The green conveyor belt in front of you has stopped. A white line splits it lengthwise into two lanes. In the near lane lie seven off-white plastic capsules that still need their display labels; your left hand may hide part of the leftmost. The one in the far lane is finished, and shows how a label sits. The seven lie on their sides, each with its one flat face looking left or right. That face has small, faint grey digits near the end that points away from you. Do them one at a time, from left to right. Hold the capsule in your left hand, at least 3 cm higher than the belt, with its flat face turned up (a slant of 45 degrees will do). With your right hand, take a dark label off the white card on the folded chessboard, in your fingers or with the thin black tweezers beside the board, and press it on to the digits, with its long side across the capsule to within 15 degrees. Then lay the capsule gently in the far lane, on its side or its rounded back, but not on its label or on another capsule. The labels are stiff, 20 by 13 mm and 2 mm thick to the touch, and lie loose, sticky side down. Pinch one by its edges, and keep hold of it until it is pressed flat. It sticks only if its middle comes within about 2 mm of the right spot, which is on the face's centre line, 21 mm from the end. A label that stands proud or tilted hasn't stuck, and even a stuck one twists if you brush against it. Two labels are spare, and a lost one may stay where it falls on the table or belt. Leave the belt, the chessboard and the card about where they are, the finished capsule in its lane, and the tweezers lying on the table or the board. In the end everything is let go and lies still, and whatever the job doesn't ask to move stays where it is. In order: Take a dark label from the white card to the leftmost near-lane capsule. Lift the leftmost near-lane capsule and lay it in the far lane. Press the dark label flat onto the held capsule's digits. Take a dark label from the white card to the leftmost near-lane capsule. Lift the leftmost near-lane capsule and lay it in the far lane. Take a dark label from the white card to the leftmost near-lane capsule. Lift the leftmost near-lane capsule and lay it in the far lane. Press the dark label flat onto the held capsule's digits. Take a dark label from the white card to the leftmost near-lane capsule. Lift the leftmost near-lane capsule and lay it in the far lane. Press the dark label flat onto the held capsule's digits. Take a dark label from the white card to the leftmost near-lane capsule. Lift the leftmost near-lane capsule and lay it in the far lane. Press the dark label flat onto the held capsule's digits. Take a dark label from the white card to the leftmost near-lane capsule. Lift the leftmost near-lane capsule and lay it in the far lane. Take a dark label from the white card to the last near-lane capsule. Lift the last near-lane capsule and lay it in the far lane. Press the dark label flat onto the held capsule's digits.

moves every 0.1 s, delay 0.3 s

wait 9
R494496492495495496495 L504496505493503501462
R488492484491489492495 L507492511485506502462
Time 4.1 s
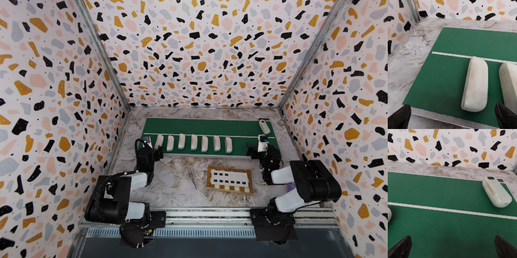C552 R590694379495528596600497506093 L438696371482542589598498520092

R483487478488485488494 L510486517480509503480
R479490476485482486494 L512483518477511504500
R475502475480481484494 L513496512473511505500
R472510473477480484494 L514509507468512505500
R471513471477480483494 L513523504466512506500
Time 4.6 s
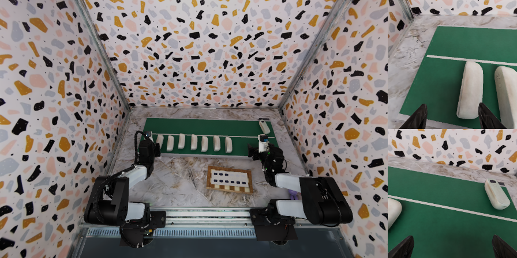C552 R587687375488533594598489516086 L440690378487552585599502514055

R472511471478480483494 L513527502466512505500
R471508471480480484494 L510522496475509504500
R472505473481481484494 L507514491484506502500
R473504473482481484494 L504507489491504502500
R475503475483482484494 L503502494495503501500
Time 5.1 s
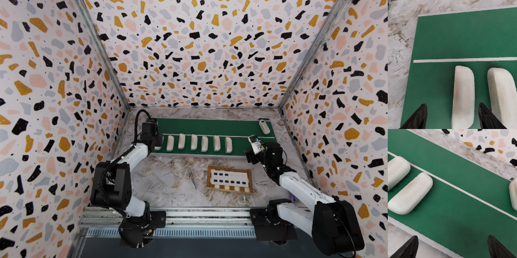C552 R576689367477555580589480540077 L443692385492574567600509502055

R477505476483483483494 L503498498
R478506476483483483494 L503497500
R478505476483483483494 L503496502
R478503476483483483494 L502496502
R478503476484483483494 L501497502
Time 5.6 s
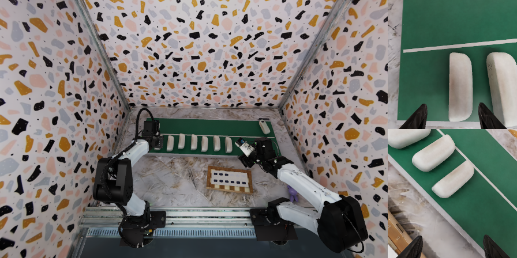C552 R564690359470575559572477566067 L444695382493581559599511497055

R479503475484483484494
R480504475484483484494
R481504475484483483494
R481505475484483483494
R482506474484482483494
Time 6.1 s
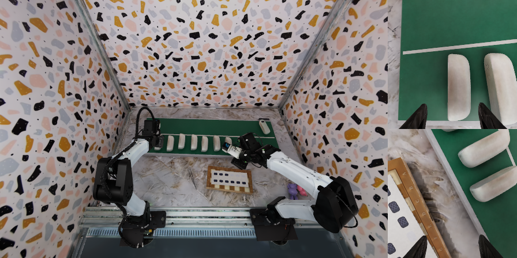C552 R552693351474590536550481584057 L445694383493581559599511496055

R485508475484483484494
R488509477485485485494
R492507480487487487494
R496507483490490490494
R499506485493492493494
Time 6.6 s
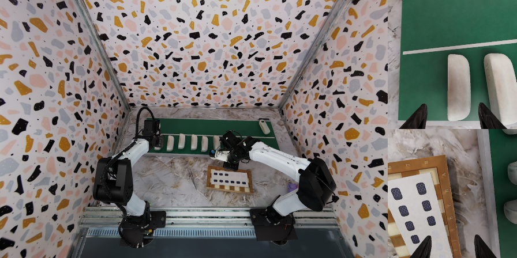C552 R541697343488599511525492596046 L445694383493581559599511496055

R500505488494494494494
R499505489495495495494
R498505490495495495494
R497505491495495496494
R497504492495495496494
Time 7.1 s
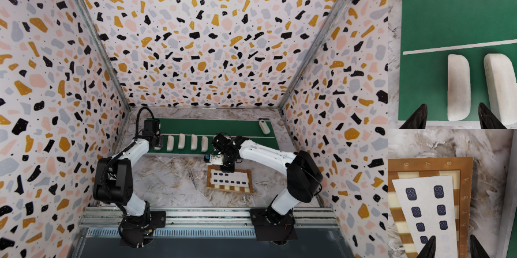C552 R539701339495600503517498599036 L445694383493581559599511496055

R498502493496496497494
R498499494497497498500
R499497495497498498500
R500497495497498498500
R500497495497498498500
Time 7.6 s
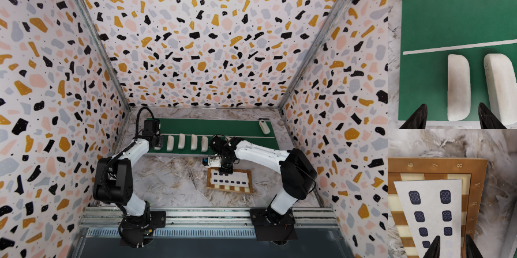C552 R538703338497600500513500599027 L445694383493581559599511496055

R500498494497498498500
R500498495498498499500
R501499496
R501500498
hold
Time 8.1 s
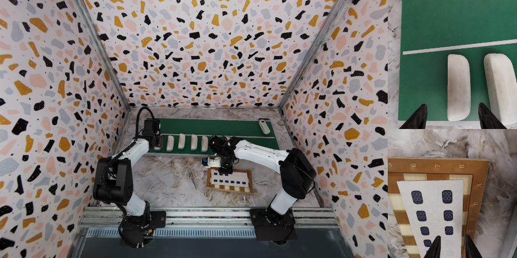C552 R538703337498600499512501599027 L445694383493581559599511496055

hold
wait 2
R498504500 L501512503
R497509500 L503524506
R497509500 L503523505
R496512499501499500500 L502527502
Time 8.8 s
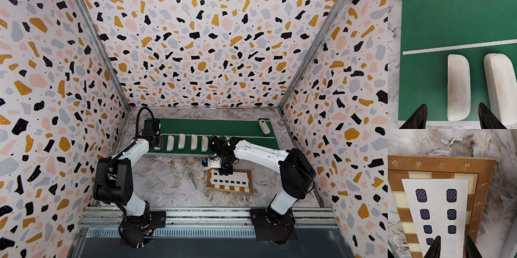C552 R538703336499600498511502599027 L445694383493581559599511496055

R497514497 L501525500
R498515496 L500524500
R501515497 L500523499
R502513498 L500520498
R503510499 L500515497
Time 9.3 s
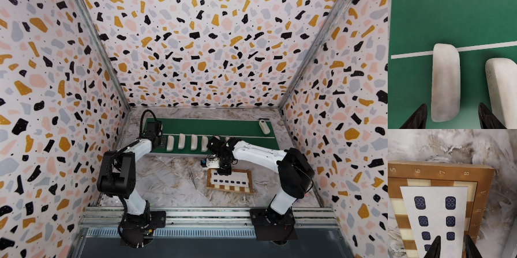C552 R536705336498600499509501600027 L446702386494580559599511495055

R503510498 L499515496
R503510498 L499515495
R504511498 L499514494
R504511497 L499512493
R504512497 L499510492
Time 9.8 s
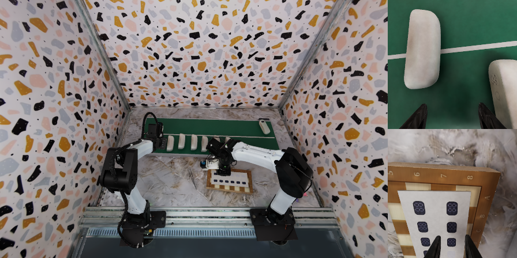C552 R535706336497600499509501600027 L446706388494579560599511495055

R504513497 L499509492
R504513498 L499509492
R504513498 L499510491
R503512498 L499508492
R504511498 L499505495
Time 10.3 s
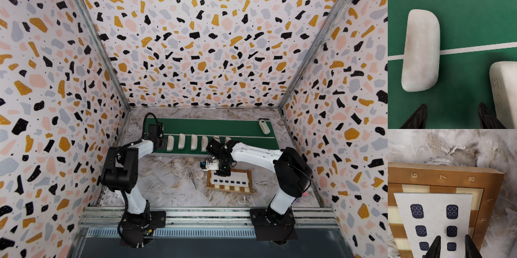C552 R536708336498600499509501600027 L446707388494579561599511495055

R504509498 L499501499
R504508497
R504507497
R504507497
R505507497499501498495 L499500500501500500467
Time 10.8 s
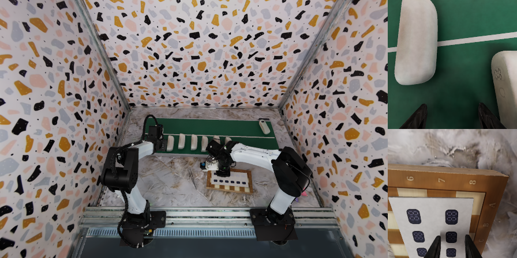C552 R535710336498600499509501600027 L446709386494581559599511495055

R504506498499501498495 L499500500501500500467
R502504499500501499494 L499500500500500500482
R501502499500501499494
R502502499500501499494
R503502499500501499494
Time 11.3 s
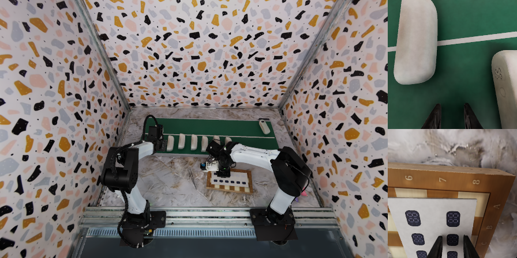C552 R536711336498600499509502600022 L446709386494581559599511495022

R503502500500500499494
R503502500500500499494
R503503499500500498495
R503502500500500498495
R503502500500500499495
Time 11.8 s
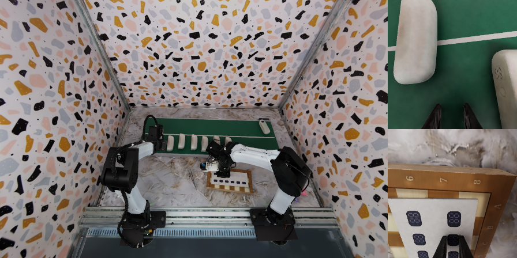C552 R536711336498600498510502600013 L446709386494581559599511495022

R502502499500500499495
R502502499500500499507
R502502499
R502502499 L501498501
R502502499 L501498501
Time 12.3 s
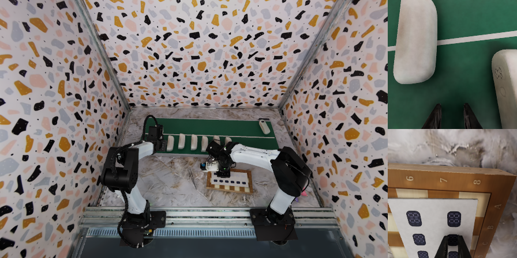C552 R536711336498600498510502599011 L446709386494581559599511495022

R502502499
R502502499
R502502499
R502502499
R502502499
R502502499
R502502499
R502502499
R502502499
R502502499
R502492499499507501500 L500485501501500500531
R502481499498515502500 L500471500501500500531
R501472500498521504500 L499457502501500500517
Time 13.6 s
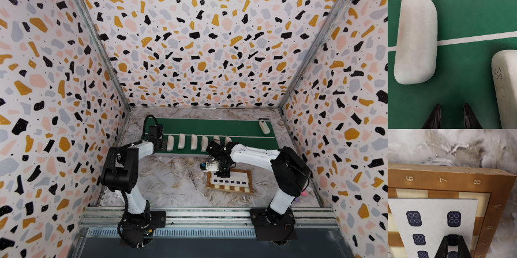C552 R536711336498600498510502599011 L446709386494581559599511495022

R500462501498525506500 L498450503
R498452505500527509500 L492459510
R496446510501528511500 L487474515
R498447511501528512500 L481492521496500501500
R501451512500528511500 L478505527495501501500
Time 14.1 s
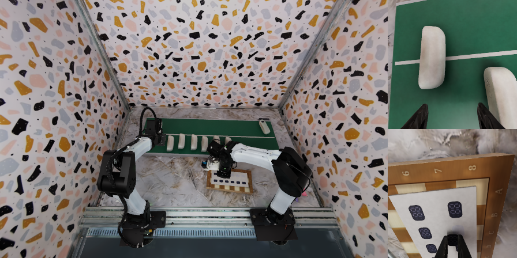C552 R537708335499600496527504596011 L446696389494579562599511496053

R505454513500528510500 L481525523494501501500
R507455515500527510500 L485533519494502500500
R508456518500527511500 L492527510496502500500
R509456519501527511500 L496514507
R509457521501527511500 L499501506
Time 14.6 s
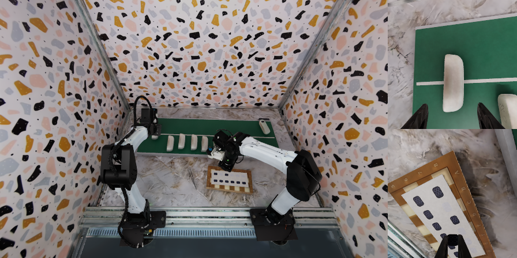C552 R540695341491600498560507580011 L439693400493580560599511497053

R509457521502526511500 L499498507503501500500
R505464515502518510500 L499499506
R505465513503517510500 L499499505
R504466512503516509500 L498500504
R504465514504516509500 L498501503
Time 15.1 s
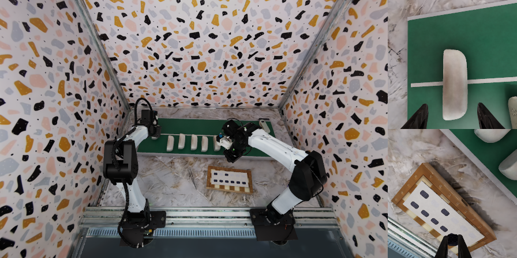C552 R546686349484599500582513556011 L439696401494581558599511495053

R502468512505512508500 L498502501
R501470510504510508500 L499503500
R501470509504509508500 L500503499
R502469511505509508500 L500502499
R501470511505509508500
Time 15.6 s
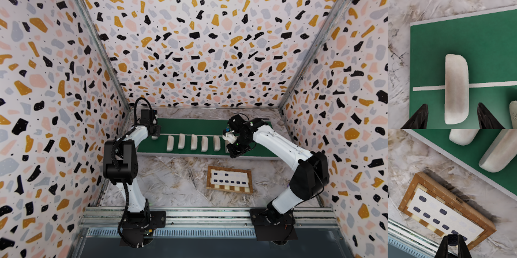C552 R549683352482598501589516543011 L438696402494580560599511495053

R501471510505509507500
R501471510505509507500
R501472510505507507500
R500475508505505506500
R499477506505503506500
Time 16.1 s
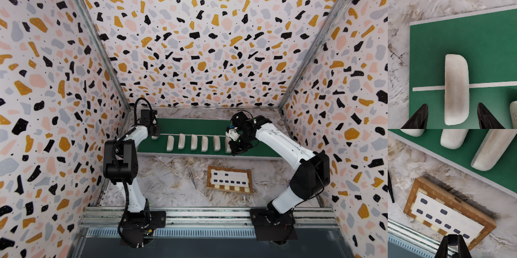C552 R551680354480598503593518533011 L438696402494580560599511495053

R498478505505502506500
R497478505506502506500
R498478505506502505500
R498480505506501505500
R499485503504500503500
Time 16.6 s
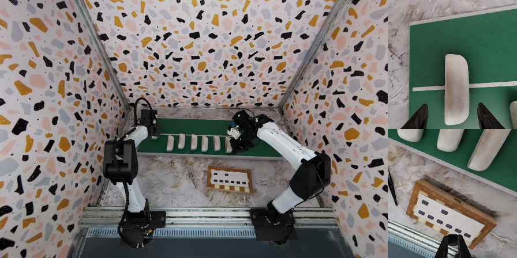C552 R551679355478598503593520530011 L438696402494580560599511495053

R500494501
hold
R500503499
R500503500
R500503500
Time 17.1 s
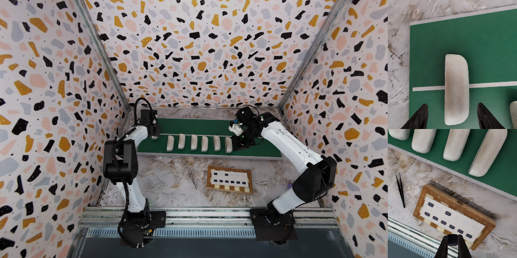C552 R551673356474596509593522530011 L438696402494580560599511495053

R500502500
R500502500
R500502500
R500502500
R500502500
R500502500
R500502500 L501510503
R500502500 L501518505
R500502500 L501521506
R500502500 L501519506
L501515505
L501513505
L501511504
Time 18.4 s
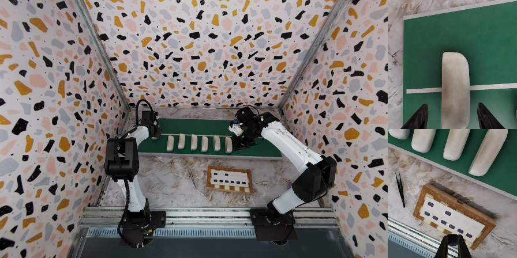C552 R551673356475596508593522530011 L438702403494582558599511495053

L502511503
L502510502
L502510502
L502510502
L502510501
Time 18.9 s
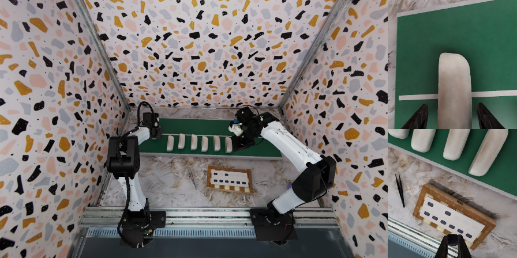C552 R551673356475596508593522530011 L438705405494581558599511495053

L502508500
L502506500
L502504500
L502504499
L502504499
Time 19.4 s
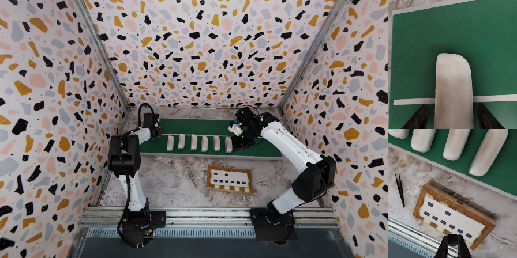C552 R551673356475596508593522530011 L438707405494581559599511495053

L502504499
L502503499500501500469
L501502500500500500469
L501501500500500500483
L500501500500500500487
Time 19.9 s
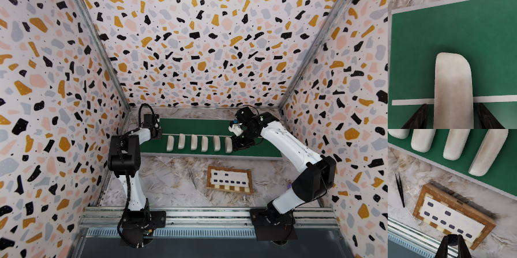C552 R551673356475596508593522530011 L438708405494581559599511495046

L500501500500500500487
L500501500500500500487
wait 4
L500489500
L500478500
L500464500501501501490
L499450500502502503490
L502438500506506508490
L505427502512509513490
L514427499516512517490
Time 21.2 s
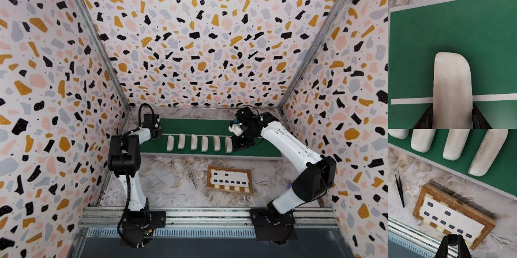C552 R551673356475596508593522530011 L438708404495582556599510494036

L524435494517514519490
L531453487516514520490
L533467485516513520490
L532471486517512520490
L531468489520511520490
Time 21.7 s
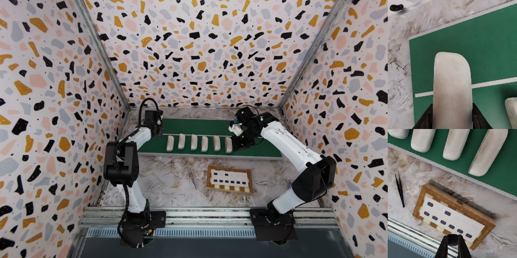C552 R551673356475596508593522530011 L446692401492575566594528481036

L531461492522511519490
L531458495524511518490
L531457495524510518490
L531459494524510517490
L532460492524510517490
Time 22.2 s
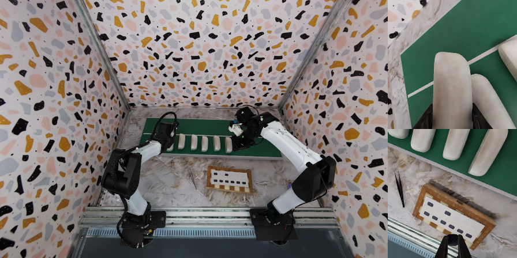C552 R551673356475596508593522530011 L462694390490566575578551465036

L533459492524510516490
L533458492524510516490
L534458492524509515490
L534459491524509514490
L534461490523509514490
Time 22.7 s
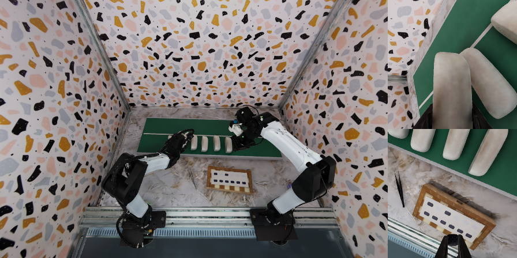C552 R551673356475596508593522530011 L477693382494551586555574461036

L534466489522509514490
L534470488520509514490
L535473487519509514490
L535472487519509514490
L536471486520509513490
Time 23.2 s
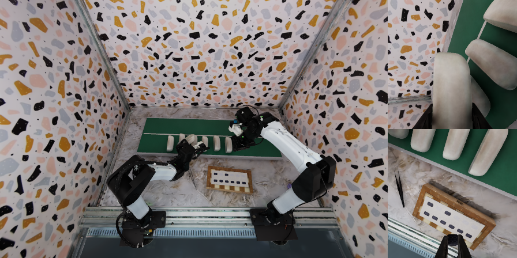C552 R551673356475596508593522530011 L493690374503533594530590468036

L536472485519509513490
L536472484519510513490
L536472484519510512490
R494497511 L536473483518510512490
R489494521 L536474483517510512490
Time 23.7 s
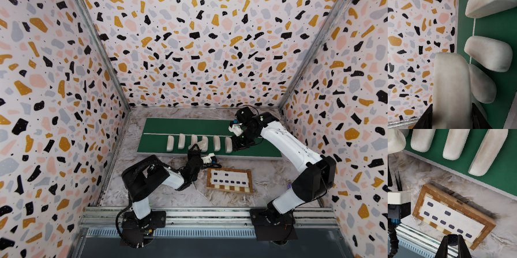C552 R551673356475596508593522530011 L507689367514521597505597478036

R489493521 L525473490514506507490
R486491518503501502500 L524472492513505505490
R485491511503501502500 L524472494513505503490
R482490512503501502500 L526473493512505502490
R483492510 L524474494510505500490
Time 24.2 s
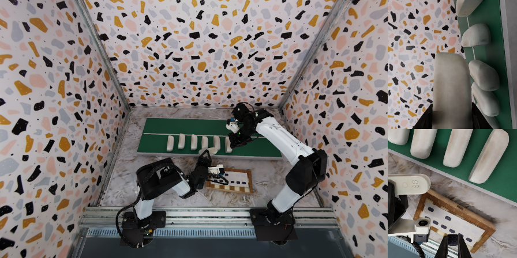C552 R549674361476597506593521529011 L520689358527512596481598493036

R485495504 L516474498508503497490
R487496500 L510474501507501494490
R486496499 L509476502505500493490
R487496500 L509478502504500493490
R488497501502502501500 L508478502504500493490
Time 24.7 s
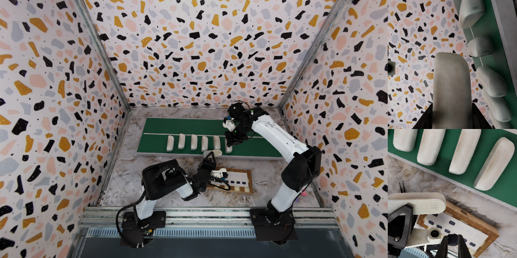C552 R544674363476597506593521530011 L525688355532507594471596503036

R488499500 L508479502504500493490
R488499500 L506481501503500494490
R490499501 L503486501502500495490
R493500502 L501491500501500497490
R495500503 L499492500
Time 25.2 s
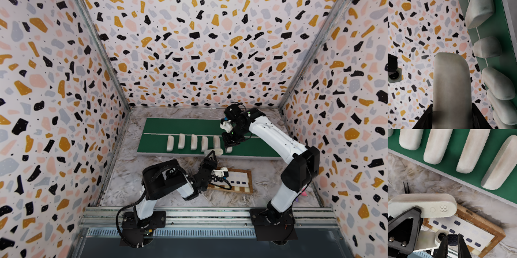C552 R541674361475597506593522530011 L527686356533504594473596505036

R496500503 L499493500
R496500502 L499493500
R496500502 L500496500
R497500502
R498500502
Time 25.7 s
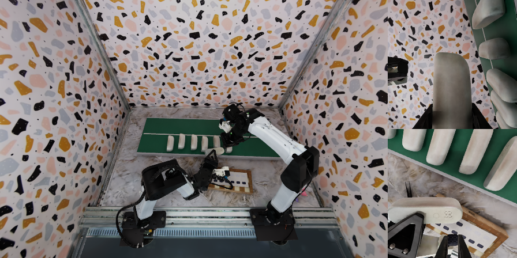C552 R539674361475597507593522530011 L528683356533502594476597506036

hold
hold
hold
hold
R498501499
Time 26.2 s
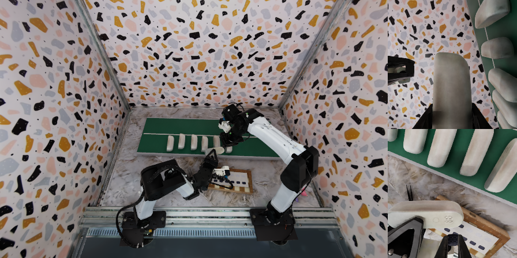C552 R539674362475596508593522529011 L527683356533502594477597506036

R496503498
R495506498
R496508498
R497508499
R497509500
R498506500
R499503501
hold
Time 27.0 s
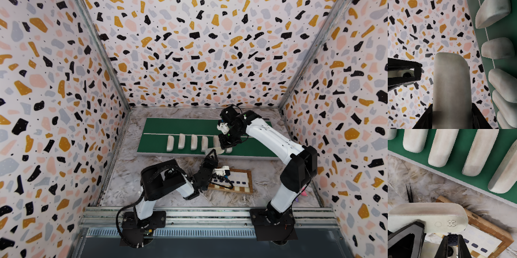C552 R537677361475596508593522529011 L528683356533502594477597506035

hold
hold
hold
R500502501
R499503502
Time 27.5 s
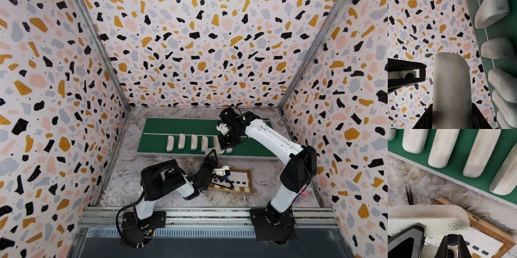C552 R536678361475596508593522529011 L528683356533502594477597506035

R499504502
R499505502
R499505501
R500505500
R499505500
R499506500
R498506501
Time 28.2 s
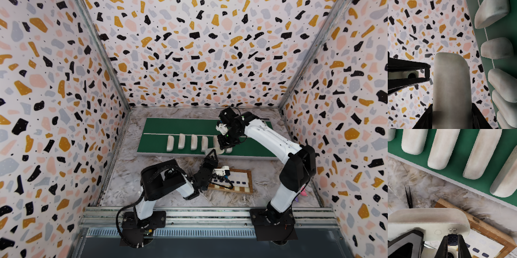C552 R536679362475596508593522529011 L528683356533502594477597506035

R498507501
R498506500
R498506500
R498505501
R499503501
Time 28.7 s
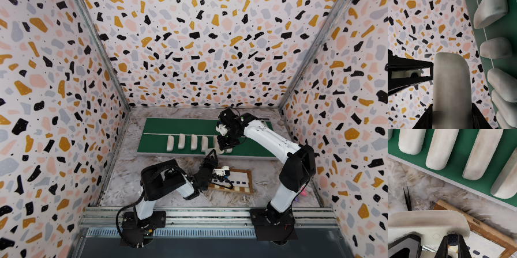C552 R536681362475596508593522529011 L527683356533502594476597506035

hold
hold
hold
hold
hold
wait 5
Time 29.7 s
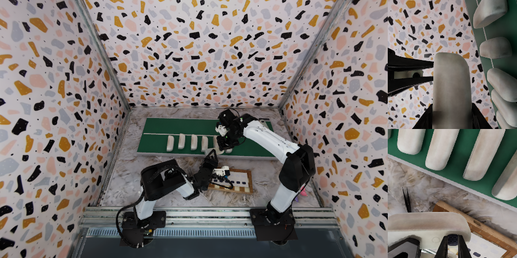C552 R535682362475596508593522529011 L527683356532502595476597506035

R500500500500500500533
R500498500501500500533
R499493498501499502520
R499489497502499503500 L502498500
R499481496504499505500 L502498500
R500473495506499506500 L502498500
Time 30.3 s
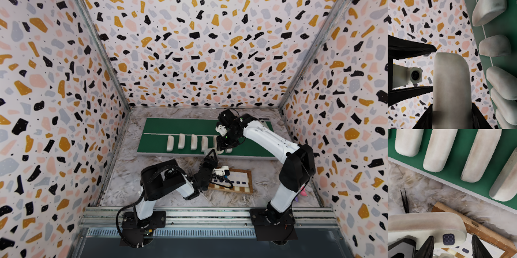C552 R536682363476597510593520529043 L527683356531503595475597505035

R500465494508499508500 L502498499
R501459493510499509500
R501465494508499507500 L498505501
R500473495505499505500 L497507501499498503490
R500482496503499504500 L497507501499498503490
R499485496502499503500 L497507501499498503490
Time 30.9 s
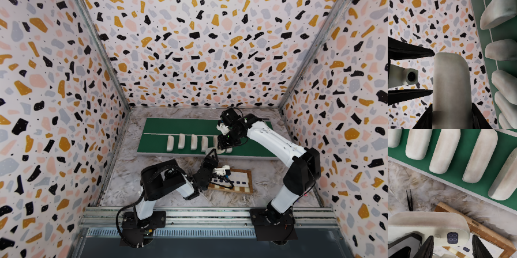C552 R536676362472595515593522530043 L528681356534499594480598508035

R499485496502499503500 L497507501499498503490
R499485496502499503500 L498507501499499503490
R500485496502499503500 L498507501499499503490
R500486497502500503500 L498507501499499503490
R499488498502500502500 L498506501499499503490
R499493500 L499506500
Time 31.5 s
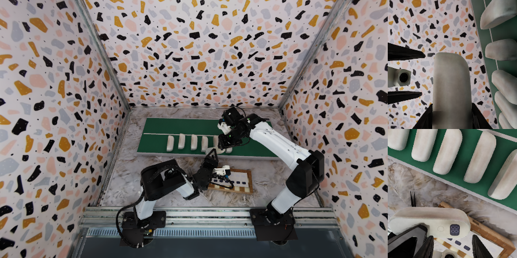C552 R536674361470594517592524531043 L528681356534500594479598508035

R499498501 L499504500
L500503500
R500502501
hold
hold
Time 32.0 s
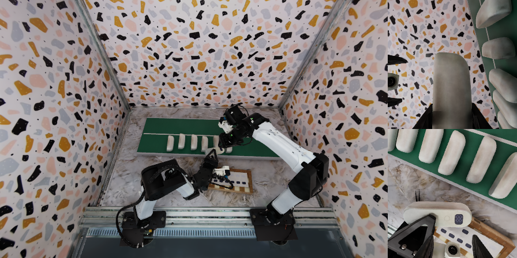C552 R536670361468593519591525532043 L528683356533501594477597507035

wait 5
R501492499503500502500
R502483498505500503500
R514483501505497502495 L488500508497497495490
R525484505504493501495 L476501516494494491490
R530495502503486497494 L466502523491492487490
R531507497502480494494 L459500526489490484490
R521517485501474492494 L461495525489491481490
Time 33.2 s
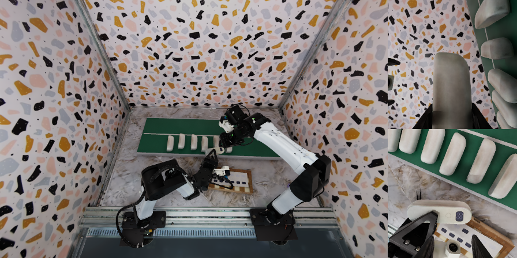C552 R538667361466592521591526534039 L526684357531503595478598505035

R515525477500472491494 L464495522490492480490
R512529473499472490494 L465498521489493481490
R510529474500472490495 L464502521488493482490
R508527475501472490500 L465503521488492482490
R506527475502471490500 L465503521488492481490
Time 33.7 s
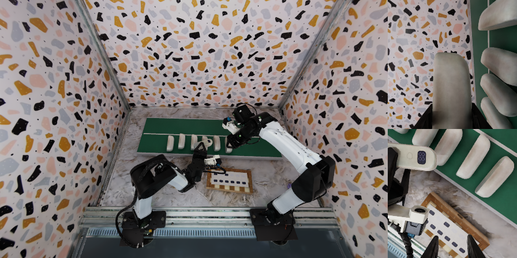C552 R545672359470594515583519552031 L512684368518509598494599491035

R505527477502471490500 L466502521489492481490
R505527478502472490500 L467499523489493481490
R505528479502472490500 L469494524490492480490
R505529479502472490500 L471491525491492479490
R505530480501473490500 L472492525491492479490
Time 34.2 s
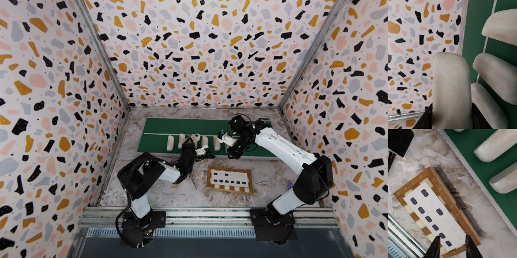C552 R546683350478597504564511576028 L495687378506523597514596477035

R504530481501473490500 L470494524491493480490
R502532483501473490500 L469495523491493480490
R501534483500473489500 L469493523491492480490
R500538485500476489500 L471491523491492480490
R499541485499479490500 L472490524491492480490
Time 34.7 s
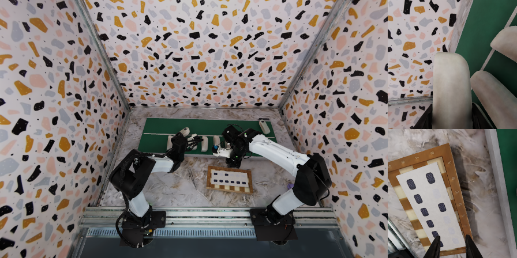C552 R545693341488599500534504594028 L479689390498537593539586467035

R502531489499485492500 L471493523491492480490
R504519494499491495500 L470497522490492481490
R506510497499495497500 L470503522489492481490
R508508495499497497500 L470507522487493482490
R509508494498498496500 L470508521487493482490
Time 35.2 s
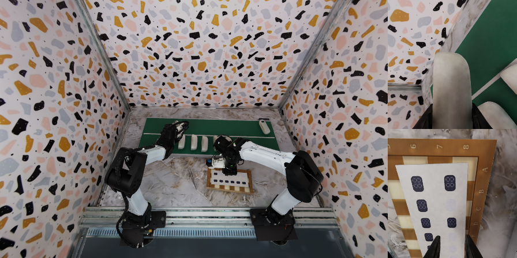C552 R542704336496600499512502599028 L464686400494547588561572466035

R510508493497498496500 L470506521487493481490
R508507494498498496500 L471505520488492481490
R506505495498499497500 L471505520488492481490
R505503496 L471506519487492481490
R503502497 L471506519487492481490
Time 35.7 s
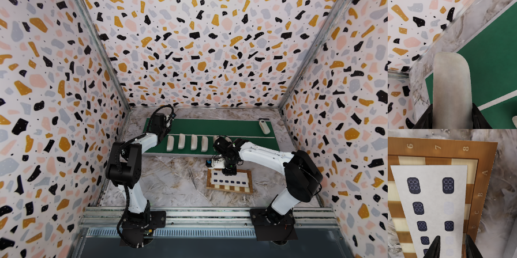C552 R542705336497600499510501599028 L449688411493560580578553467035

R502502498 L471510517487492481490
R501501499 L473514515487492481490
L480525510486492482490
L488530505487493483490
L496528499489495485490
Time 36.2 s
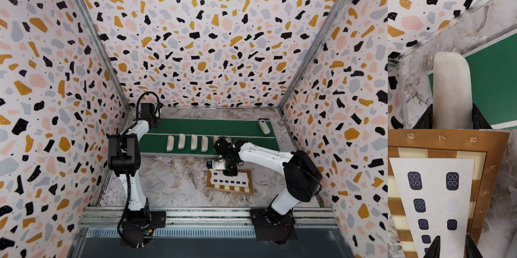C552 R544706335499600498510502600028 L435690422495570571591533473035

L501524496491496487490
L502516497495497490490
L501511500497497492490
L500508501498498493490
L500508501499498494490
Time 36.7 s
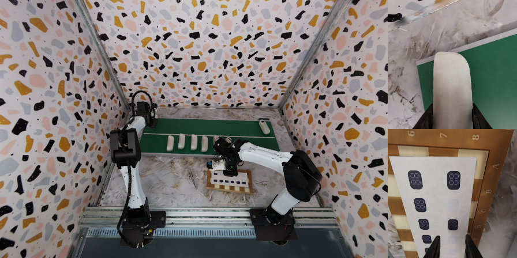C552 R544706335499600498510502599028 L431702423500580561596517478035

L499507502500499496490
L499505502500499497490
L499504502501500497490
L499506501501500497490
L499507501
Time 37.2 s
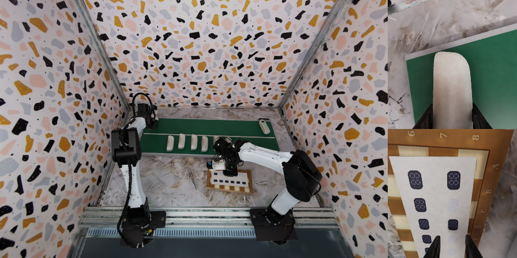C552 R544706335499600498510502599028 L431706423502581559597513480035

L499507500
L499508498499500497490
L500508497499500497490
L499507497499500497490
L499506497499500497490
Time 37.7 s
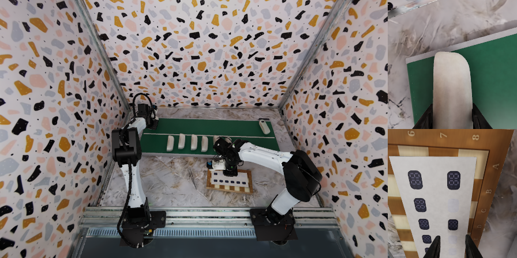C552 R544706335499600498510502599028 L431706424502580560597513480035

L499505497499500497490
L500505497
L500504498
L501503499
hold
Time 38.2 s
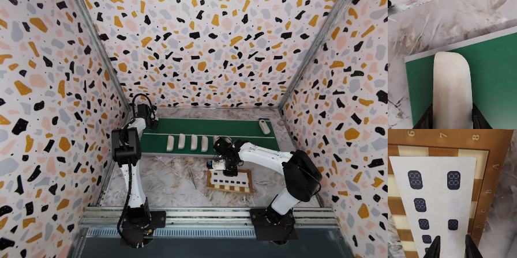C552 R544706335499600498510502599028 L431707424503580560597512480035

hold
hold
hold
R500504500 L500500500500500500519
R500509500501501500500 L500500500500500500519
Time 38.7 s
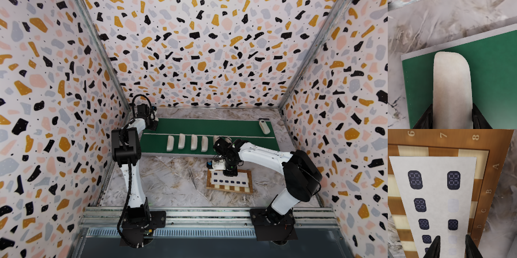C552 R544706335499600498510502599028 L431708423504580559597510480035

R500511500 L500500500499500500515
R501514499 L500501498
R503515497 L500495496
R503514496 L500489495
R503513497 L500475494
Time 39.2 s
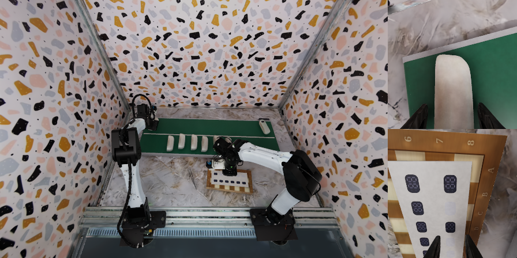C552 R543706336498600499510501600028 L431708424504580561597510480053

R503512497 L499461494
R504511496 L501447493502499501500
R504511496 L503437490503498501500
R504509496 L510442482504496501500
R504508496 L517452476503495501500
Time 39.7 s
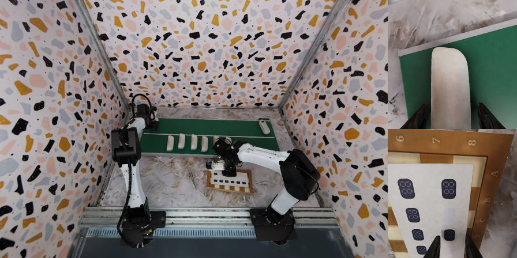C552 R543709336498600499510501599028 L431707422504582557597509479053

R504508496 L524470469501494502500
R504508496 L531486464499495501500
R504506496499500499495 L531494464499494501500
R502503498500500499495 L527492466501493502500
R502502498500500499494 L524486470504492502500
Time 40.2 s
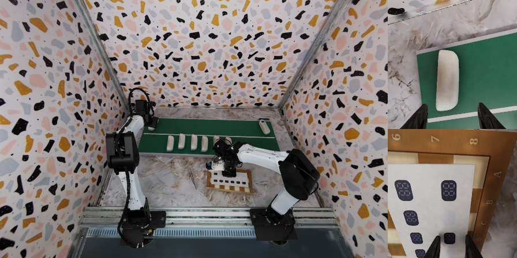C552 R543711336498600499510501599028 L437693413502581559598509484053

R502502498500500499494 L523482473505492502500
R502503498500500499494 L524482474506492502500
R502503499500500500494 L524484473505492502500
R502502499500500500494 L524487471504491502500
R502502499500500500494 L523487471504491502500
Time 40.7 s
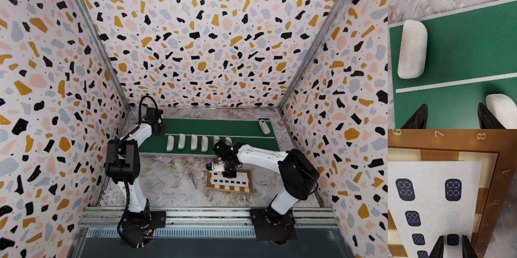C552 R543711335499600498510502599019 L449694399499583556599509489053

R502502499500500499495 L521489470504491502500
R502503499500500499495 L520491470504490502500
R502502499500500499495 L514502475504490502500
R502502499500500499495 L509512481503491502500
R502500499499500499495 L501510490503492502500
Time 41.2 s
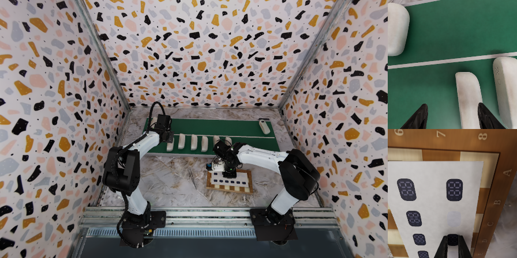C552 R543711335498600498511502599012 L460694387495582557599510495053

R502497499499500499507 L498500497504494502500
R502494500 L498493502505496502500
R501489501 L498493501504498502500
R501479500500505501500 L498495499502499503500
R501469500499509502500 L498496498502499503500
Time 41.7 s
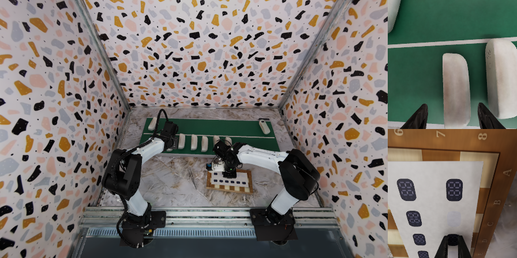C552 R543711335498600498511502599011 L463698382491582557600509502053

R498462504500516505500 L499496498
R496457506501522508500 L499496498
R497457507500526509500 L499495499
R500459507499528509500 L499495500
R500461509499528509500 L499497500
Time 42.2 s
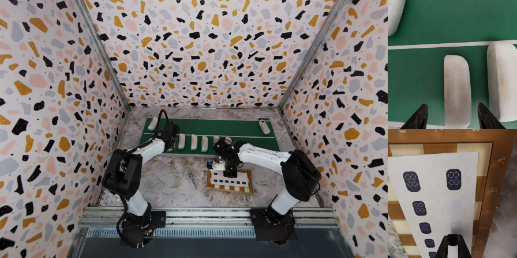C552 R544705335499600498521502598011 L463699382489581558599512503053

R501462510499528510500
R501463513499528510500
R502463515499528511500
R502464517500528511500
R503465517500527511500
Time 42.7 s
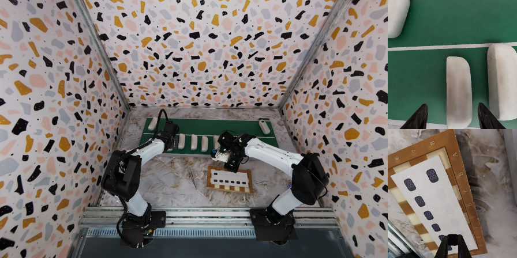C552 R546696339492600498552506585011 L463697382489580559599512503053

R503465518500527511500
R503465519501527511500
R502466519501526510500
R502468516501523509500
R501470514502519509500
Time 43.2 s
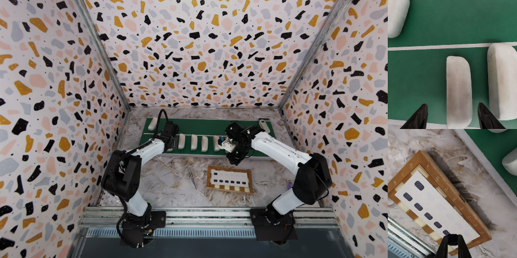C552 R549688347484599500577512562011 L463697382489580559599512503053

R500476510502513507500
R499477509502511507500
R499477510503510507500
R500476512503511507500
R500476512503511507500
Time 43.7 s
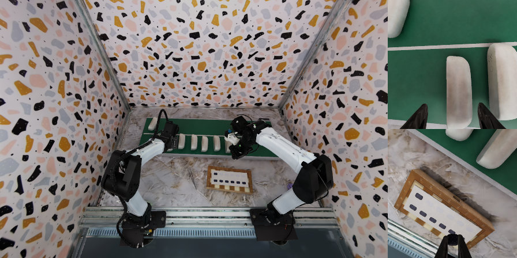C552 R551684351481598502589516544011 L463697382489580559599512503053

R500476512503511507500
R499478510503509506500
R499481508503506505500
R498482507503504505500
R498483506503502504500
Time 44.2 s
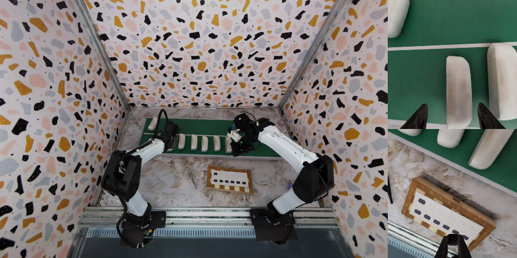C552 R552681353478598505593519532011 L463697382489580559599512503053

R498484506504502504500
R498484506504501504500
R498485506504501504500
R498486505504501504500
R499489503503500503500
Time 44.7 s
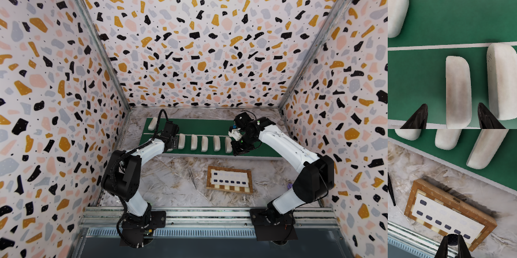C552 R552680354478597505593520530011 L463697382489580559599512503053

R499493501
R500496501
hold
hold
hold
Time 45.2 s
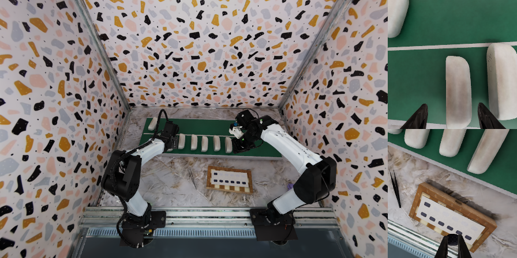C552 R552677355475596508593522530011 L463697382489580559599512503053

hold
L502509501
L503517502499499500500
L503520503
L503522505
L503520505
L502516506
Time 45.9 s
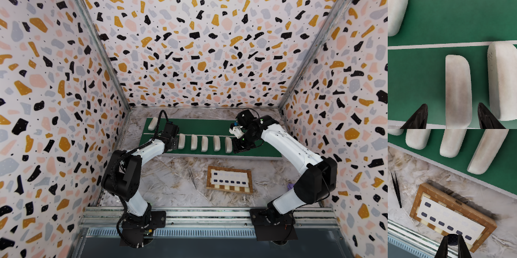C552 R552676355474596508593522529011 L463700382489580558599512503053

L502512505
L502511505
L502512505
L501513504
L501513503
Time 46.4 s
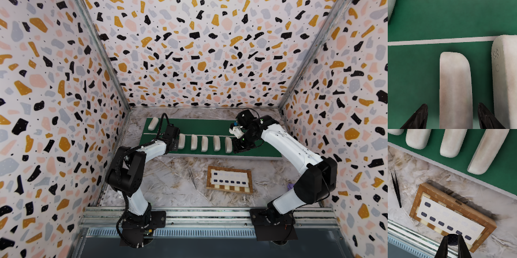C552 R552676355474596508593522530011 L463704383489581558599512503053

L501512503
L501510503
L500508503
L500507502
L500506501
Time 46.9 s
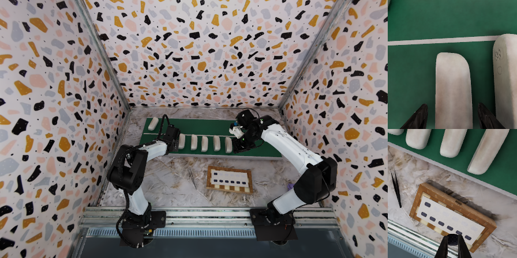C552 R552676355474596508593522530011 L463707384489580558599512503053

L500507501
L500507501
L500506500500499500468
L500503500500499500468
L500500500501499500483
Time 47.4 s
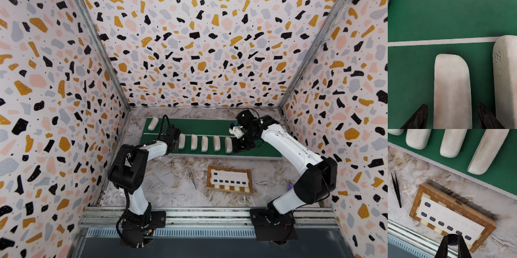C552 R552676355474596508593522530011 L464708384489580558599512503053

L500500500500499500487
L500500500500499500487
L500500500500500500487
hold
hold
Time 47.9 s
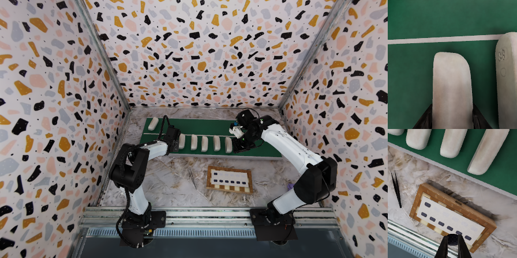C552 R552676355474596509593522530011 L463709384488580558599511504035

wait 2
L500489500
L501478500
L500465500501501502490
L500452501502502503490
L502443503507506508490
L502438506512510513490
L506443503514514518490
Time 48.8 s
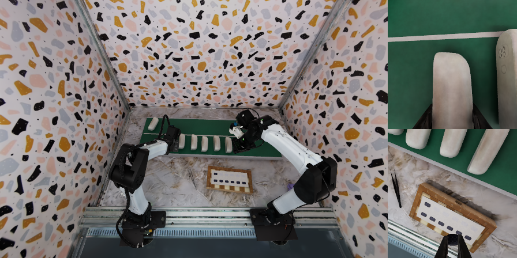C552 R552677355474596508593522530011 L463707382487582555599513503035

L509448501515515521490
L515457497515515522490
L518465494516515522490
L521472493516514522490
L521473495518513521490
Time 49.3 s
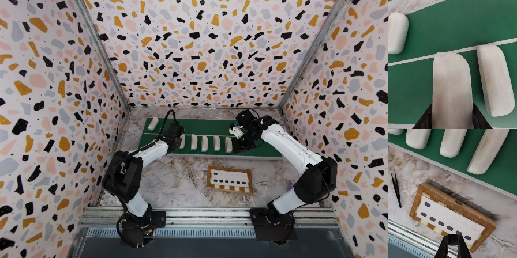C552 R552677355474596508593522530011 L468693382485574565596528490035

L523471497519513520490
L523469498521512519490
L524467499521512519490
L525466499522512518490
L525467499521512518490
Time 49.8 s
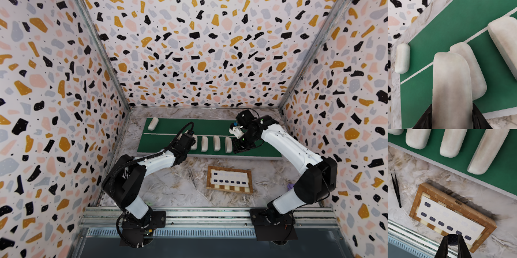C552 R552677355474596508593522530011 L479692376484562577579554473035

L525470498521512518490
L526473497520512518490
L527476496519512518490
L528476496518512518490
L529475496518512517490
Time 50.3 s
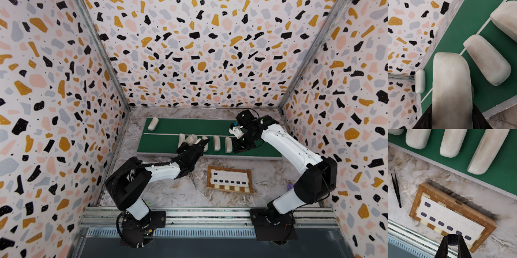C552 R552677355474596508593522530011 L491689371490543590556577469035

L530474495519512516490
L530475494518512516490
L530475493518513516490
L530474493518513516490
L530474492518513515490
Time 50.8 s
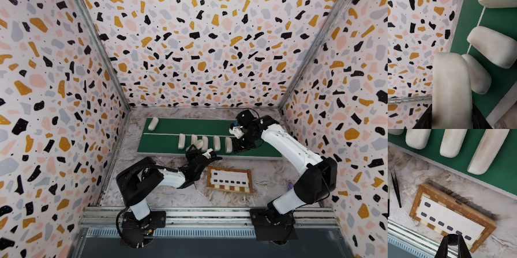C552 R552677355474596508593522530011 L504689365502526596524593474035

L531475491518514515490
R492497511 L533475490517514515490
R484494522 L534476490517515515490
R484494521 L525476494513511509490
R479498520 L524477494513511508490
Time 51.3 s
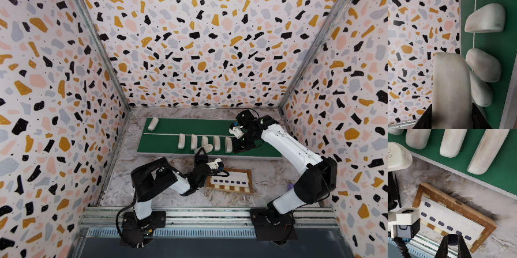C552 R552677355474596508593522530011 L516688360516514598495599487035

R478502512 L524476495512511506490
R475500513 L526479493511512507490
R481501509 L521480495509509503490
R485504502 L515479498507506499490
R486505497 L511479501506504496490
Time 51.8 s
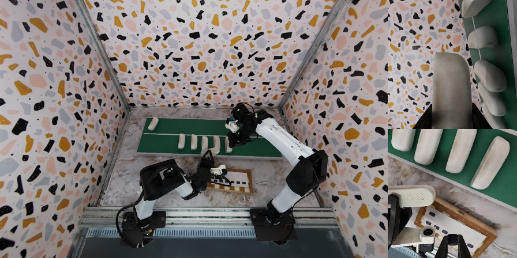C552 R545674363474596510592522531011 L524688357527508596476597499035

R485506496 L509480502505503494490
R486507496 L508481502505502494490
R487508498 L508481502504502494490
R487509498 L507483502504501494490
R487510497 L505487502503501495490
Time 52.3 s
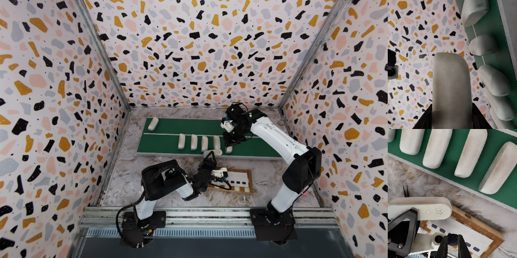C552 R541675362474596509592523531011 L526687355531506595472596503035

R488511497 L502492501502501497490
R491511498 L501497500
R494510500
R496509501
R496509501
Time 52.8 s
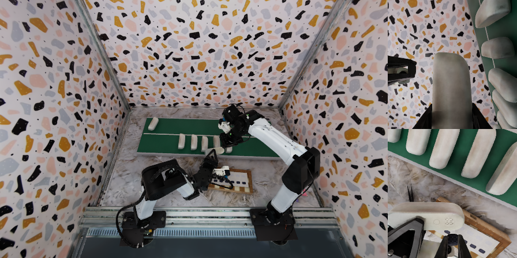C552 R538675361473596510592523531011 L527683356533501595477597507035

R496509500
R496509500
R496508500
R497505500
R499502500
hold
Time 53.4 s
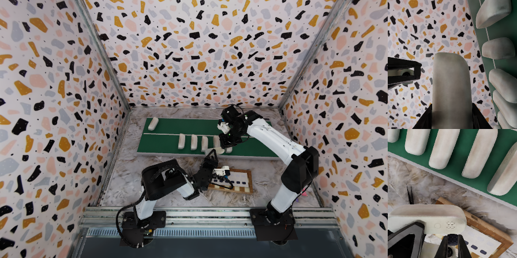C552 R537677362474596509593522530011 L528683356533501594477597507035

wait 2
R499501499
R499503499
R499504499
R499504499
R499503499
R499503500
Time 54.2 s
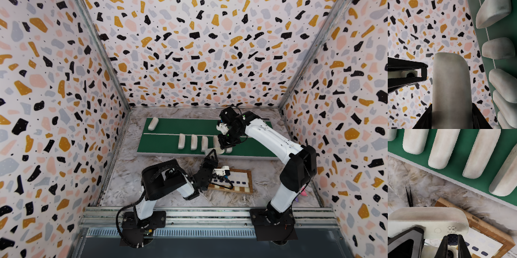C552 R536678361475596508593522530011 L528683356533501594477597507035

R499504500
R499505500
R498506500
R498507501
R498506501
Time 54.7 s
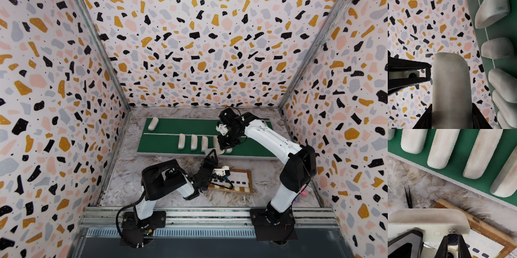C552 R536679361475596508593522530011 L528683356533501594477597507035

R498506501
R498504501
R498502501
R499502501
R499501501
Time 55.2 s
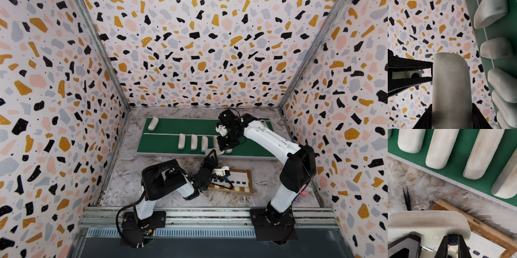C552 R536681361475596508593522530011 L528683356533502594476597507035

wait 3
R499499501500500500533
R499498501501500501533
R500493500502500502520
R500489498503500502500
R501481497504500504500
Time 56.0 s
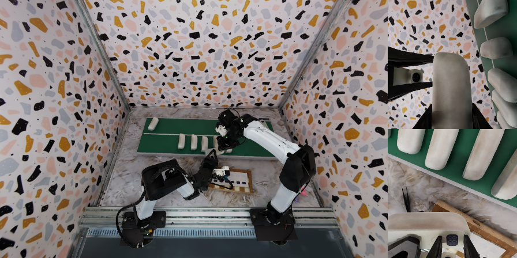C552 R536682362475596509593521530033 L527683356533502595476597507035

R501473496506500505500
R502465495509500506500
R503460493510500507500
R503468494508500506500
R503479495505500504500
R503489497
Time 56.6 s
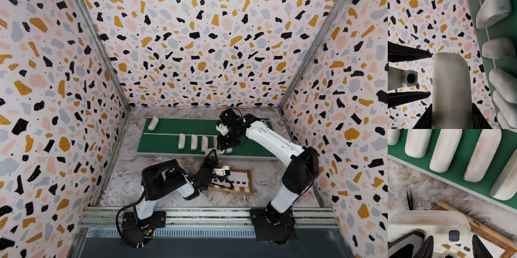C552 R536677362472595514592523531043 L528682356533501594477597507035

R502493497
R502492497
R502492497
R502492497
R502493498
R502495498
R501499498
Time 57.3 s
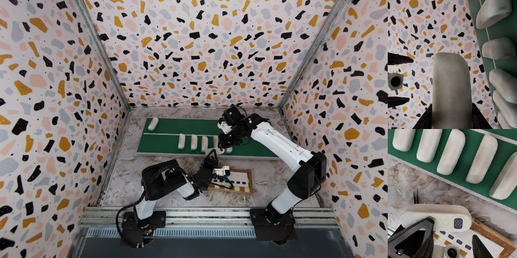C552 R536671361469593519591524532043 L528682356533501594477597507035

R501500499
hold
hold
hold
hold
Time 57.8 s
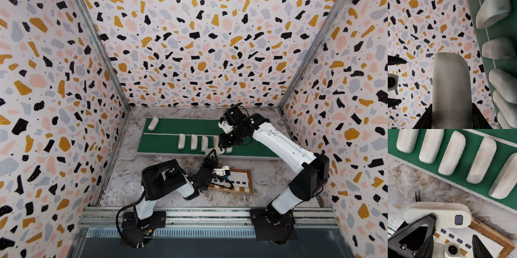C552 R536670360468593519591525532043 L528683356533501594477597507035

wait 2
R500491499502500502500
R502482497505500504500
R514482501505497502495 L488501509496496495490
R525484505504494500495 L477502518492493490490
R530500501502487496494 L468503526490490485490
R528512494501480493494 L462506530488489483490
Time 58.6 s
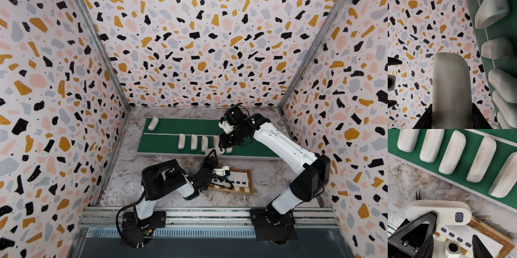C552 R537667359466592521591526533042 L528683356533502594477597506035

R517520482501474492494 L463511528486489484490
R511525474500472491494 L465514526485490484490
R506526472500471490494 L466514525485491484490
R503525473501472491495 L466514526485491483490
R501526472502471490500 L467513527486490483490
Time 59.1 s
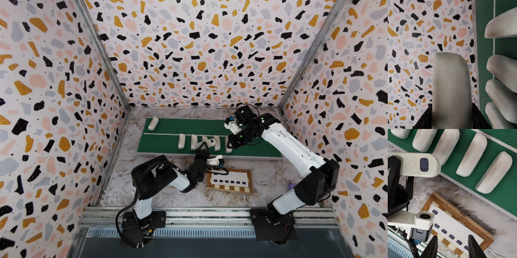C552 R546670358469594517586521546033 L515681367520507598495600494035

R501526473502472490500 L469510527486490482490
R501525476503472490500 L471507528487490481490
R501526478503473491500 L471506528487490481490
R501527478503473491500 L470506528487490481490
R501527478503473491500 L470508528486490481490
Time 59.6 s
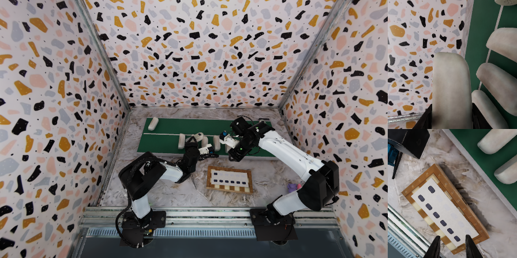C552 R546680345476597504569514571028 L500684378508521597517596478035

R500527479504473491500 L470508527486491481490
R500528481504473491500 L471507527486491481490
R498529483503473491500 L471507526487491481490
R497530485503473490500 L471507526487490481490
R495533487502476491500 L471509526486490482490
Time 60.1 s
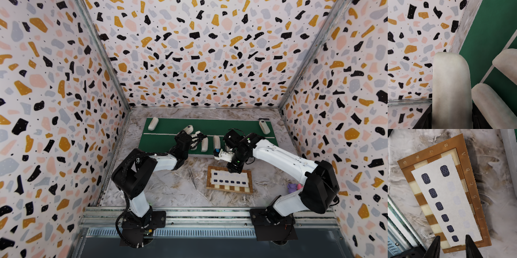C552 R546692333487599498540507591028 L485686392498537593545583468035

R494539488501479491500 L471513526485490482490
R497530493501486493500 L471518526484491482490
R499518498501492495500 L471524525482491483490
R501508502501495497500 L471526524481491483490
R502507501501497497500 L471524524482491482490
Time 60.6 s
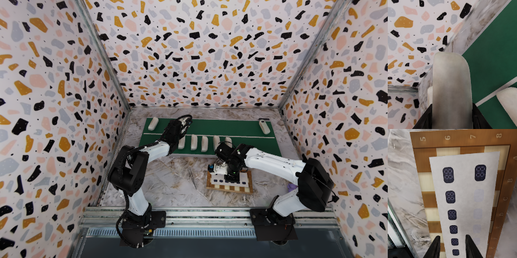C552 R543704325497600496515504599028 L471682404495548588568566468035

R503506500500497497500 L471522523483491482490
R503506499500497497500 L470523522482491482490
R503506498499498497500 L471527521482491482490
R503505497499498498500 L473531521482491482490
R503504498 L479542514482491482490
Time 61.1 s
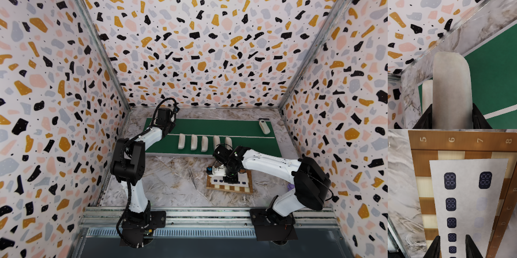C552 R542704326497600499513502599028 L458684415495561579583547470035

R502502499 L486548508482492483490
R500500500 L494546501484494486490
L499542498487495489490
L501535498490496491490
L501530500493497492490
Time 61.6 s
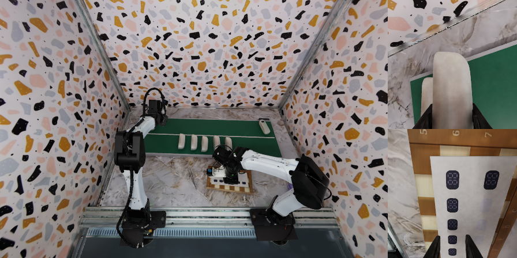C552 R543706326499600498510502599028 L447694424499575567595522477035

L500526501494497494490
L498525501495498496490
L498523502496499498490
L497523502497500498490
L497522502
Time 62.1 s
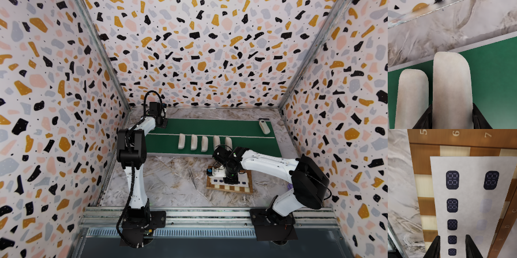C552 R543706326499600498510502599028 L448701422503579561597513480035

L497522502
L497524501
L498525500497500500490
L498525499496500500490
L498525498496500500490
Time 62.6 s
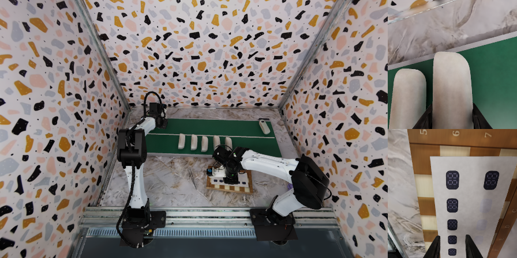C552 R543706326499600498510502599028 L447702423503579562597511480035

L498524497496500500490
L498523497496500500490
L498523497496500500490
L498521496496500500490
L498514497497500500490
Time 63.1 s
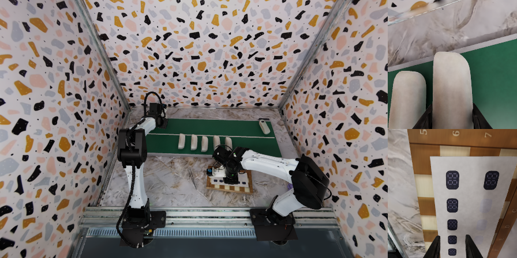C552 R543706326499600498510502599028 L447703424503578562597511480035

L498504499
hold
hold
hold
hold
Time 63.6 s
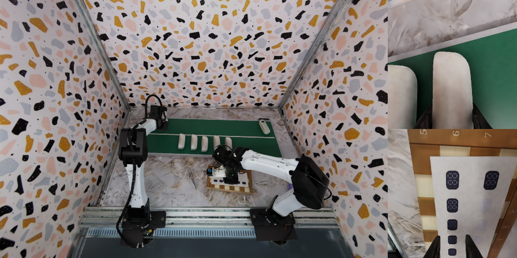C552 R543706326499600498510502599028 L447709423504581559597511480035

hold
hold
hold
hold
L502499501
hold
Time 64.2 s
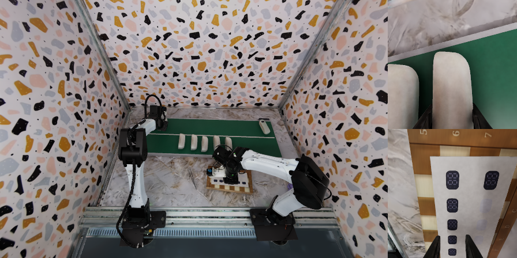C552 R543706326499600498510502599028 L447709423504581559597510480035

R500504500 L502499501500500500519
R499508499 L502499501500500500519
R500511499 L502499501500500500514
R502513498
R503514496 L500495497
R504513496 L500488496
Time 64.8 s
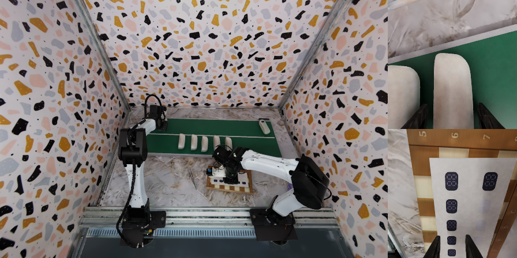C552 R542706327497600499510501599028 L447708423504580560597510480053

R504512496 L499474493
R504512496 L500461491
R504511495 L503451485
R505510495 L507443481501498500500
R505508495 L516451473501496500500
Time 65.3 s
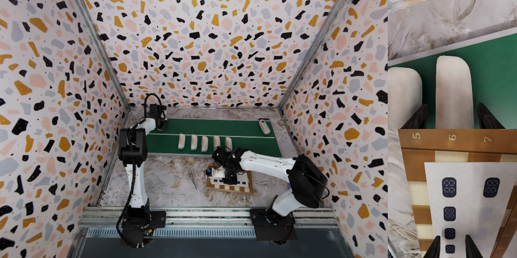C552 R542709327497600499510501599028 L447707423504581559597510480053

R505508495 L526465467500495500500
R505507495 L532484461499494500500
R505507495 L532499456496493500500
R504506496499500498495 L528503457496492500500
R502503497500500498495 L525498461499491500500
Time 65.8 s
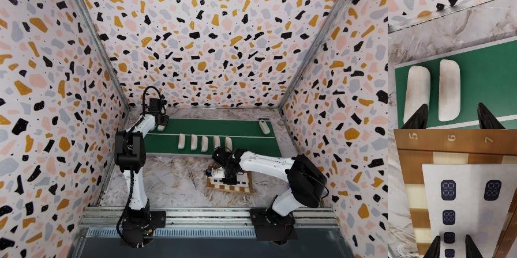C552 R542710327497600500510501599028 L452691418502579562598511482053

R502502498500500498494 L524494462501491500500
R503502498500500498494 L525491463502490500500
R503502499500500499494 L525491465502490500500
R503502500500500499494 L525493465502490500500
R503502500500500499494 L523496463501490500500
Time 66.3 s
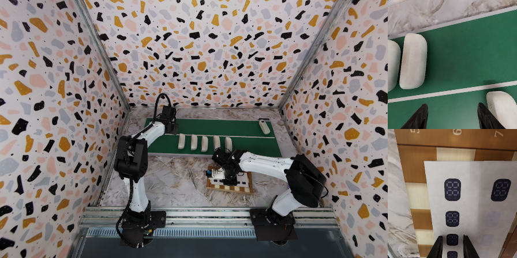C552 R543711326498600498510502599021 L467693402498581558599511487053

R503502499500500499494 L521499461500490500500
R503502499500500499495 L514509466500490501500
R503502500500500499495 L507520471500490501500
R503502499500500498495 L497518480500491501500
R503502499500500498495 L493509489501493501500
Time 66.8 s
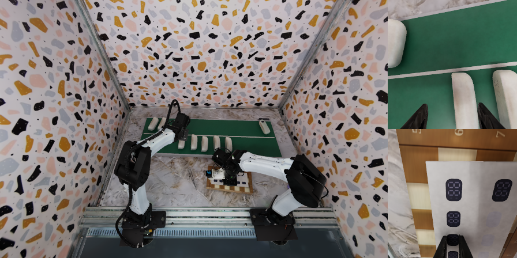C552 R543711326498600498510502599013 L479692392496580559599511493053

R503500499500500499495 L493500496502495501500
R502497500500500499507 L494498496501496501500
R502493500 L494500494500497501500
R501489500 L495500494
R501478500500505500500 L495500494
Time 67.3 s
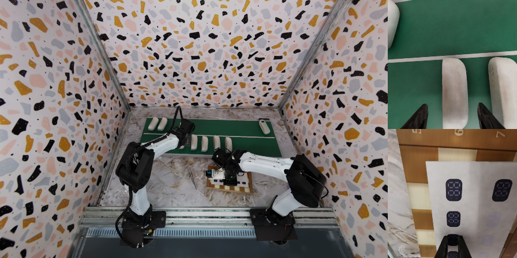C552 R543711326498600498510502599011 L481697387492580559599511499053

R501467500499510502500 L496500494
R499458504500517505500 L498498495
R495452507501522508500 L499497497
R497453511501526509500 L500497498
R499456513500527509500 L500500499
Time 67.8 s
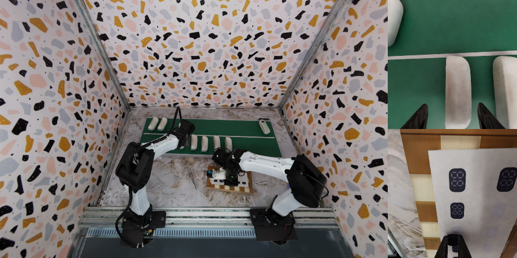C552 R544707325500600496516503599011 L480698386490580559599511502053

R501460516499528509500
R501461519499528510500
R502462522500528510500
R502463524500527510500
R502465525501527510500
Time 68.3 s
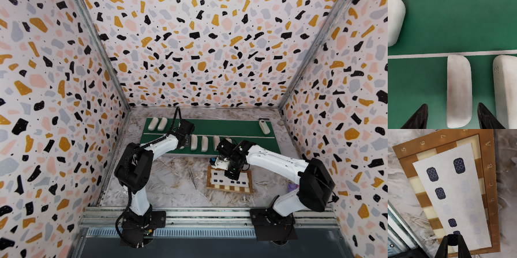C552 R545696331493600497547506588012 L480697385490580559599511502053

R502466526501527511500
R502468527501527510500
R502469528501527510500
R501470527501525510500
R501475524500522509500
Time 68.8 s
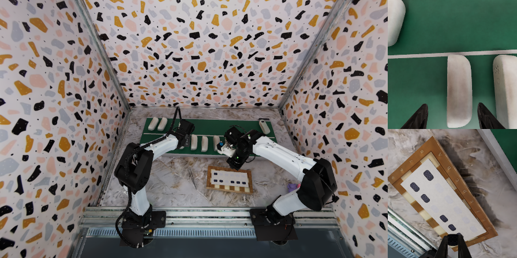C552 R549688341485599500573511567012 L480697385490580559599512502053

R500478520500519508500
R498481515501513506500
R497481513502511506500
R497481513502510505500
R499481515502510505500
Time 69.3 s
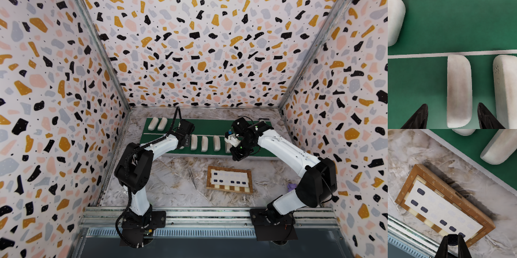C552 R551683348480598503587516547012 L480697385490580559599512502053

R499481516502510505500
R499481515503509506500
R499481515503509506500
R498482513503507505500
R497483511503505505500
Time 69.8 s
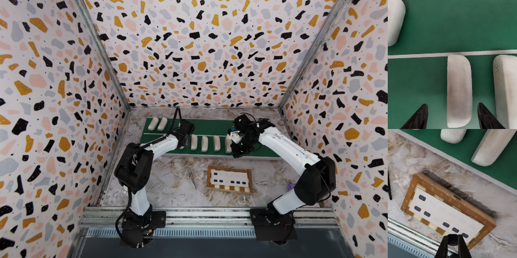C552 R552681352478598504592519535012 L480697385490580559599512502053

R497485509503503504500
R497485508503502504500
R497485508504502503500
R497485508504501503500
R498488507504501503500
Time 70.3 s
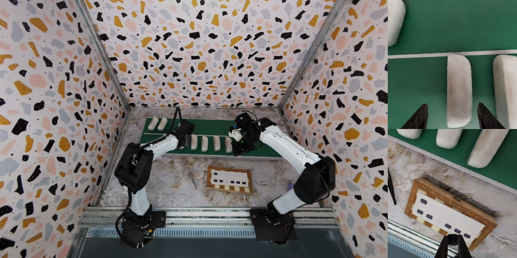C552 R553680353477597505593520530012 L480697385490580559599512502053

R499493504502501502500
R500496501
R499496500
R499497500
R500498500
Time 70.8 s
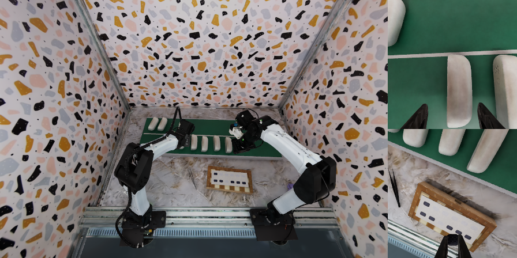C552 R552677355475597507593522529012 L480697385490580559599512502053

R500498500
R500498500
R500498500
hold
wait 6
L502509502
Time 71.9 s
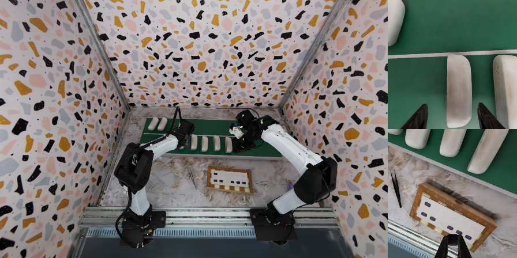C552 R552676355475596508593522529012 L480697385490580559599511501053

L504517503
L505520503500501501500
L503520503
L502515504
L501511506
L500508505
L500508504
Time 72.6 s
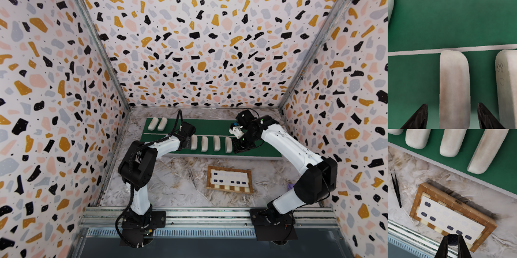C552 R552676355475596508593522529012 L481704386490581558599512500053

L499508504
L499509504
L498509503
L498508503
L498506502
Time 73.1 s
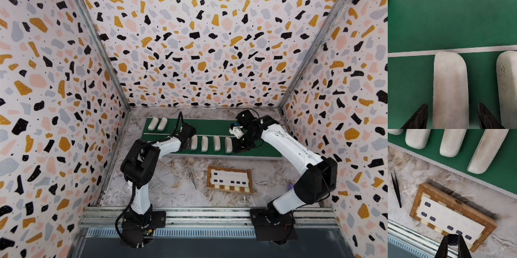C552 R552676355475596508593522529012 L481706387490580559599512500053

L498504502
L497503501
L497502501
L497502501
L497502500
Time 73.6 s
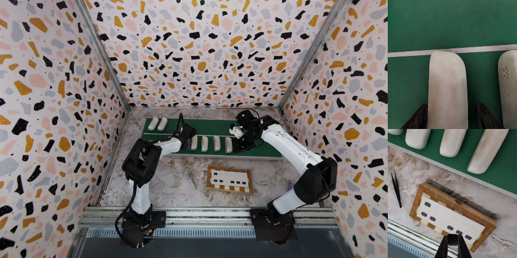C552 R552676355475596508593522529012 L482708387490580559599512500053

L498502500500500500469
L498502500500500500469
L499501500500500500483
L501501500500500499487
L501501500499500499487
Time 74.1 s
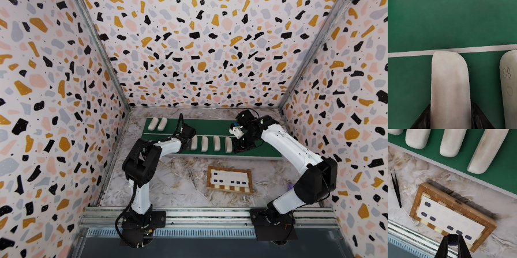C552 R552676355475596508593522529012 L481708387490580559599513500035

L501501500499500499487
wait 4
L500490500
L500479500
L500466500500501501490
L500454500502502502490
L500447502508506508490
L501441504513510513490
L502440504517512517490
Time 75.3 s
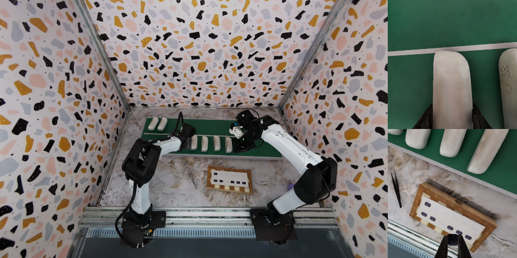C552 R552676355475596508593522529012 L481707386490583555599513499035

L505442503519513521490
L509447499520514522490
L510453496520513522490
L512459494521513522490
L514461494522512522490
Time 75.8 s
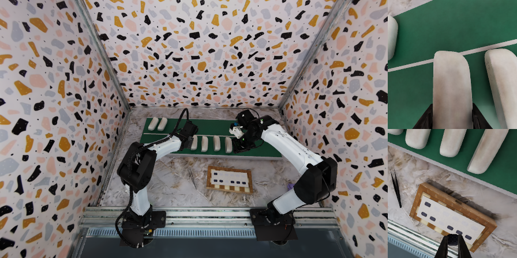C552 R552676355475596508593522529012 L484696386488577563595527485035

L515463494523512521490
L516462495524512519490
L517460495524511518490
L518459495525511517490
L520457495525511516490
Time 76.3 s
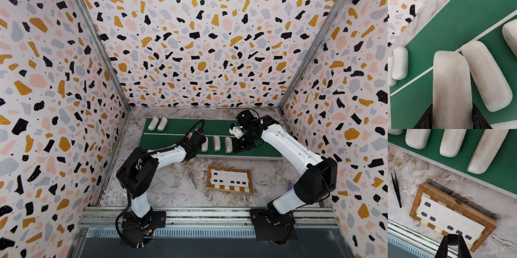C552 R552676355475596508593522529012 L491694380486564575578554468035

L519458494525511516490
L519458494525510515490
L520458494525510515490
L521459493524510515490
L521462492523510515490
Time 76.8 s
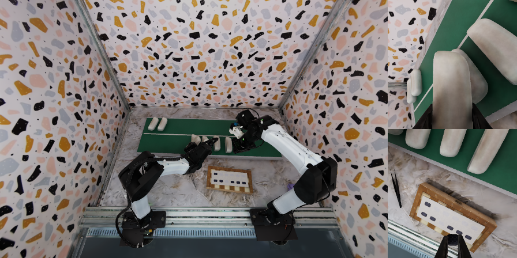C552 R552676355475596508593522529012 L501693373493547588550578463035

L521467490522510515490
L520472489521510515490
L521472488521511515490
L521470488521511514490
L522468487520511513490
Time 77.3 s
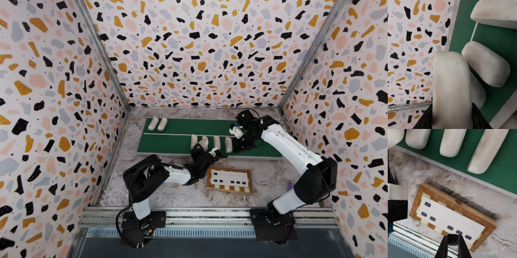C552 R552676355475596508593522529012 L511690368504529596522593471035

L523468486520511512490
R492497511 L524469486519512512490
R484495522 L524472485519513512490
R485497521 L516473489515509506490
R482504516 L515473489514509505490
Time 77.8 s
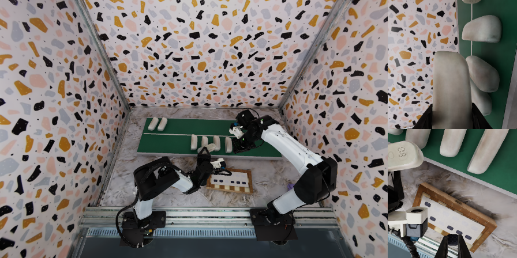C552 R552676355475596509593522529012 L519689362518515597493599486035

R481507508497500498500 L515473489513508504490
R477505510 L516476488512508504490
R484506507 L512479490510506502490
R489509501498501498500 L506480493507503498490
R491511496497501498500 L502480496506501495490
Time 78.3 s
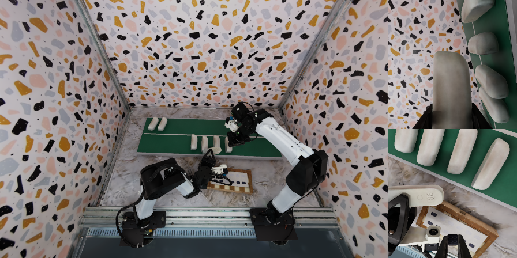C552 R545673363473596510593523530012 L525688358528508596477597498035

R489511494 L501480497505500494490
R489512495 L501481497504499493490
R490513496 L500482498504499493490
R490514497 L500483498504499493490
R490515497 L499485499503499494490
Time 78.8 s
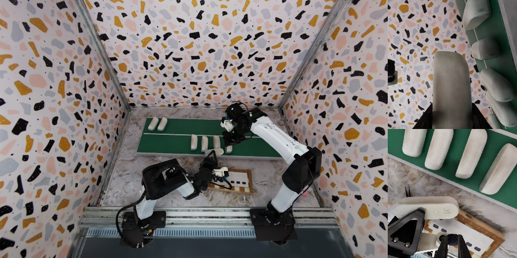C552 R541673363473596510593523530012 L527687356533506594471596504035

R491516497 L499489500502499496490
R495516498498500498500 L498493500
R497516498498500497500 L498495500
R499515499497500497500 L499496500
R499514499498500497500 L500497500
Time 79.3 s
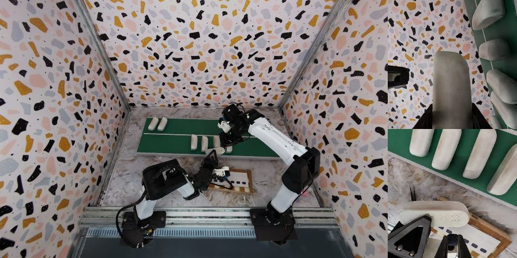C552 R537673362472596510592524530012 L528684356533502594476597506035

R499513499498500498500 L500498500
R499513499498500498500
R499512499498500498500
R499509499
R500504500
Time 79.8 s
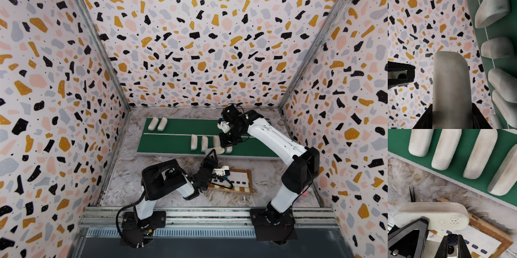C552 R537674362473596510593523530012 L527683356533501595477597507035

hold
hold
hold
R500501501
R499503502
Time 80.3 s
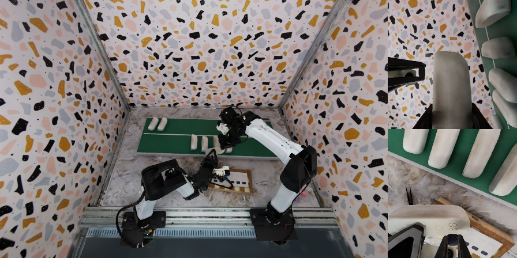C552 R537677361474596509593522530012 L527683356533501595477597507035

R499504502
R499505501
R499506501
R499506501
R499507501
R499507500
R498507501
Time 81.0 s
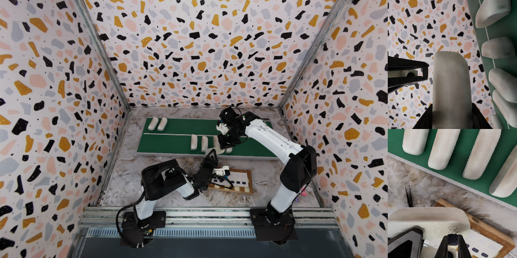C552 R536679362474596509593522530012 L527683356533501595477597507035

R498507501
R497507501
R498507501
R498505501
R498503501
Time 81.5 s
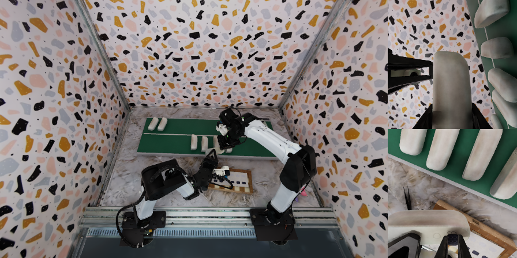C552 R536681362474596509593522530012 L527683356533502595476597506035

R498502501
hold
hold
hold
hold
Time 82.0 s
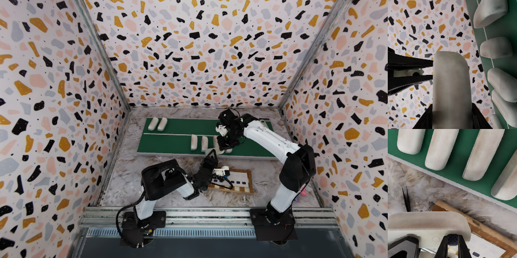C552 R536682362475596509593522530012 L527683356532502595476597506035

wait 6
R500499500500500500533
R500497500500500500533
R500493499501500501520
R500488498502500502500 L502498500
R501480497504500504500 L502498500
R501473496506500505500 L502498500
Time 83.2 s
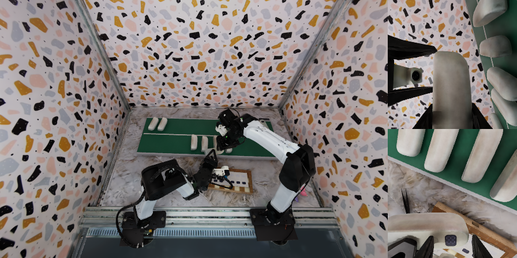C552 R536682363475596510593521530043 L527683356532502595476597506035

R502464495508500507500 L502498500
R503458493510500508500
R503466493508500506500
R503476494505500504500 L499502500
R502487495 L499502501
R503491496 L499502501
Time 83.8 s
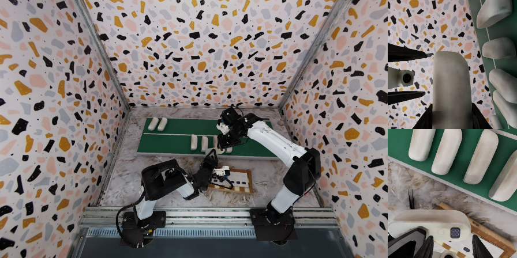C552 R536674362470594517592524531043 L527682356533500594478597507035

R503491496 L499502500
R503491496 L500502500
R503491496
R503492496
R502494497
R501498498
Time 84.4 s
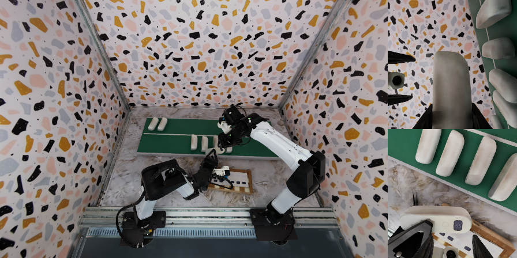C552 R536672362469593519592524532043 L527683356533501594477597507035

hold
hold
hold
hold
hold
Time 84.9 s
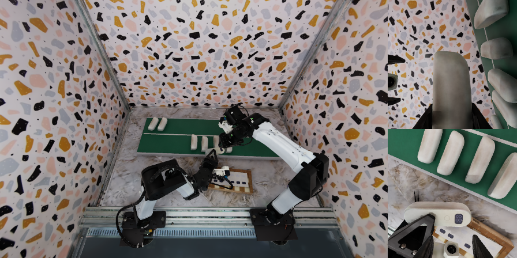C552 R537670361468593519592525532043 L528683356533501594477597507035

R501491499502500502500
R502482498505500504500
R514482502505497502495 L490501510496496494490
R526485506504494500495 L480502520492493489490
R532499501502486496494 L472503528489489484490
R532510495501480493494 L466505534487487483490
R523517482501474491494 L467509534486488482490
R519524474500471490494 L468512532485488483490
R514526471500471490494 L469514531485489482490
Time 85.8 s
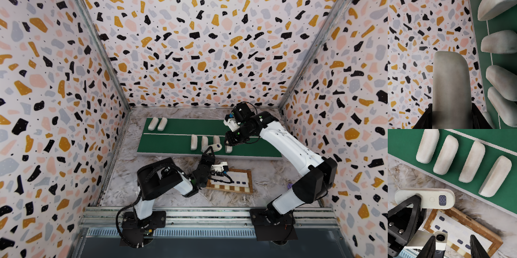C552 R544667361467592520589523539036 L521681363525505597490599498035

R512527472501471491495 L470514530484490482490
R510527472501472491500 L470514529484490482490
R509526473502471490500 L471514529484490482490
R507526475503471490500 L471515529484490482490
R508526476503472490500 L471516528484490482490
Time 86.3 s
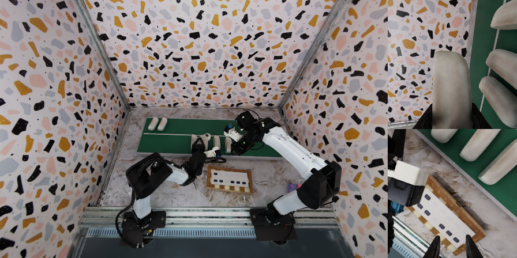C552 R550677349473596508575516564028 L508682376510517598515597482035

R508527476503472490500 L470517528483490482490
R508527477503472490500 L470516527483490482490
R507529478503472490500 L470514527483490481490
R506530479503473490500 L471514526483490481490
R503531481503473490500 L471516526483490481490
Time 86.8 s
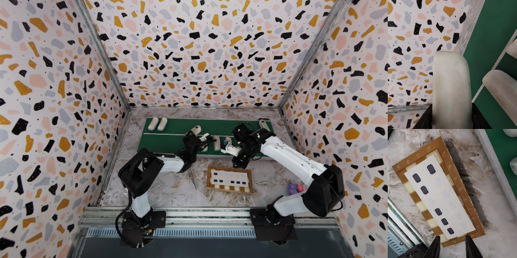C552 R551686338481598500554510583028 L497683388501530595538588472035

R501532484503473490500 L471518525483490481490
R497534488503476492500 L471523525482490482490
R495536490502479492500 L471529525480490482490
R497528495501486494500 L472534524479490483490
R499518499501491495500 L472535523478490482490
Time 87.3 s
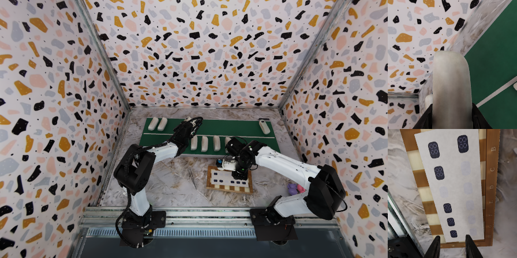C552 R551698327493600497522504597028 L484680402496544590566569469035

R502509502501496497500 L472533522478490482490
R503507500500497497500 L471532522479490482490
R504507499499497497500 L472537520479490482490
R505507498499497496500 L474543518478491481490
R505507497498497496500 L480553511478491481490
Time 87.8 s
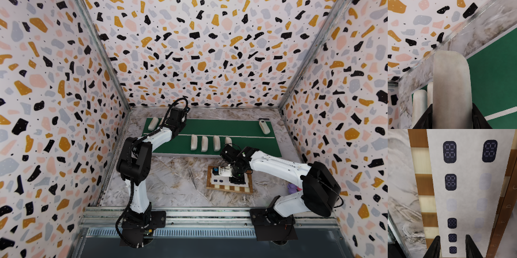C552 R549704326496600499513502599028 L473682414495559581583548470035

R504505497499498497500 L487558504479492483490
R502502498 L493555497482494486490
L499550494485496489490
L500542495488497491490
L498536497491497493490
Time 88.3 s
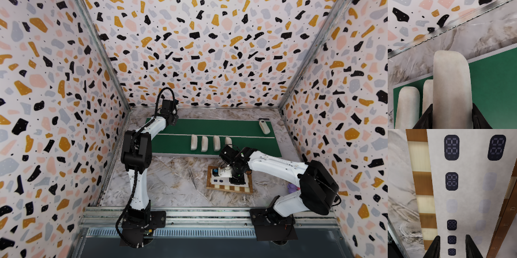C552 R550706325499600498510502599028 L463692423499573568595522478035

L496531498492497495490
L495530498494498497490
L495530499494499498490
L495531498495500499490
L495530499495500499490
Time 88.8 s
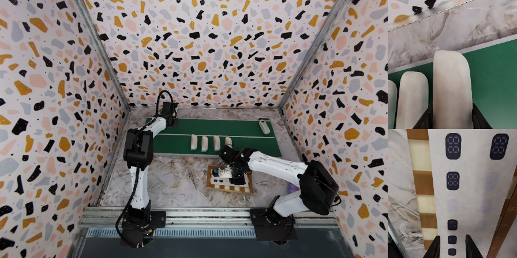C552 R550706325499600498510502600028 L464699422503578563597513480035

L494530498495500500490
L494532497495500500490
L494531497495500500490
L494530496495500500490
L494530495494500500490
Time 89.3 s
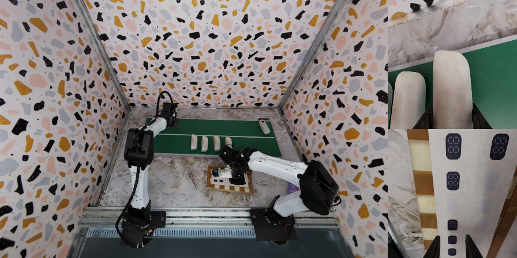C552 R550706325499600498510502600028 L464701423503578563597512480035

L493531494494500500490
L493531494494500500490
L494531494494500501490
L494528494494500501490
L497517495496501501490
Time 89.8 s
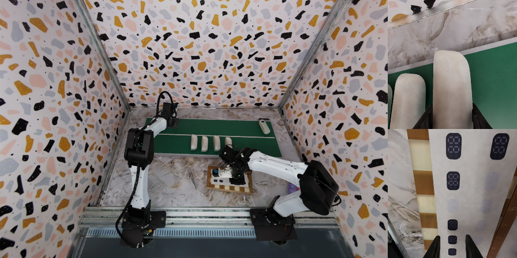C552 R550706325499600498510502600028 L464701423503577564597512481035

L499505498
hold
hold
hold
R500504500 L500500499499500500519
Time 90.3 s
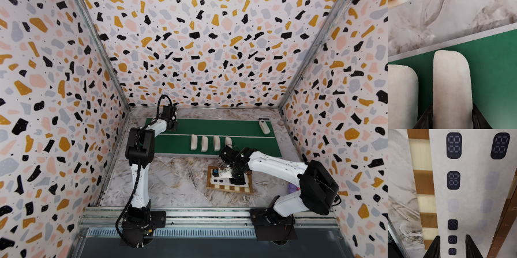C552 R550706325499600498510502600028 L463708422503580560597511481035

R500508500 L500500499499500500519
R500511500 L500500499499500500514
R500513500
R499512500 L500493498
R499512501 L500487497
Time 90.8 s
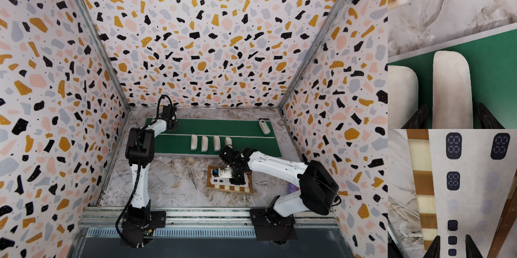C552 R551707325499600498510502600028 L463708422503580560597511480053

R499511500 L500473495
R500512500 L500459494
R500511500 L503445492
R500510500 L506435491504498499500
R501509499 L515443484504497499500
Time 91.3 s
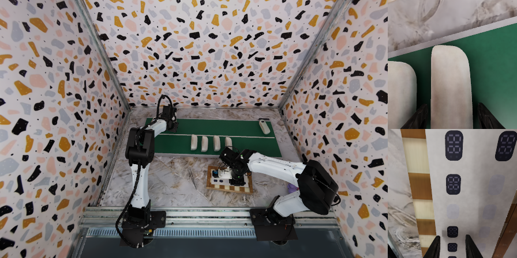C552 R550709325498600499510501600028 L462709420503583556597511480053

R501508499 L523458477502495500500
R501507499 L532475470501495500500
R501506499 L535489465499494500500
R501506499500501499495 L531496463498493501500
R501505499500501499495 L527494467500491501500
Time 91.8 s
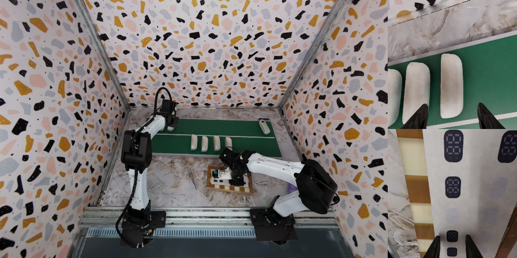C552 R550710325498600499510501600028 L468692416503580560598511482053

R501504500500501500494 L525490468501490501500
R501502500500501500494 L525487468502490500500
R501502500500501499494 L525487468502490500500
R501502500500501499494 L525488468502490500500
R502502500500500499494 L524490468502490501500
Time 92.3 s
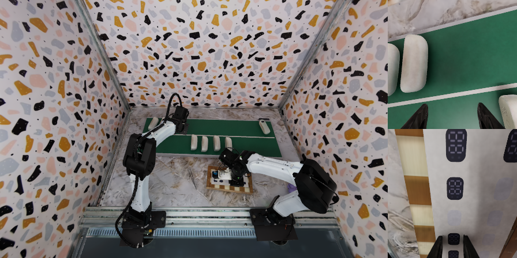C552 R550711325499600499510502600022 L480694404500582558598511485053

R501502500500500499494 L524491467501490501500
R501502500500500499495 L523492466501490502500
R501502500500500499495 L522493466501490502500
R501502500500500499495 L515503472502490502500
R502502500500500499495 L508513478502490501500
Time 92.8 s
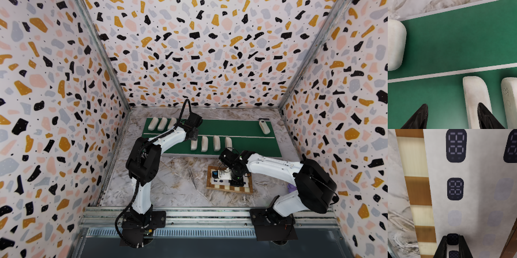C552 R550711325498600498510502599012 L495694392497581558599511491053

R501500500500500499495 L499511487502491502500
R501497500500500499507 L496504494502493502500
R501493500 L496497500503495501500
R501489500 L496498500502496502500
R500478501500505501500 L496498499502497502500
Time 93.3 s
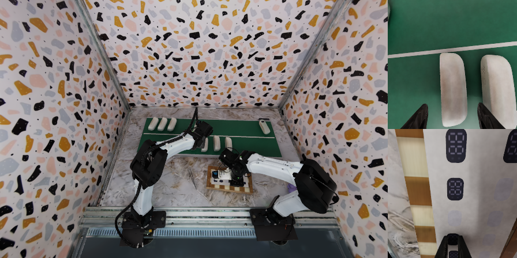C552 R550711325498600498510502599011 L501697383493581558599511497053

R500467501499510502500 L497499499502497502500
R497459504500517505500 L496499499501498502500
R497455505500522508500 L498500498
R499456507499526509500 L499500498
R501458509498528509500 L500501497
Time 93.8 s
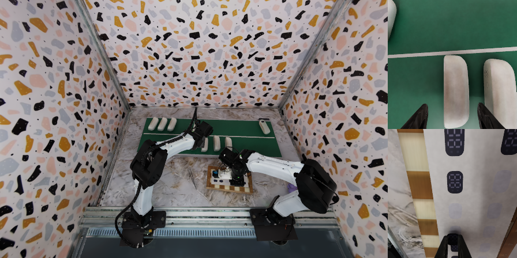C552 R550707325500600498516502599011 L500697384491580559599511501053

R500461512498528509500 L500501497
R500462515499528509500 L500501497
R500464518499527510500
R500465521499527510500
R501468523499527510500
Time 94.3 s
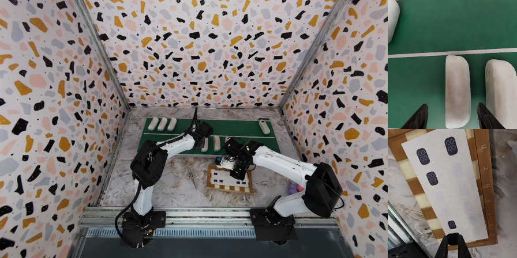C552 R551696330494600498544505590011 L500697384490580559599512501053

R500470523499527510500
R500473524498527509500
R499473524498527509500
R498478517499519508500
R498478516500518508500
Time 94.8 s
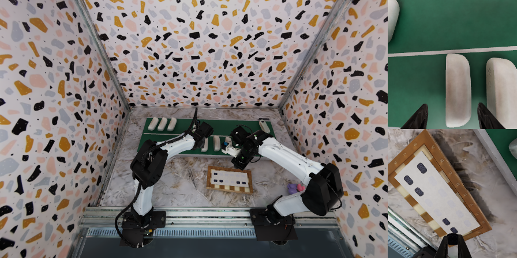C552 R553688340485599501571510570011 L499697383489580559599513501053

R499479515500517508500
R499477518500517508500
R498480514501513506500
R498482511501511506500
R498483510501510505500
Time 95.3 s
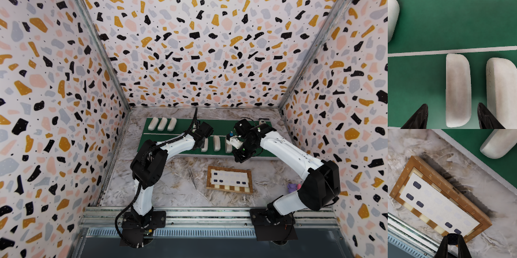C552 R554683347481598503585515550012 L499697383489580559599513501053

R499482511501510506500
R499481513502510506500
R500481512502509506500
R499481512502509505500
R499483510502507505500
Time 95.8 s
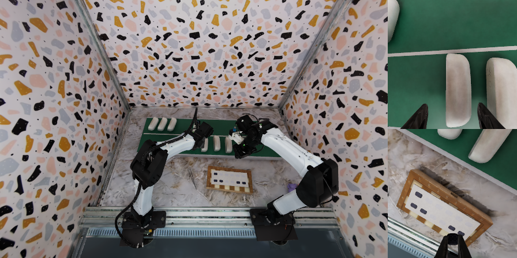C552 R554681350479598504591518538012 L499697383489580559599513501053

R498485508502505504500
R499486505502503504500
R499486505503502504500
R499486505503502504500
R499486505503502504500
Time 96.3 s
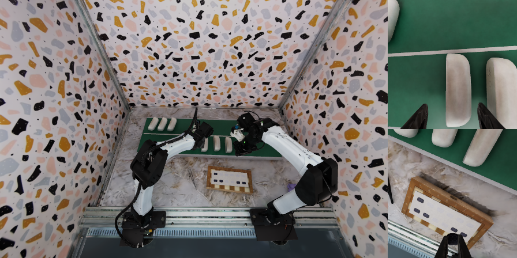C552 R555680353478597506593520531012 L499697383489580559599513501053

R499487504503501503500
R499490502502500502500
R499494500
R500496499
R500497500
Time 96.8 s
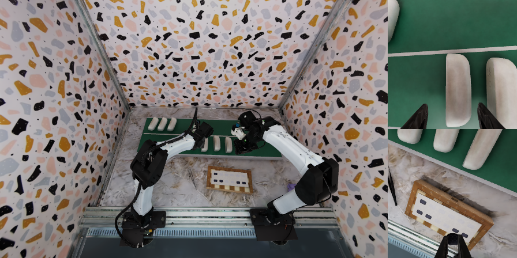C552 R554677354475597507593522530012 L499697383489580559599513501053

R501497500
R500497500
R500498500
hold
hold
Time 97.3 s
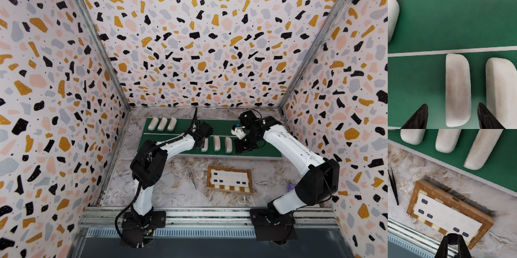C552 R555677354475596508593522530012 L499697383490580559599512501053

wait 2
L501509503
L503517504
L503520505
L503523506
L503526507
L502528507
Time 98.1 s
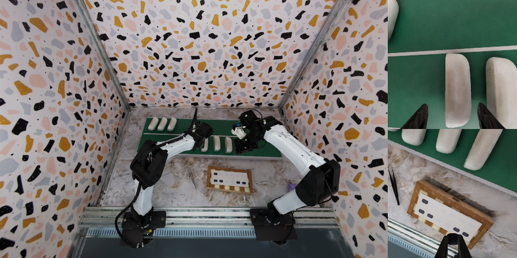C552 R555676354475596508593522530012 L500698383490580559599512501053

L501526506
L500524505
L499522505
L499522505
L499523505
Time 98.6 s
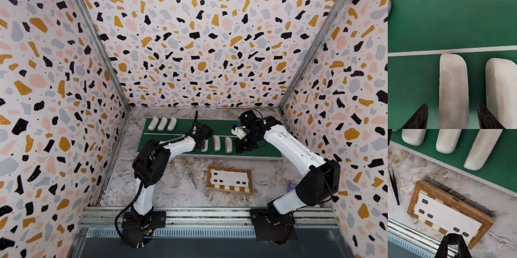C552 R555676354475596508593522530012 L501702384491580560599511501053

L499523505
L498521504
L498519503
L498517502
L498517502
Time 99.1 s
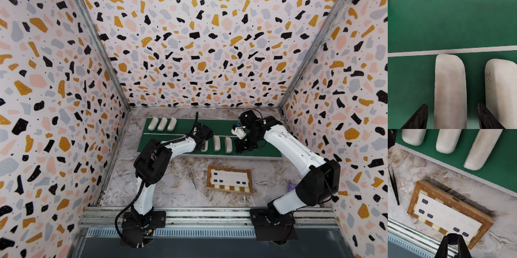C552 R555676354475596508593522530012 L501704385491579560599510500053

L498517502
L497515502
L498511501498500501469
L499508500498500501469
L500502500500500500483
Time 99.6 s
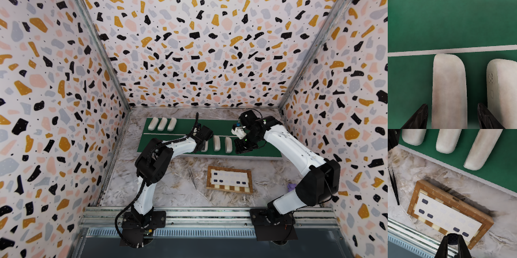C552 R555676354475596508593522530012 L501706386491579560599511501053

L501501500499500499487
L501501500499500499487
L501501500499500499487
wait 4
L500490500
L501479500
L501466500500501501490
L501455500502502502490
L500450502508505508490
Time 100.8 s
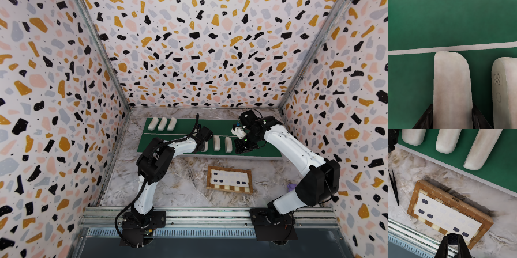C552 R555676354475596508593522530012 L500708386490580559599513500036

L500447503513509513490
L499444504517512517490
L501441504520514519490
L502442502522515520490
L501445500523514521490
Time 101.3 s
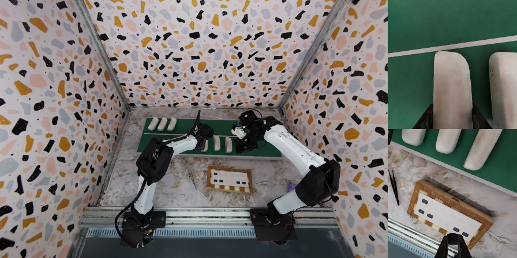C552 R555676354475596508593522530012 L501704385488582556598520493036

L503448498523514521490
L506448498523514520490
L508450497524513519490
L509451496525513518490
L510453494525512517490
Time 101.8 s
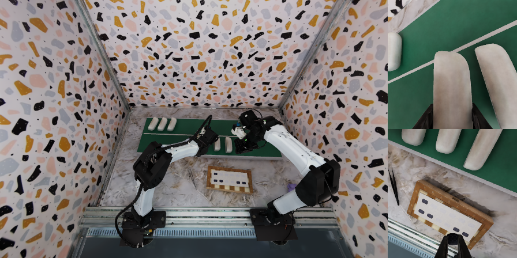C552 R555676354475596508593522530012 L503697382484570570586544475036

L511454494525512517490
L512453494525512515490
L513452494526512515490
L513452493526511514490
L514451493526511513490
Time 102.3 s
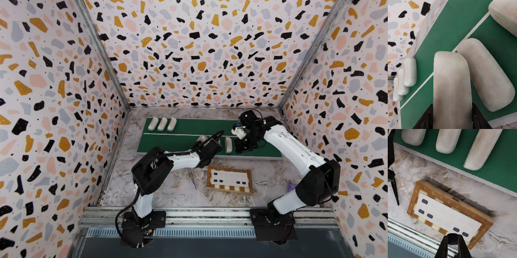C552 R555676354475596508593522530012 L509696376488554583560571463036

L514450492525511512490
L514450492525511511490
L514451491524511511490
L514451490524511510490
L514454489523511510490
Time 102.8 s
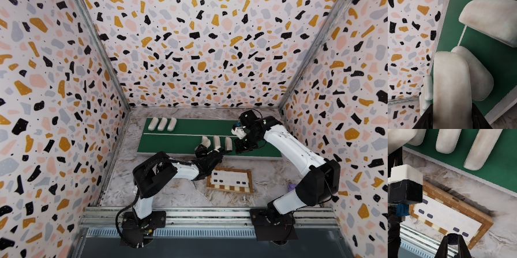C552 R555676354475596508593522530012 L514695370498537593531588465036

L514457488523511511490
R493499509 L515462487522511511490
R485497518 L516466485520512512490
R478497524 L516468484519513512490
R475500522 L516467484519514511490
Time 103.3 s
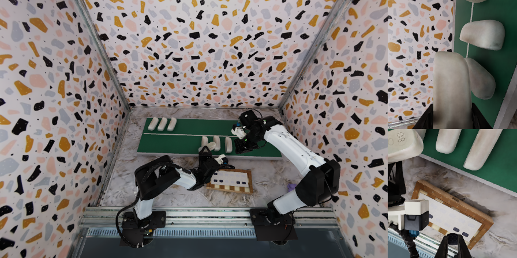C552 R554676355475596508593522530012 L520690364511521597503598479036

R483503511497501499500 L512468489516510504490
R484505505497502499500 L512469489515509504490
R484506500496503499500 L511469489514509503490
R480506501497502499500 L511471487513509503490
R485507500497502499500 L508474490510506500490
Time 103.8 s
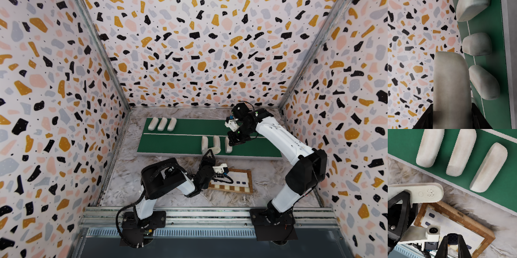C552 R547674364473596511592522532012 L525690359525511596479598494036

R489509496497503498500 L505475493508503496490
R491508495497503499500 L503475496507501493490
R490509495498503499500 L501476496506500492490
R490510495498503499500 L501478497505500492490
R491511495498502499500 L501478497504500492490
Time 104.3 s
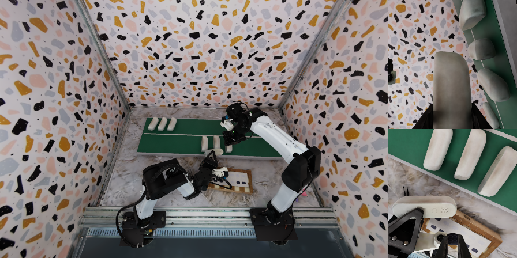C552 R541674364474596510592522532012 L527688357532508594470595502036

R491512494497502499500 L500479497504499492490
R492513493497502498500 L499482498503499493490
R495513494496502498500 L499484499503499494490
R498513495496502498500 L497488501502499496490
R500514496496503498500 L497492501501499497490
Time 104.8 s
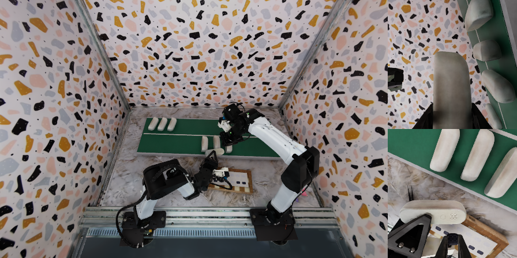C552 R538674363473596511592523532012 L528686356534505594473596505036

R500513496496503498500 L498497501
R500513496496502498500
R501513496496502498500 L499502501
R500512496497501498500 L500502501
R500508497 L500502500
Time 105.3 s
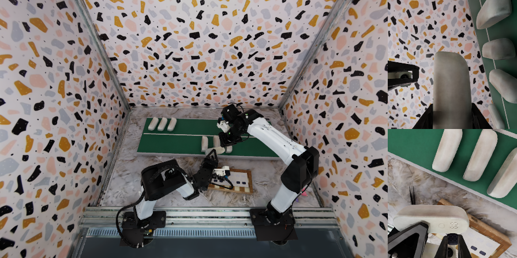C552 R537674362473596511592523531012 L528682356533501594478597507036

R499503499 L500502500
L500502500
L500502500
L500502500
hold
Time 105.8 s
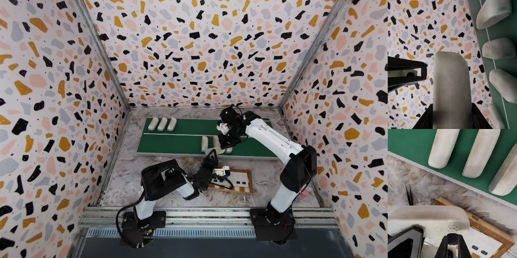C552 R537677361474596508593522530012 L528682356533501594478597507036

hold
hold
hold
hold
hold
hold
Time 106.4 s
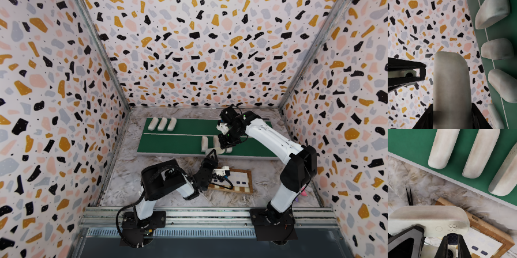C552 R537677362474596508593522530012 L528683356533501594477597507036

R500502499
R500505498
R500506499
R499505499
R498502501
R498502501
R498503500
R498504500
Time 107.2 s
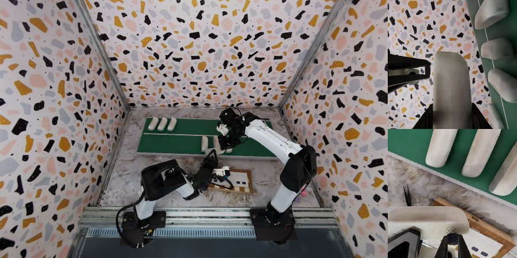C552 R537679361475597508593522530012 L528683356533502594477597507036

R498505500
R498506501
R498506501
R499505501
R499503500
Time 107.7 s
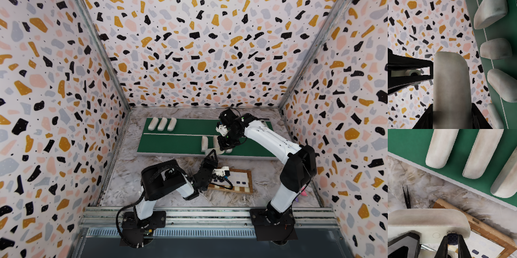C552 R536681361475596508593522530012 L528683356533502594477597506035

R499502500
R499502500 L501498500
L501498500
L501498500
L500498501
L500498501
L501497500
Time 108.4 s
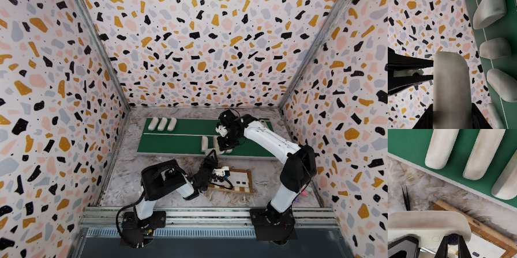C552 R536682361474596508593522530012 L527683356533502594476597506035

L501497500
L501497500
L501497500
L501497500
L501497500
R500499500500500500533 L501497500
R500498500500500500533 L501497500
R500493498501500502520 L501497500
R499488497502500503500 L502497500
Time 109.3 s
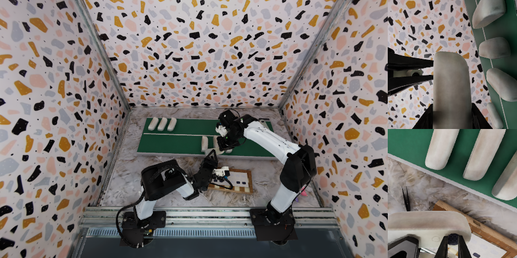C552 R536682362475596509593522530018 L527684356532503595476597506035

R499480497504500505500 L503497500
R500473496506500506500 L503497500
R500465495508499507500 L502498500
R501461495509499508500 L501502500
R501467496508499507500 L499506501499499503490
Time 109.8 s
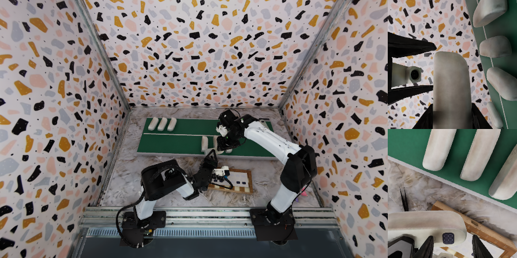C552 R537681362475596511593521529043 L527683356532501595477597506035

R501475497506500506500 L499507501498498504490
R500483498503500504500 L498507501498498504490
R500487498502499503500 L498508501498498504490
R499487499502499503500 L497507501498498504490
R499487499502499503500 L497505500499498503490
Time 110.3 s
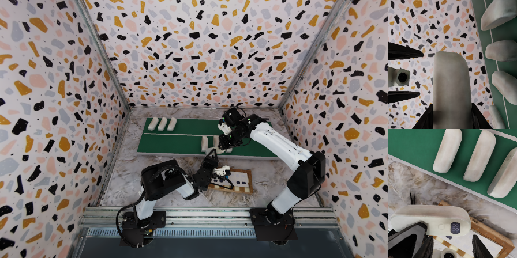C552 R537674361471594517592523531044 L528681356534499594480598508035

R500487499502500503500 L498503500
R500488499502500503500 L498501500
R500490500502500502500
R500493501
R500497502
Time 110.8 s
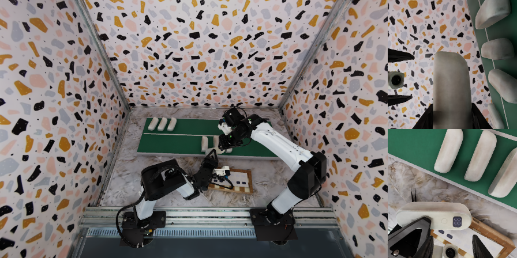C552 R537673360470594518592524531044 L528683356533501594477597507035

hold
hold
hold
R501492499502500502500
R502483498505500503500
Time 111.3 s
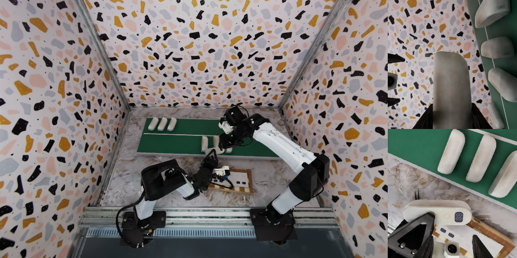C552 R537670360468593519591525532044 L527683356532501595476597507035

R514483501505496502495 L493501510496497494490
R526486505504493500495 L485502521492493488490
R534499501502487496494 L478503530488489483490
R535511494500480493494 L474502536486487479490
R528521481500474491494 L474503535486487478490
R524528472499472490494 L475507533485487478490
R520532467498471489494 L476509532484488479490
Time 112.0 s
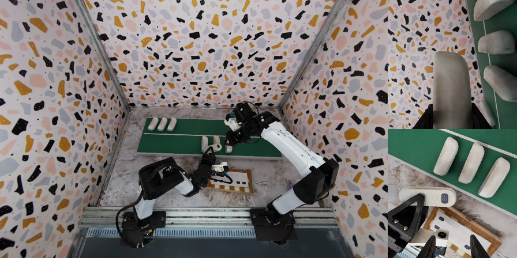C552 R544665361466592522590524537037 L523683362526505596485599499035

R518531468499472489495 L477510532484488479490
R517531469499472489500 L477509532484488478490
R517531469500472489500 L477510531483488478490
R518531470500472489500 L477511531483488478490
R517532470500472489500 L476510530483488478490
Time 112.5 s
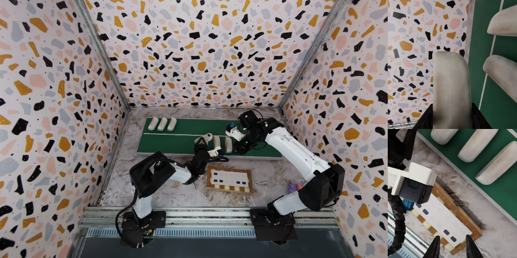C552 R552675350472595510574515565028 L512683377509518598515597481035

R516532471501472489500 L476510529483488478490
R515532472501472489500 L476511528483488478490
R513533473501472489500 L477512528483488479490
R512534474501473488500 L477514528483488479490
R509537476501473488500 L477517528482488479490
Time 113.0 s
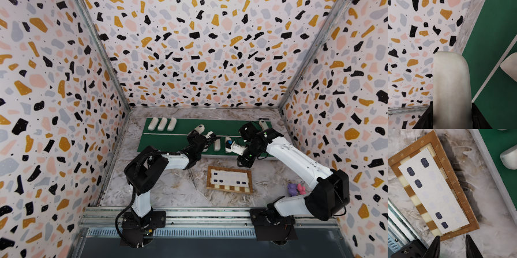C552 R557684339480598502554509584028 L503684390500533595541586470035

R506538477500473488500 L477524527480488480490
R501539482501476490500 L477529526479488480490
R497541485501479491500 L477530525478488480490
R498531491500487493500 L477529524478488480490
R501522496499493495500 L477528524479488480490
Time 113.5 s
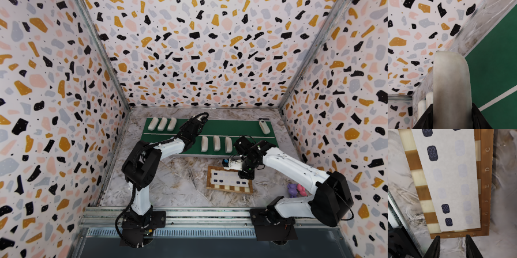C552 R558698327493600498521504598028 L492682406495548587570564468035

R504512499500497496500 L478532522479488480490
R506510497499498496500 L479537520479488480490
R507510495498498496500 L484547514478488480490
R508510493497498495500 L489551507479489481490
R507509493497498496500 L494547499482492485490
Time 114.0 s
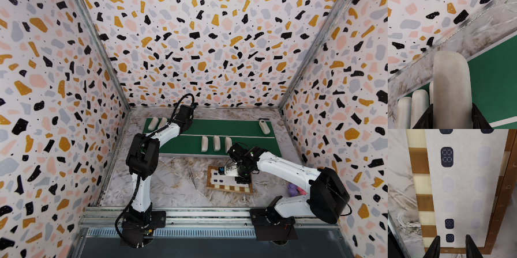C552 R556703326495600500512500599028 L482685419496564577588539472035

R505507495498499497500 L498543494485494488490
R502503497 L500536494488495490490
L500531497491495491490
L498528499492495493490
L497525499493496495490
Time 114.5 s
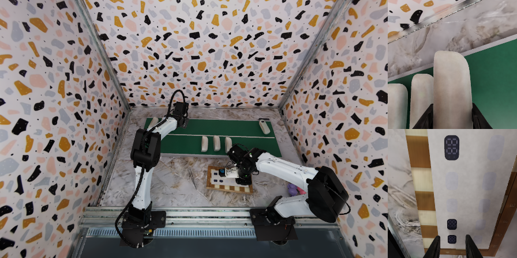C552 R558705325498600498510502599028 L479697421501576565595518476035

L497524500494498497490
L497523499495498499490
L496522500496499499490
L496522500496499499490
L496523500497499499490
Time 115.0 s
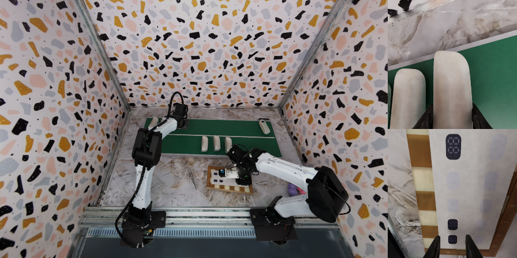C552 R558706325499600498510502599028 L480702421504579562597512479035

L496523499496499500490
L495523498496499500490
L495524497495499500490
L495523497495499500490
L495523496495499500490
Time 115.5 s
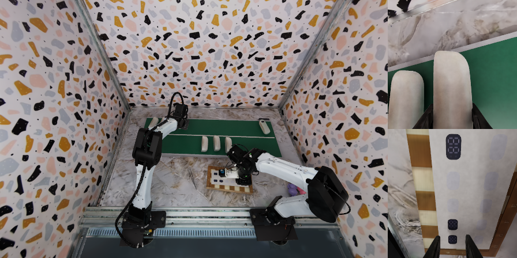C552 R558706325499600498510502599028 L480702422504578562597512479035

L495523496495499500490
L495521496495499500490
L496514496497499500490
L499506498
hold
hold
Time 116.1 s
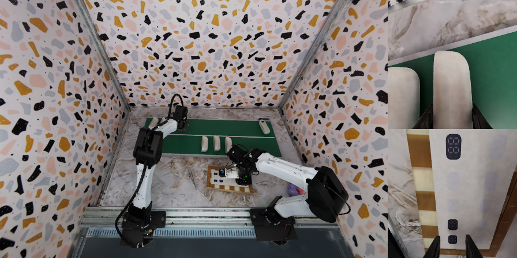C552 R558706325499600498510502599028 L479708421503580559597511479035

hold
R500505500 L500500499500500500519
R500509500501501500500 L500500499500500500519
R501511500 L500500498499500501514
R501511500 L500500498
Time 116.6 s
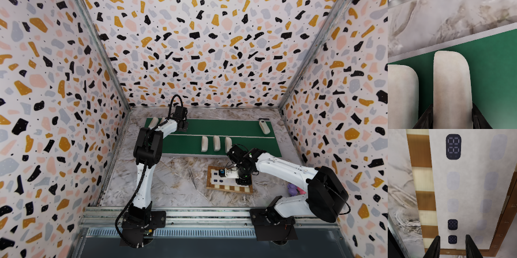C552 R558706325498600498510502599028 L479708421504580560597511480039

R500509502 L500493496
R499508502 L500486495
R499507502 L500472494
R500506502 L500456494
R500505501 L503443493
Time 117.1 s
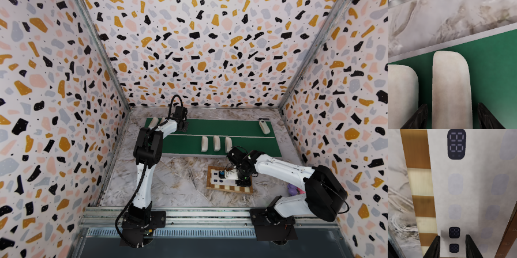C552 R558709324499600498510502599028 L479709421503580559597511480053

R501504501 L506433491504498499500
R501503501 L516443482504498499500
R501503501 L524458474503497500500
R501502500 L530476467501497501500
R502502500 L530489463499496501500
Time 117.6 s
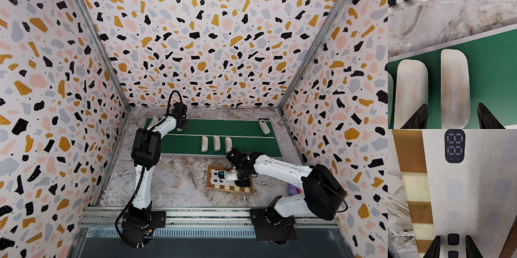C552 R558711324498600499510502599028 L478699418503582558598510481053

R502502500500501499495 L527495463499495502500
R502502499500501499495 L524493466500494502500
R502502499500500499494 L524489468501494501500
R502502499500500499494 L524486468502493501500
R502502499500500499494 L524486468502493501500
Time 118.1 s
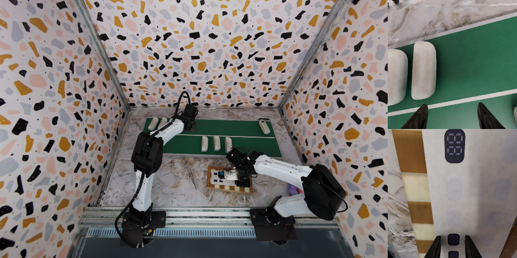C552 R558711324498600498511502599026 L492694407502581558598510482053

R502502499500500499494 L523488467502493501500
R502502499500500499494 L522490467502493501500
R502502499500500499494 L521490466501493502500
R502502500500500499495 L521490467501493502500
R502502500500500499495 L521490467502493502500
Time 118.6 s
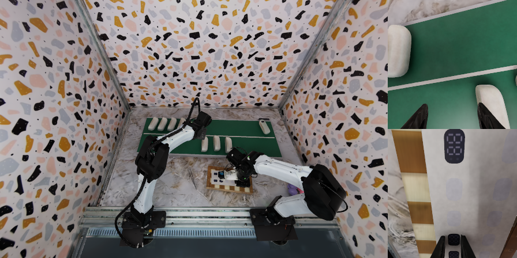C552 R558711324498600498511502599016 L506694393500581558598510486053

R502502500500500499495 L516500475502493501500
R502502500500500499495 L510510482502493501500
R502500499500500499495 L501510491502494502500
R502497499500500499495 L495509496501495503500
R502493499500500499507 L494505500501497503500
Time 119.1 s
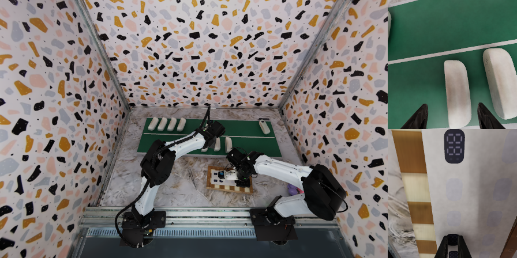C552 R558711324498600499511502599011 L518694381498581559599510490053

R501489500 L495504501501498503500
R500478501500505501500 L495504500501498504500
R500468501499510502500 L495505499501499504500
R498459503500516505500 L495505499500499504500
R496456505500521508500 L496505499499499503500
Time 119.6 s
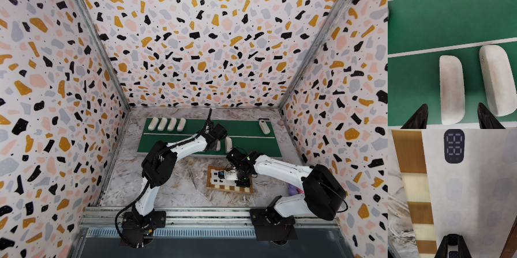C552 R558711324500600498512502599011 L517695380497580559599509493053

R497457506499525509500 L498503499
R498460507498527509500
R497462511498528509500 L499498500
R497463513498528510500 L500497500
R496465517498528510500 L501497500
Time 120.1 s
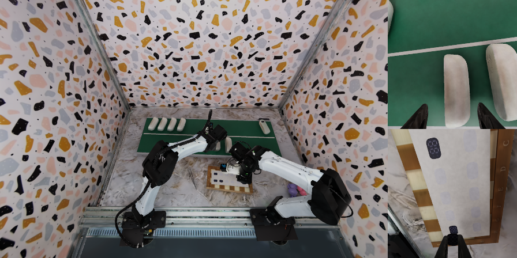C552 R558699327496600499534503594011 L516697380493580559599512495053

R496467519498527510500 L502497501
R495470521498527510500 L502497501
R496472522498527510500 L502496502
R496472523498527510500 L502497502
R496472524499527510500 L502497501
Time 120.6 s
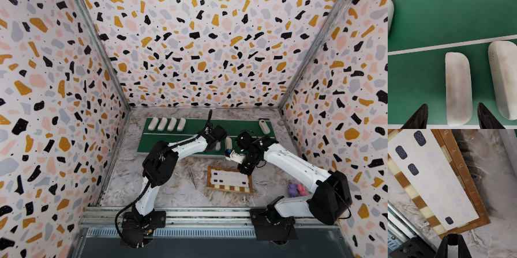C552 R559690335488599501564507577011 L515697380492581559599513494053

R495472524499525510500 L501498500
R495475521499522509500
R495477518500519509500
R495481512500513507500
R496481510501511507500
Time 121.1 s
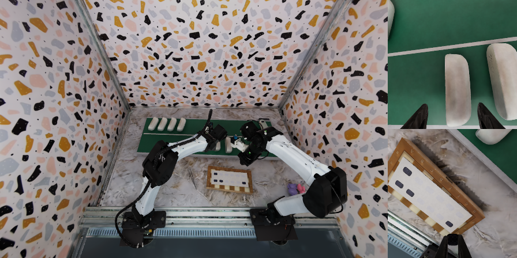C552 R560684345482598503584514552012 L516697380493580559599513495053

R496481511501510506500
R496481512501510506500
R496481513501510506500
R496482512501510506500
R497481512502510506500
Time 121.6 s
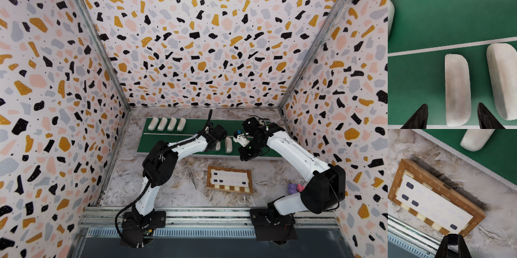C552 R560681348479598505590517540012 L516697380493580559599513495053

R497483510502507506500
R497484508502505505500
R497486506502503505500
R496486505503502505500
R496486505503501504500
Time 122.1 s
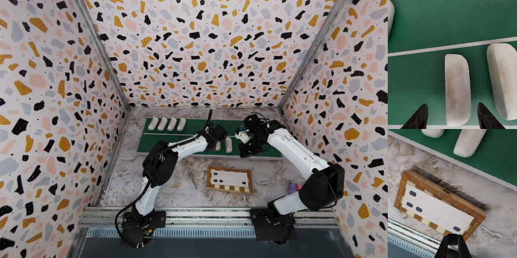C552 R561680350478597506593519531011 L516697380493580559599513495053

R497486505503501504500
R497487505503501504500
R499491503502500503500
R499495500
R499497499
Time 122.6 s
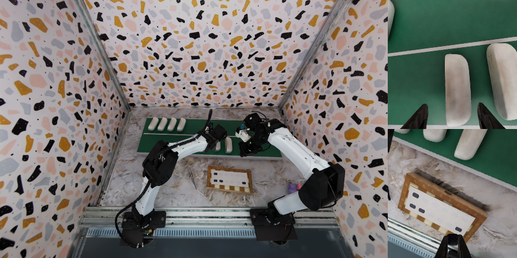C552 R560678352476597507593521530011 L516697380493580559599513495053

R500497500
R500497500
R500497500
R500498500
hold
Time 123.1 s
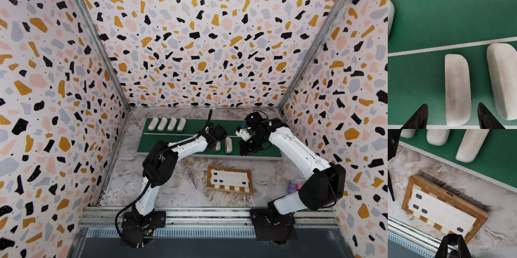C552 R560677352474596507593523529011 L516697380493580559599513495053

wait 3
L501509503501499500500
L501517504501497500500
L501521505500497500500
L500527505499497501500
L498531504499498503500
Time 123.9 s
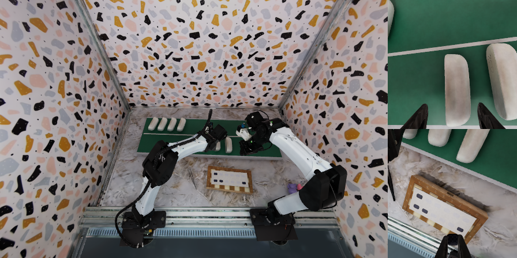C552 R560676352474596508593523530011 L516697381494580560599511495053

L498532503499499503500
L497528502499499503500
L497525503499499503500
L498524503499499503500
L497525503499499503500
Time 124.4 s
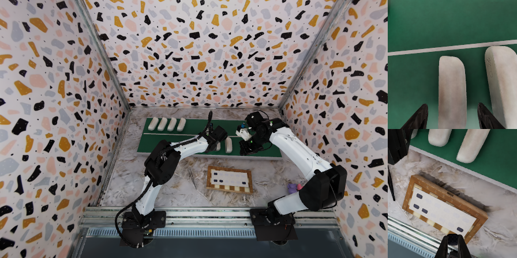C552 R560676352474596508593523530011 L517701382494580560599510497053

L497525502498499503500
L496525502498499504500
L496523501498499504500
L496520501499499503500
L496517501499499503500
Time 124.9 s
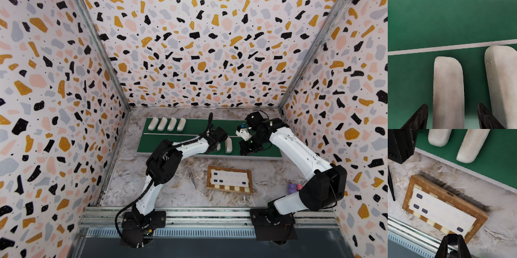C552 R560676352474596508593523530011 L518703382494579560599509497053

L495516501499499503500
L495517500499499503500
L495517500498499503500
L495515500498499503469
L495511500499499503469
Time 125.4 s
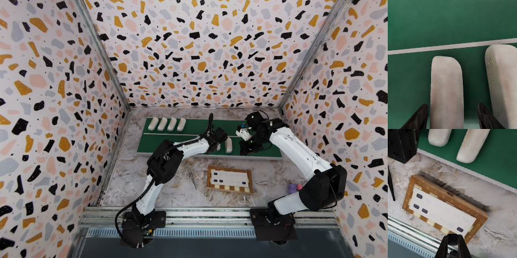C552 R560676352474596508593523530011 L518705383494580560599510497053

L498505500499500501483
L499505499499500501487
L499505499499500501487
L499504499499500501487
L499504499
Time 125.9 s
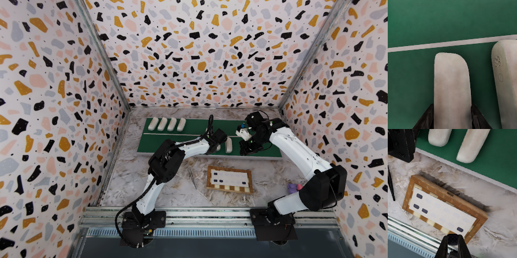C552 R560676352474596508593522530011 L517707383492580560599512497035

L499504499
L499504499
L499504499
L499504499
L499504499
L499504499
L499504499
L499504499
L499504499
L499504499
L499504499
L499504499
L499493499
L499482499
L499470499500501501490
L500457500501502502490
L500453501505506507490
L502450503510510511490
L503449505515514514490
L504445505518516516490
L506442503520517517490
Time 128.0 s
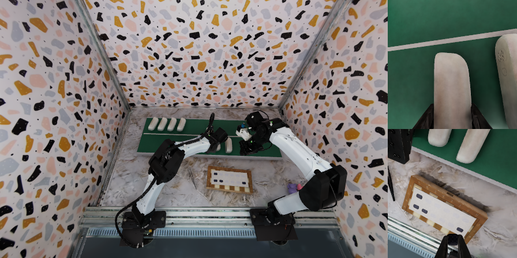C552 R560676352474596508593522530011 L515705382487581557598520494035

L506438503522517516490
L507434503523516515490
L508434502524516514490
L509435501524516514490
L509438498524516514490
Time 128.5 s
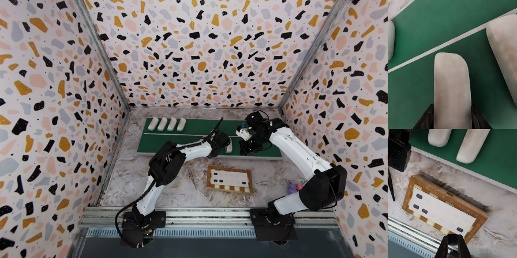C552 R560676352474596508593522530011 L516703380482572567587543477035

L510440497524515513490
L511441496524515513490
L513442496524515512490
L513442495524515511490
L514443494524515510490
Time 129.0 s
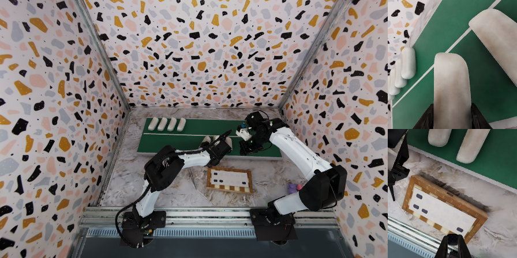C552 R560676352474596508593522530011 L517698376484557580566567466035

L514442494524514510490
L515442494524514509490
L516442493524514508490
L516441492524515507490
L516441491524515507490
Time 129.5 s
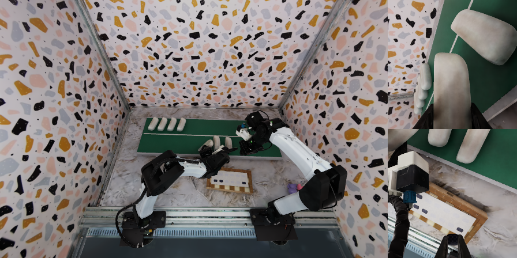C552 R560676352474596508593522530011 L519698371491542590538585464035

L516440491524515506490
L517439490524515506490
R490498509 L518441490523515505490
R479497519 L519444488522516505490
R470495527 L519449487521517506490
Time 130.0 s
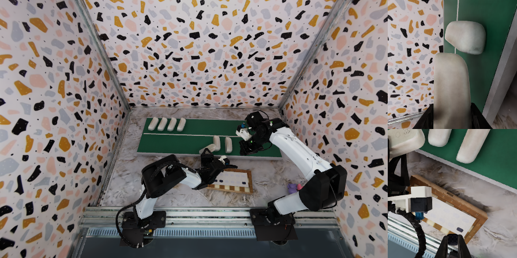C552 R560676352474596508593522530011 L521697365504528596507596472035

R465496528 L518453485520518507490
R477498518 L517457490516514502490
R478499513 L517460490515513501490
R479501508499503499500 L517461490515513501490
R475501509 L515464488514513501490
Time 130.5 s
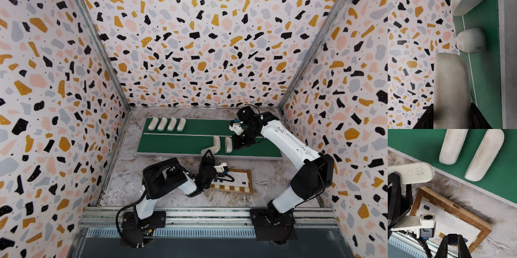C552 R550675361474596509592522532011 L523692359520514597480597490035

R482503506 L513465490512510498490
R486504501 L513464493510507494490
R488504498 L512464496508505491490
R487504497 L511466496507504490490
R487505497 L510467497507504489490
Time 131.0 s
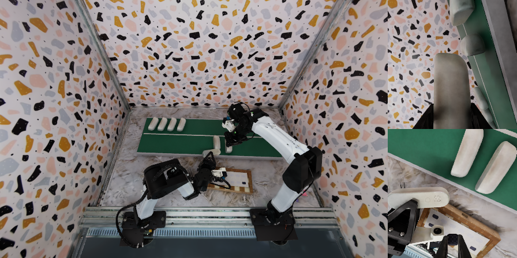C552 R543675363474596508593522531011 L525691357529510595468595500035

R489506497 L510467497507504489490
R490507497 L508469498506503489490
R490508497 L506473499505502491490
R491509496 L504478499504501493490
R494509497 L502483500502500495490
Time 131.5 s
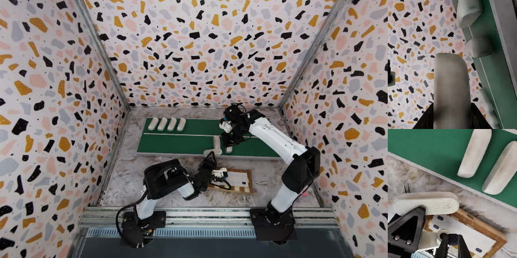C552 R539675362474596509592522531011 L526688356532506595471596503035

R496510498 L502491501501500497490
R499510498498501498500 L501497501
R499510498497501498500
R499510498497501498500 L500503501
R499509498497501499500 L500503501
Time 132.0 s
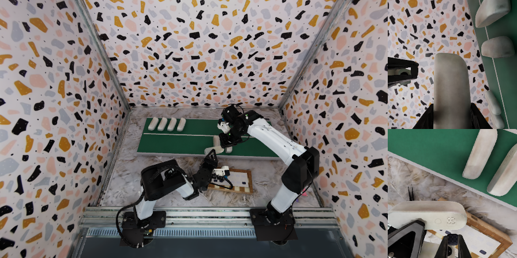C552 R537675362473596510592523531011 L527682356533501595477597507035

R499508498 L500503501
R499505498 L500503501
L500503500
L500503501
L500503501
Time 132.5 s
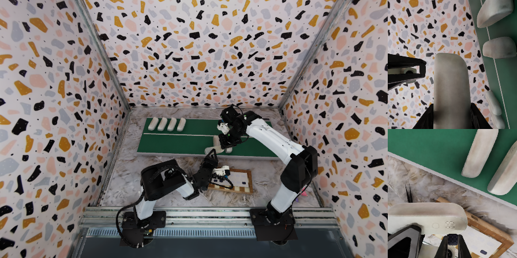C552 R537677361475596508593522529011 L527682356533501595478597507035

L500503500
L499503500
L500503500
R501496500 L499502500
R501493500 L500502500
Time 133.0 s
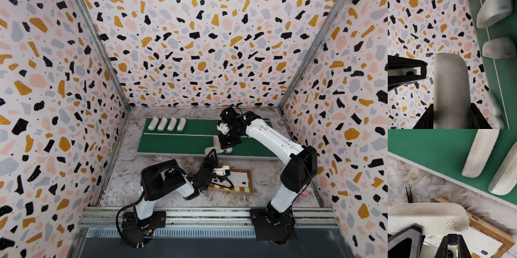C552 R537678361475596508593522529011 L528682356533501595477597507035

R500494503
R499494506
R498494507
R499493506
R500492504
R501492503
R501492503
R501492503
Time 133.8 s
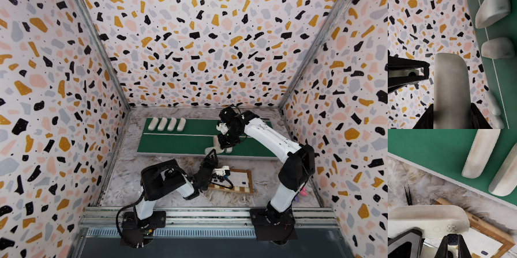C552 R537678362475597507593522529011 L528683356533501594477597506035

R500492503
R500495502
R501498500
R501500499
hold
R500503500
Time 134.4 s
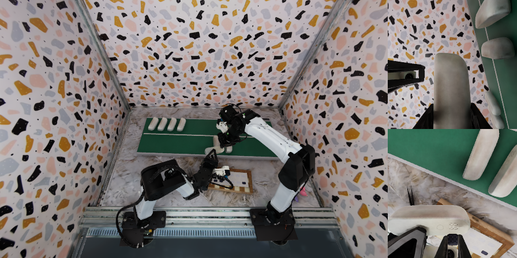C552 R536676363474596508593522529011 L528683356533501594477597506035

R500506501
R500507501
R499508501
R499510501
R499510501
R499511500
R499512500
R498513500
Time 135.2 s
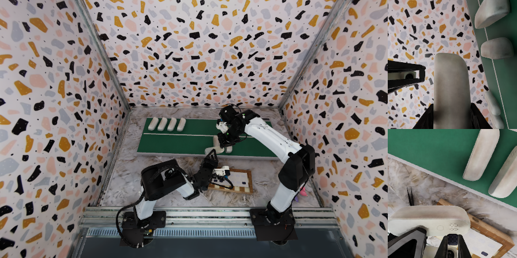C552 R536677363474596509593522529011 L528683356533502594477597506035

R498513501
R498512501
R498512500
R497510501
R497509501
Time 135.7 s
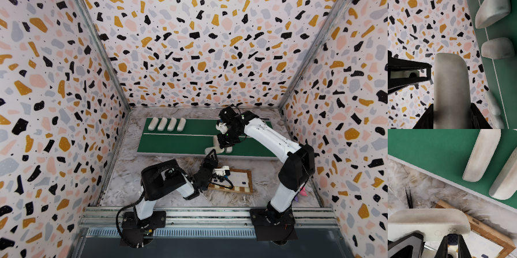C552 R536679363474596509593522529011 L528683356533501594477597507035

R498508501
R498508501
R498508501
R498507501
R499505501
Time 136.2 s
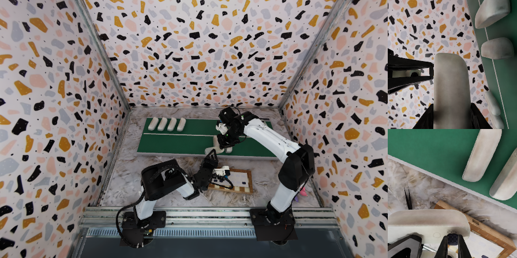C552 R536680363474596508593522529011 L528683356533501595477597506035

R500502501
hold
hold
hold
hold
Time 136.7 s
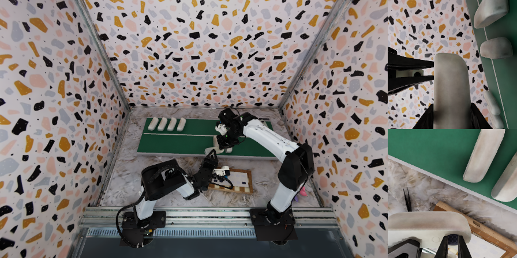C552 R536681363474596508593523529011 L527683356532502595476597506035

hold
R500498501501500500533
R500497501502500500533
R500492499502500501520 L500498500
R500488496502500502500 L501498500
R500480496504500504500 L501498499
R501472495506500505500 L501498499
R502464493508500506500
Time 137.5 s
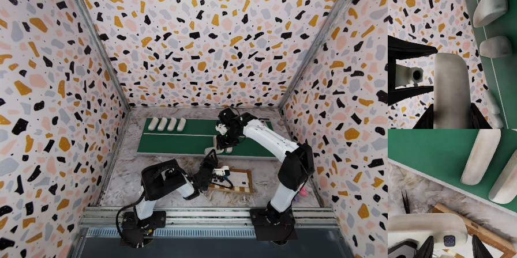C552 R536681364475596510593521529043 L527683356532502595476597506035

R503459491509500507500
R503467492507500505500 L498502500
R502478493504500504500 L498503500
R501487494 L498503500
R501490494 L498503500
R501490494 L498502500
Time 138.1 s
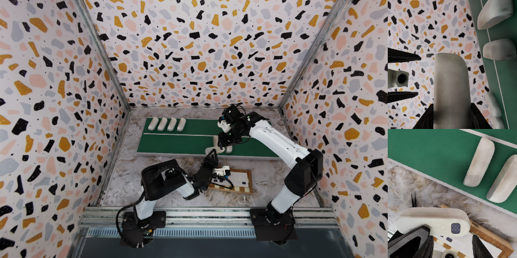C552 R536672363470593518592524531043 L528682356534500594478597507035

R501490494 L498503500
R501491494 L499503500
R501492494 L499502500
R501495495
R500499496
R499501498
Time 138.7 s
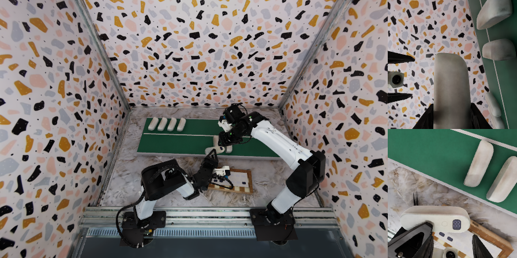C552 R537670363468593520592525531043 L528683356534501594478597507035

R499501499
hold
hold
hold
hold
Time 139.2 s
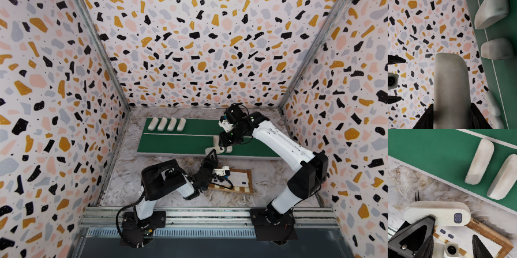C552 R537670362468593519592525531043 L528683356533502594477597506035

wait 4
R500492500503500501500
R501482498505500503500
R515482501505496502495 L494500511496496494490
R528483505505493500495 L489501521492492488490
R537493500504486497494 L485502530489489483490
R541503494503481494494 L484501536487486480490
R535513481502475492494 L485501537486486479490
R531520472500472491494 L486503535485487478490
R527523469500471490494 L485505534485487478490
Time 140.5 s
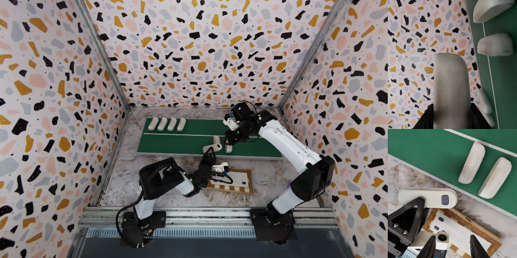C552 R544667363467592520590524537037 L524684361527506596485599498035

R526524469501472491495 L484507534485487479490
R525524469501472491500 L485508533484487479490
R526523470502472491500 L486507533484487479490
R526523472502473490500 L486506533484488478490
R527525472502473490500 L486506532485488478490
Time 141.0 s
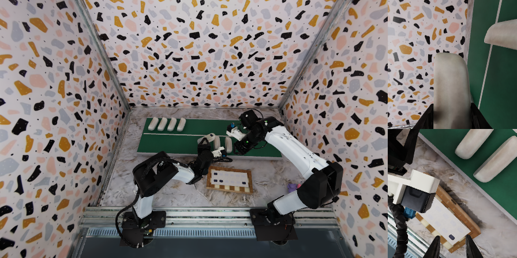C552 R554676350473596508574516565028 L517684377510519598515597480035

R527526473502473490500 L486508532484488478490
R526526473503473490500 L487510531484488479490
R524527475503473490500 L487512531483488479490
R521528475503473490500 L487518531482488480490
R516531477502473490500 L486525530480488481490
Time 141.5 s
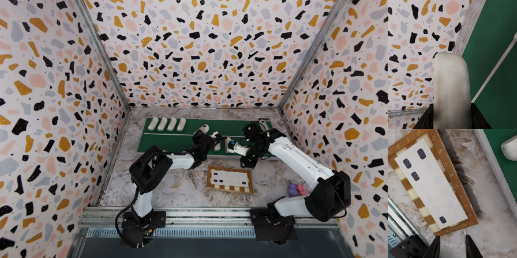C552 R562686337482598500551510585028 L510682391500533594544585470035

R511534478502472489500 L486529529479488482490
R502536483502475490500 L486528528479488482490
R496538488502479492500 L486526528480488481490
R496526495503486495500 L486525527480488481490
R500516500502493497500 L485526527480488481490
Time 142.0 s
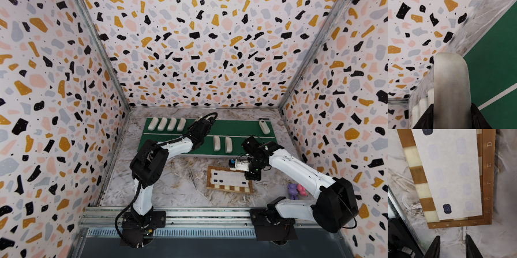C552 R566699325494600496523506597028 L503682405496550587569564467035

R503506503502497498500 L486531525480488481490
R504504501500498498500 L487536522479488481490
R505504498499498497500 L491546515479488481490
R506504497499498497500 L494550508479489481490
R506504497499499497500 L498545501483492486490
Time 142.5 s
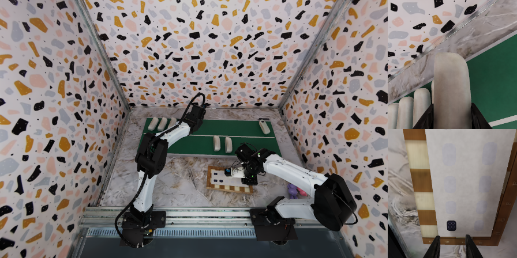C552 R564704325496600499513502599028 L498684417497563577586541470035

R505504496 L501540497486493489490
R503502497 L502533497489494491490
R501501498 L502529500491495492490
L500526502493496494490
L499525502494497496490
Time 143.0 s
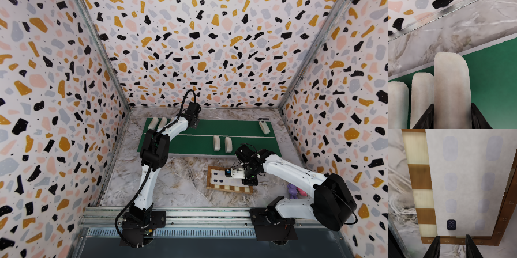C552 R565706324498600499511502599028 L495697420501577564596518477035

L498524502495498498490
L498523502496499499490
L498523502497499500490
L498524502497499500490
L497527502497499501490
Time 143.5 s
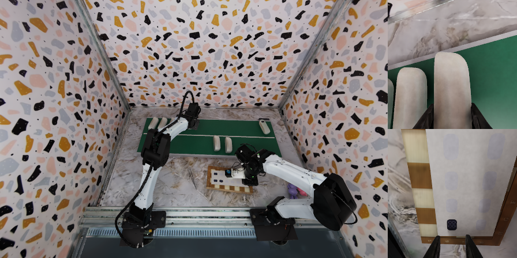C552 R565706324498600499511502599028 L495701420504579561597512479035

L497527500496500501490
L496528499496500501490
L496525499496500501490
L496523500496500501490
L497521500496500501490
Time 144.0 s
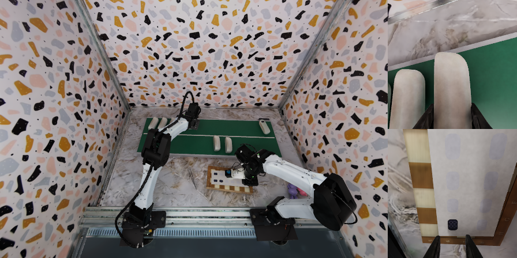C552 R565706324499600498511502599028 L496701421504578562597511480035

L497521501496500501490
L497518500496500501490
L498511500
hold
hold
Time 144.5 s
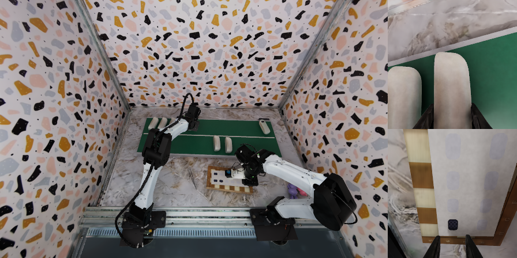C552 R565706324499600498511502599028 L495706420504580560597511479035

hold
hold
hold
hold
hold
R500504500 L499500499500500501519
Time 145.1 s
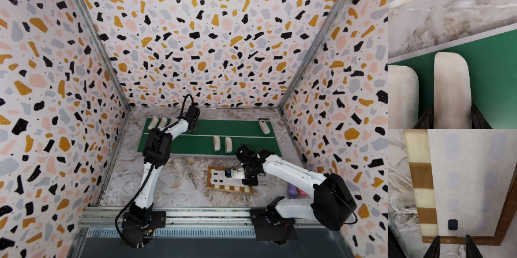C552 R565706324499600498511502599028 L495707421504580559597511479035

R500509500501499500500 L500500499500500501519
R500511500 L499500499500499501515
R499511502
R498508505
R497507505
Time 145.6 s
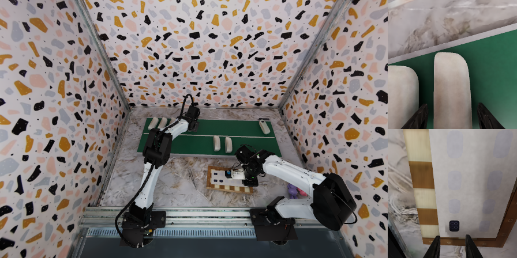C552 R566707323499600497511503599028 L495707421504580559597511479053

R498506505
R498505504
R498505504 L501501498
R499504503 L501501499
R499503503
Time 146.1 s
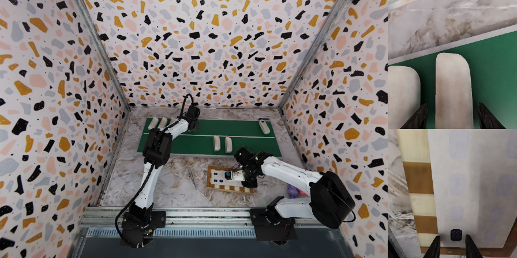C552 R566710323499600498511502599028 L495707421503580560597511480053

R499502503
R499502503 L501494498
R499502502 L500486497
R500502502501499500495 L500472496
R500502502501499500495 L500457495
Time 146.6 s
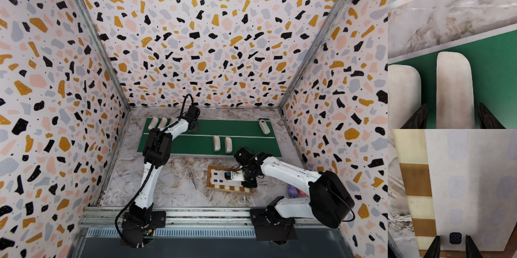C552 R566711323499600498511502599028 L494707421502581559597512480053

R500502501500500500494 L504447492
R500502500500500500494 L508440487503498498500
R500502500500500500494 L519447479503497498500
R500502500500500500494 L528458473503496498500
R500502500500500500494 L533473468502495499500
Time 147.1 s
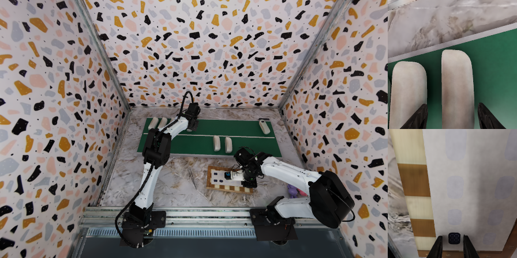C552 R566711324499600498511502599021 L494700419501582557597513481053

R500502500500500500494 L533483467501494499500
R500502500500500500495 L530486468502493499500
R501502500500500500495 L527485470502492499500
R501502500500500500495 L525484471503491499500
R501502500500500500495 L526484470503491498500
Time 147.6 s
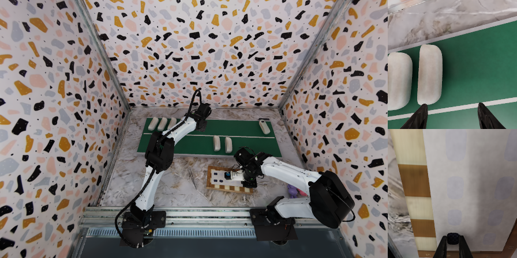C552 R565711324499600498511502599013 L506694409499582558598513483053

R501500500500500500495 L527483472503491498500
R501497500500500500507 L528485472503491498500
R501493500 L528488473503491499500
R501489500 L526497471501491500500
R500478502501504501500 L525507470499491502500
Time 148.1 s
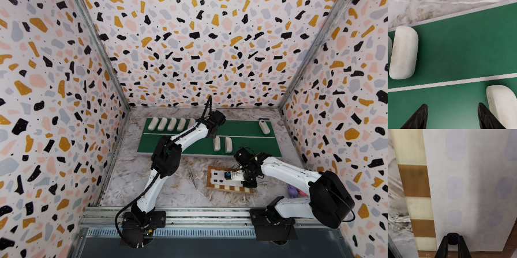C552 R565711324499600498511502599011 L521691396496581559599512491053

R500467502501509502500 L524512469498492503500
R499459504501516504500 L517522475498492503500
R500457504502521505500 L509530480498492503500
R504460503500525506500 L500525489499493504500
R508462502499526506500 L495517495500495503500
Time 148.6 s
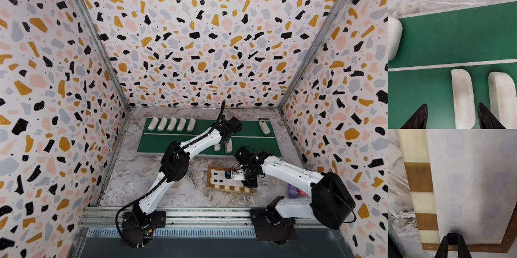C552 R565707324499600498514502599012 L534690386494580560599510497053

R511464505499527506500 L493509498500496503500
R512464507500527506500 L493504499500498503500
R514466509500526507500 L494504499500498503500
R515467511500526507500 L494504499500499503500
R516469512501526508500 L495504498
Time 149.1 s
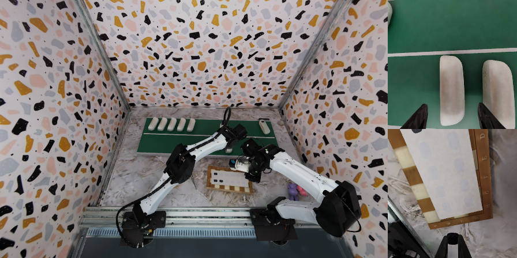C552 R568695327494600501541501591012 L537696382491580559599510502053

R515470512501525507500 L496505498
R515471512501525507500 L497504498
R515470513502524507500 L498502499
R509477509501517506500
R508479508501516506500
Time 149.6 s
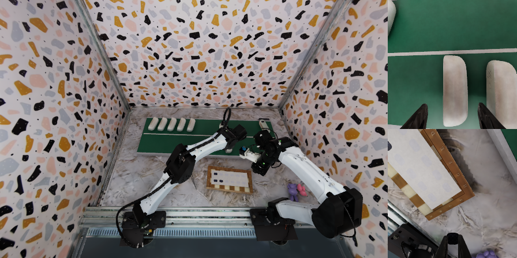C552 R575687334489599504569505573012 L536696382488580559599512503053

R508481507500515506500
R510479510501516506500
R506482508502512504500
R503483506502510504500
R503484505502509504500
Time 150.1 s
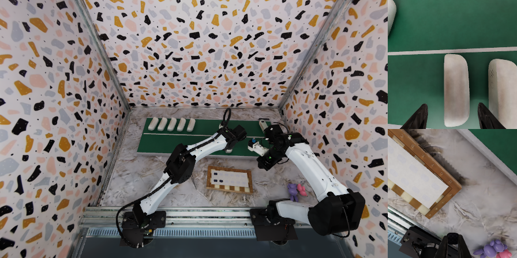C552 R582681338486599507584508553012 L535697382488580559599513503053

R505483507502510504500
R505483508502510504500
R504484508502509504500
R504484507502509504500
R503485505502507503500
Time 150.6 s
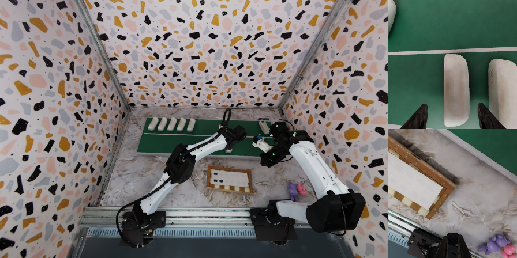C552 R584679340485599508589510545012 L535697382488580559599513503053

R501486504502505503500
R500488503502504502500
R500489503503503502500
R500489503503502502500
R500489503503502502500
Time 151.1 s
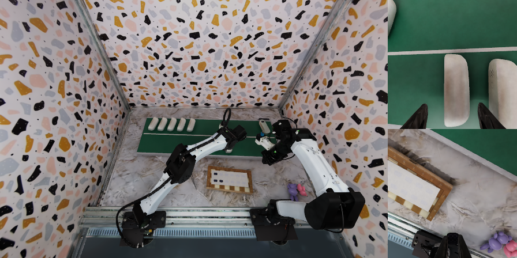C552 R585677341484598509592511538012 L535697382488580559599513503053

R500490502503502502500
R500493501
R500496499
R500497499
R500497500
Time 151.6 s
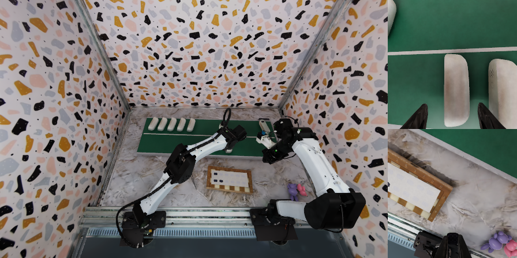C552 R585675342483598511592512537012 L535697382488580559599513503053

hold
hold
hold
hold
L500509502
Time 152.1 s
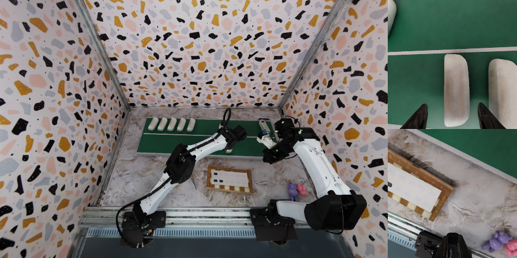C552 R585674342482598512592512537012 L535697382488580559599513503053

L500517504
L501519505500499499500
L503517508
L503517509
L502520508
L500521507
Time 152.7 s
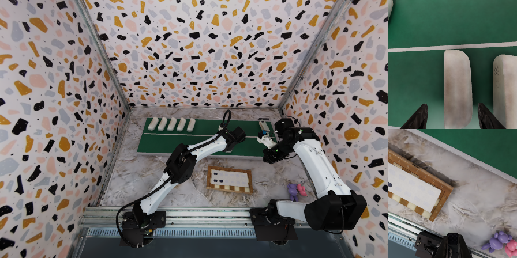C552 R585674342482598512592512536012 L535700381487580559599513503053

L500520507
L500519507
L500518507
L500518506
L499518506
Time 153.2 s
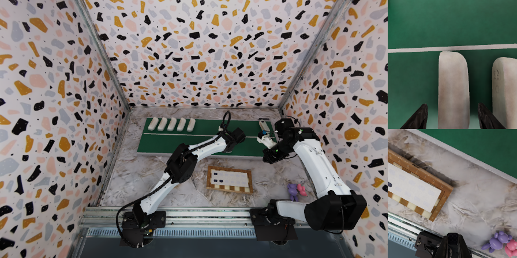C552 R585674342482598512592512536012 L536703382488580559599512504054

L499516505
L499514505
L499513504
L499512504
L499512504
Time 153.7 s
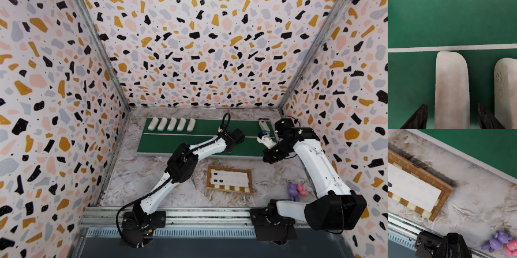C552 R585674342482598512592512536012 L536705383488579560599512504054

L499510503
L500506502499500500468
L502501500500500500468
L502498500500500500482
L502498500500500500487
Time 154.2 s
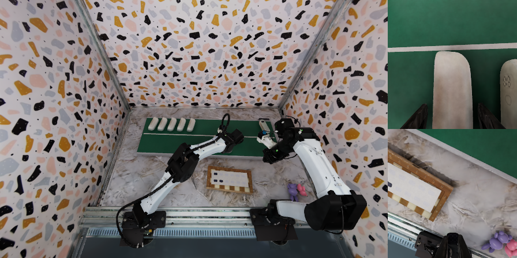C552 R585674342482598512592512536012 L535709384487580559599513504039

L502498500500500500487
L502498500500500500487
L502498500
L502498500
L502498500
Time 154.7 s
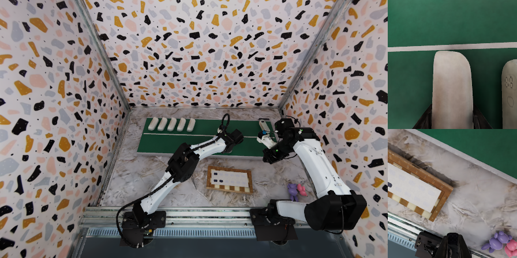C552 R585674342482598512592512537012 L535709384487580558599513504036

L502498500
hold
hold
hold
hold
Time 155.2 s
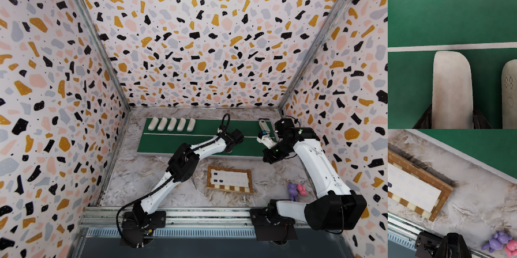C552 R585674342482598512592512537012 L535709384487580558599514504036

L500488501
L500477501
L500465500501501500490
L499458500502502502490
L496463498505506509490
L494467498508510515490
L492471496510513521490
L493468496513515523490
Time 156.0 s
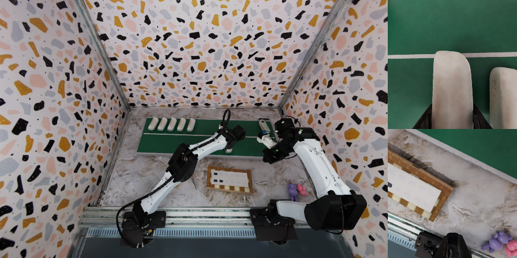C552 R585674342482598512592512537012 L537700386488579560599512503036

L492464496514515523490
L492457498516516521490
L493451499519515519490
L493448498520515518490
L494451496520515517490
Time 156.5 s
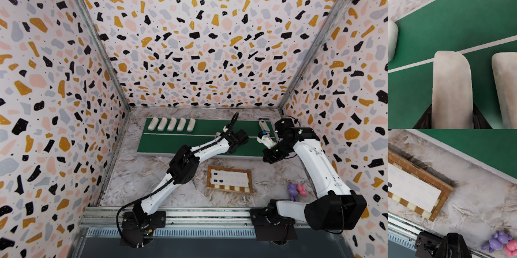C552 R585674342482598512592512537012 L536699383481572566592537487036

L495456494520515517490
L495460492520515517490
L496462492520515517490
L496462491520515516490
L497461491521515515490
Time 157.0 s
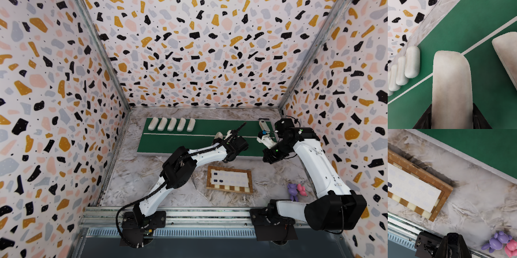C552 R585674342482598512592512537012 L533694379481558580574561473036

R488500507499500501500 L497461491521514514490
R475499514 L498460491521514513490
R465499521499501502500 L499460491521514513490
R461498524499503503500 L498460490520514512490
R462498524499505503500 L498460489520514512490
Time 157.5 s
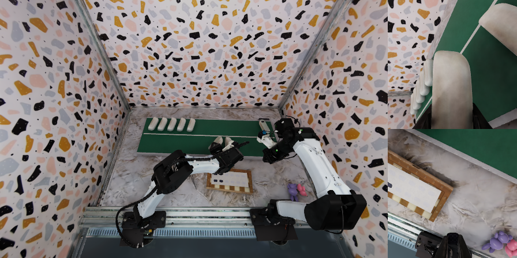C552 R584675342482598511592513536012 L531693373488542590547582468036

R461497524499505503500 L498459488520514511490
R460498524499505503500 L499459487520515511490
R460498524499505503500 L499459486520515510490
R460499523499505503500 L500460485519516510490
R459499523499504504500 L501460484518517509490
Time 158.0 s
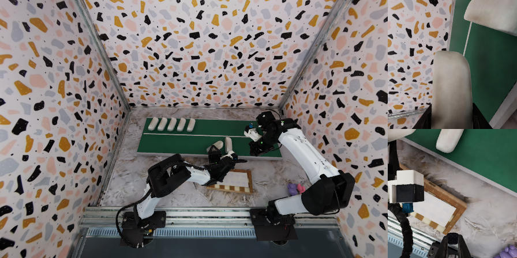C552 R570674351480598509592515536012 L529693367500526596517595474036

R458499521499504504500 L501460483518518509490
R458499521499504504500 L501461483518518509490
R469500513499503503500 L502462487515514503490
R470502508498502503500 L503463487514513502490
R471503504498502503500 L503464487513513501490
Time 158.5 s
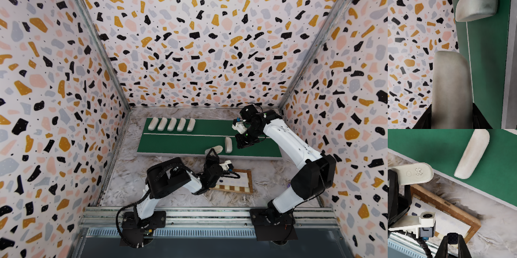C552 R556674361478597510593517533012 L527692362515515598487598487036

R469503504498501503500 L500467486512513502490
R476503502498501502500 L500469489510510499490
R480504499 L501469492509507495490
R482504496 L502470495507505492490
R482505495 L500472496506503491490
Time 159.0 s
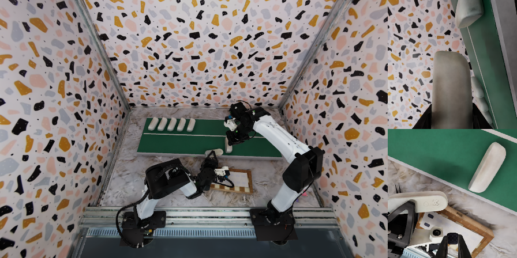C552 R545674365477597509593519531012 L527690357528509595470595500036

R483506495 L499474496505503491490
R486507495499501501500 L498475496505502491490
R487509495 L499477497504502491490
R487510494 L500483498503501493490
R488511493 L500491499502501496490
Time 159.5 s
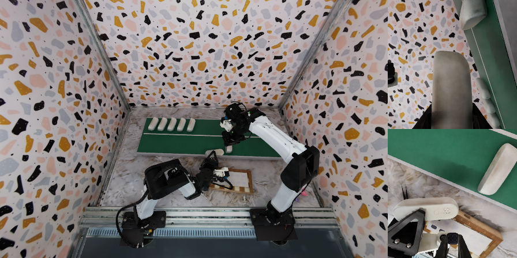C552 R540674364475596510593521530012 L527687356531506595471596504036

R491510494 L500498499
R494509496
R496508497 L500502500
R497508497 L500503500
R497508497 L500503500
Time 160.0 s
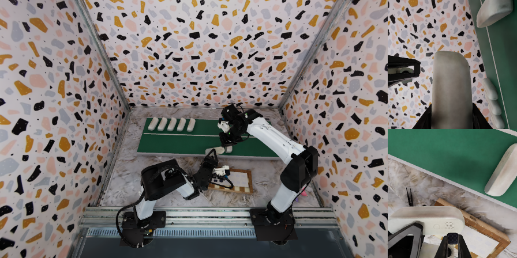C552 R538675363474596510593522529012 L527682356532501595478597507036

R497508497 L500503500
R497508497 L500503500
R498507497 L500503500
R499504499 L500503500
L500502500
L500502500
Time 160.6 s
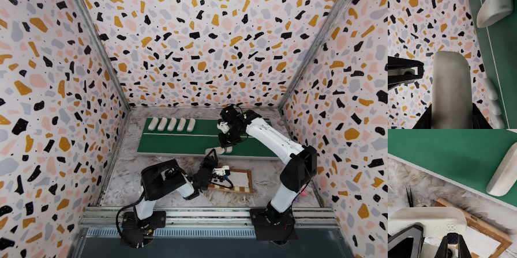C552 R537676362475596509593521529012 L527682356533501595478597507036

L500502500
L500502500
R500501499 L500502500
R499502497 L500502500
R499503497 L500502500
R499503497 L500502500
R499502499 L500502500
R499502500 L500502500
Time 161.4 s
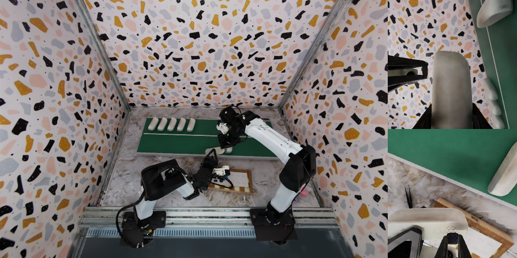C552 R536678361476597508593521529012 L527682356533501595478597507036

R499502501 L500502500
R498503501
R498503501
R498504501
R498504501
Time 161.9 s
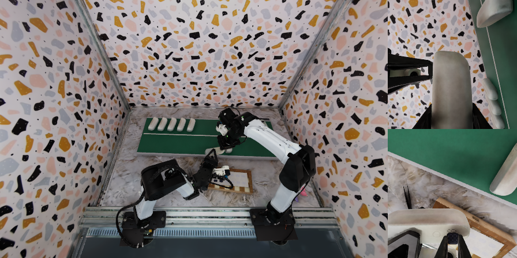C552 R536680361476597508593521529012 L527682356533501595477597507036

R498503502
R498501502
R498500502
R498500502
R498500502
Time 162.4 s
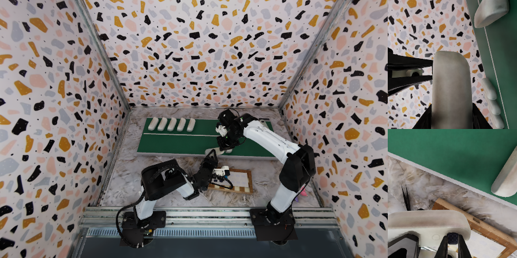C552 R536681361476597508593521529012 L527683356532502595476597507036

R499499502
R499499502
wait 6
R500497501501500501533
R500496501501500502533
R501492499502500502520
R503488496502500502500
R504481494503500503500
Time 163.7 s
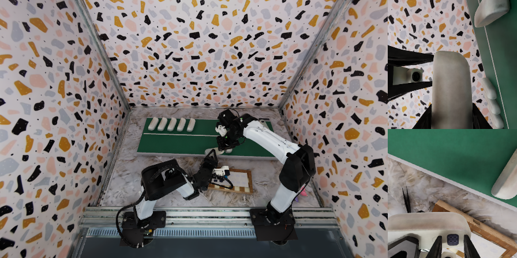C552 R535681362475596509593521529034 L527683356532501595476597507036

R505473493505500504500
R506467491506500505500
R507464490507500506500
R506473491505500504500
R505484492
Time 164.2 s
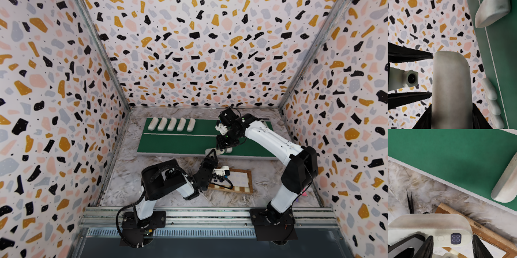C552 R535678363472595514592523530044 L527683356533501595477597507036

R504493493
R504497494
R504497494
R504497494
R504497494
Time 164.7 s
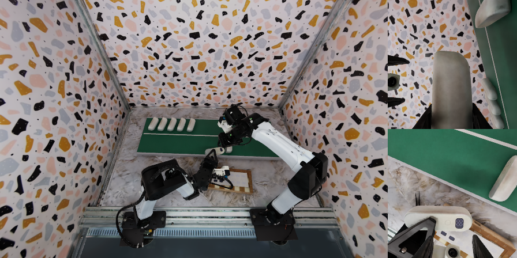C552 R536670362468593520591525532044 L527683356533501595477597507036

R504496494
R503497495
R502498497
hold
hold
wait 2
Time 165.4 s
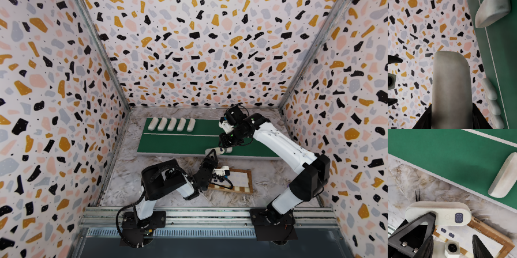C552 R537669360468593519592525532044 L527683356533501595477597507036

hold
R500491499502500502500
R501482498505500503500
R514482501505496502495 L497501511496496494490
R525485506504493500495 L495502522491492488490
R522492507502494499494 L492503531488489484490
R513497505501495498494 L487506536486486482490
R501496501502495500494 L483509536484485481490
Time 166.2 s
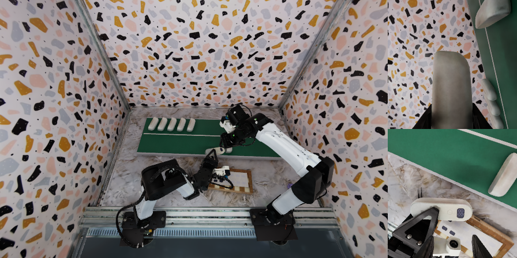C552 R538666359466592521591526533041 L528683356532502595479598505035

R498495501502496500494 L483509535484485481490
R498495502502497501494 L483509534484485480490
R498495502502497501495 L483508534484484480490
R498495503502498501500 L483508534484484480490
R498496502 L482509533483484480490
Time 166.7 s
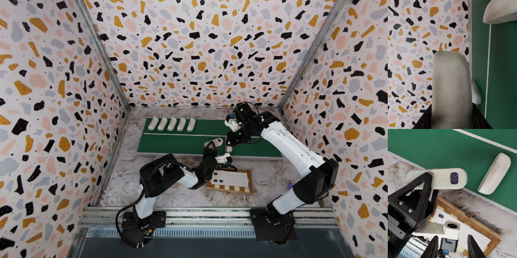C552 R544666360467592520590525535031 L526683370520512597502599488035

R499498502 L482512532483484481490
L482516531482485481490
L483519531482485482490
L484523530481486482490
L484526530480486483490
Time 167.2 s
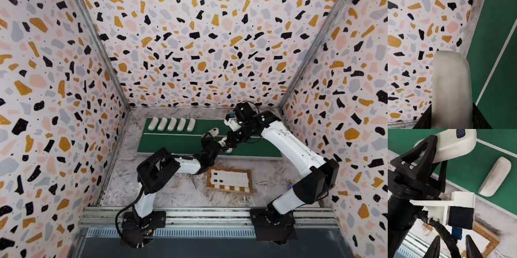C552 R543665361466592521589525538029 L522681386506526596534590474035

L484525528480486483490
L483524528480486483490
L483523527480486483490
R505508495500493497500 L483523527480486483490
R510516489500486494500 L483523526480486482490
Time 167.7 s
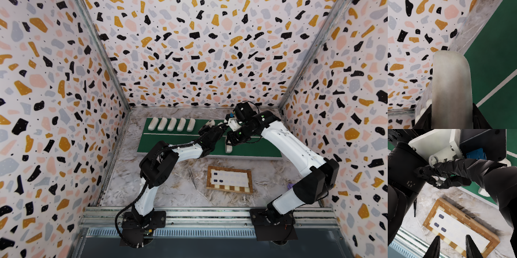C552 R543665361466592521589525538029 L519683400499543590560572466035

R508525481500479492500 L483525524480486482490
R506531474499476490500 L483526523480486483490
R501530471500475490500 L484531521479486483490
R497528471501474490500 L484535518479486483490
R496528472502474490500 L485542511478486483490
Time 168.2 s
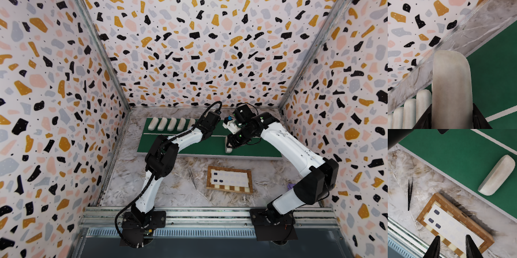C552 R544670357469594515584520551029 L515685414498559581581548467035

R498528473502475490500 L487548504478486483490
R499529474502475489500 L489550498480487485490
R499529474502475489500 L491549493482489487490
R499529474502475489500 L492541492487492492490
R500531475501475489500 L493532495492495495490
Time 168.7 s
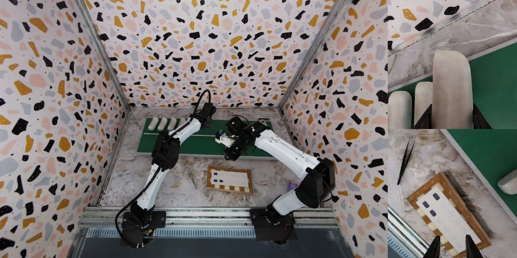C552 R541680346474597506567513573029 L513694422502572569594523473035

R500532476501475488500 L492524497495496498490
R500534477501476488500 L491523498496497500490
R500536479500477488500 L490521498496497502490
R502536482500479488500 L489519499496498502490
R503532486500483489500 L489519498496498502490
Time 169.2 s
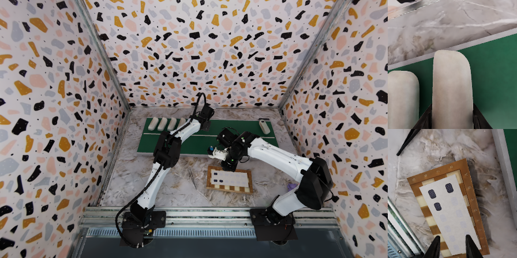C552 R537690335484599501538505592029 L513704420505579561597511478035

R504527489500487490500 L489518498497498502490
R504524491499490492500 L489517499497498503490
R506522492499493492500 L488517498496498503490
R508522491499494493500 L490513499497498503490
R508520491499495493500 L491510499497498502490
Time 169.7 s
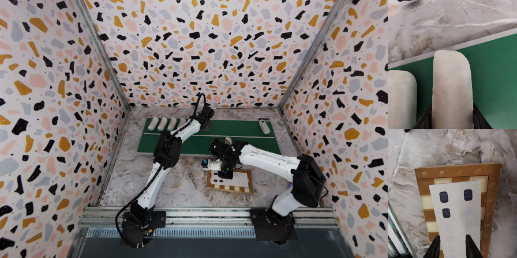C552 R535698330491600499520502598029 L513705420506579561597510478035

R508520491498495493500 L494507498
R507520491498495493500 L497504497
R508519491498496493500 L499502497
R510516491498497493500 L500501498
R510513493498498493500
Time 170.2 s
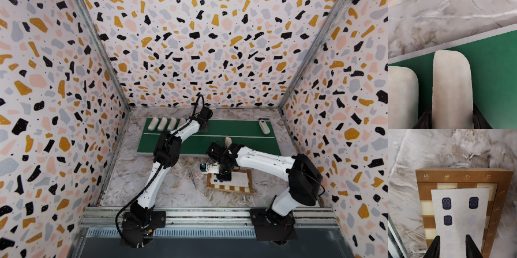C552 R534701329493600500513501599028 L511708420504580560597511480035

R511512493498499494500
R511512493498499494500
R511511493498499494500
R510509494498499494500
R507506496498499496500
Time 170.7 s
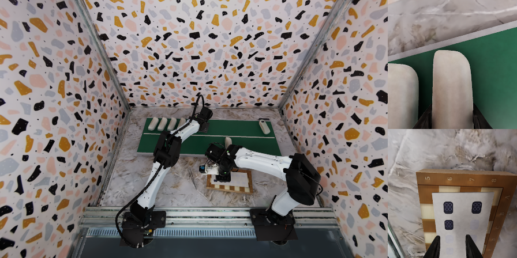C552 R533703328494600500511501599028 L510709420503581559597511480035

R504503498
R503501498
R502500498
R502500499
hold
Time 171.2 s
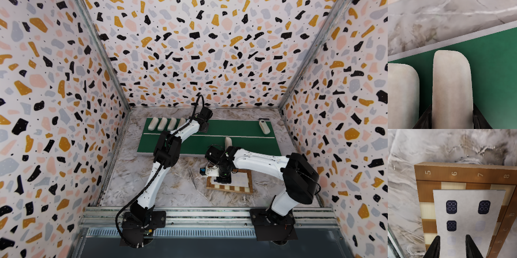C552 R535706327498600499510502599028 L510709420503581559597511480035

hold
hold
hold
R500504500 L500500500501501500519
R500509500501500500500 L500500501501501500519
R499511501 L500500500500501500514
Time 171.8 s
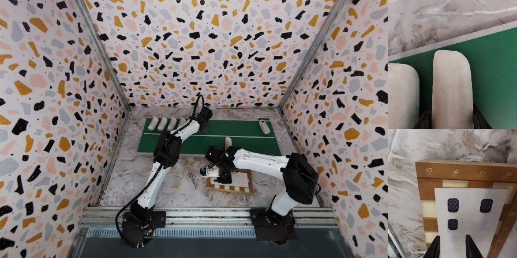C552 R536706326499600498510502599028 L510709420503581559597511480035

R497510502
R494507503
R494506503
R494505503
R495505503
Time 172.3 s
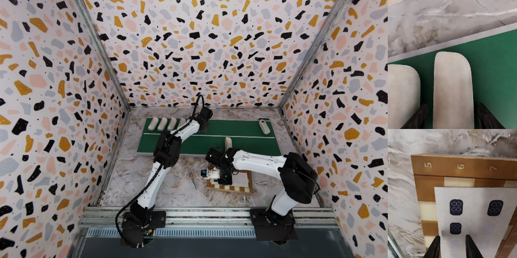C552 R537709326501600497510503599028 L510709420502580560597512481053

R495504503
R496504502
R496503502
R496502502
R497502501
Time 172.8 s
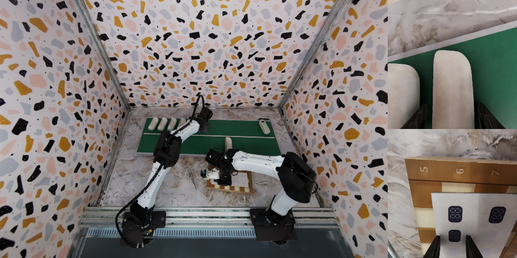C552 R537711326500600498510502599028 L510709420502581559597512480053

R497502501
R497502501501500501495
R497502501501501501495
R497502501500501501494
R498502500500501501494
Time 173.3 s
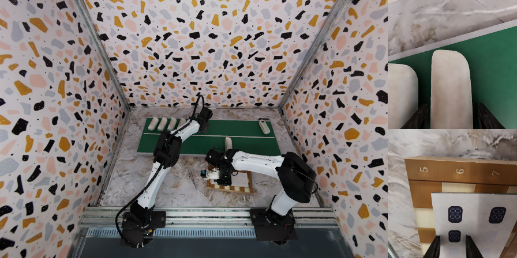C552 R536711326500600498510502599027 L510709420503581559597511479053

R498502500500500501494
R498502501500500501494
R498502500500501501494
R498502500500501501494
R499502500500501500495
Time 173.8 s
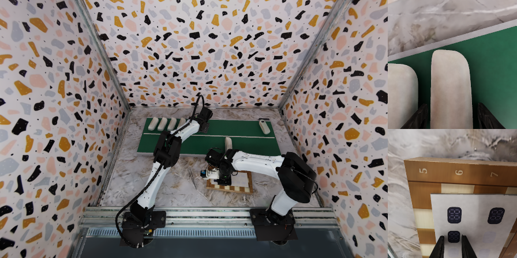C552 R536711326500600498510502600018 L510709420503581559597511479053

R499502500500500500495
R499502501500501500495
R499502501500501500495
R499502500500501500495
R499502501500501500495
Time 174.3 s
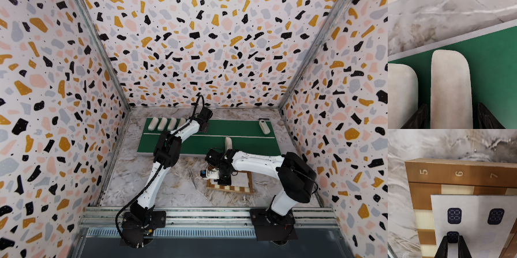C552 R536711326499600498510502600012 L510709420503581559597511479053

R499502500500500500507
R499502500
R499499500
R499497500
R499493501
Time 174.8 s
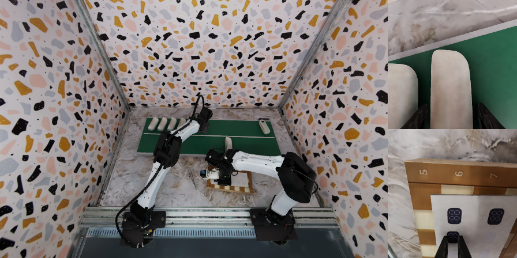C552 R536711326499600498510502600011 L510709420503581559597511479053

R499489500
R499476501500504501500 L500492499
R498462501501507502500 L500486498
R502451502502511503500 L500473496
R507445502503514504500 L499459495
R520447502503517504500 L502448494502499499500
R529451502502518504500 L506439494505498498500
R538460504502519503500 L515446486506497498500
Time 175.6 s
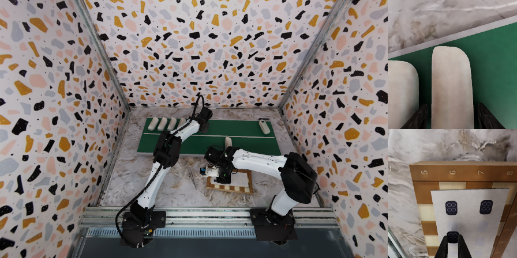C552 R535705327499600499516501599012 L510709419502582557597512479053

R542466504502519503500 L523459478505496499500
R544472502502518503500 L529475473504496499500
R546477500501518502500 L531485472504495499500
R545478499501517502500 L528490474504494499500
R544478499501517503500 L524491475504493500500
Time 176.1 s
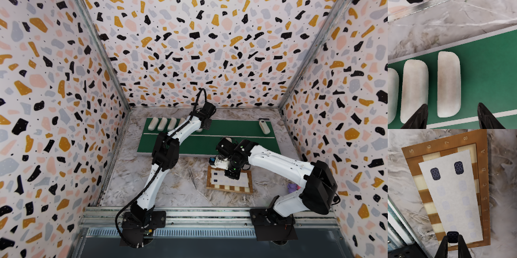C552 R547692330494600503539499592012 L516694412503580560597512480053

R544479499501516503500 L523490475505492500500
R544479498501516503500 L524490475505492499500
R542480497501514504500 L525490475505492499500
R541481496501513504500 L525490475505492499500
R540481495502512504500 L525490476505492499500
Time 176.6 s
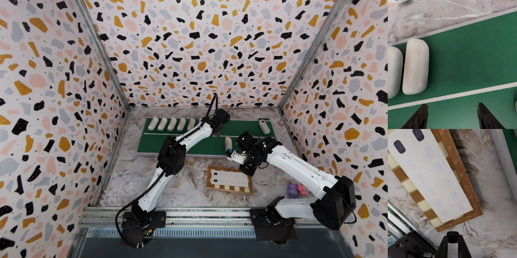C552 R562687333494600506559499581012 L528693402501579561598512482053

R539481495502512504500 L526491478505492499500
R538480495502511504500 L526498478505492500500
R538480496502511504500 L525507478503492502500
R524481495502506503500 L513515485501493504500
R520479497504505503500 L510516486501494504500
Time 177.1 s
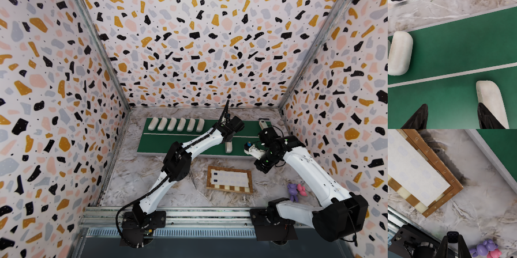C552 R580682335493599509577500564012 L540688390501575566599510487053

R517478499505504503500 L507514486501494504500
R521477500506506503500 L510511489502494503500
R514479499505503503500 L508509493502495503500
R510481499505502503500 L505515493502496504500
R508482498505501503500 L499520495501496505500
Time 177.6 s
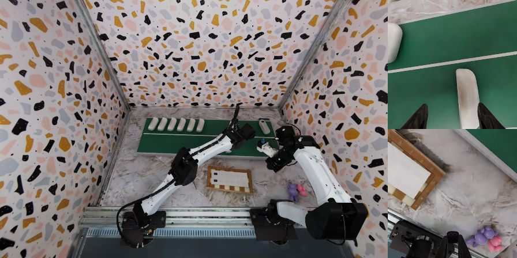C552 R592680335492599509586502551012 L549689382499574567599510491053

R510482499504502502500 L498522498501496504500
R509482499504502502500 L498524499501496504500
R507483499504501502500 L499525498501497504500
R507484499504501502500 L502523499501497503500
R507484499504501502500 L503522499502497503500
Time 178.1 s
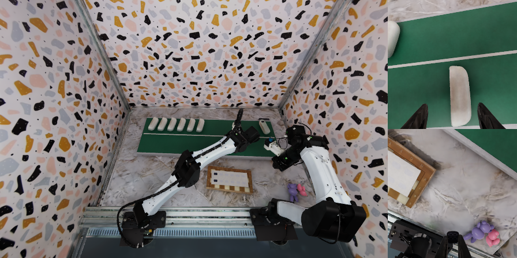C552 R598678336491599511589503545012 L551690380497573568599510493053

R506484500504501501500 L503519499502497503500
R503485499504500501500 L502516500502498502500
R500486499504499501500 L501514501502498502500
R500486498504499501500 L500513502502498502500
R499486498504499501500 L500510502502498502500
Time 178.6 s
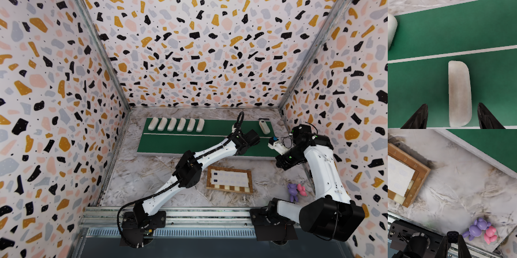C552 R601677336491599512591503542012 L552693378496574568599511494053

R499486498504499501500 L500510502502498502500
R499488498504499501500 L499510502502498503500
R499492498 L499510501501498503500
R499495498 L500509500
R499498499 L501503500
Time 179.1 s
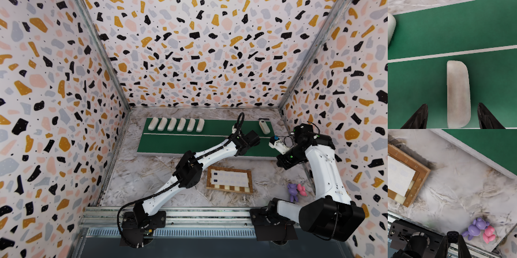C552 R601675336490598514591503542012 L552694379495573569599511496053

L500496500
L499493500
L499495500
L499496500
L500496500
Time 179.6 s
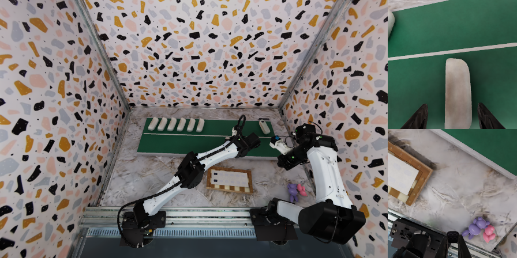C552 R600674335489598515590503543012 L552698379493572569599513497053

L500496500
L500497501
L500497501
L500497501
L502506502
L504514503
L505517504
L504523504
L502528504
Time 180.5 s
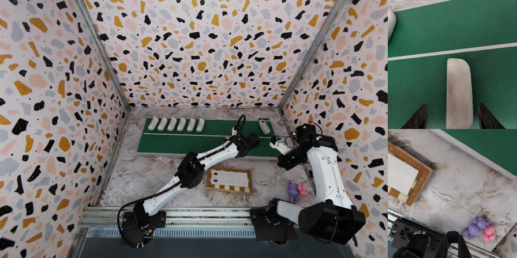C552 R600674335489598515590503543012 L552697379493572569599513497053

L501532503
L499533502498501503500
L499532502498501503500
L499530502498501503500
L500526503
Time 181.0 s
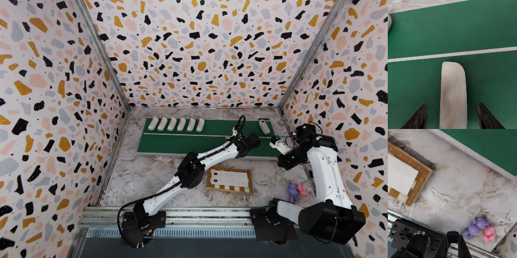C552 R600673336489598515590503543012 L554699380495571570599510497053

L499527503498501502500
L498529502498501503500
L497528502497501504500
L497524502498500503500
L497522502498500503500
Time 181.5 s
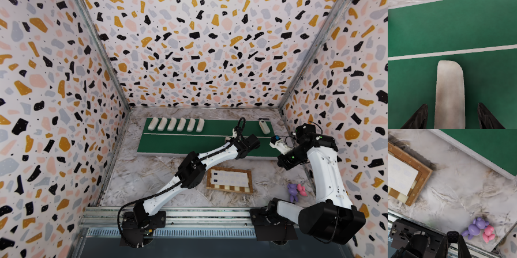C552 R600673336489598515590503543012 L554702380495571570599510497053

L497519502498500502500
L497518502498500502500
L497518502498501502500
L497517501498500503469
L496514501498500503469
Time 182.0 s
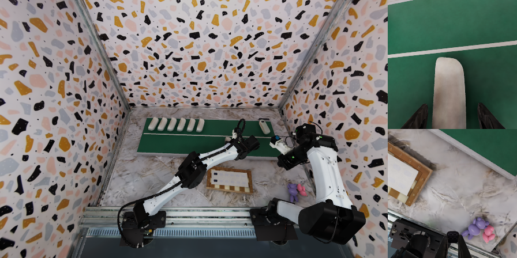C552 R600673336489598515590503543012 L554704380495571570599510497053

L499508500498500501483
L500508499498501501487
L500507500498501501487
L500508500498501501487
L500507499
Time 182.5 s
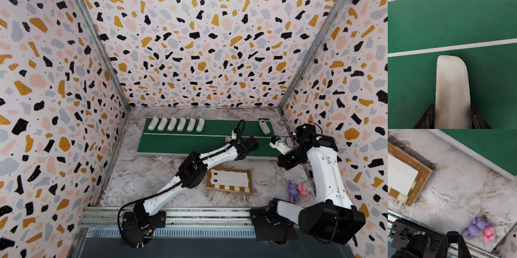C552 R600673336489598515590503543012 L554706381494571570599512497035

L500507499
L500507499
L500507499
L500507499
L500507499
L500507499
L500507499
L500507499
L500507499
L500507499
L500507499
L500507499
L500497499
L500486499
L499474499
L499461499500501501490
L498456498504505506490
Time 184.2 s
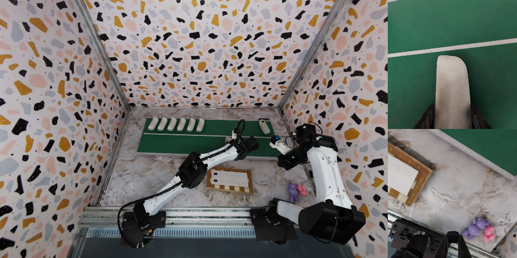C552 R600673336489598515590503543012 L554706381493571570599513497035

L498451498509508512490
L495450496512511517490
L495443498517512519490
L495440496519513519490
L497430494521514517490
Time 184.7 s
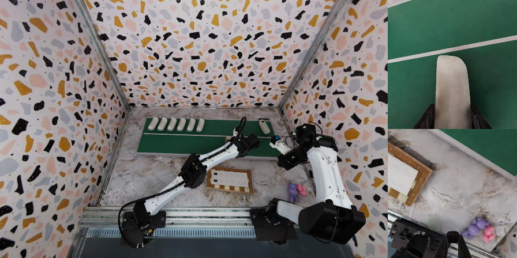C552 R600673336489598515590503543012 L553703381490573568597523489035

L500427497518510508490
L504428502517505500490
L502428501519505500490
L495430496520508505490
R488500506499500501500 L491431490522511509490
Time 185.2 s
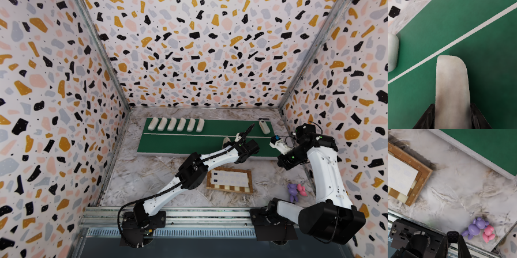C552 R600673336489598515590503543012 L550703379485565574584548475035

R476500513 L494428490524512509490
R479500512 L502428495522508502490
R477499517499503502500 L503430496522508502490
R476496520500505503500 L499433495523509503490
R467495525500503503500 L492437490523511508490
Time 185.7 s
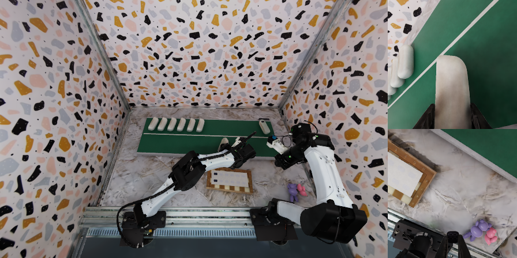C552 R595674337488598513589504546012 L545701375486555582567566467035

R465494527501504504500 L493436489524512508490
R464494527501504504500 L497433490524512507490
R464494527501505504500 L498432490525512506490
R462494527501504504500 L497431490524512506490
R461494527501504505500 L496433489524512505490
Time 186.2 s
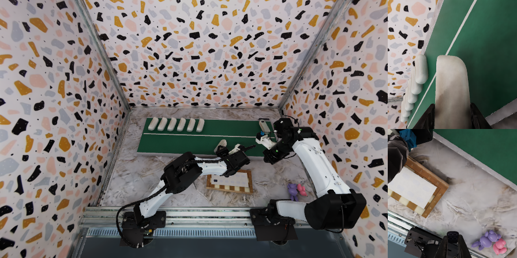C552 R585675342487599510589507545012 L541700372492544589547581464035

R461494527501504505500 L496433489524511505490
R460495527501504506500 L496434488523511504490
R459495527501503506500 L496434487523512504490
R458495526501503506500 L495435486522513504490
R458495526500503506500 L496436485521514503490
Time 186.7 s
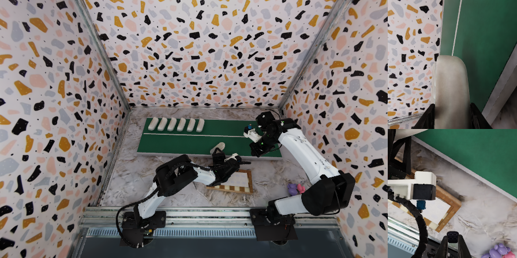C552 R570674352484598509589510544012 L535699367504529596514595471035

R458495526500503506500 L497438485521514503490
R458496525500502506500 L498439485521515502490
R457497523500502505500 L497441485520515502490
R468497516500502504500 L501441489517511497490
R470499511500502504500 L501441489516510495490
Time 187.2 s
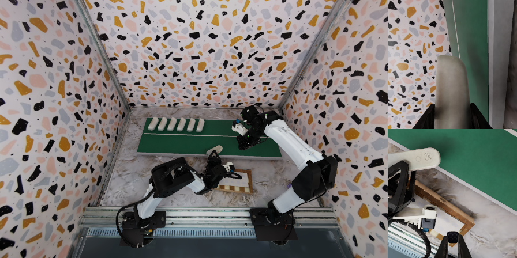C552 R556674360480598509589514542012 L530697361517519597484597484035

R472500508499502504500 L501442491516510494490
R469500508500501505500 L496446490515509495490
R475501508500500504500 L498449493513506492490
R479502504500500504500 L501449496511504489490
R482501502501501503500 L503449498509502485490
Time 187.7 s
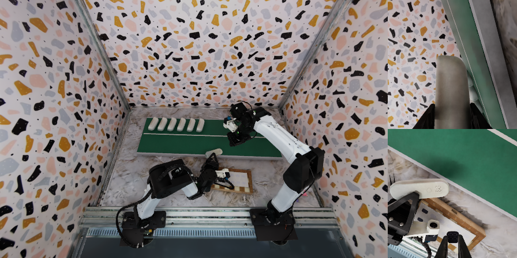C552 R546674364478597508590517541012 L528695356529513595467594497035

R481501501501500503500 L502451498508501484490
R482503500 L501453498508500484490
R484504500 L500454499507500484490
R485505500 L500457499507500486490
R486506499 L500466499505500488490
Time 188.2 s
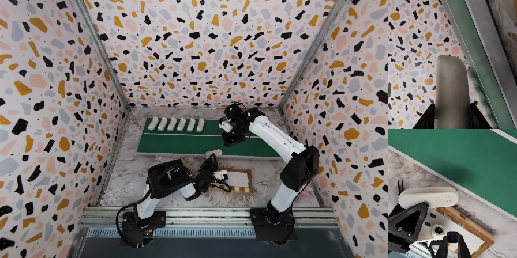C552 R541675363476597508589518541012 L528694356532511594464593501035

R488507499 L500480499503500492490
R491507500 L500493499501500497490
R493506501
R494506501 L500502499
R494506501 L500502499
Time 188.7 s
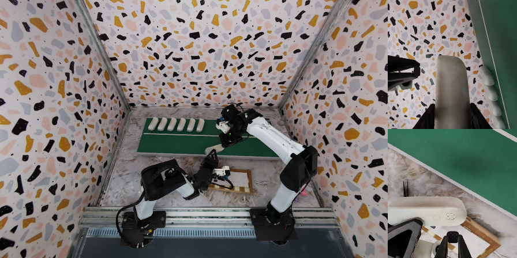C552 R538675362475596509589519541012 L528682356533501594477597507035

R494506501 L500502499
R494505501
R495505502
R497504502
R498502501
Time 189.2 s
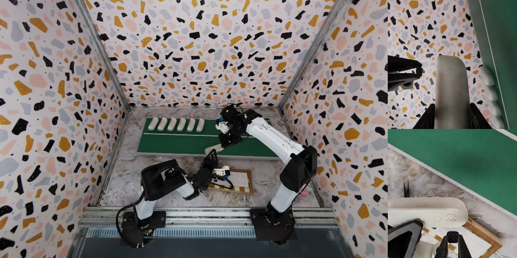C552 R537675362475596509589519541011 L528682356533501594477597507035

hold
hold
hold
R499501501
R498503503
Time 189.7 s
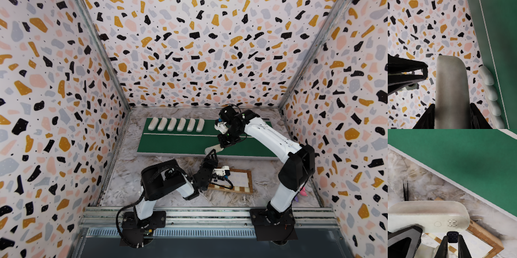C552 R536677363475597508589519541011 L527682356533501594477597507035

R498504503
R498505503
R498505502
R499505501
R499507500
R499508499
R499509500
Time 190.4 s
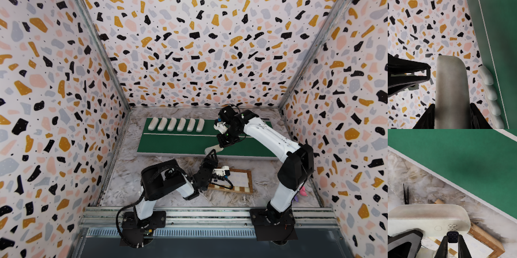C552 R535678364475596509589519541011 L527683356533501594477597507035

R498509500
R498508500
R498507500
R499506500 L501498500
R499505500 L502498500
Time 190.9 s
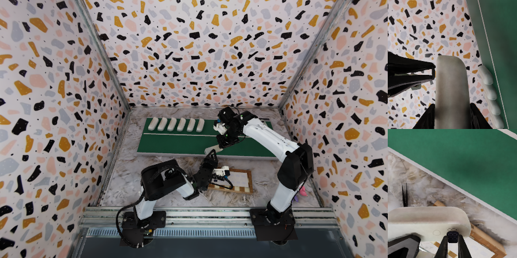C552 R535680364475596509589519541011 L527683356533502594476597506035

R500505500 L502498500
R500504500 L502498500
R500504500 L501498501
R500503499 L501498501
L501498501
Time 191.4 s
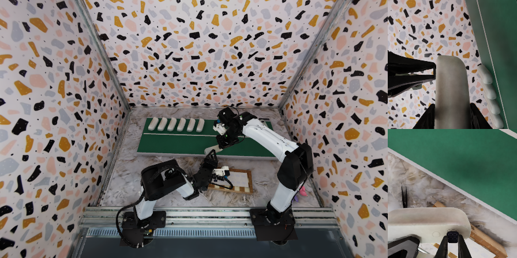C552 R535681364475596509589520541011 L527683356532502595476597506035

L502498500
L502498500
L501498500
L501497500
L501497500
L501497500
R501498499500500500533 L501497501
R501496499500500501533 L501497500
R501492499501500502520 L501497500
R500487498502500503500 L502497500
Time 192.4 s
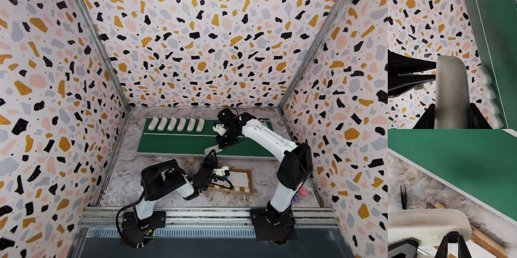C552 R535682364475596509589519541018 L527684356532502595476597506035

R501480498504500504500 L502497500
R501472497507500505500 L502497500
R502465496508500507500 L502498500
R503460495510500507500 L500502500
R502468497508500506500 L498506500499499503490
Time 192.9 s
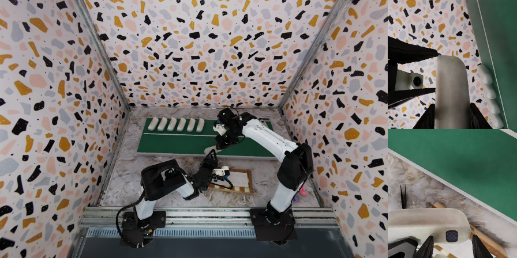C552 R535680364474596510589520541043 L527682356533501595478597507035

R502478498505500504500 L497507500498499503490
R501487499503500502500 L497507500498499503490
R501490500 L498507500498499503490
R501491500 L498506500499499503490
R501491500 L498505500
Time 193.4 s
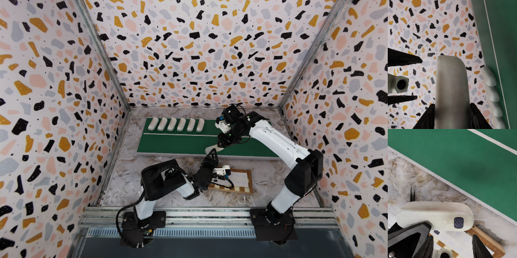C552 R535672362469594517588521543043 L528681356533499594479598508035

R501491500 L498503500
R501491500 L498503500
R501491500 L498503500
R500494501 L498503500
R499497502 L498502500
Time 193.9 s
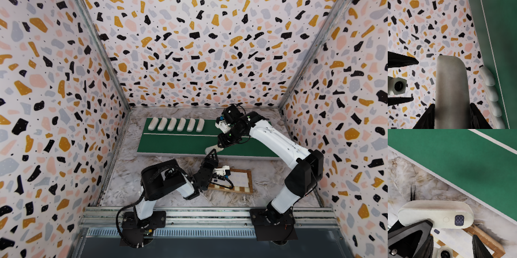C552 R535671362469594517588521543043 L528682356533501594478597507035

R499498502 L499502500
R499498502 L499502499
R499499502 L499502499
L499502500
hold
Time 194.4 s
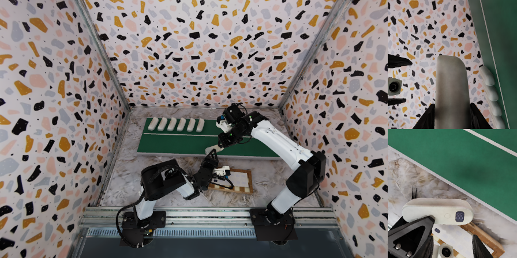C552 R536670362468593518588521543043 L528682356533501594477597507035

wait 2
R501492499502500502500
R502483498505501503500
R516482497505501503500 L500501511496497494490
R530484497504500503500 L500502521492493488490
R541491497 L502502530489490482490
R548502496 L501501536487488479490
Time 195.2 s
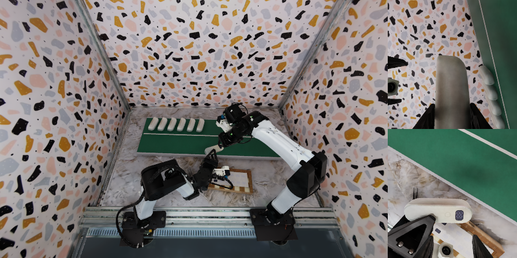C552 R536668362467592520587522544043 L528683356533501594477597507035

R546508493497497498500 L500505537486488478490
R544509490496496498500 L499510535484488479490
R529508490497496499500 L499512535484488479490
R515507490497495499500 L499512534484488479490
R503508491498495500500 L498512534484487479490
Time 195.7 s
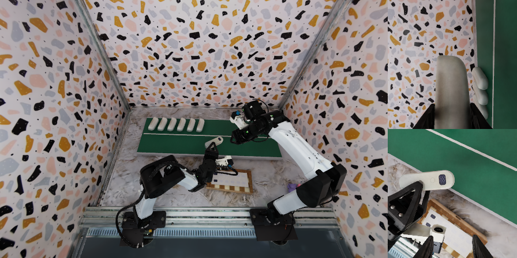C552 R553662363466590525588522541043 L528681368521508597501600492035

R500508493497496500500 L498513534484487479490
R501508494497497500500 L498512534484487479490
R501507494498498500500 L498512533484487480490
R501507495 L498513532483488480490
R501504497 L499513532483488479490
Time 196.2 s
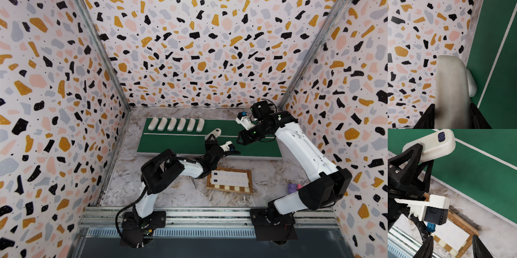C552 R557662361465591524587522543043 L528682382510521597529593477035

L498513531483488479490
L498514531483488479490
L498514530483488480490
L498514529483489479490
L498513528483489479490
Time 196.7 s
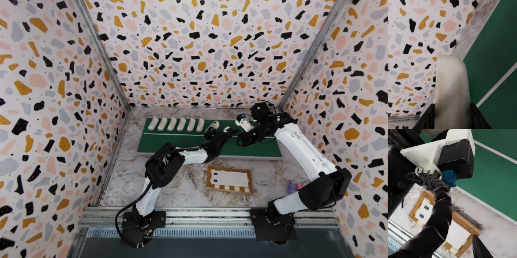C552 R557664360465591522587523544043 L528683396502535594555578469035

L497513528483488479490
L497513528483488480490
L497514527482488480490
L497521523482488480490
L496527519481488480490
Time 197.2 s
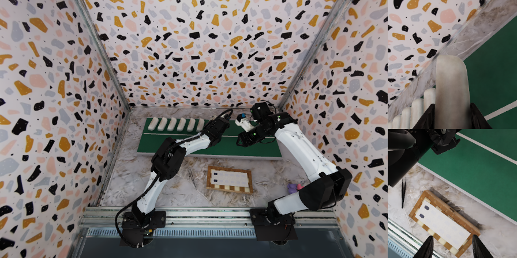C552 R557664360465591522587523544043 L528685409501549587576557468035

L496535511481488480490
L496538505481489481490
L496531499485491486490
L498525497489493489490
L499518497492494491490
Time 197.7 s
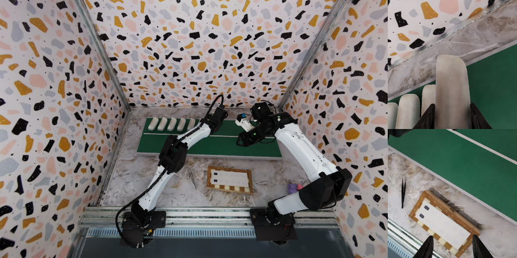C552 R557664360465591522587523544043 L528692420503563578591530472035

L499515499494495492490
L498513501495495494490
L496513502496496496490
L496513502497497498490
L496511502498498499490
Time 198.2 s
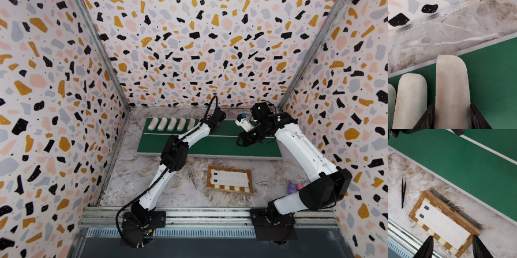C552 R557664360465591522587523544044 L528701419506571570596515477035

L496509502
L496511502
L495513502
L495514501
L495512501
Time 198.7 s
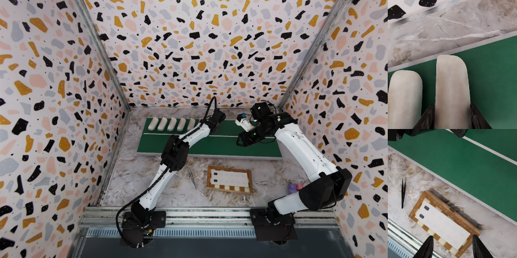C552 R557664360465591522587523544044 L528703419507572569597512478035

L495510502
L495509502
L495509502
L495508501
L497505500
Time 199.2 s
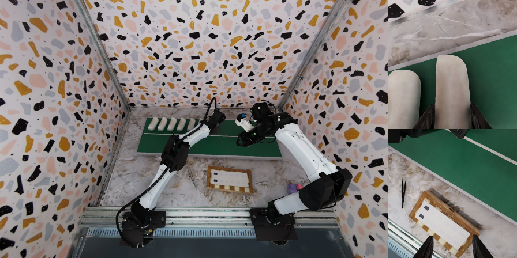C552 R557664360465591522587523544044 L528704419507572569597512478035

hold
hold
hold
hold
hold
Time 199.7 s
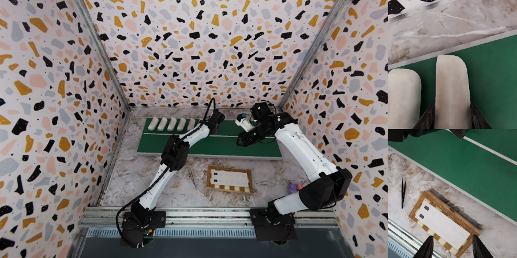C552 R557664360465591522587523544044 L527706419506572569597512479035

hold
L500501499499500500519
L500501499499500500519
L499501499499500500515
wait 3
L500496498
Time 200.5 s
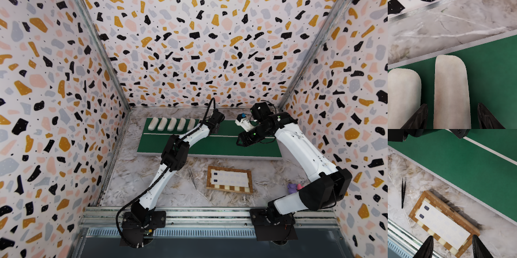C552 R557664360465591522587523544044 L527706419506573569597511479053

L499491498
L499480497
L500467496
L501456495
L502447493503500498500
L501443487503500498500
L501436483504501498500
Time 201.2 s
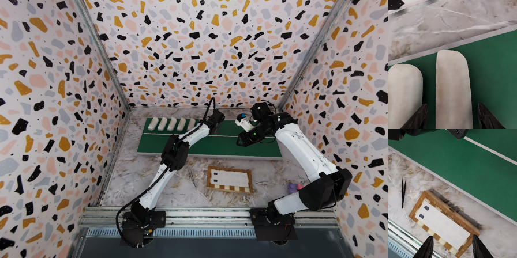C552 R557664360465591522587523544044 L526705418504575566597513479053

L501440483505500497500
L503450483505501497500
L503466483503500499500
L502478484
L501481485
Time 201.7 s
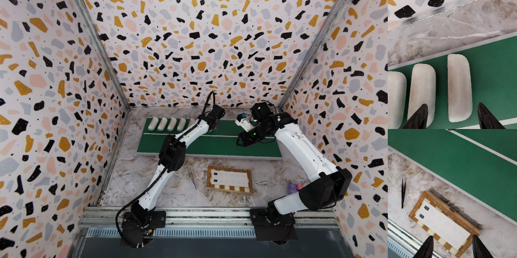C552 R557664360465591522587523544044 L525692415506574567597511480053

L500479485
L500473486504500500500
L501470490505500499500
L501470493506500498500
L502472496506500498500
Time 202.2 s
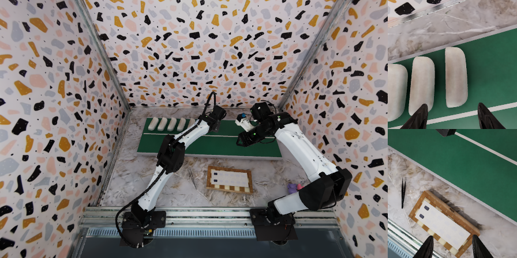C552 R557664360465591522587523544044 L525693411504576565597512479053

L502475496505500498500
L503474498505500498500
L503474498505500498500
L503476498505500498500
L502482498504500499500
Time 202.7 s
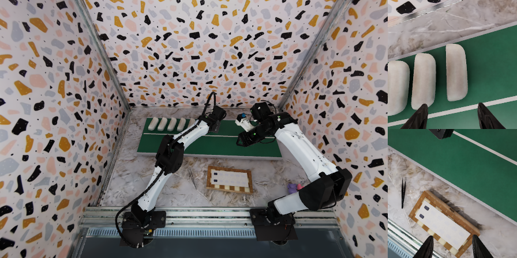C552 R557664360465591522587523544044 L524691409504576565597512479053

L501492500
L500503500
L499508500
L499508500
L500507501
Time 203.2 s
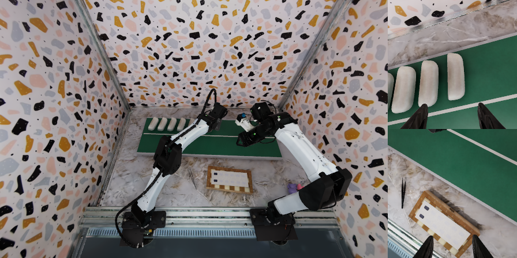C552 R557664360465591522587523544044 L525683409506572569597511480053

L500507501
L500506501
L500506501
L500506501
L500506501
L500506501
L500505500
L500504500
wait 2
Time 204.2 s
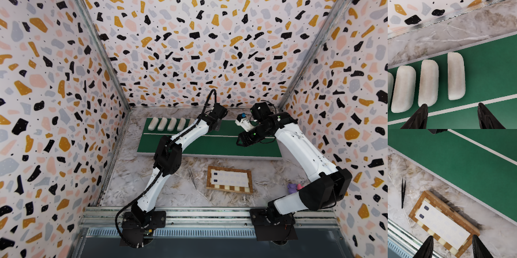C552 R557664360465591522587523544044 L525685409506573569597512480053

hold
hold
hold
hold
hold
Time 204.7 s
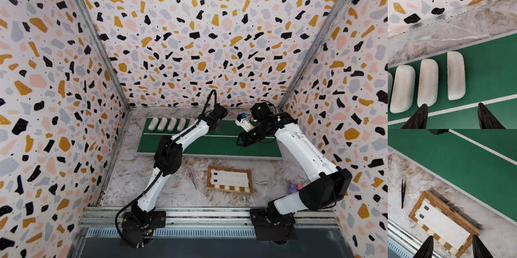C552 R557664360465591522587523544044 L525685409505573568597512480053

hold
hold
hold
hold
hold
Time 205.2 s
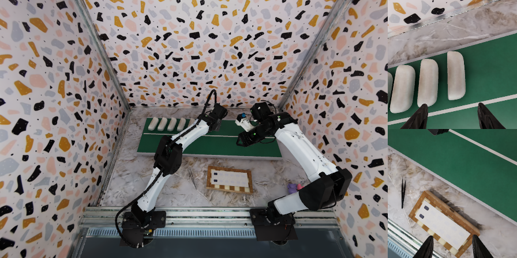C552 R557664360465591522587523544044 L525685409505573568597512480053

hold
hold
hold
hold
hold
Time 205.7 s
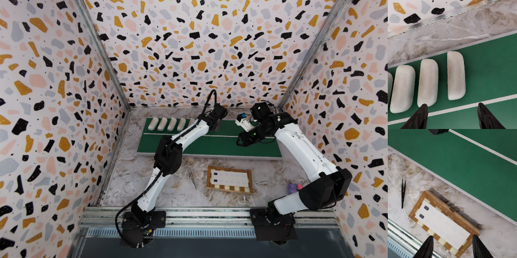C552 R557664360465591522587523544044 L525685409505573568597512480053

done
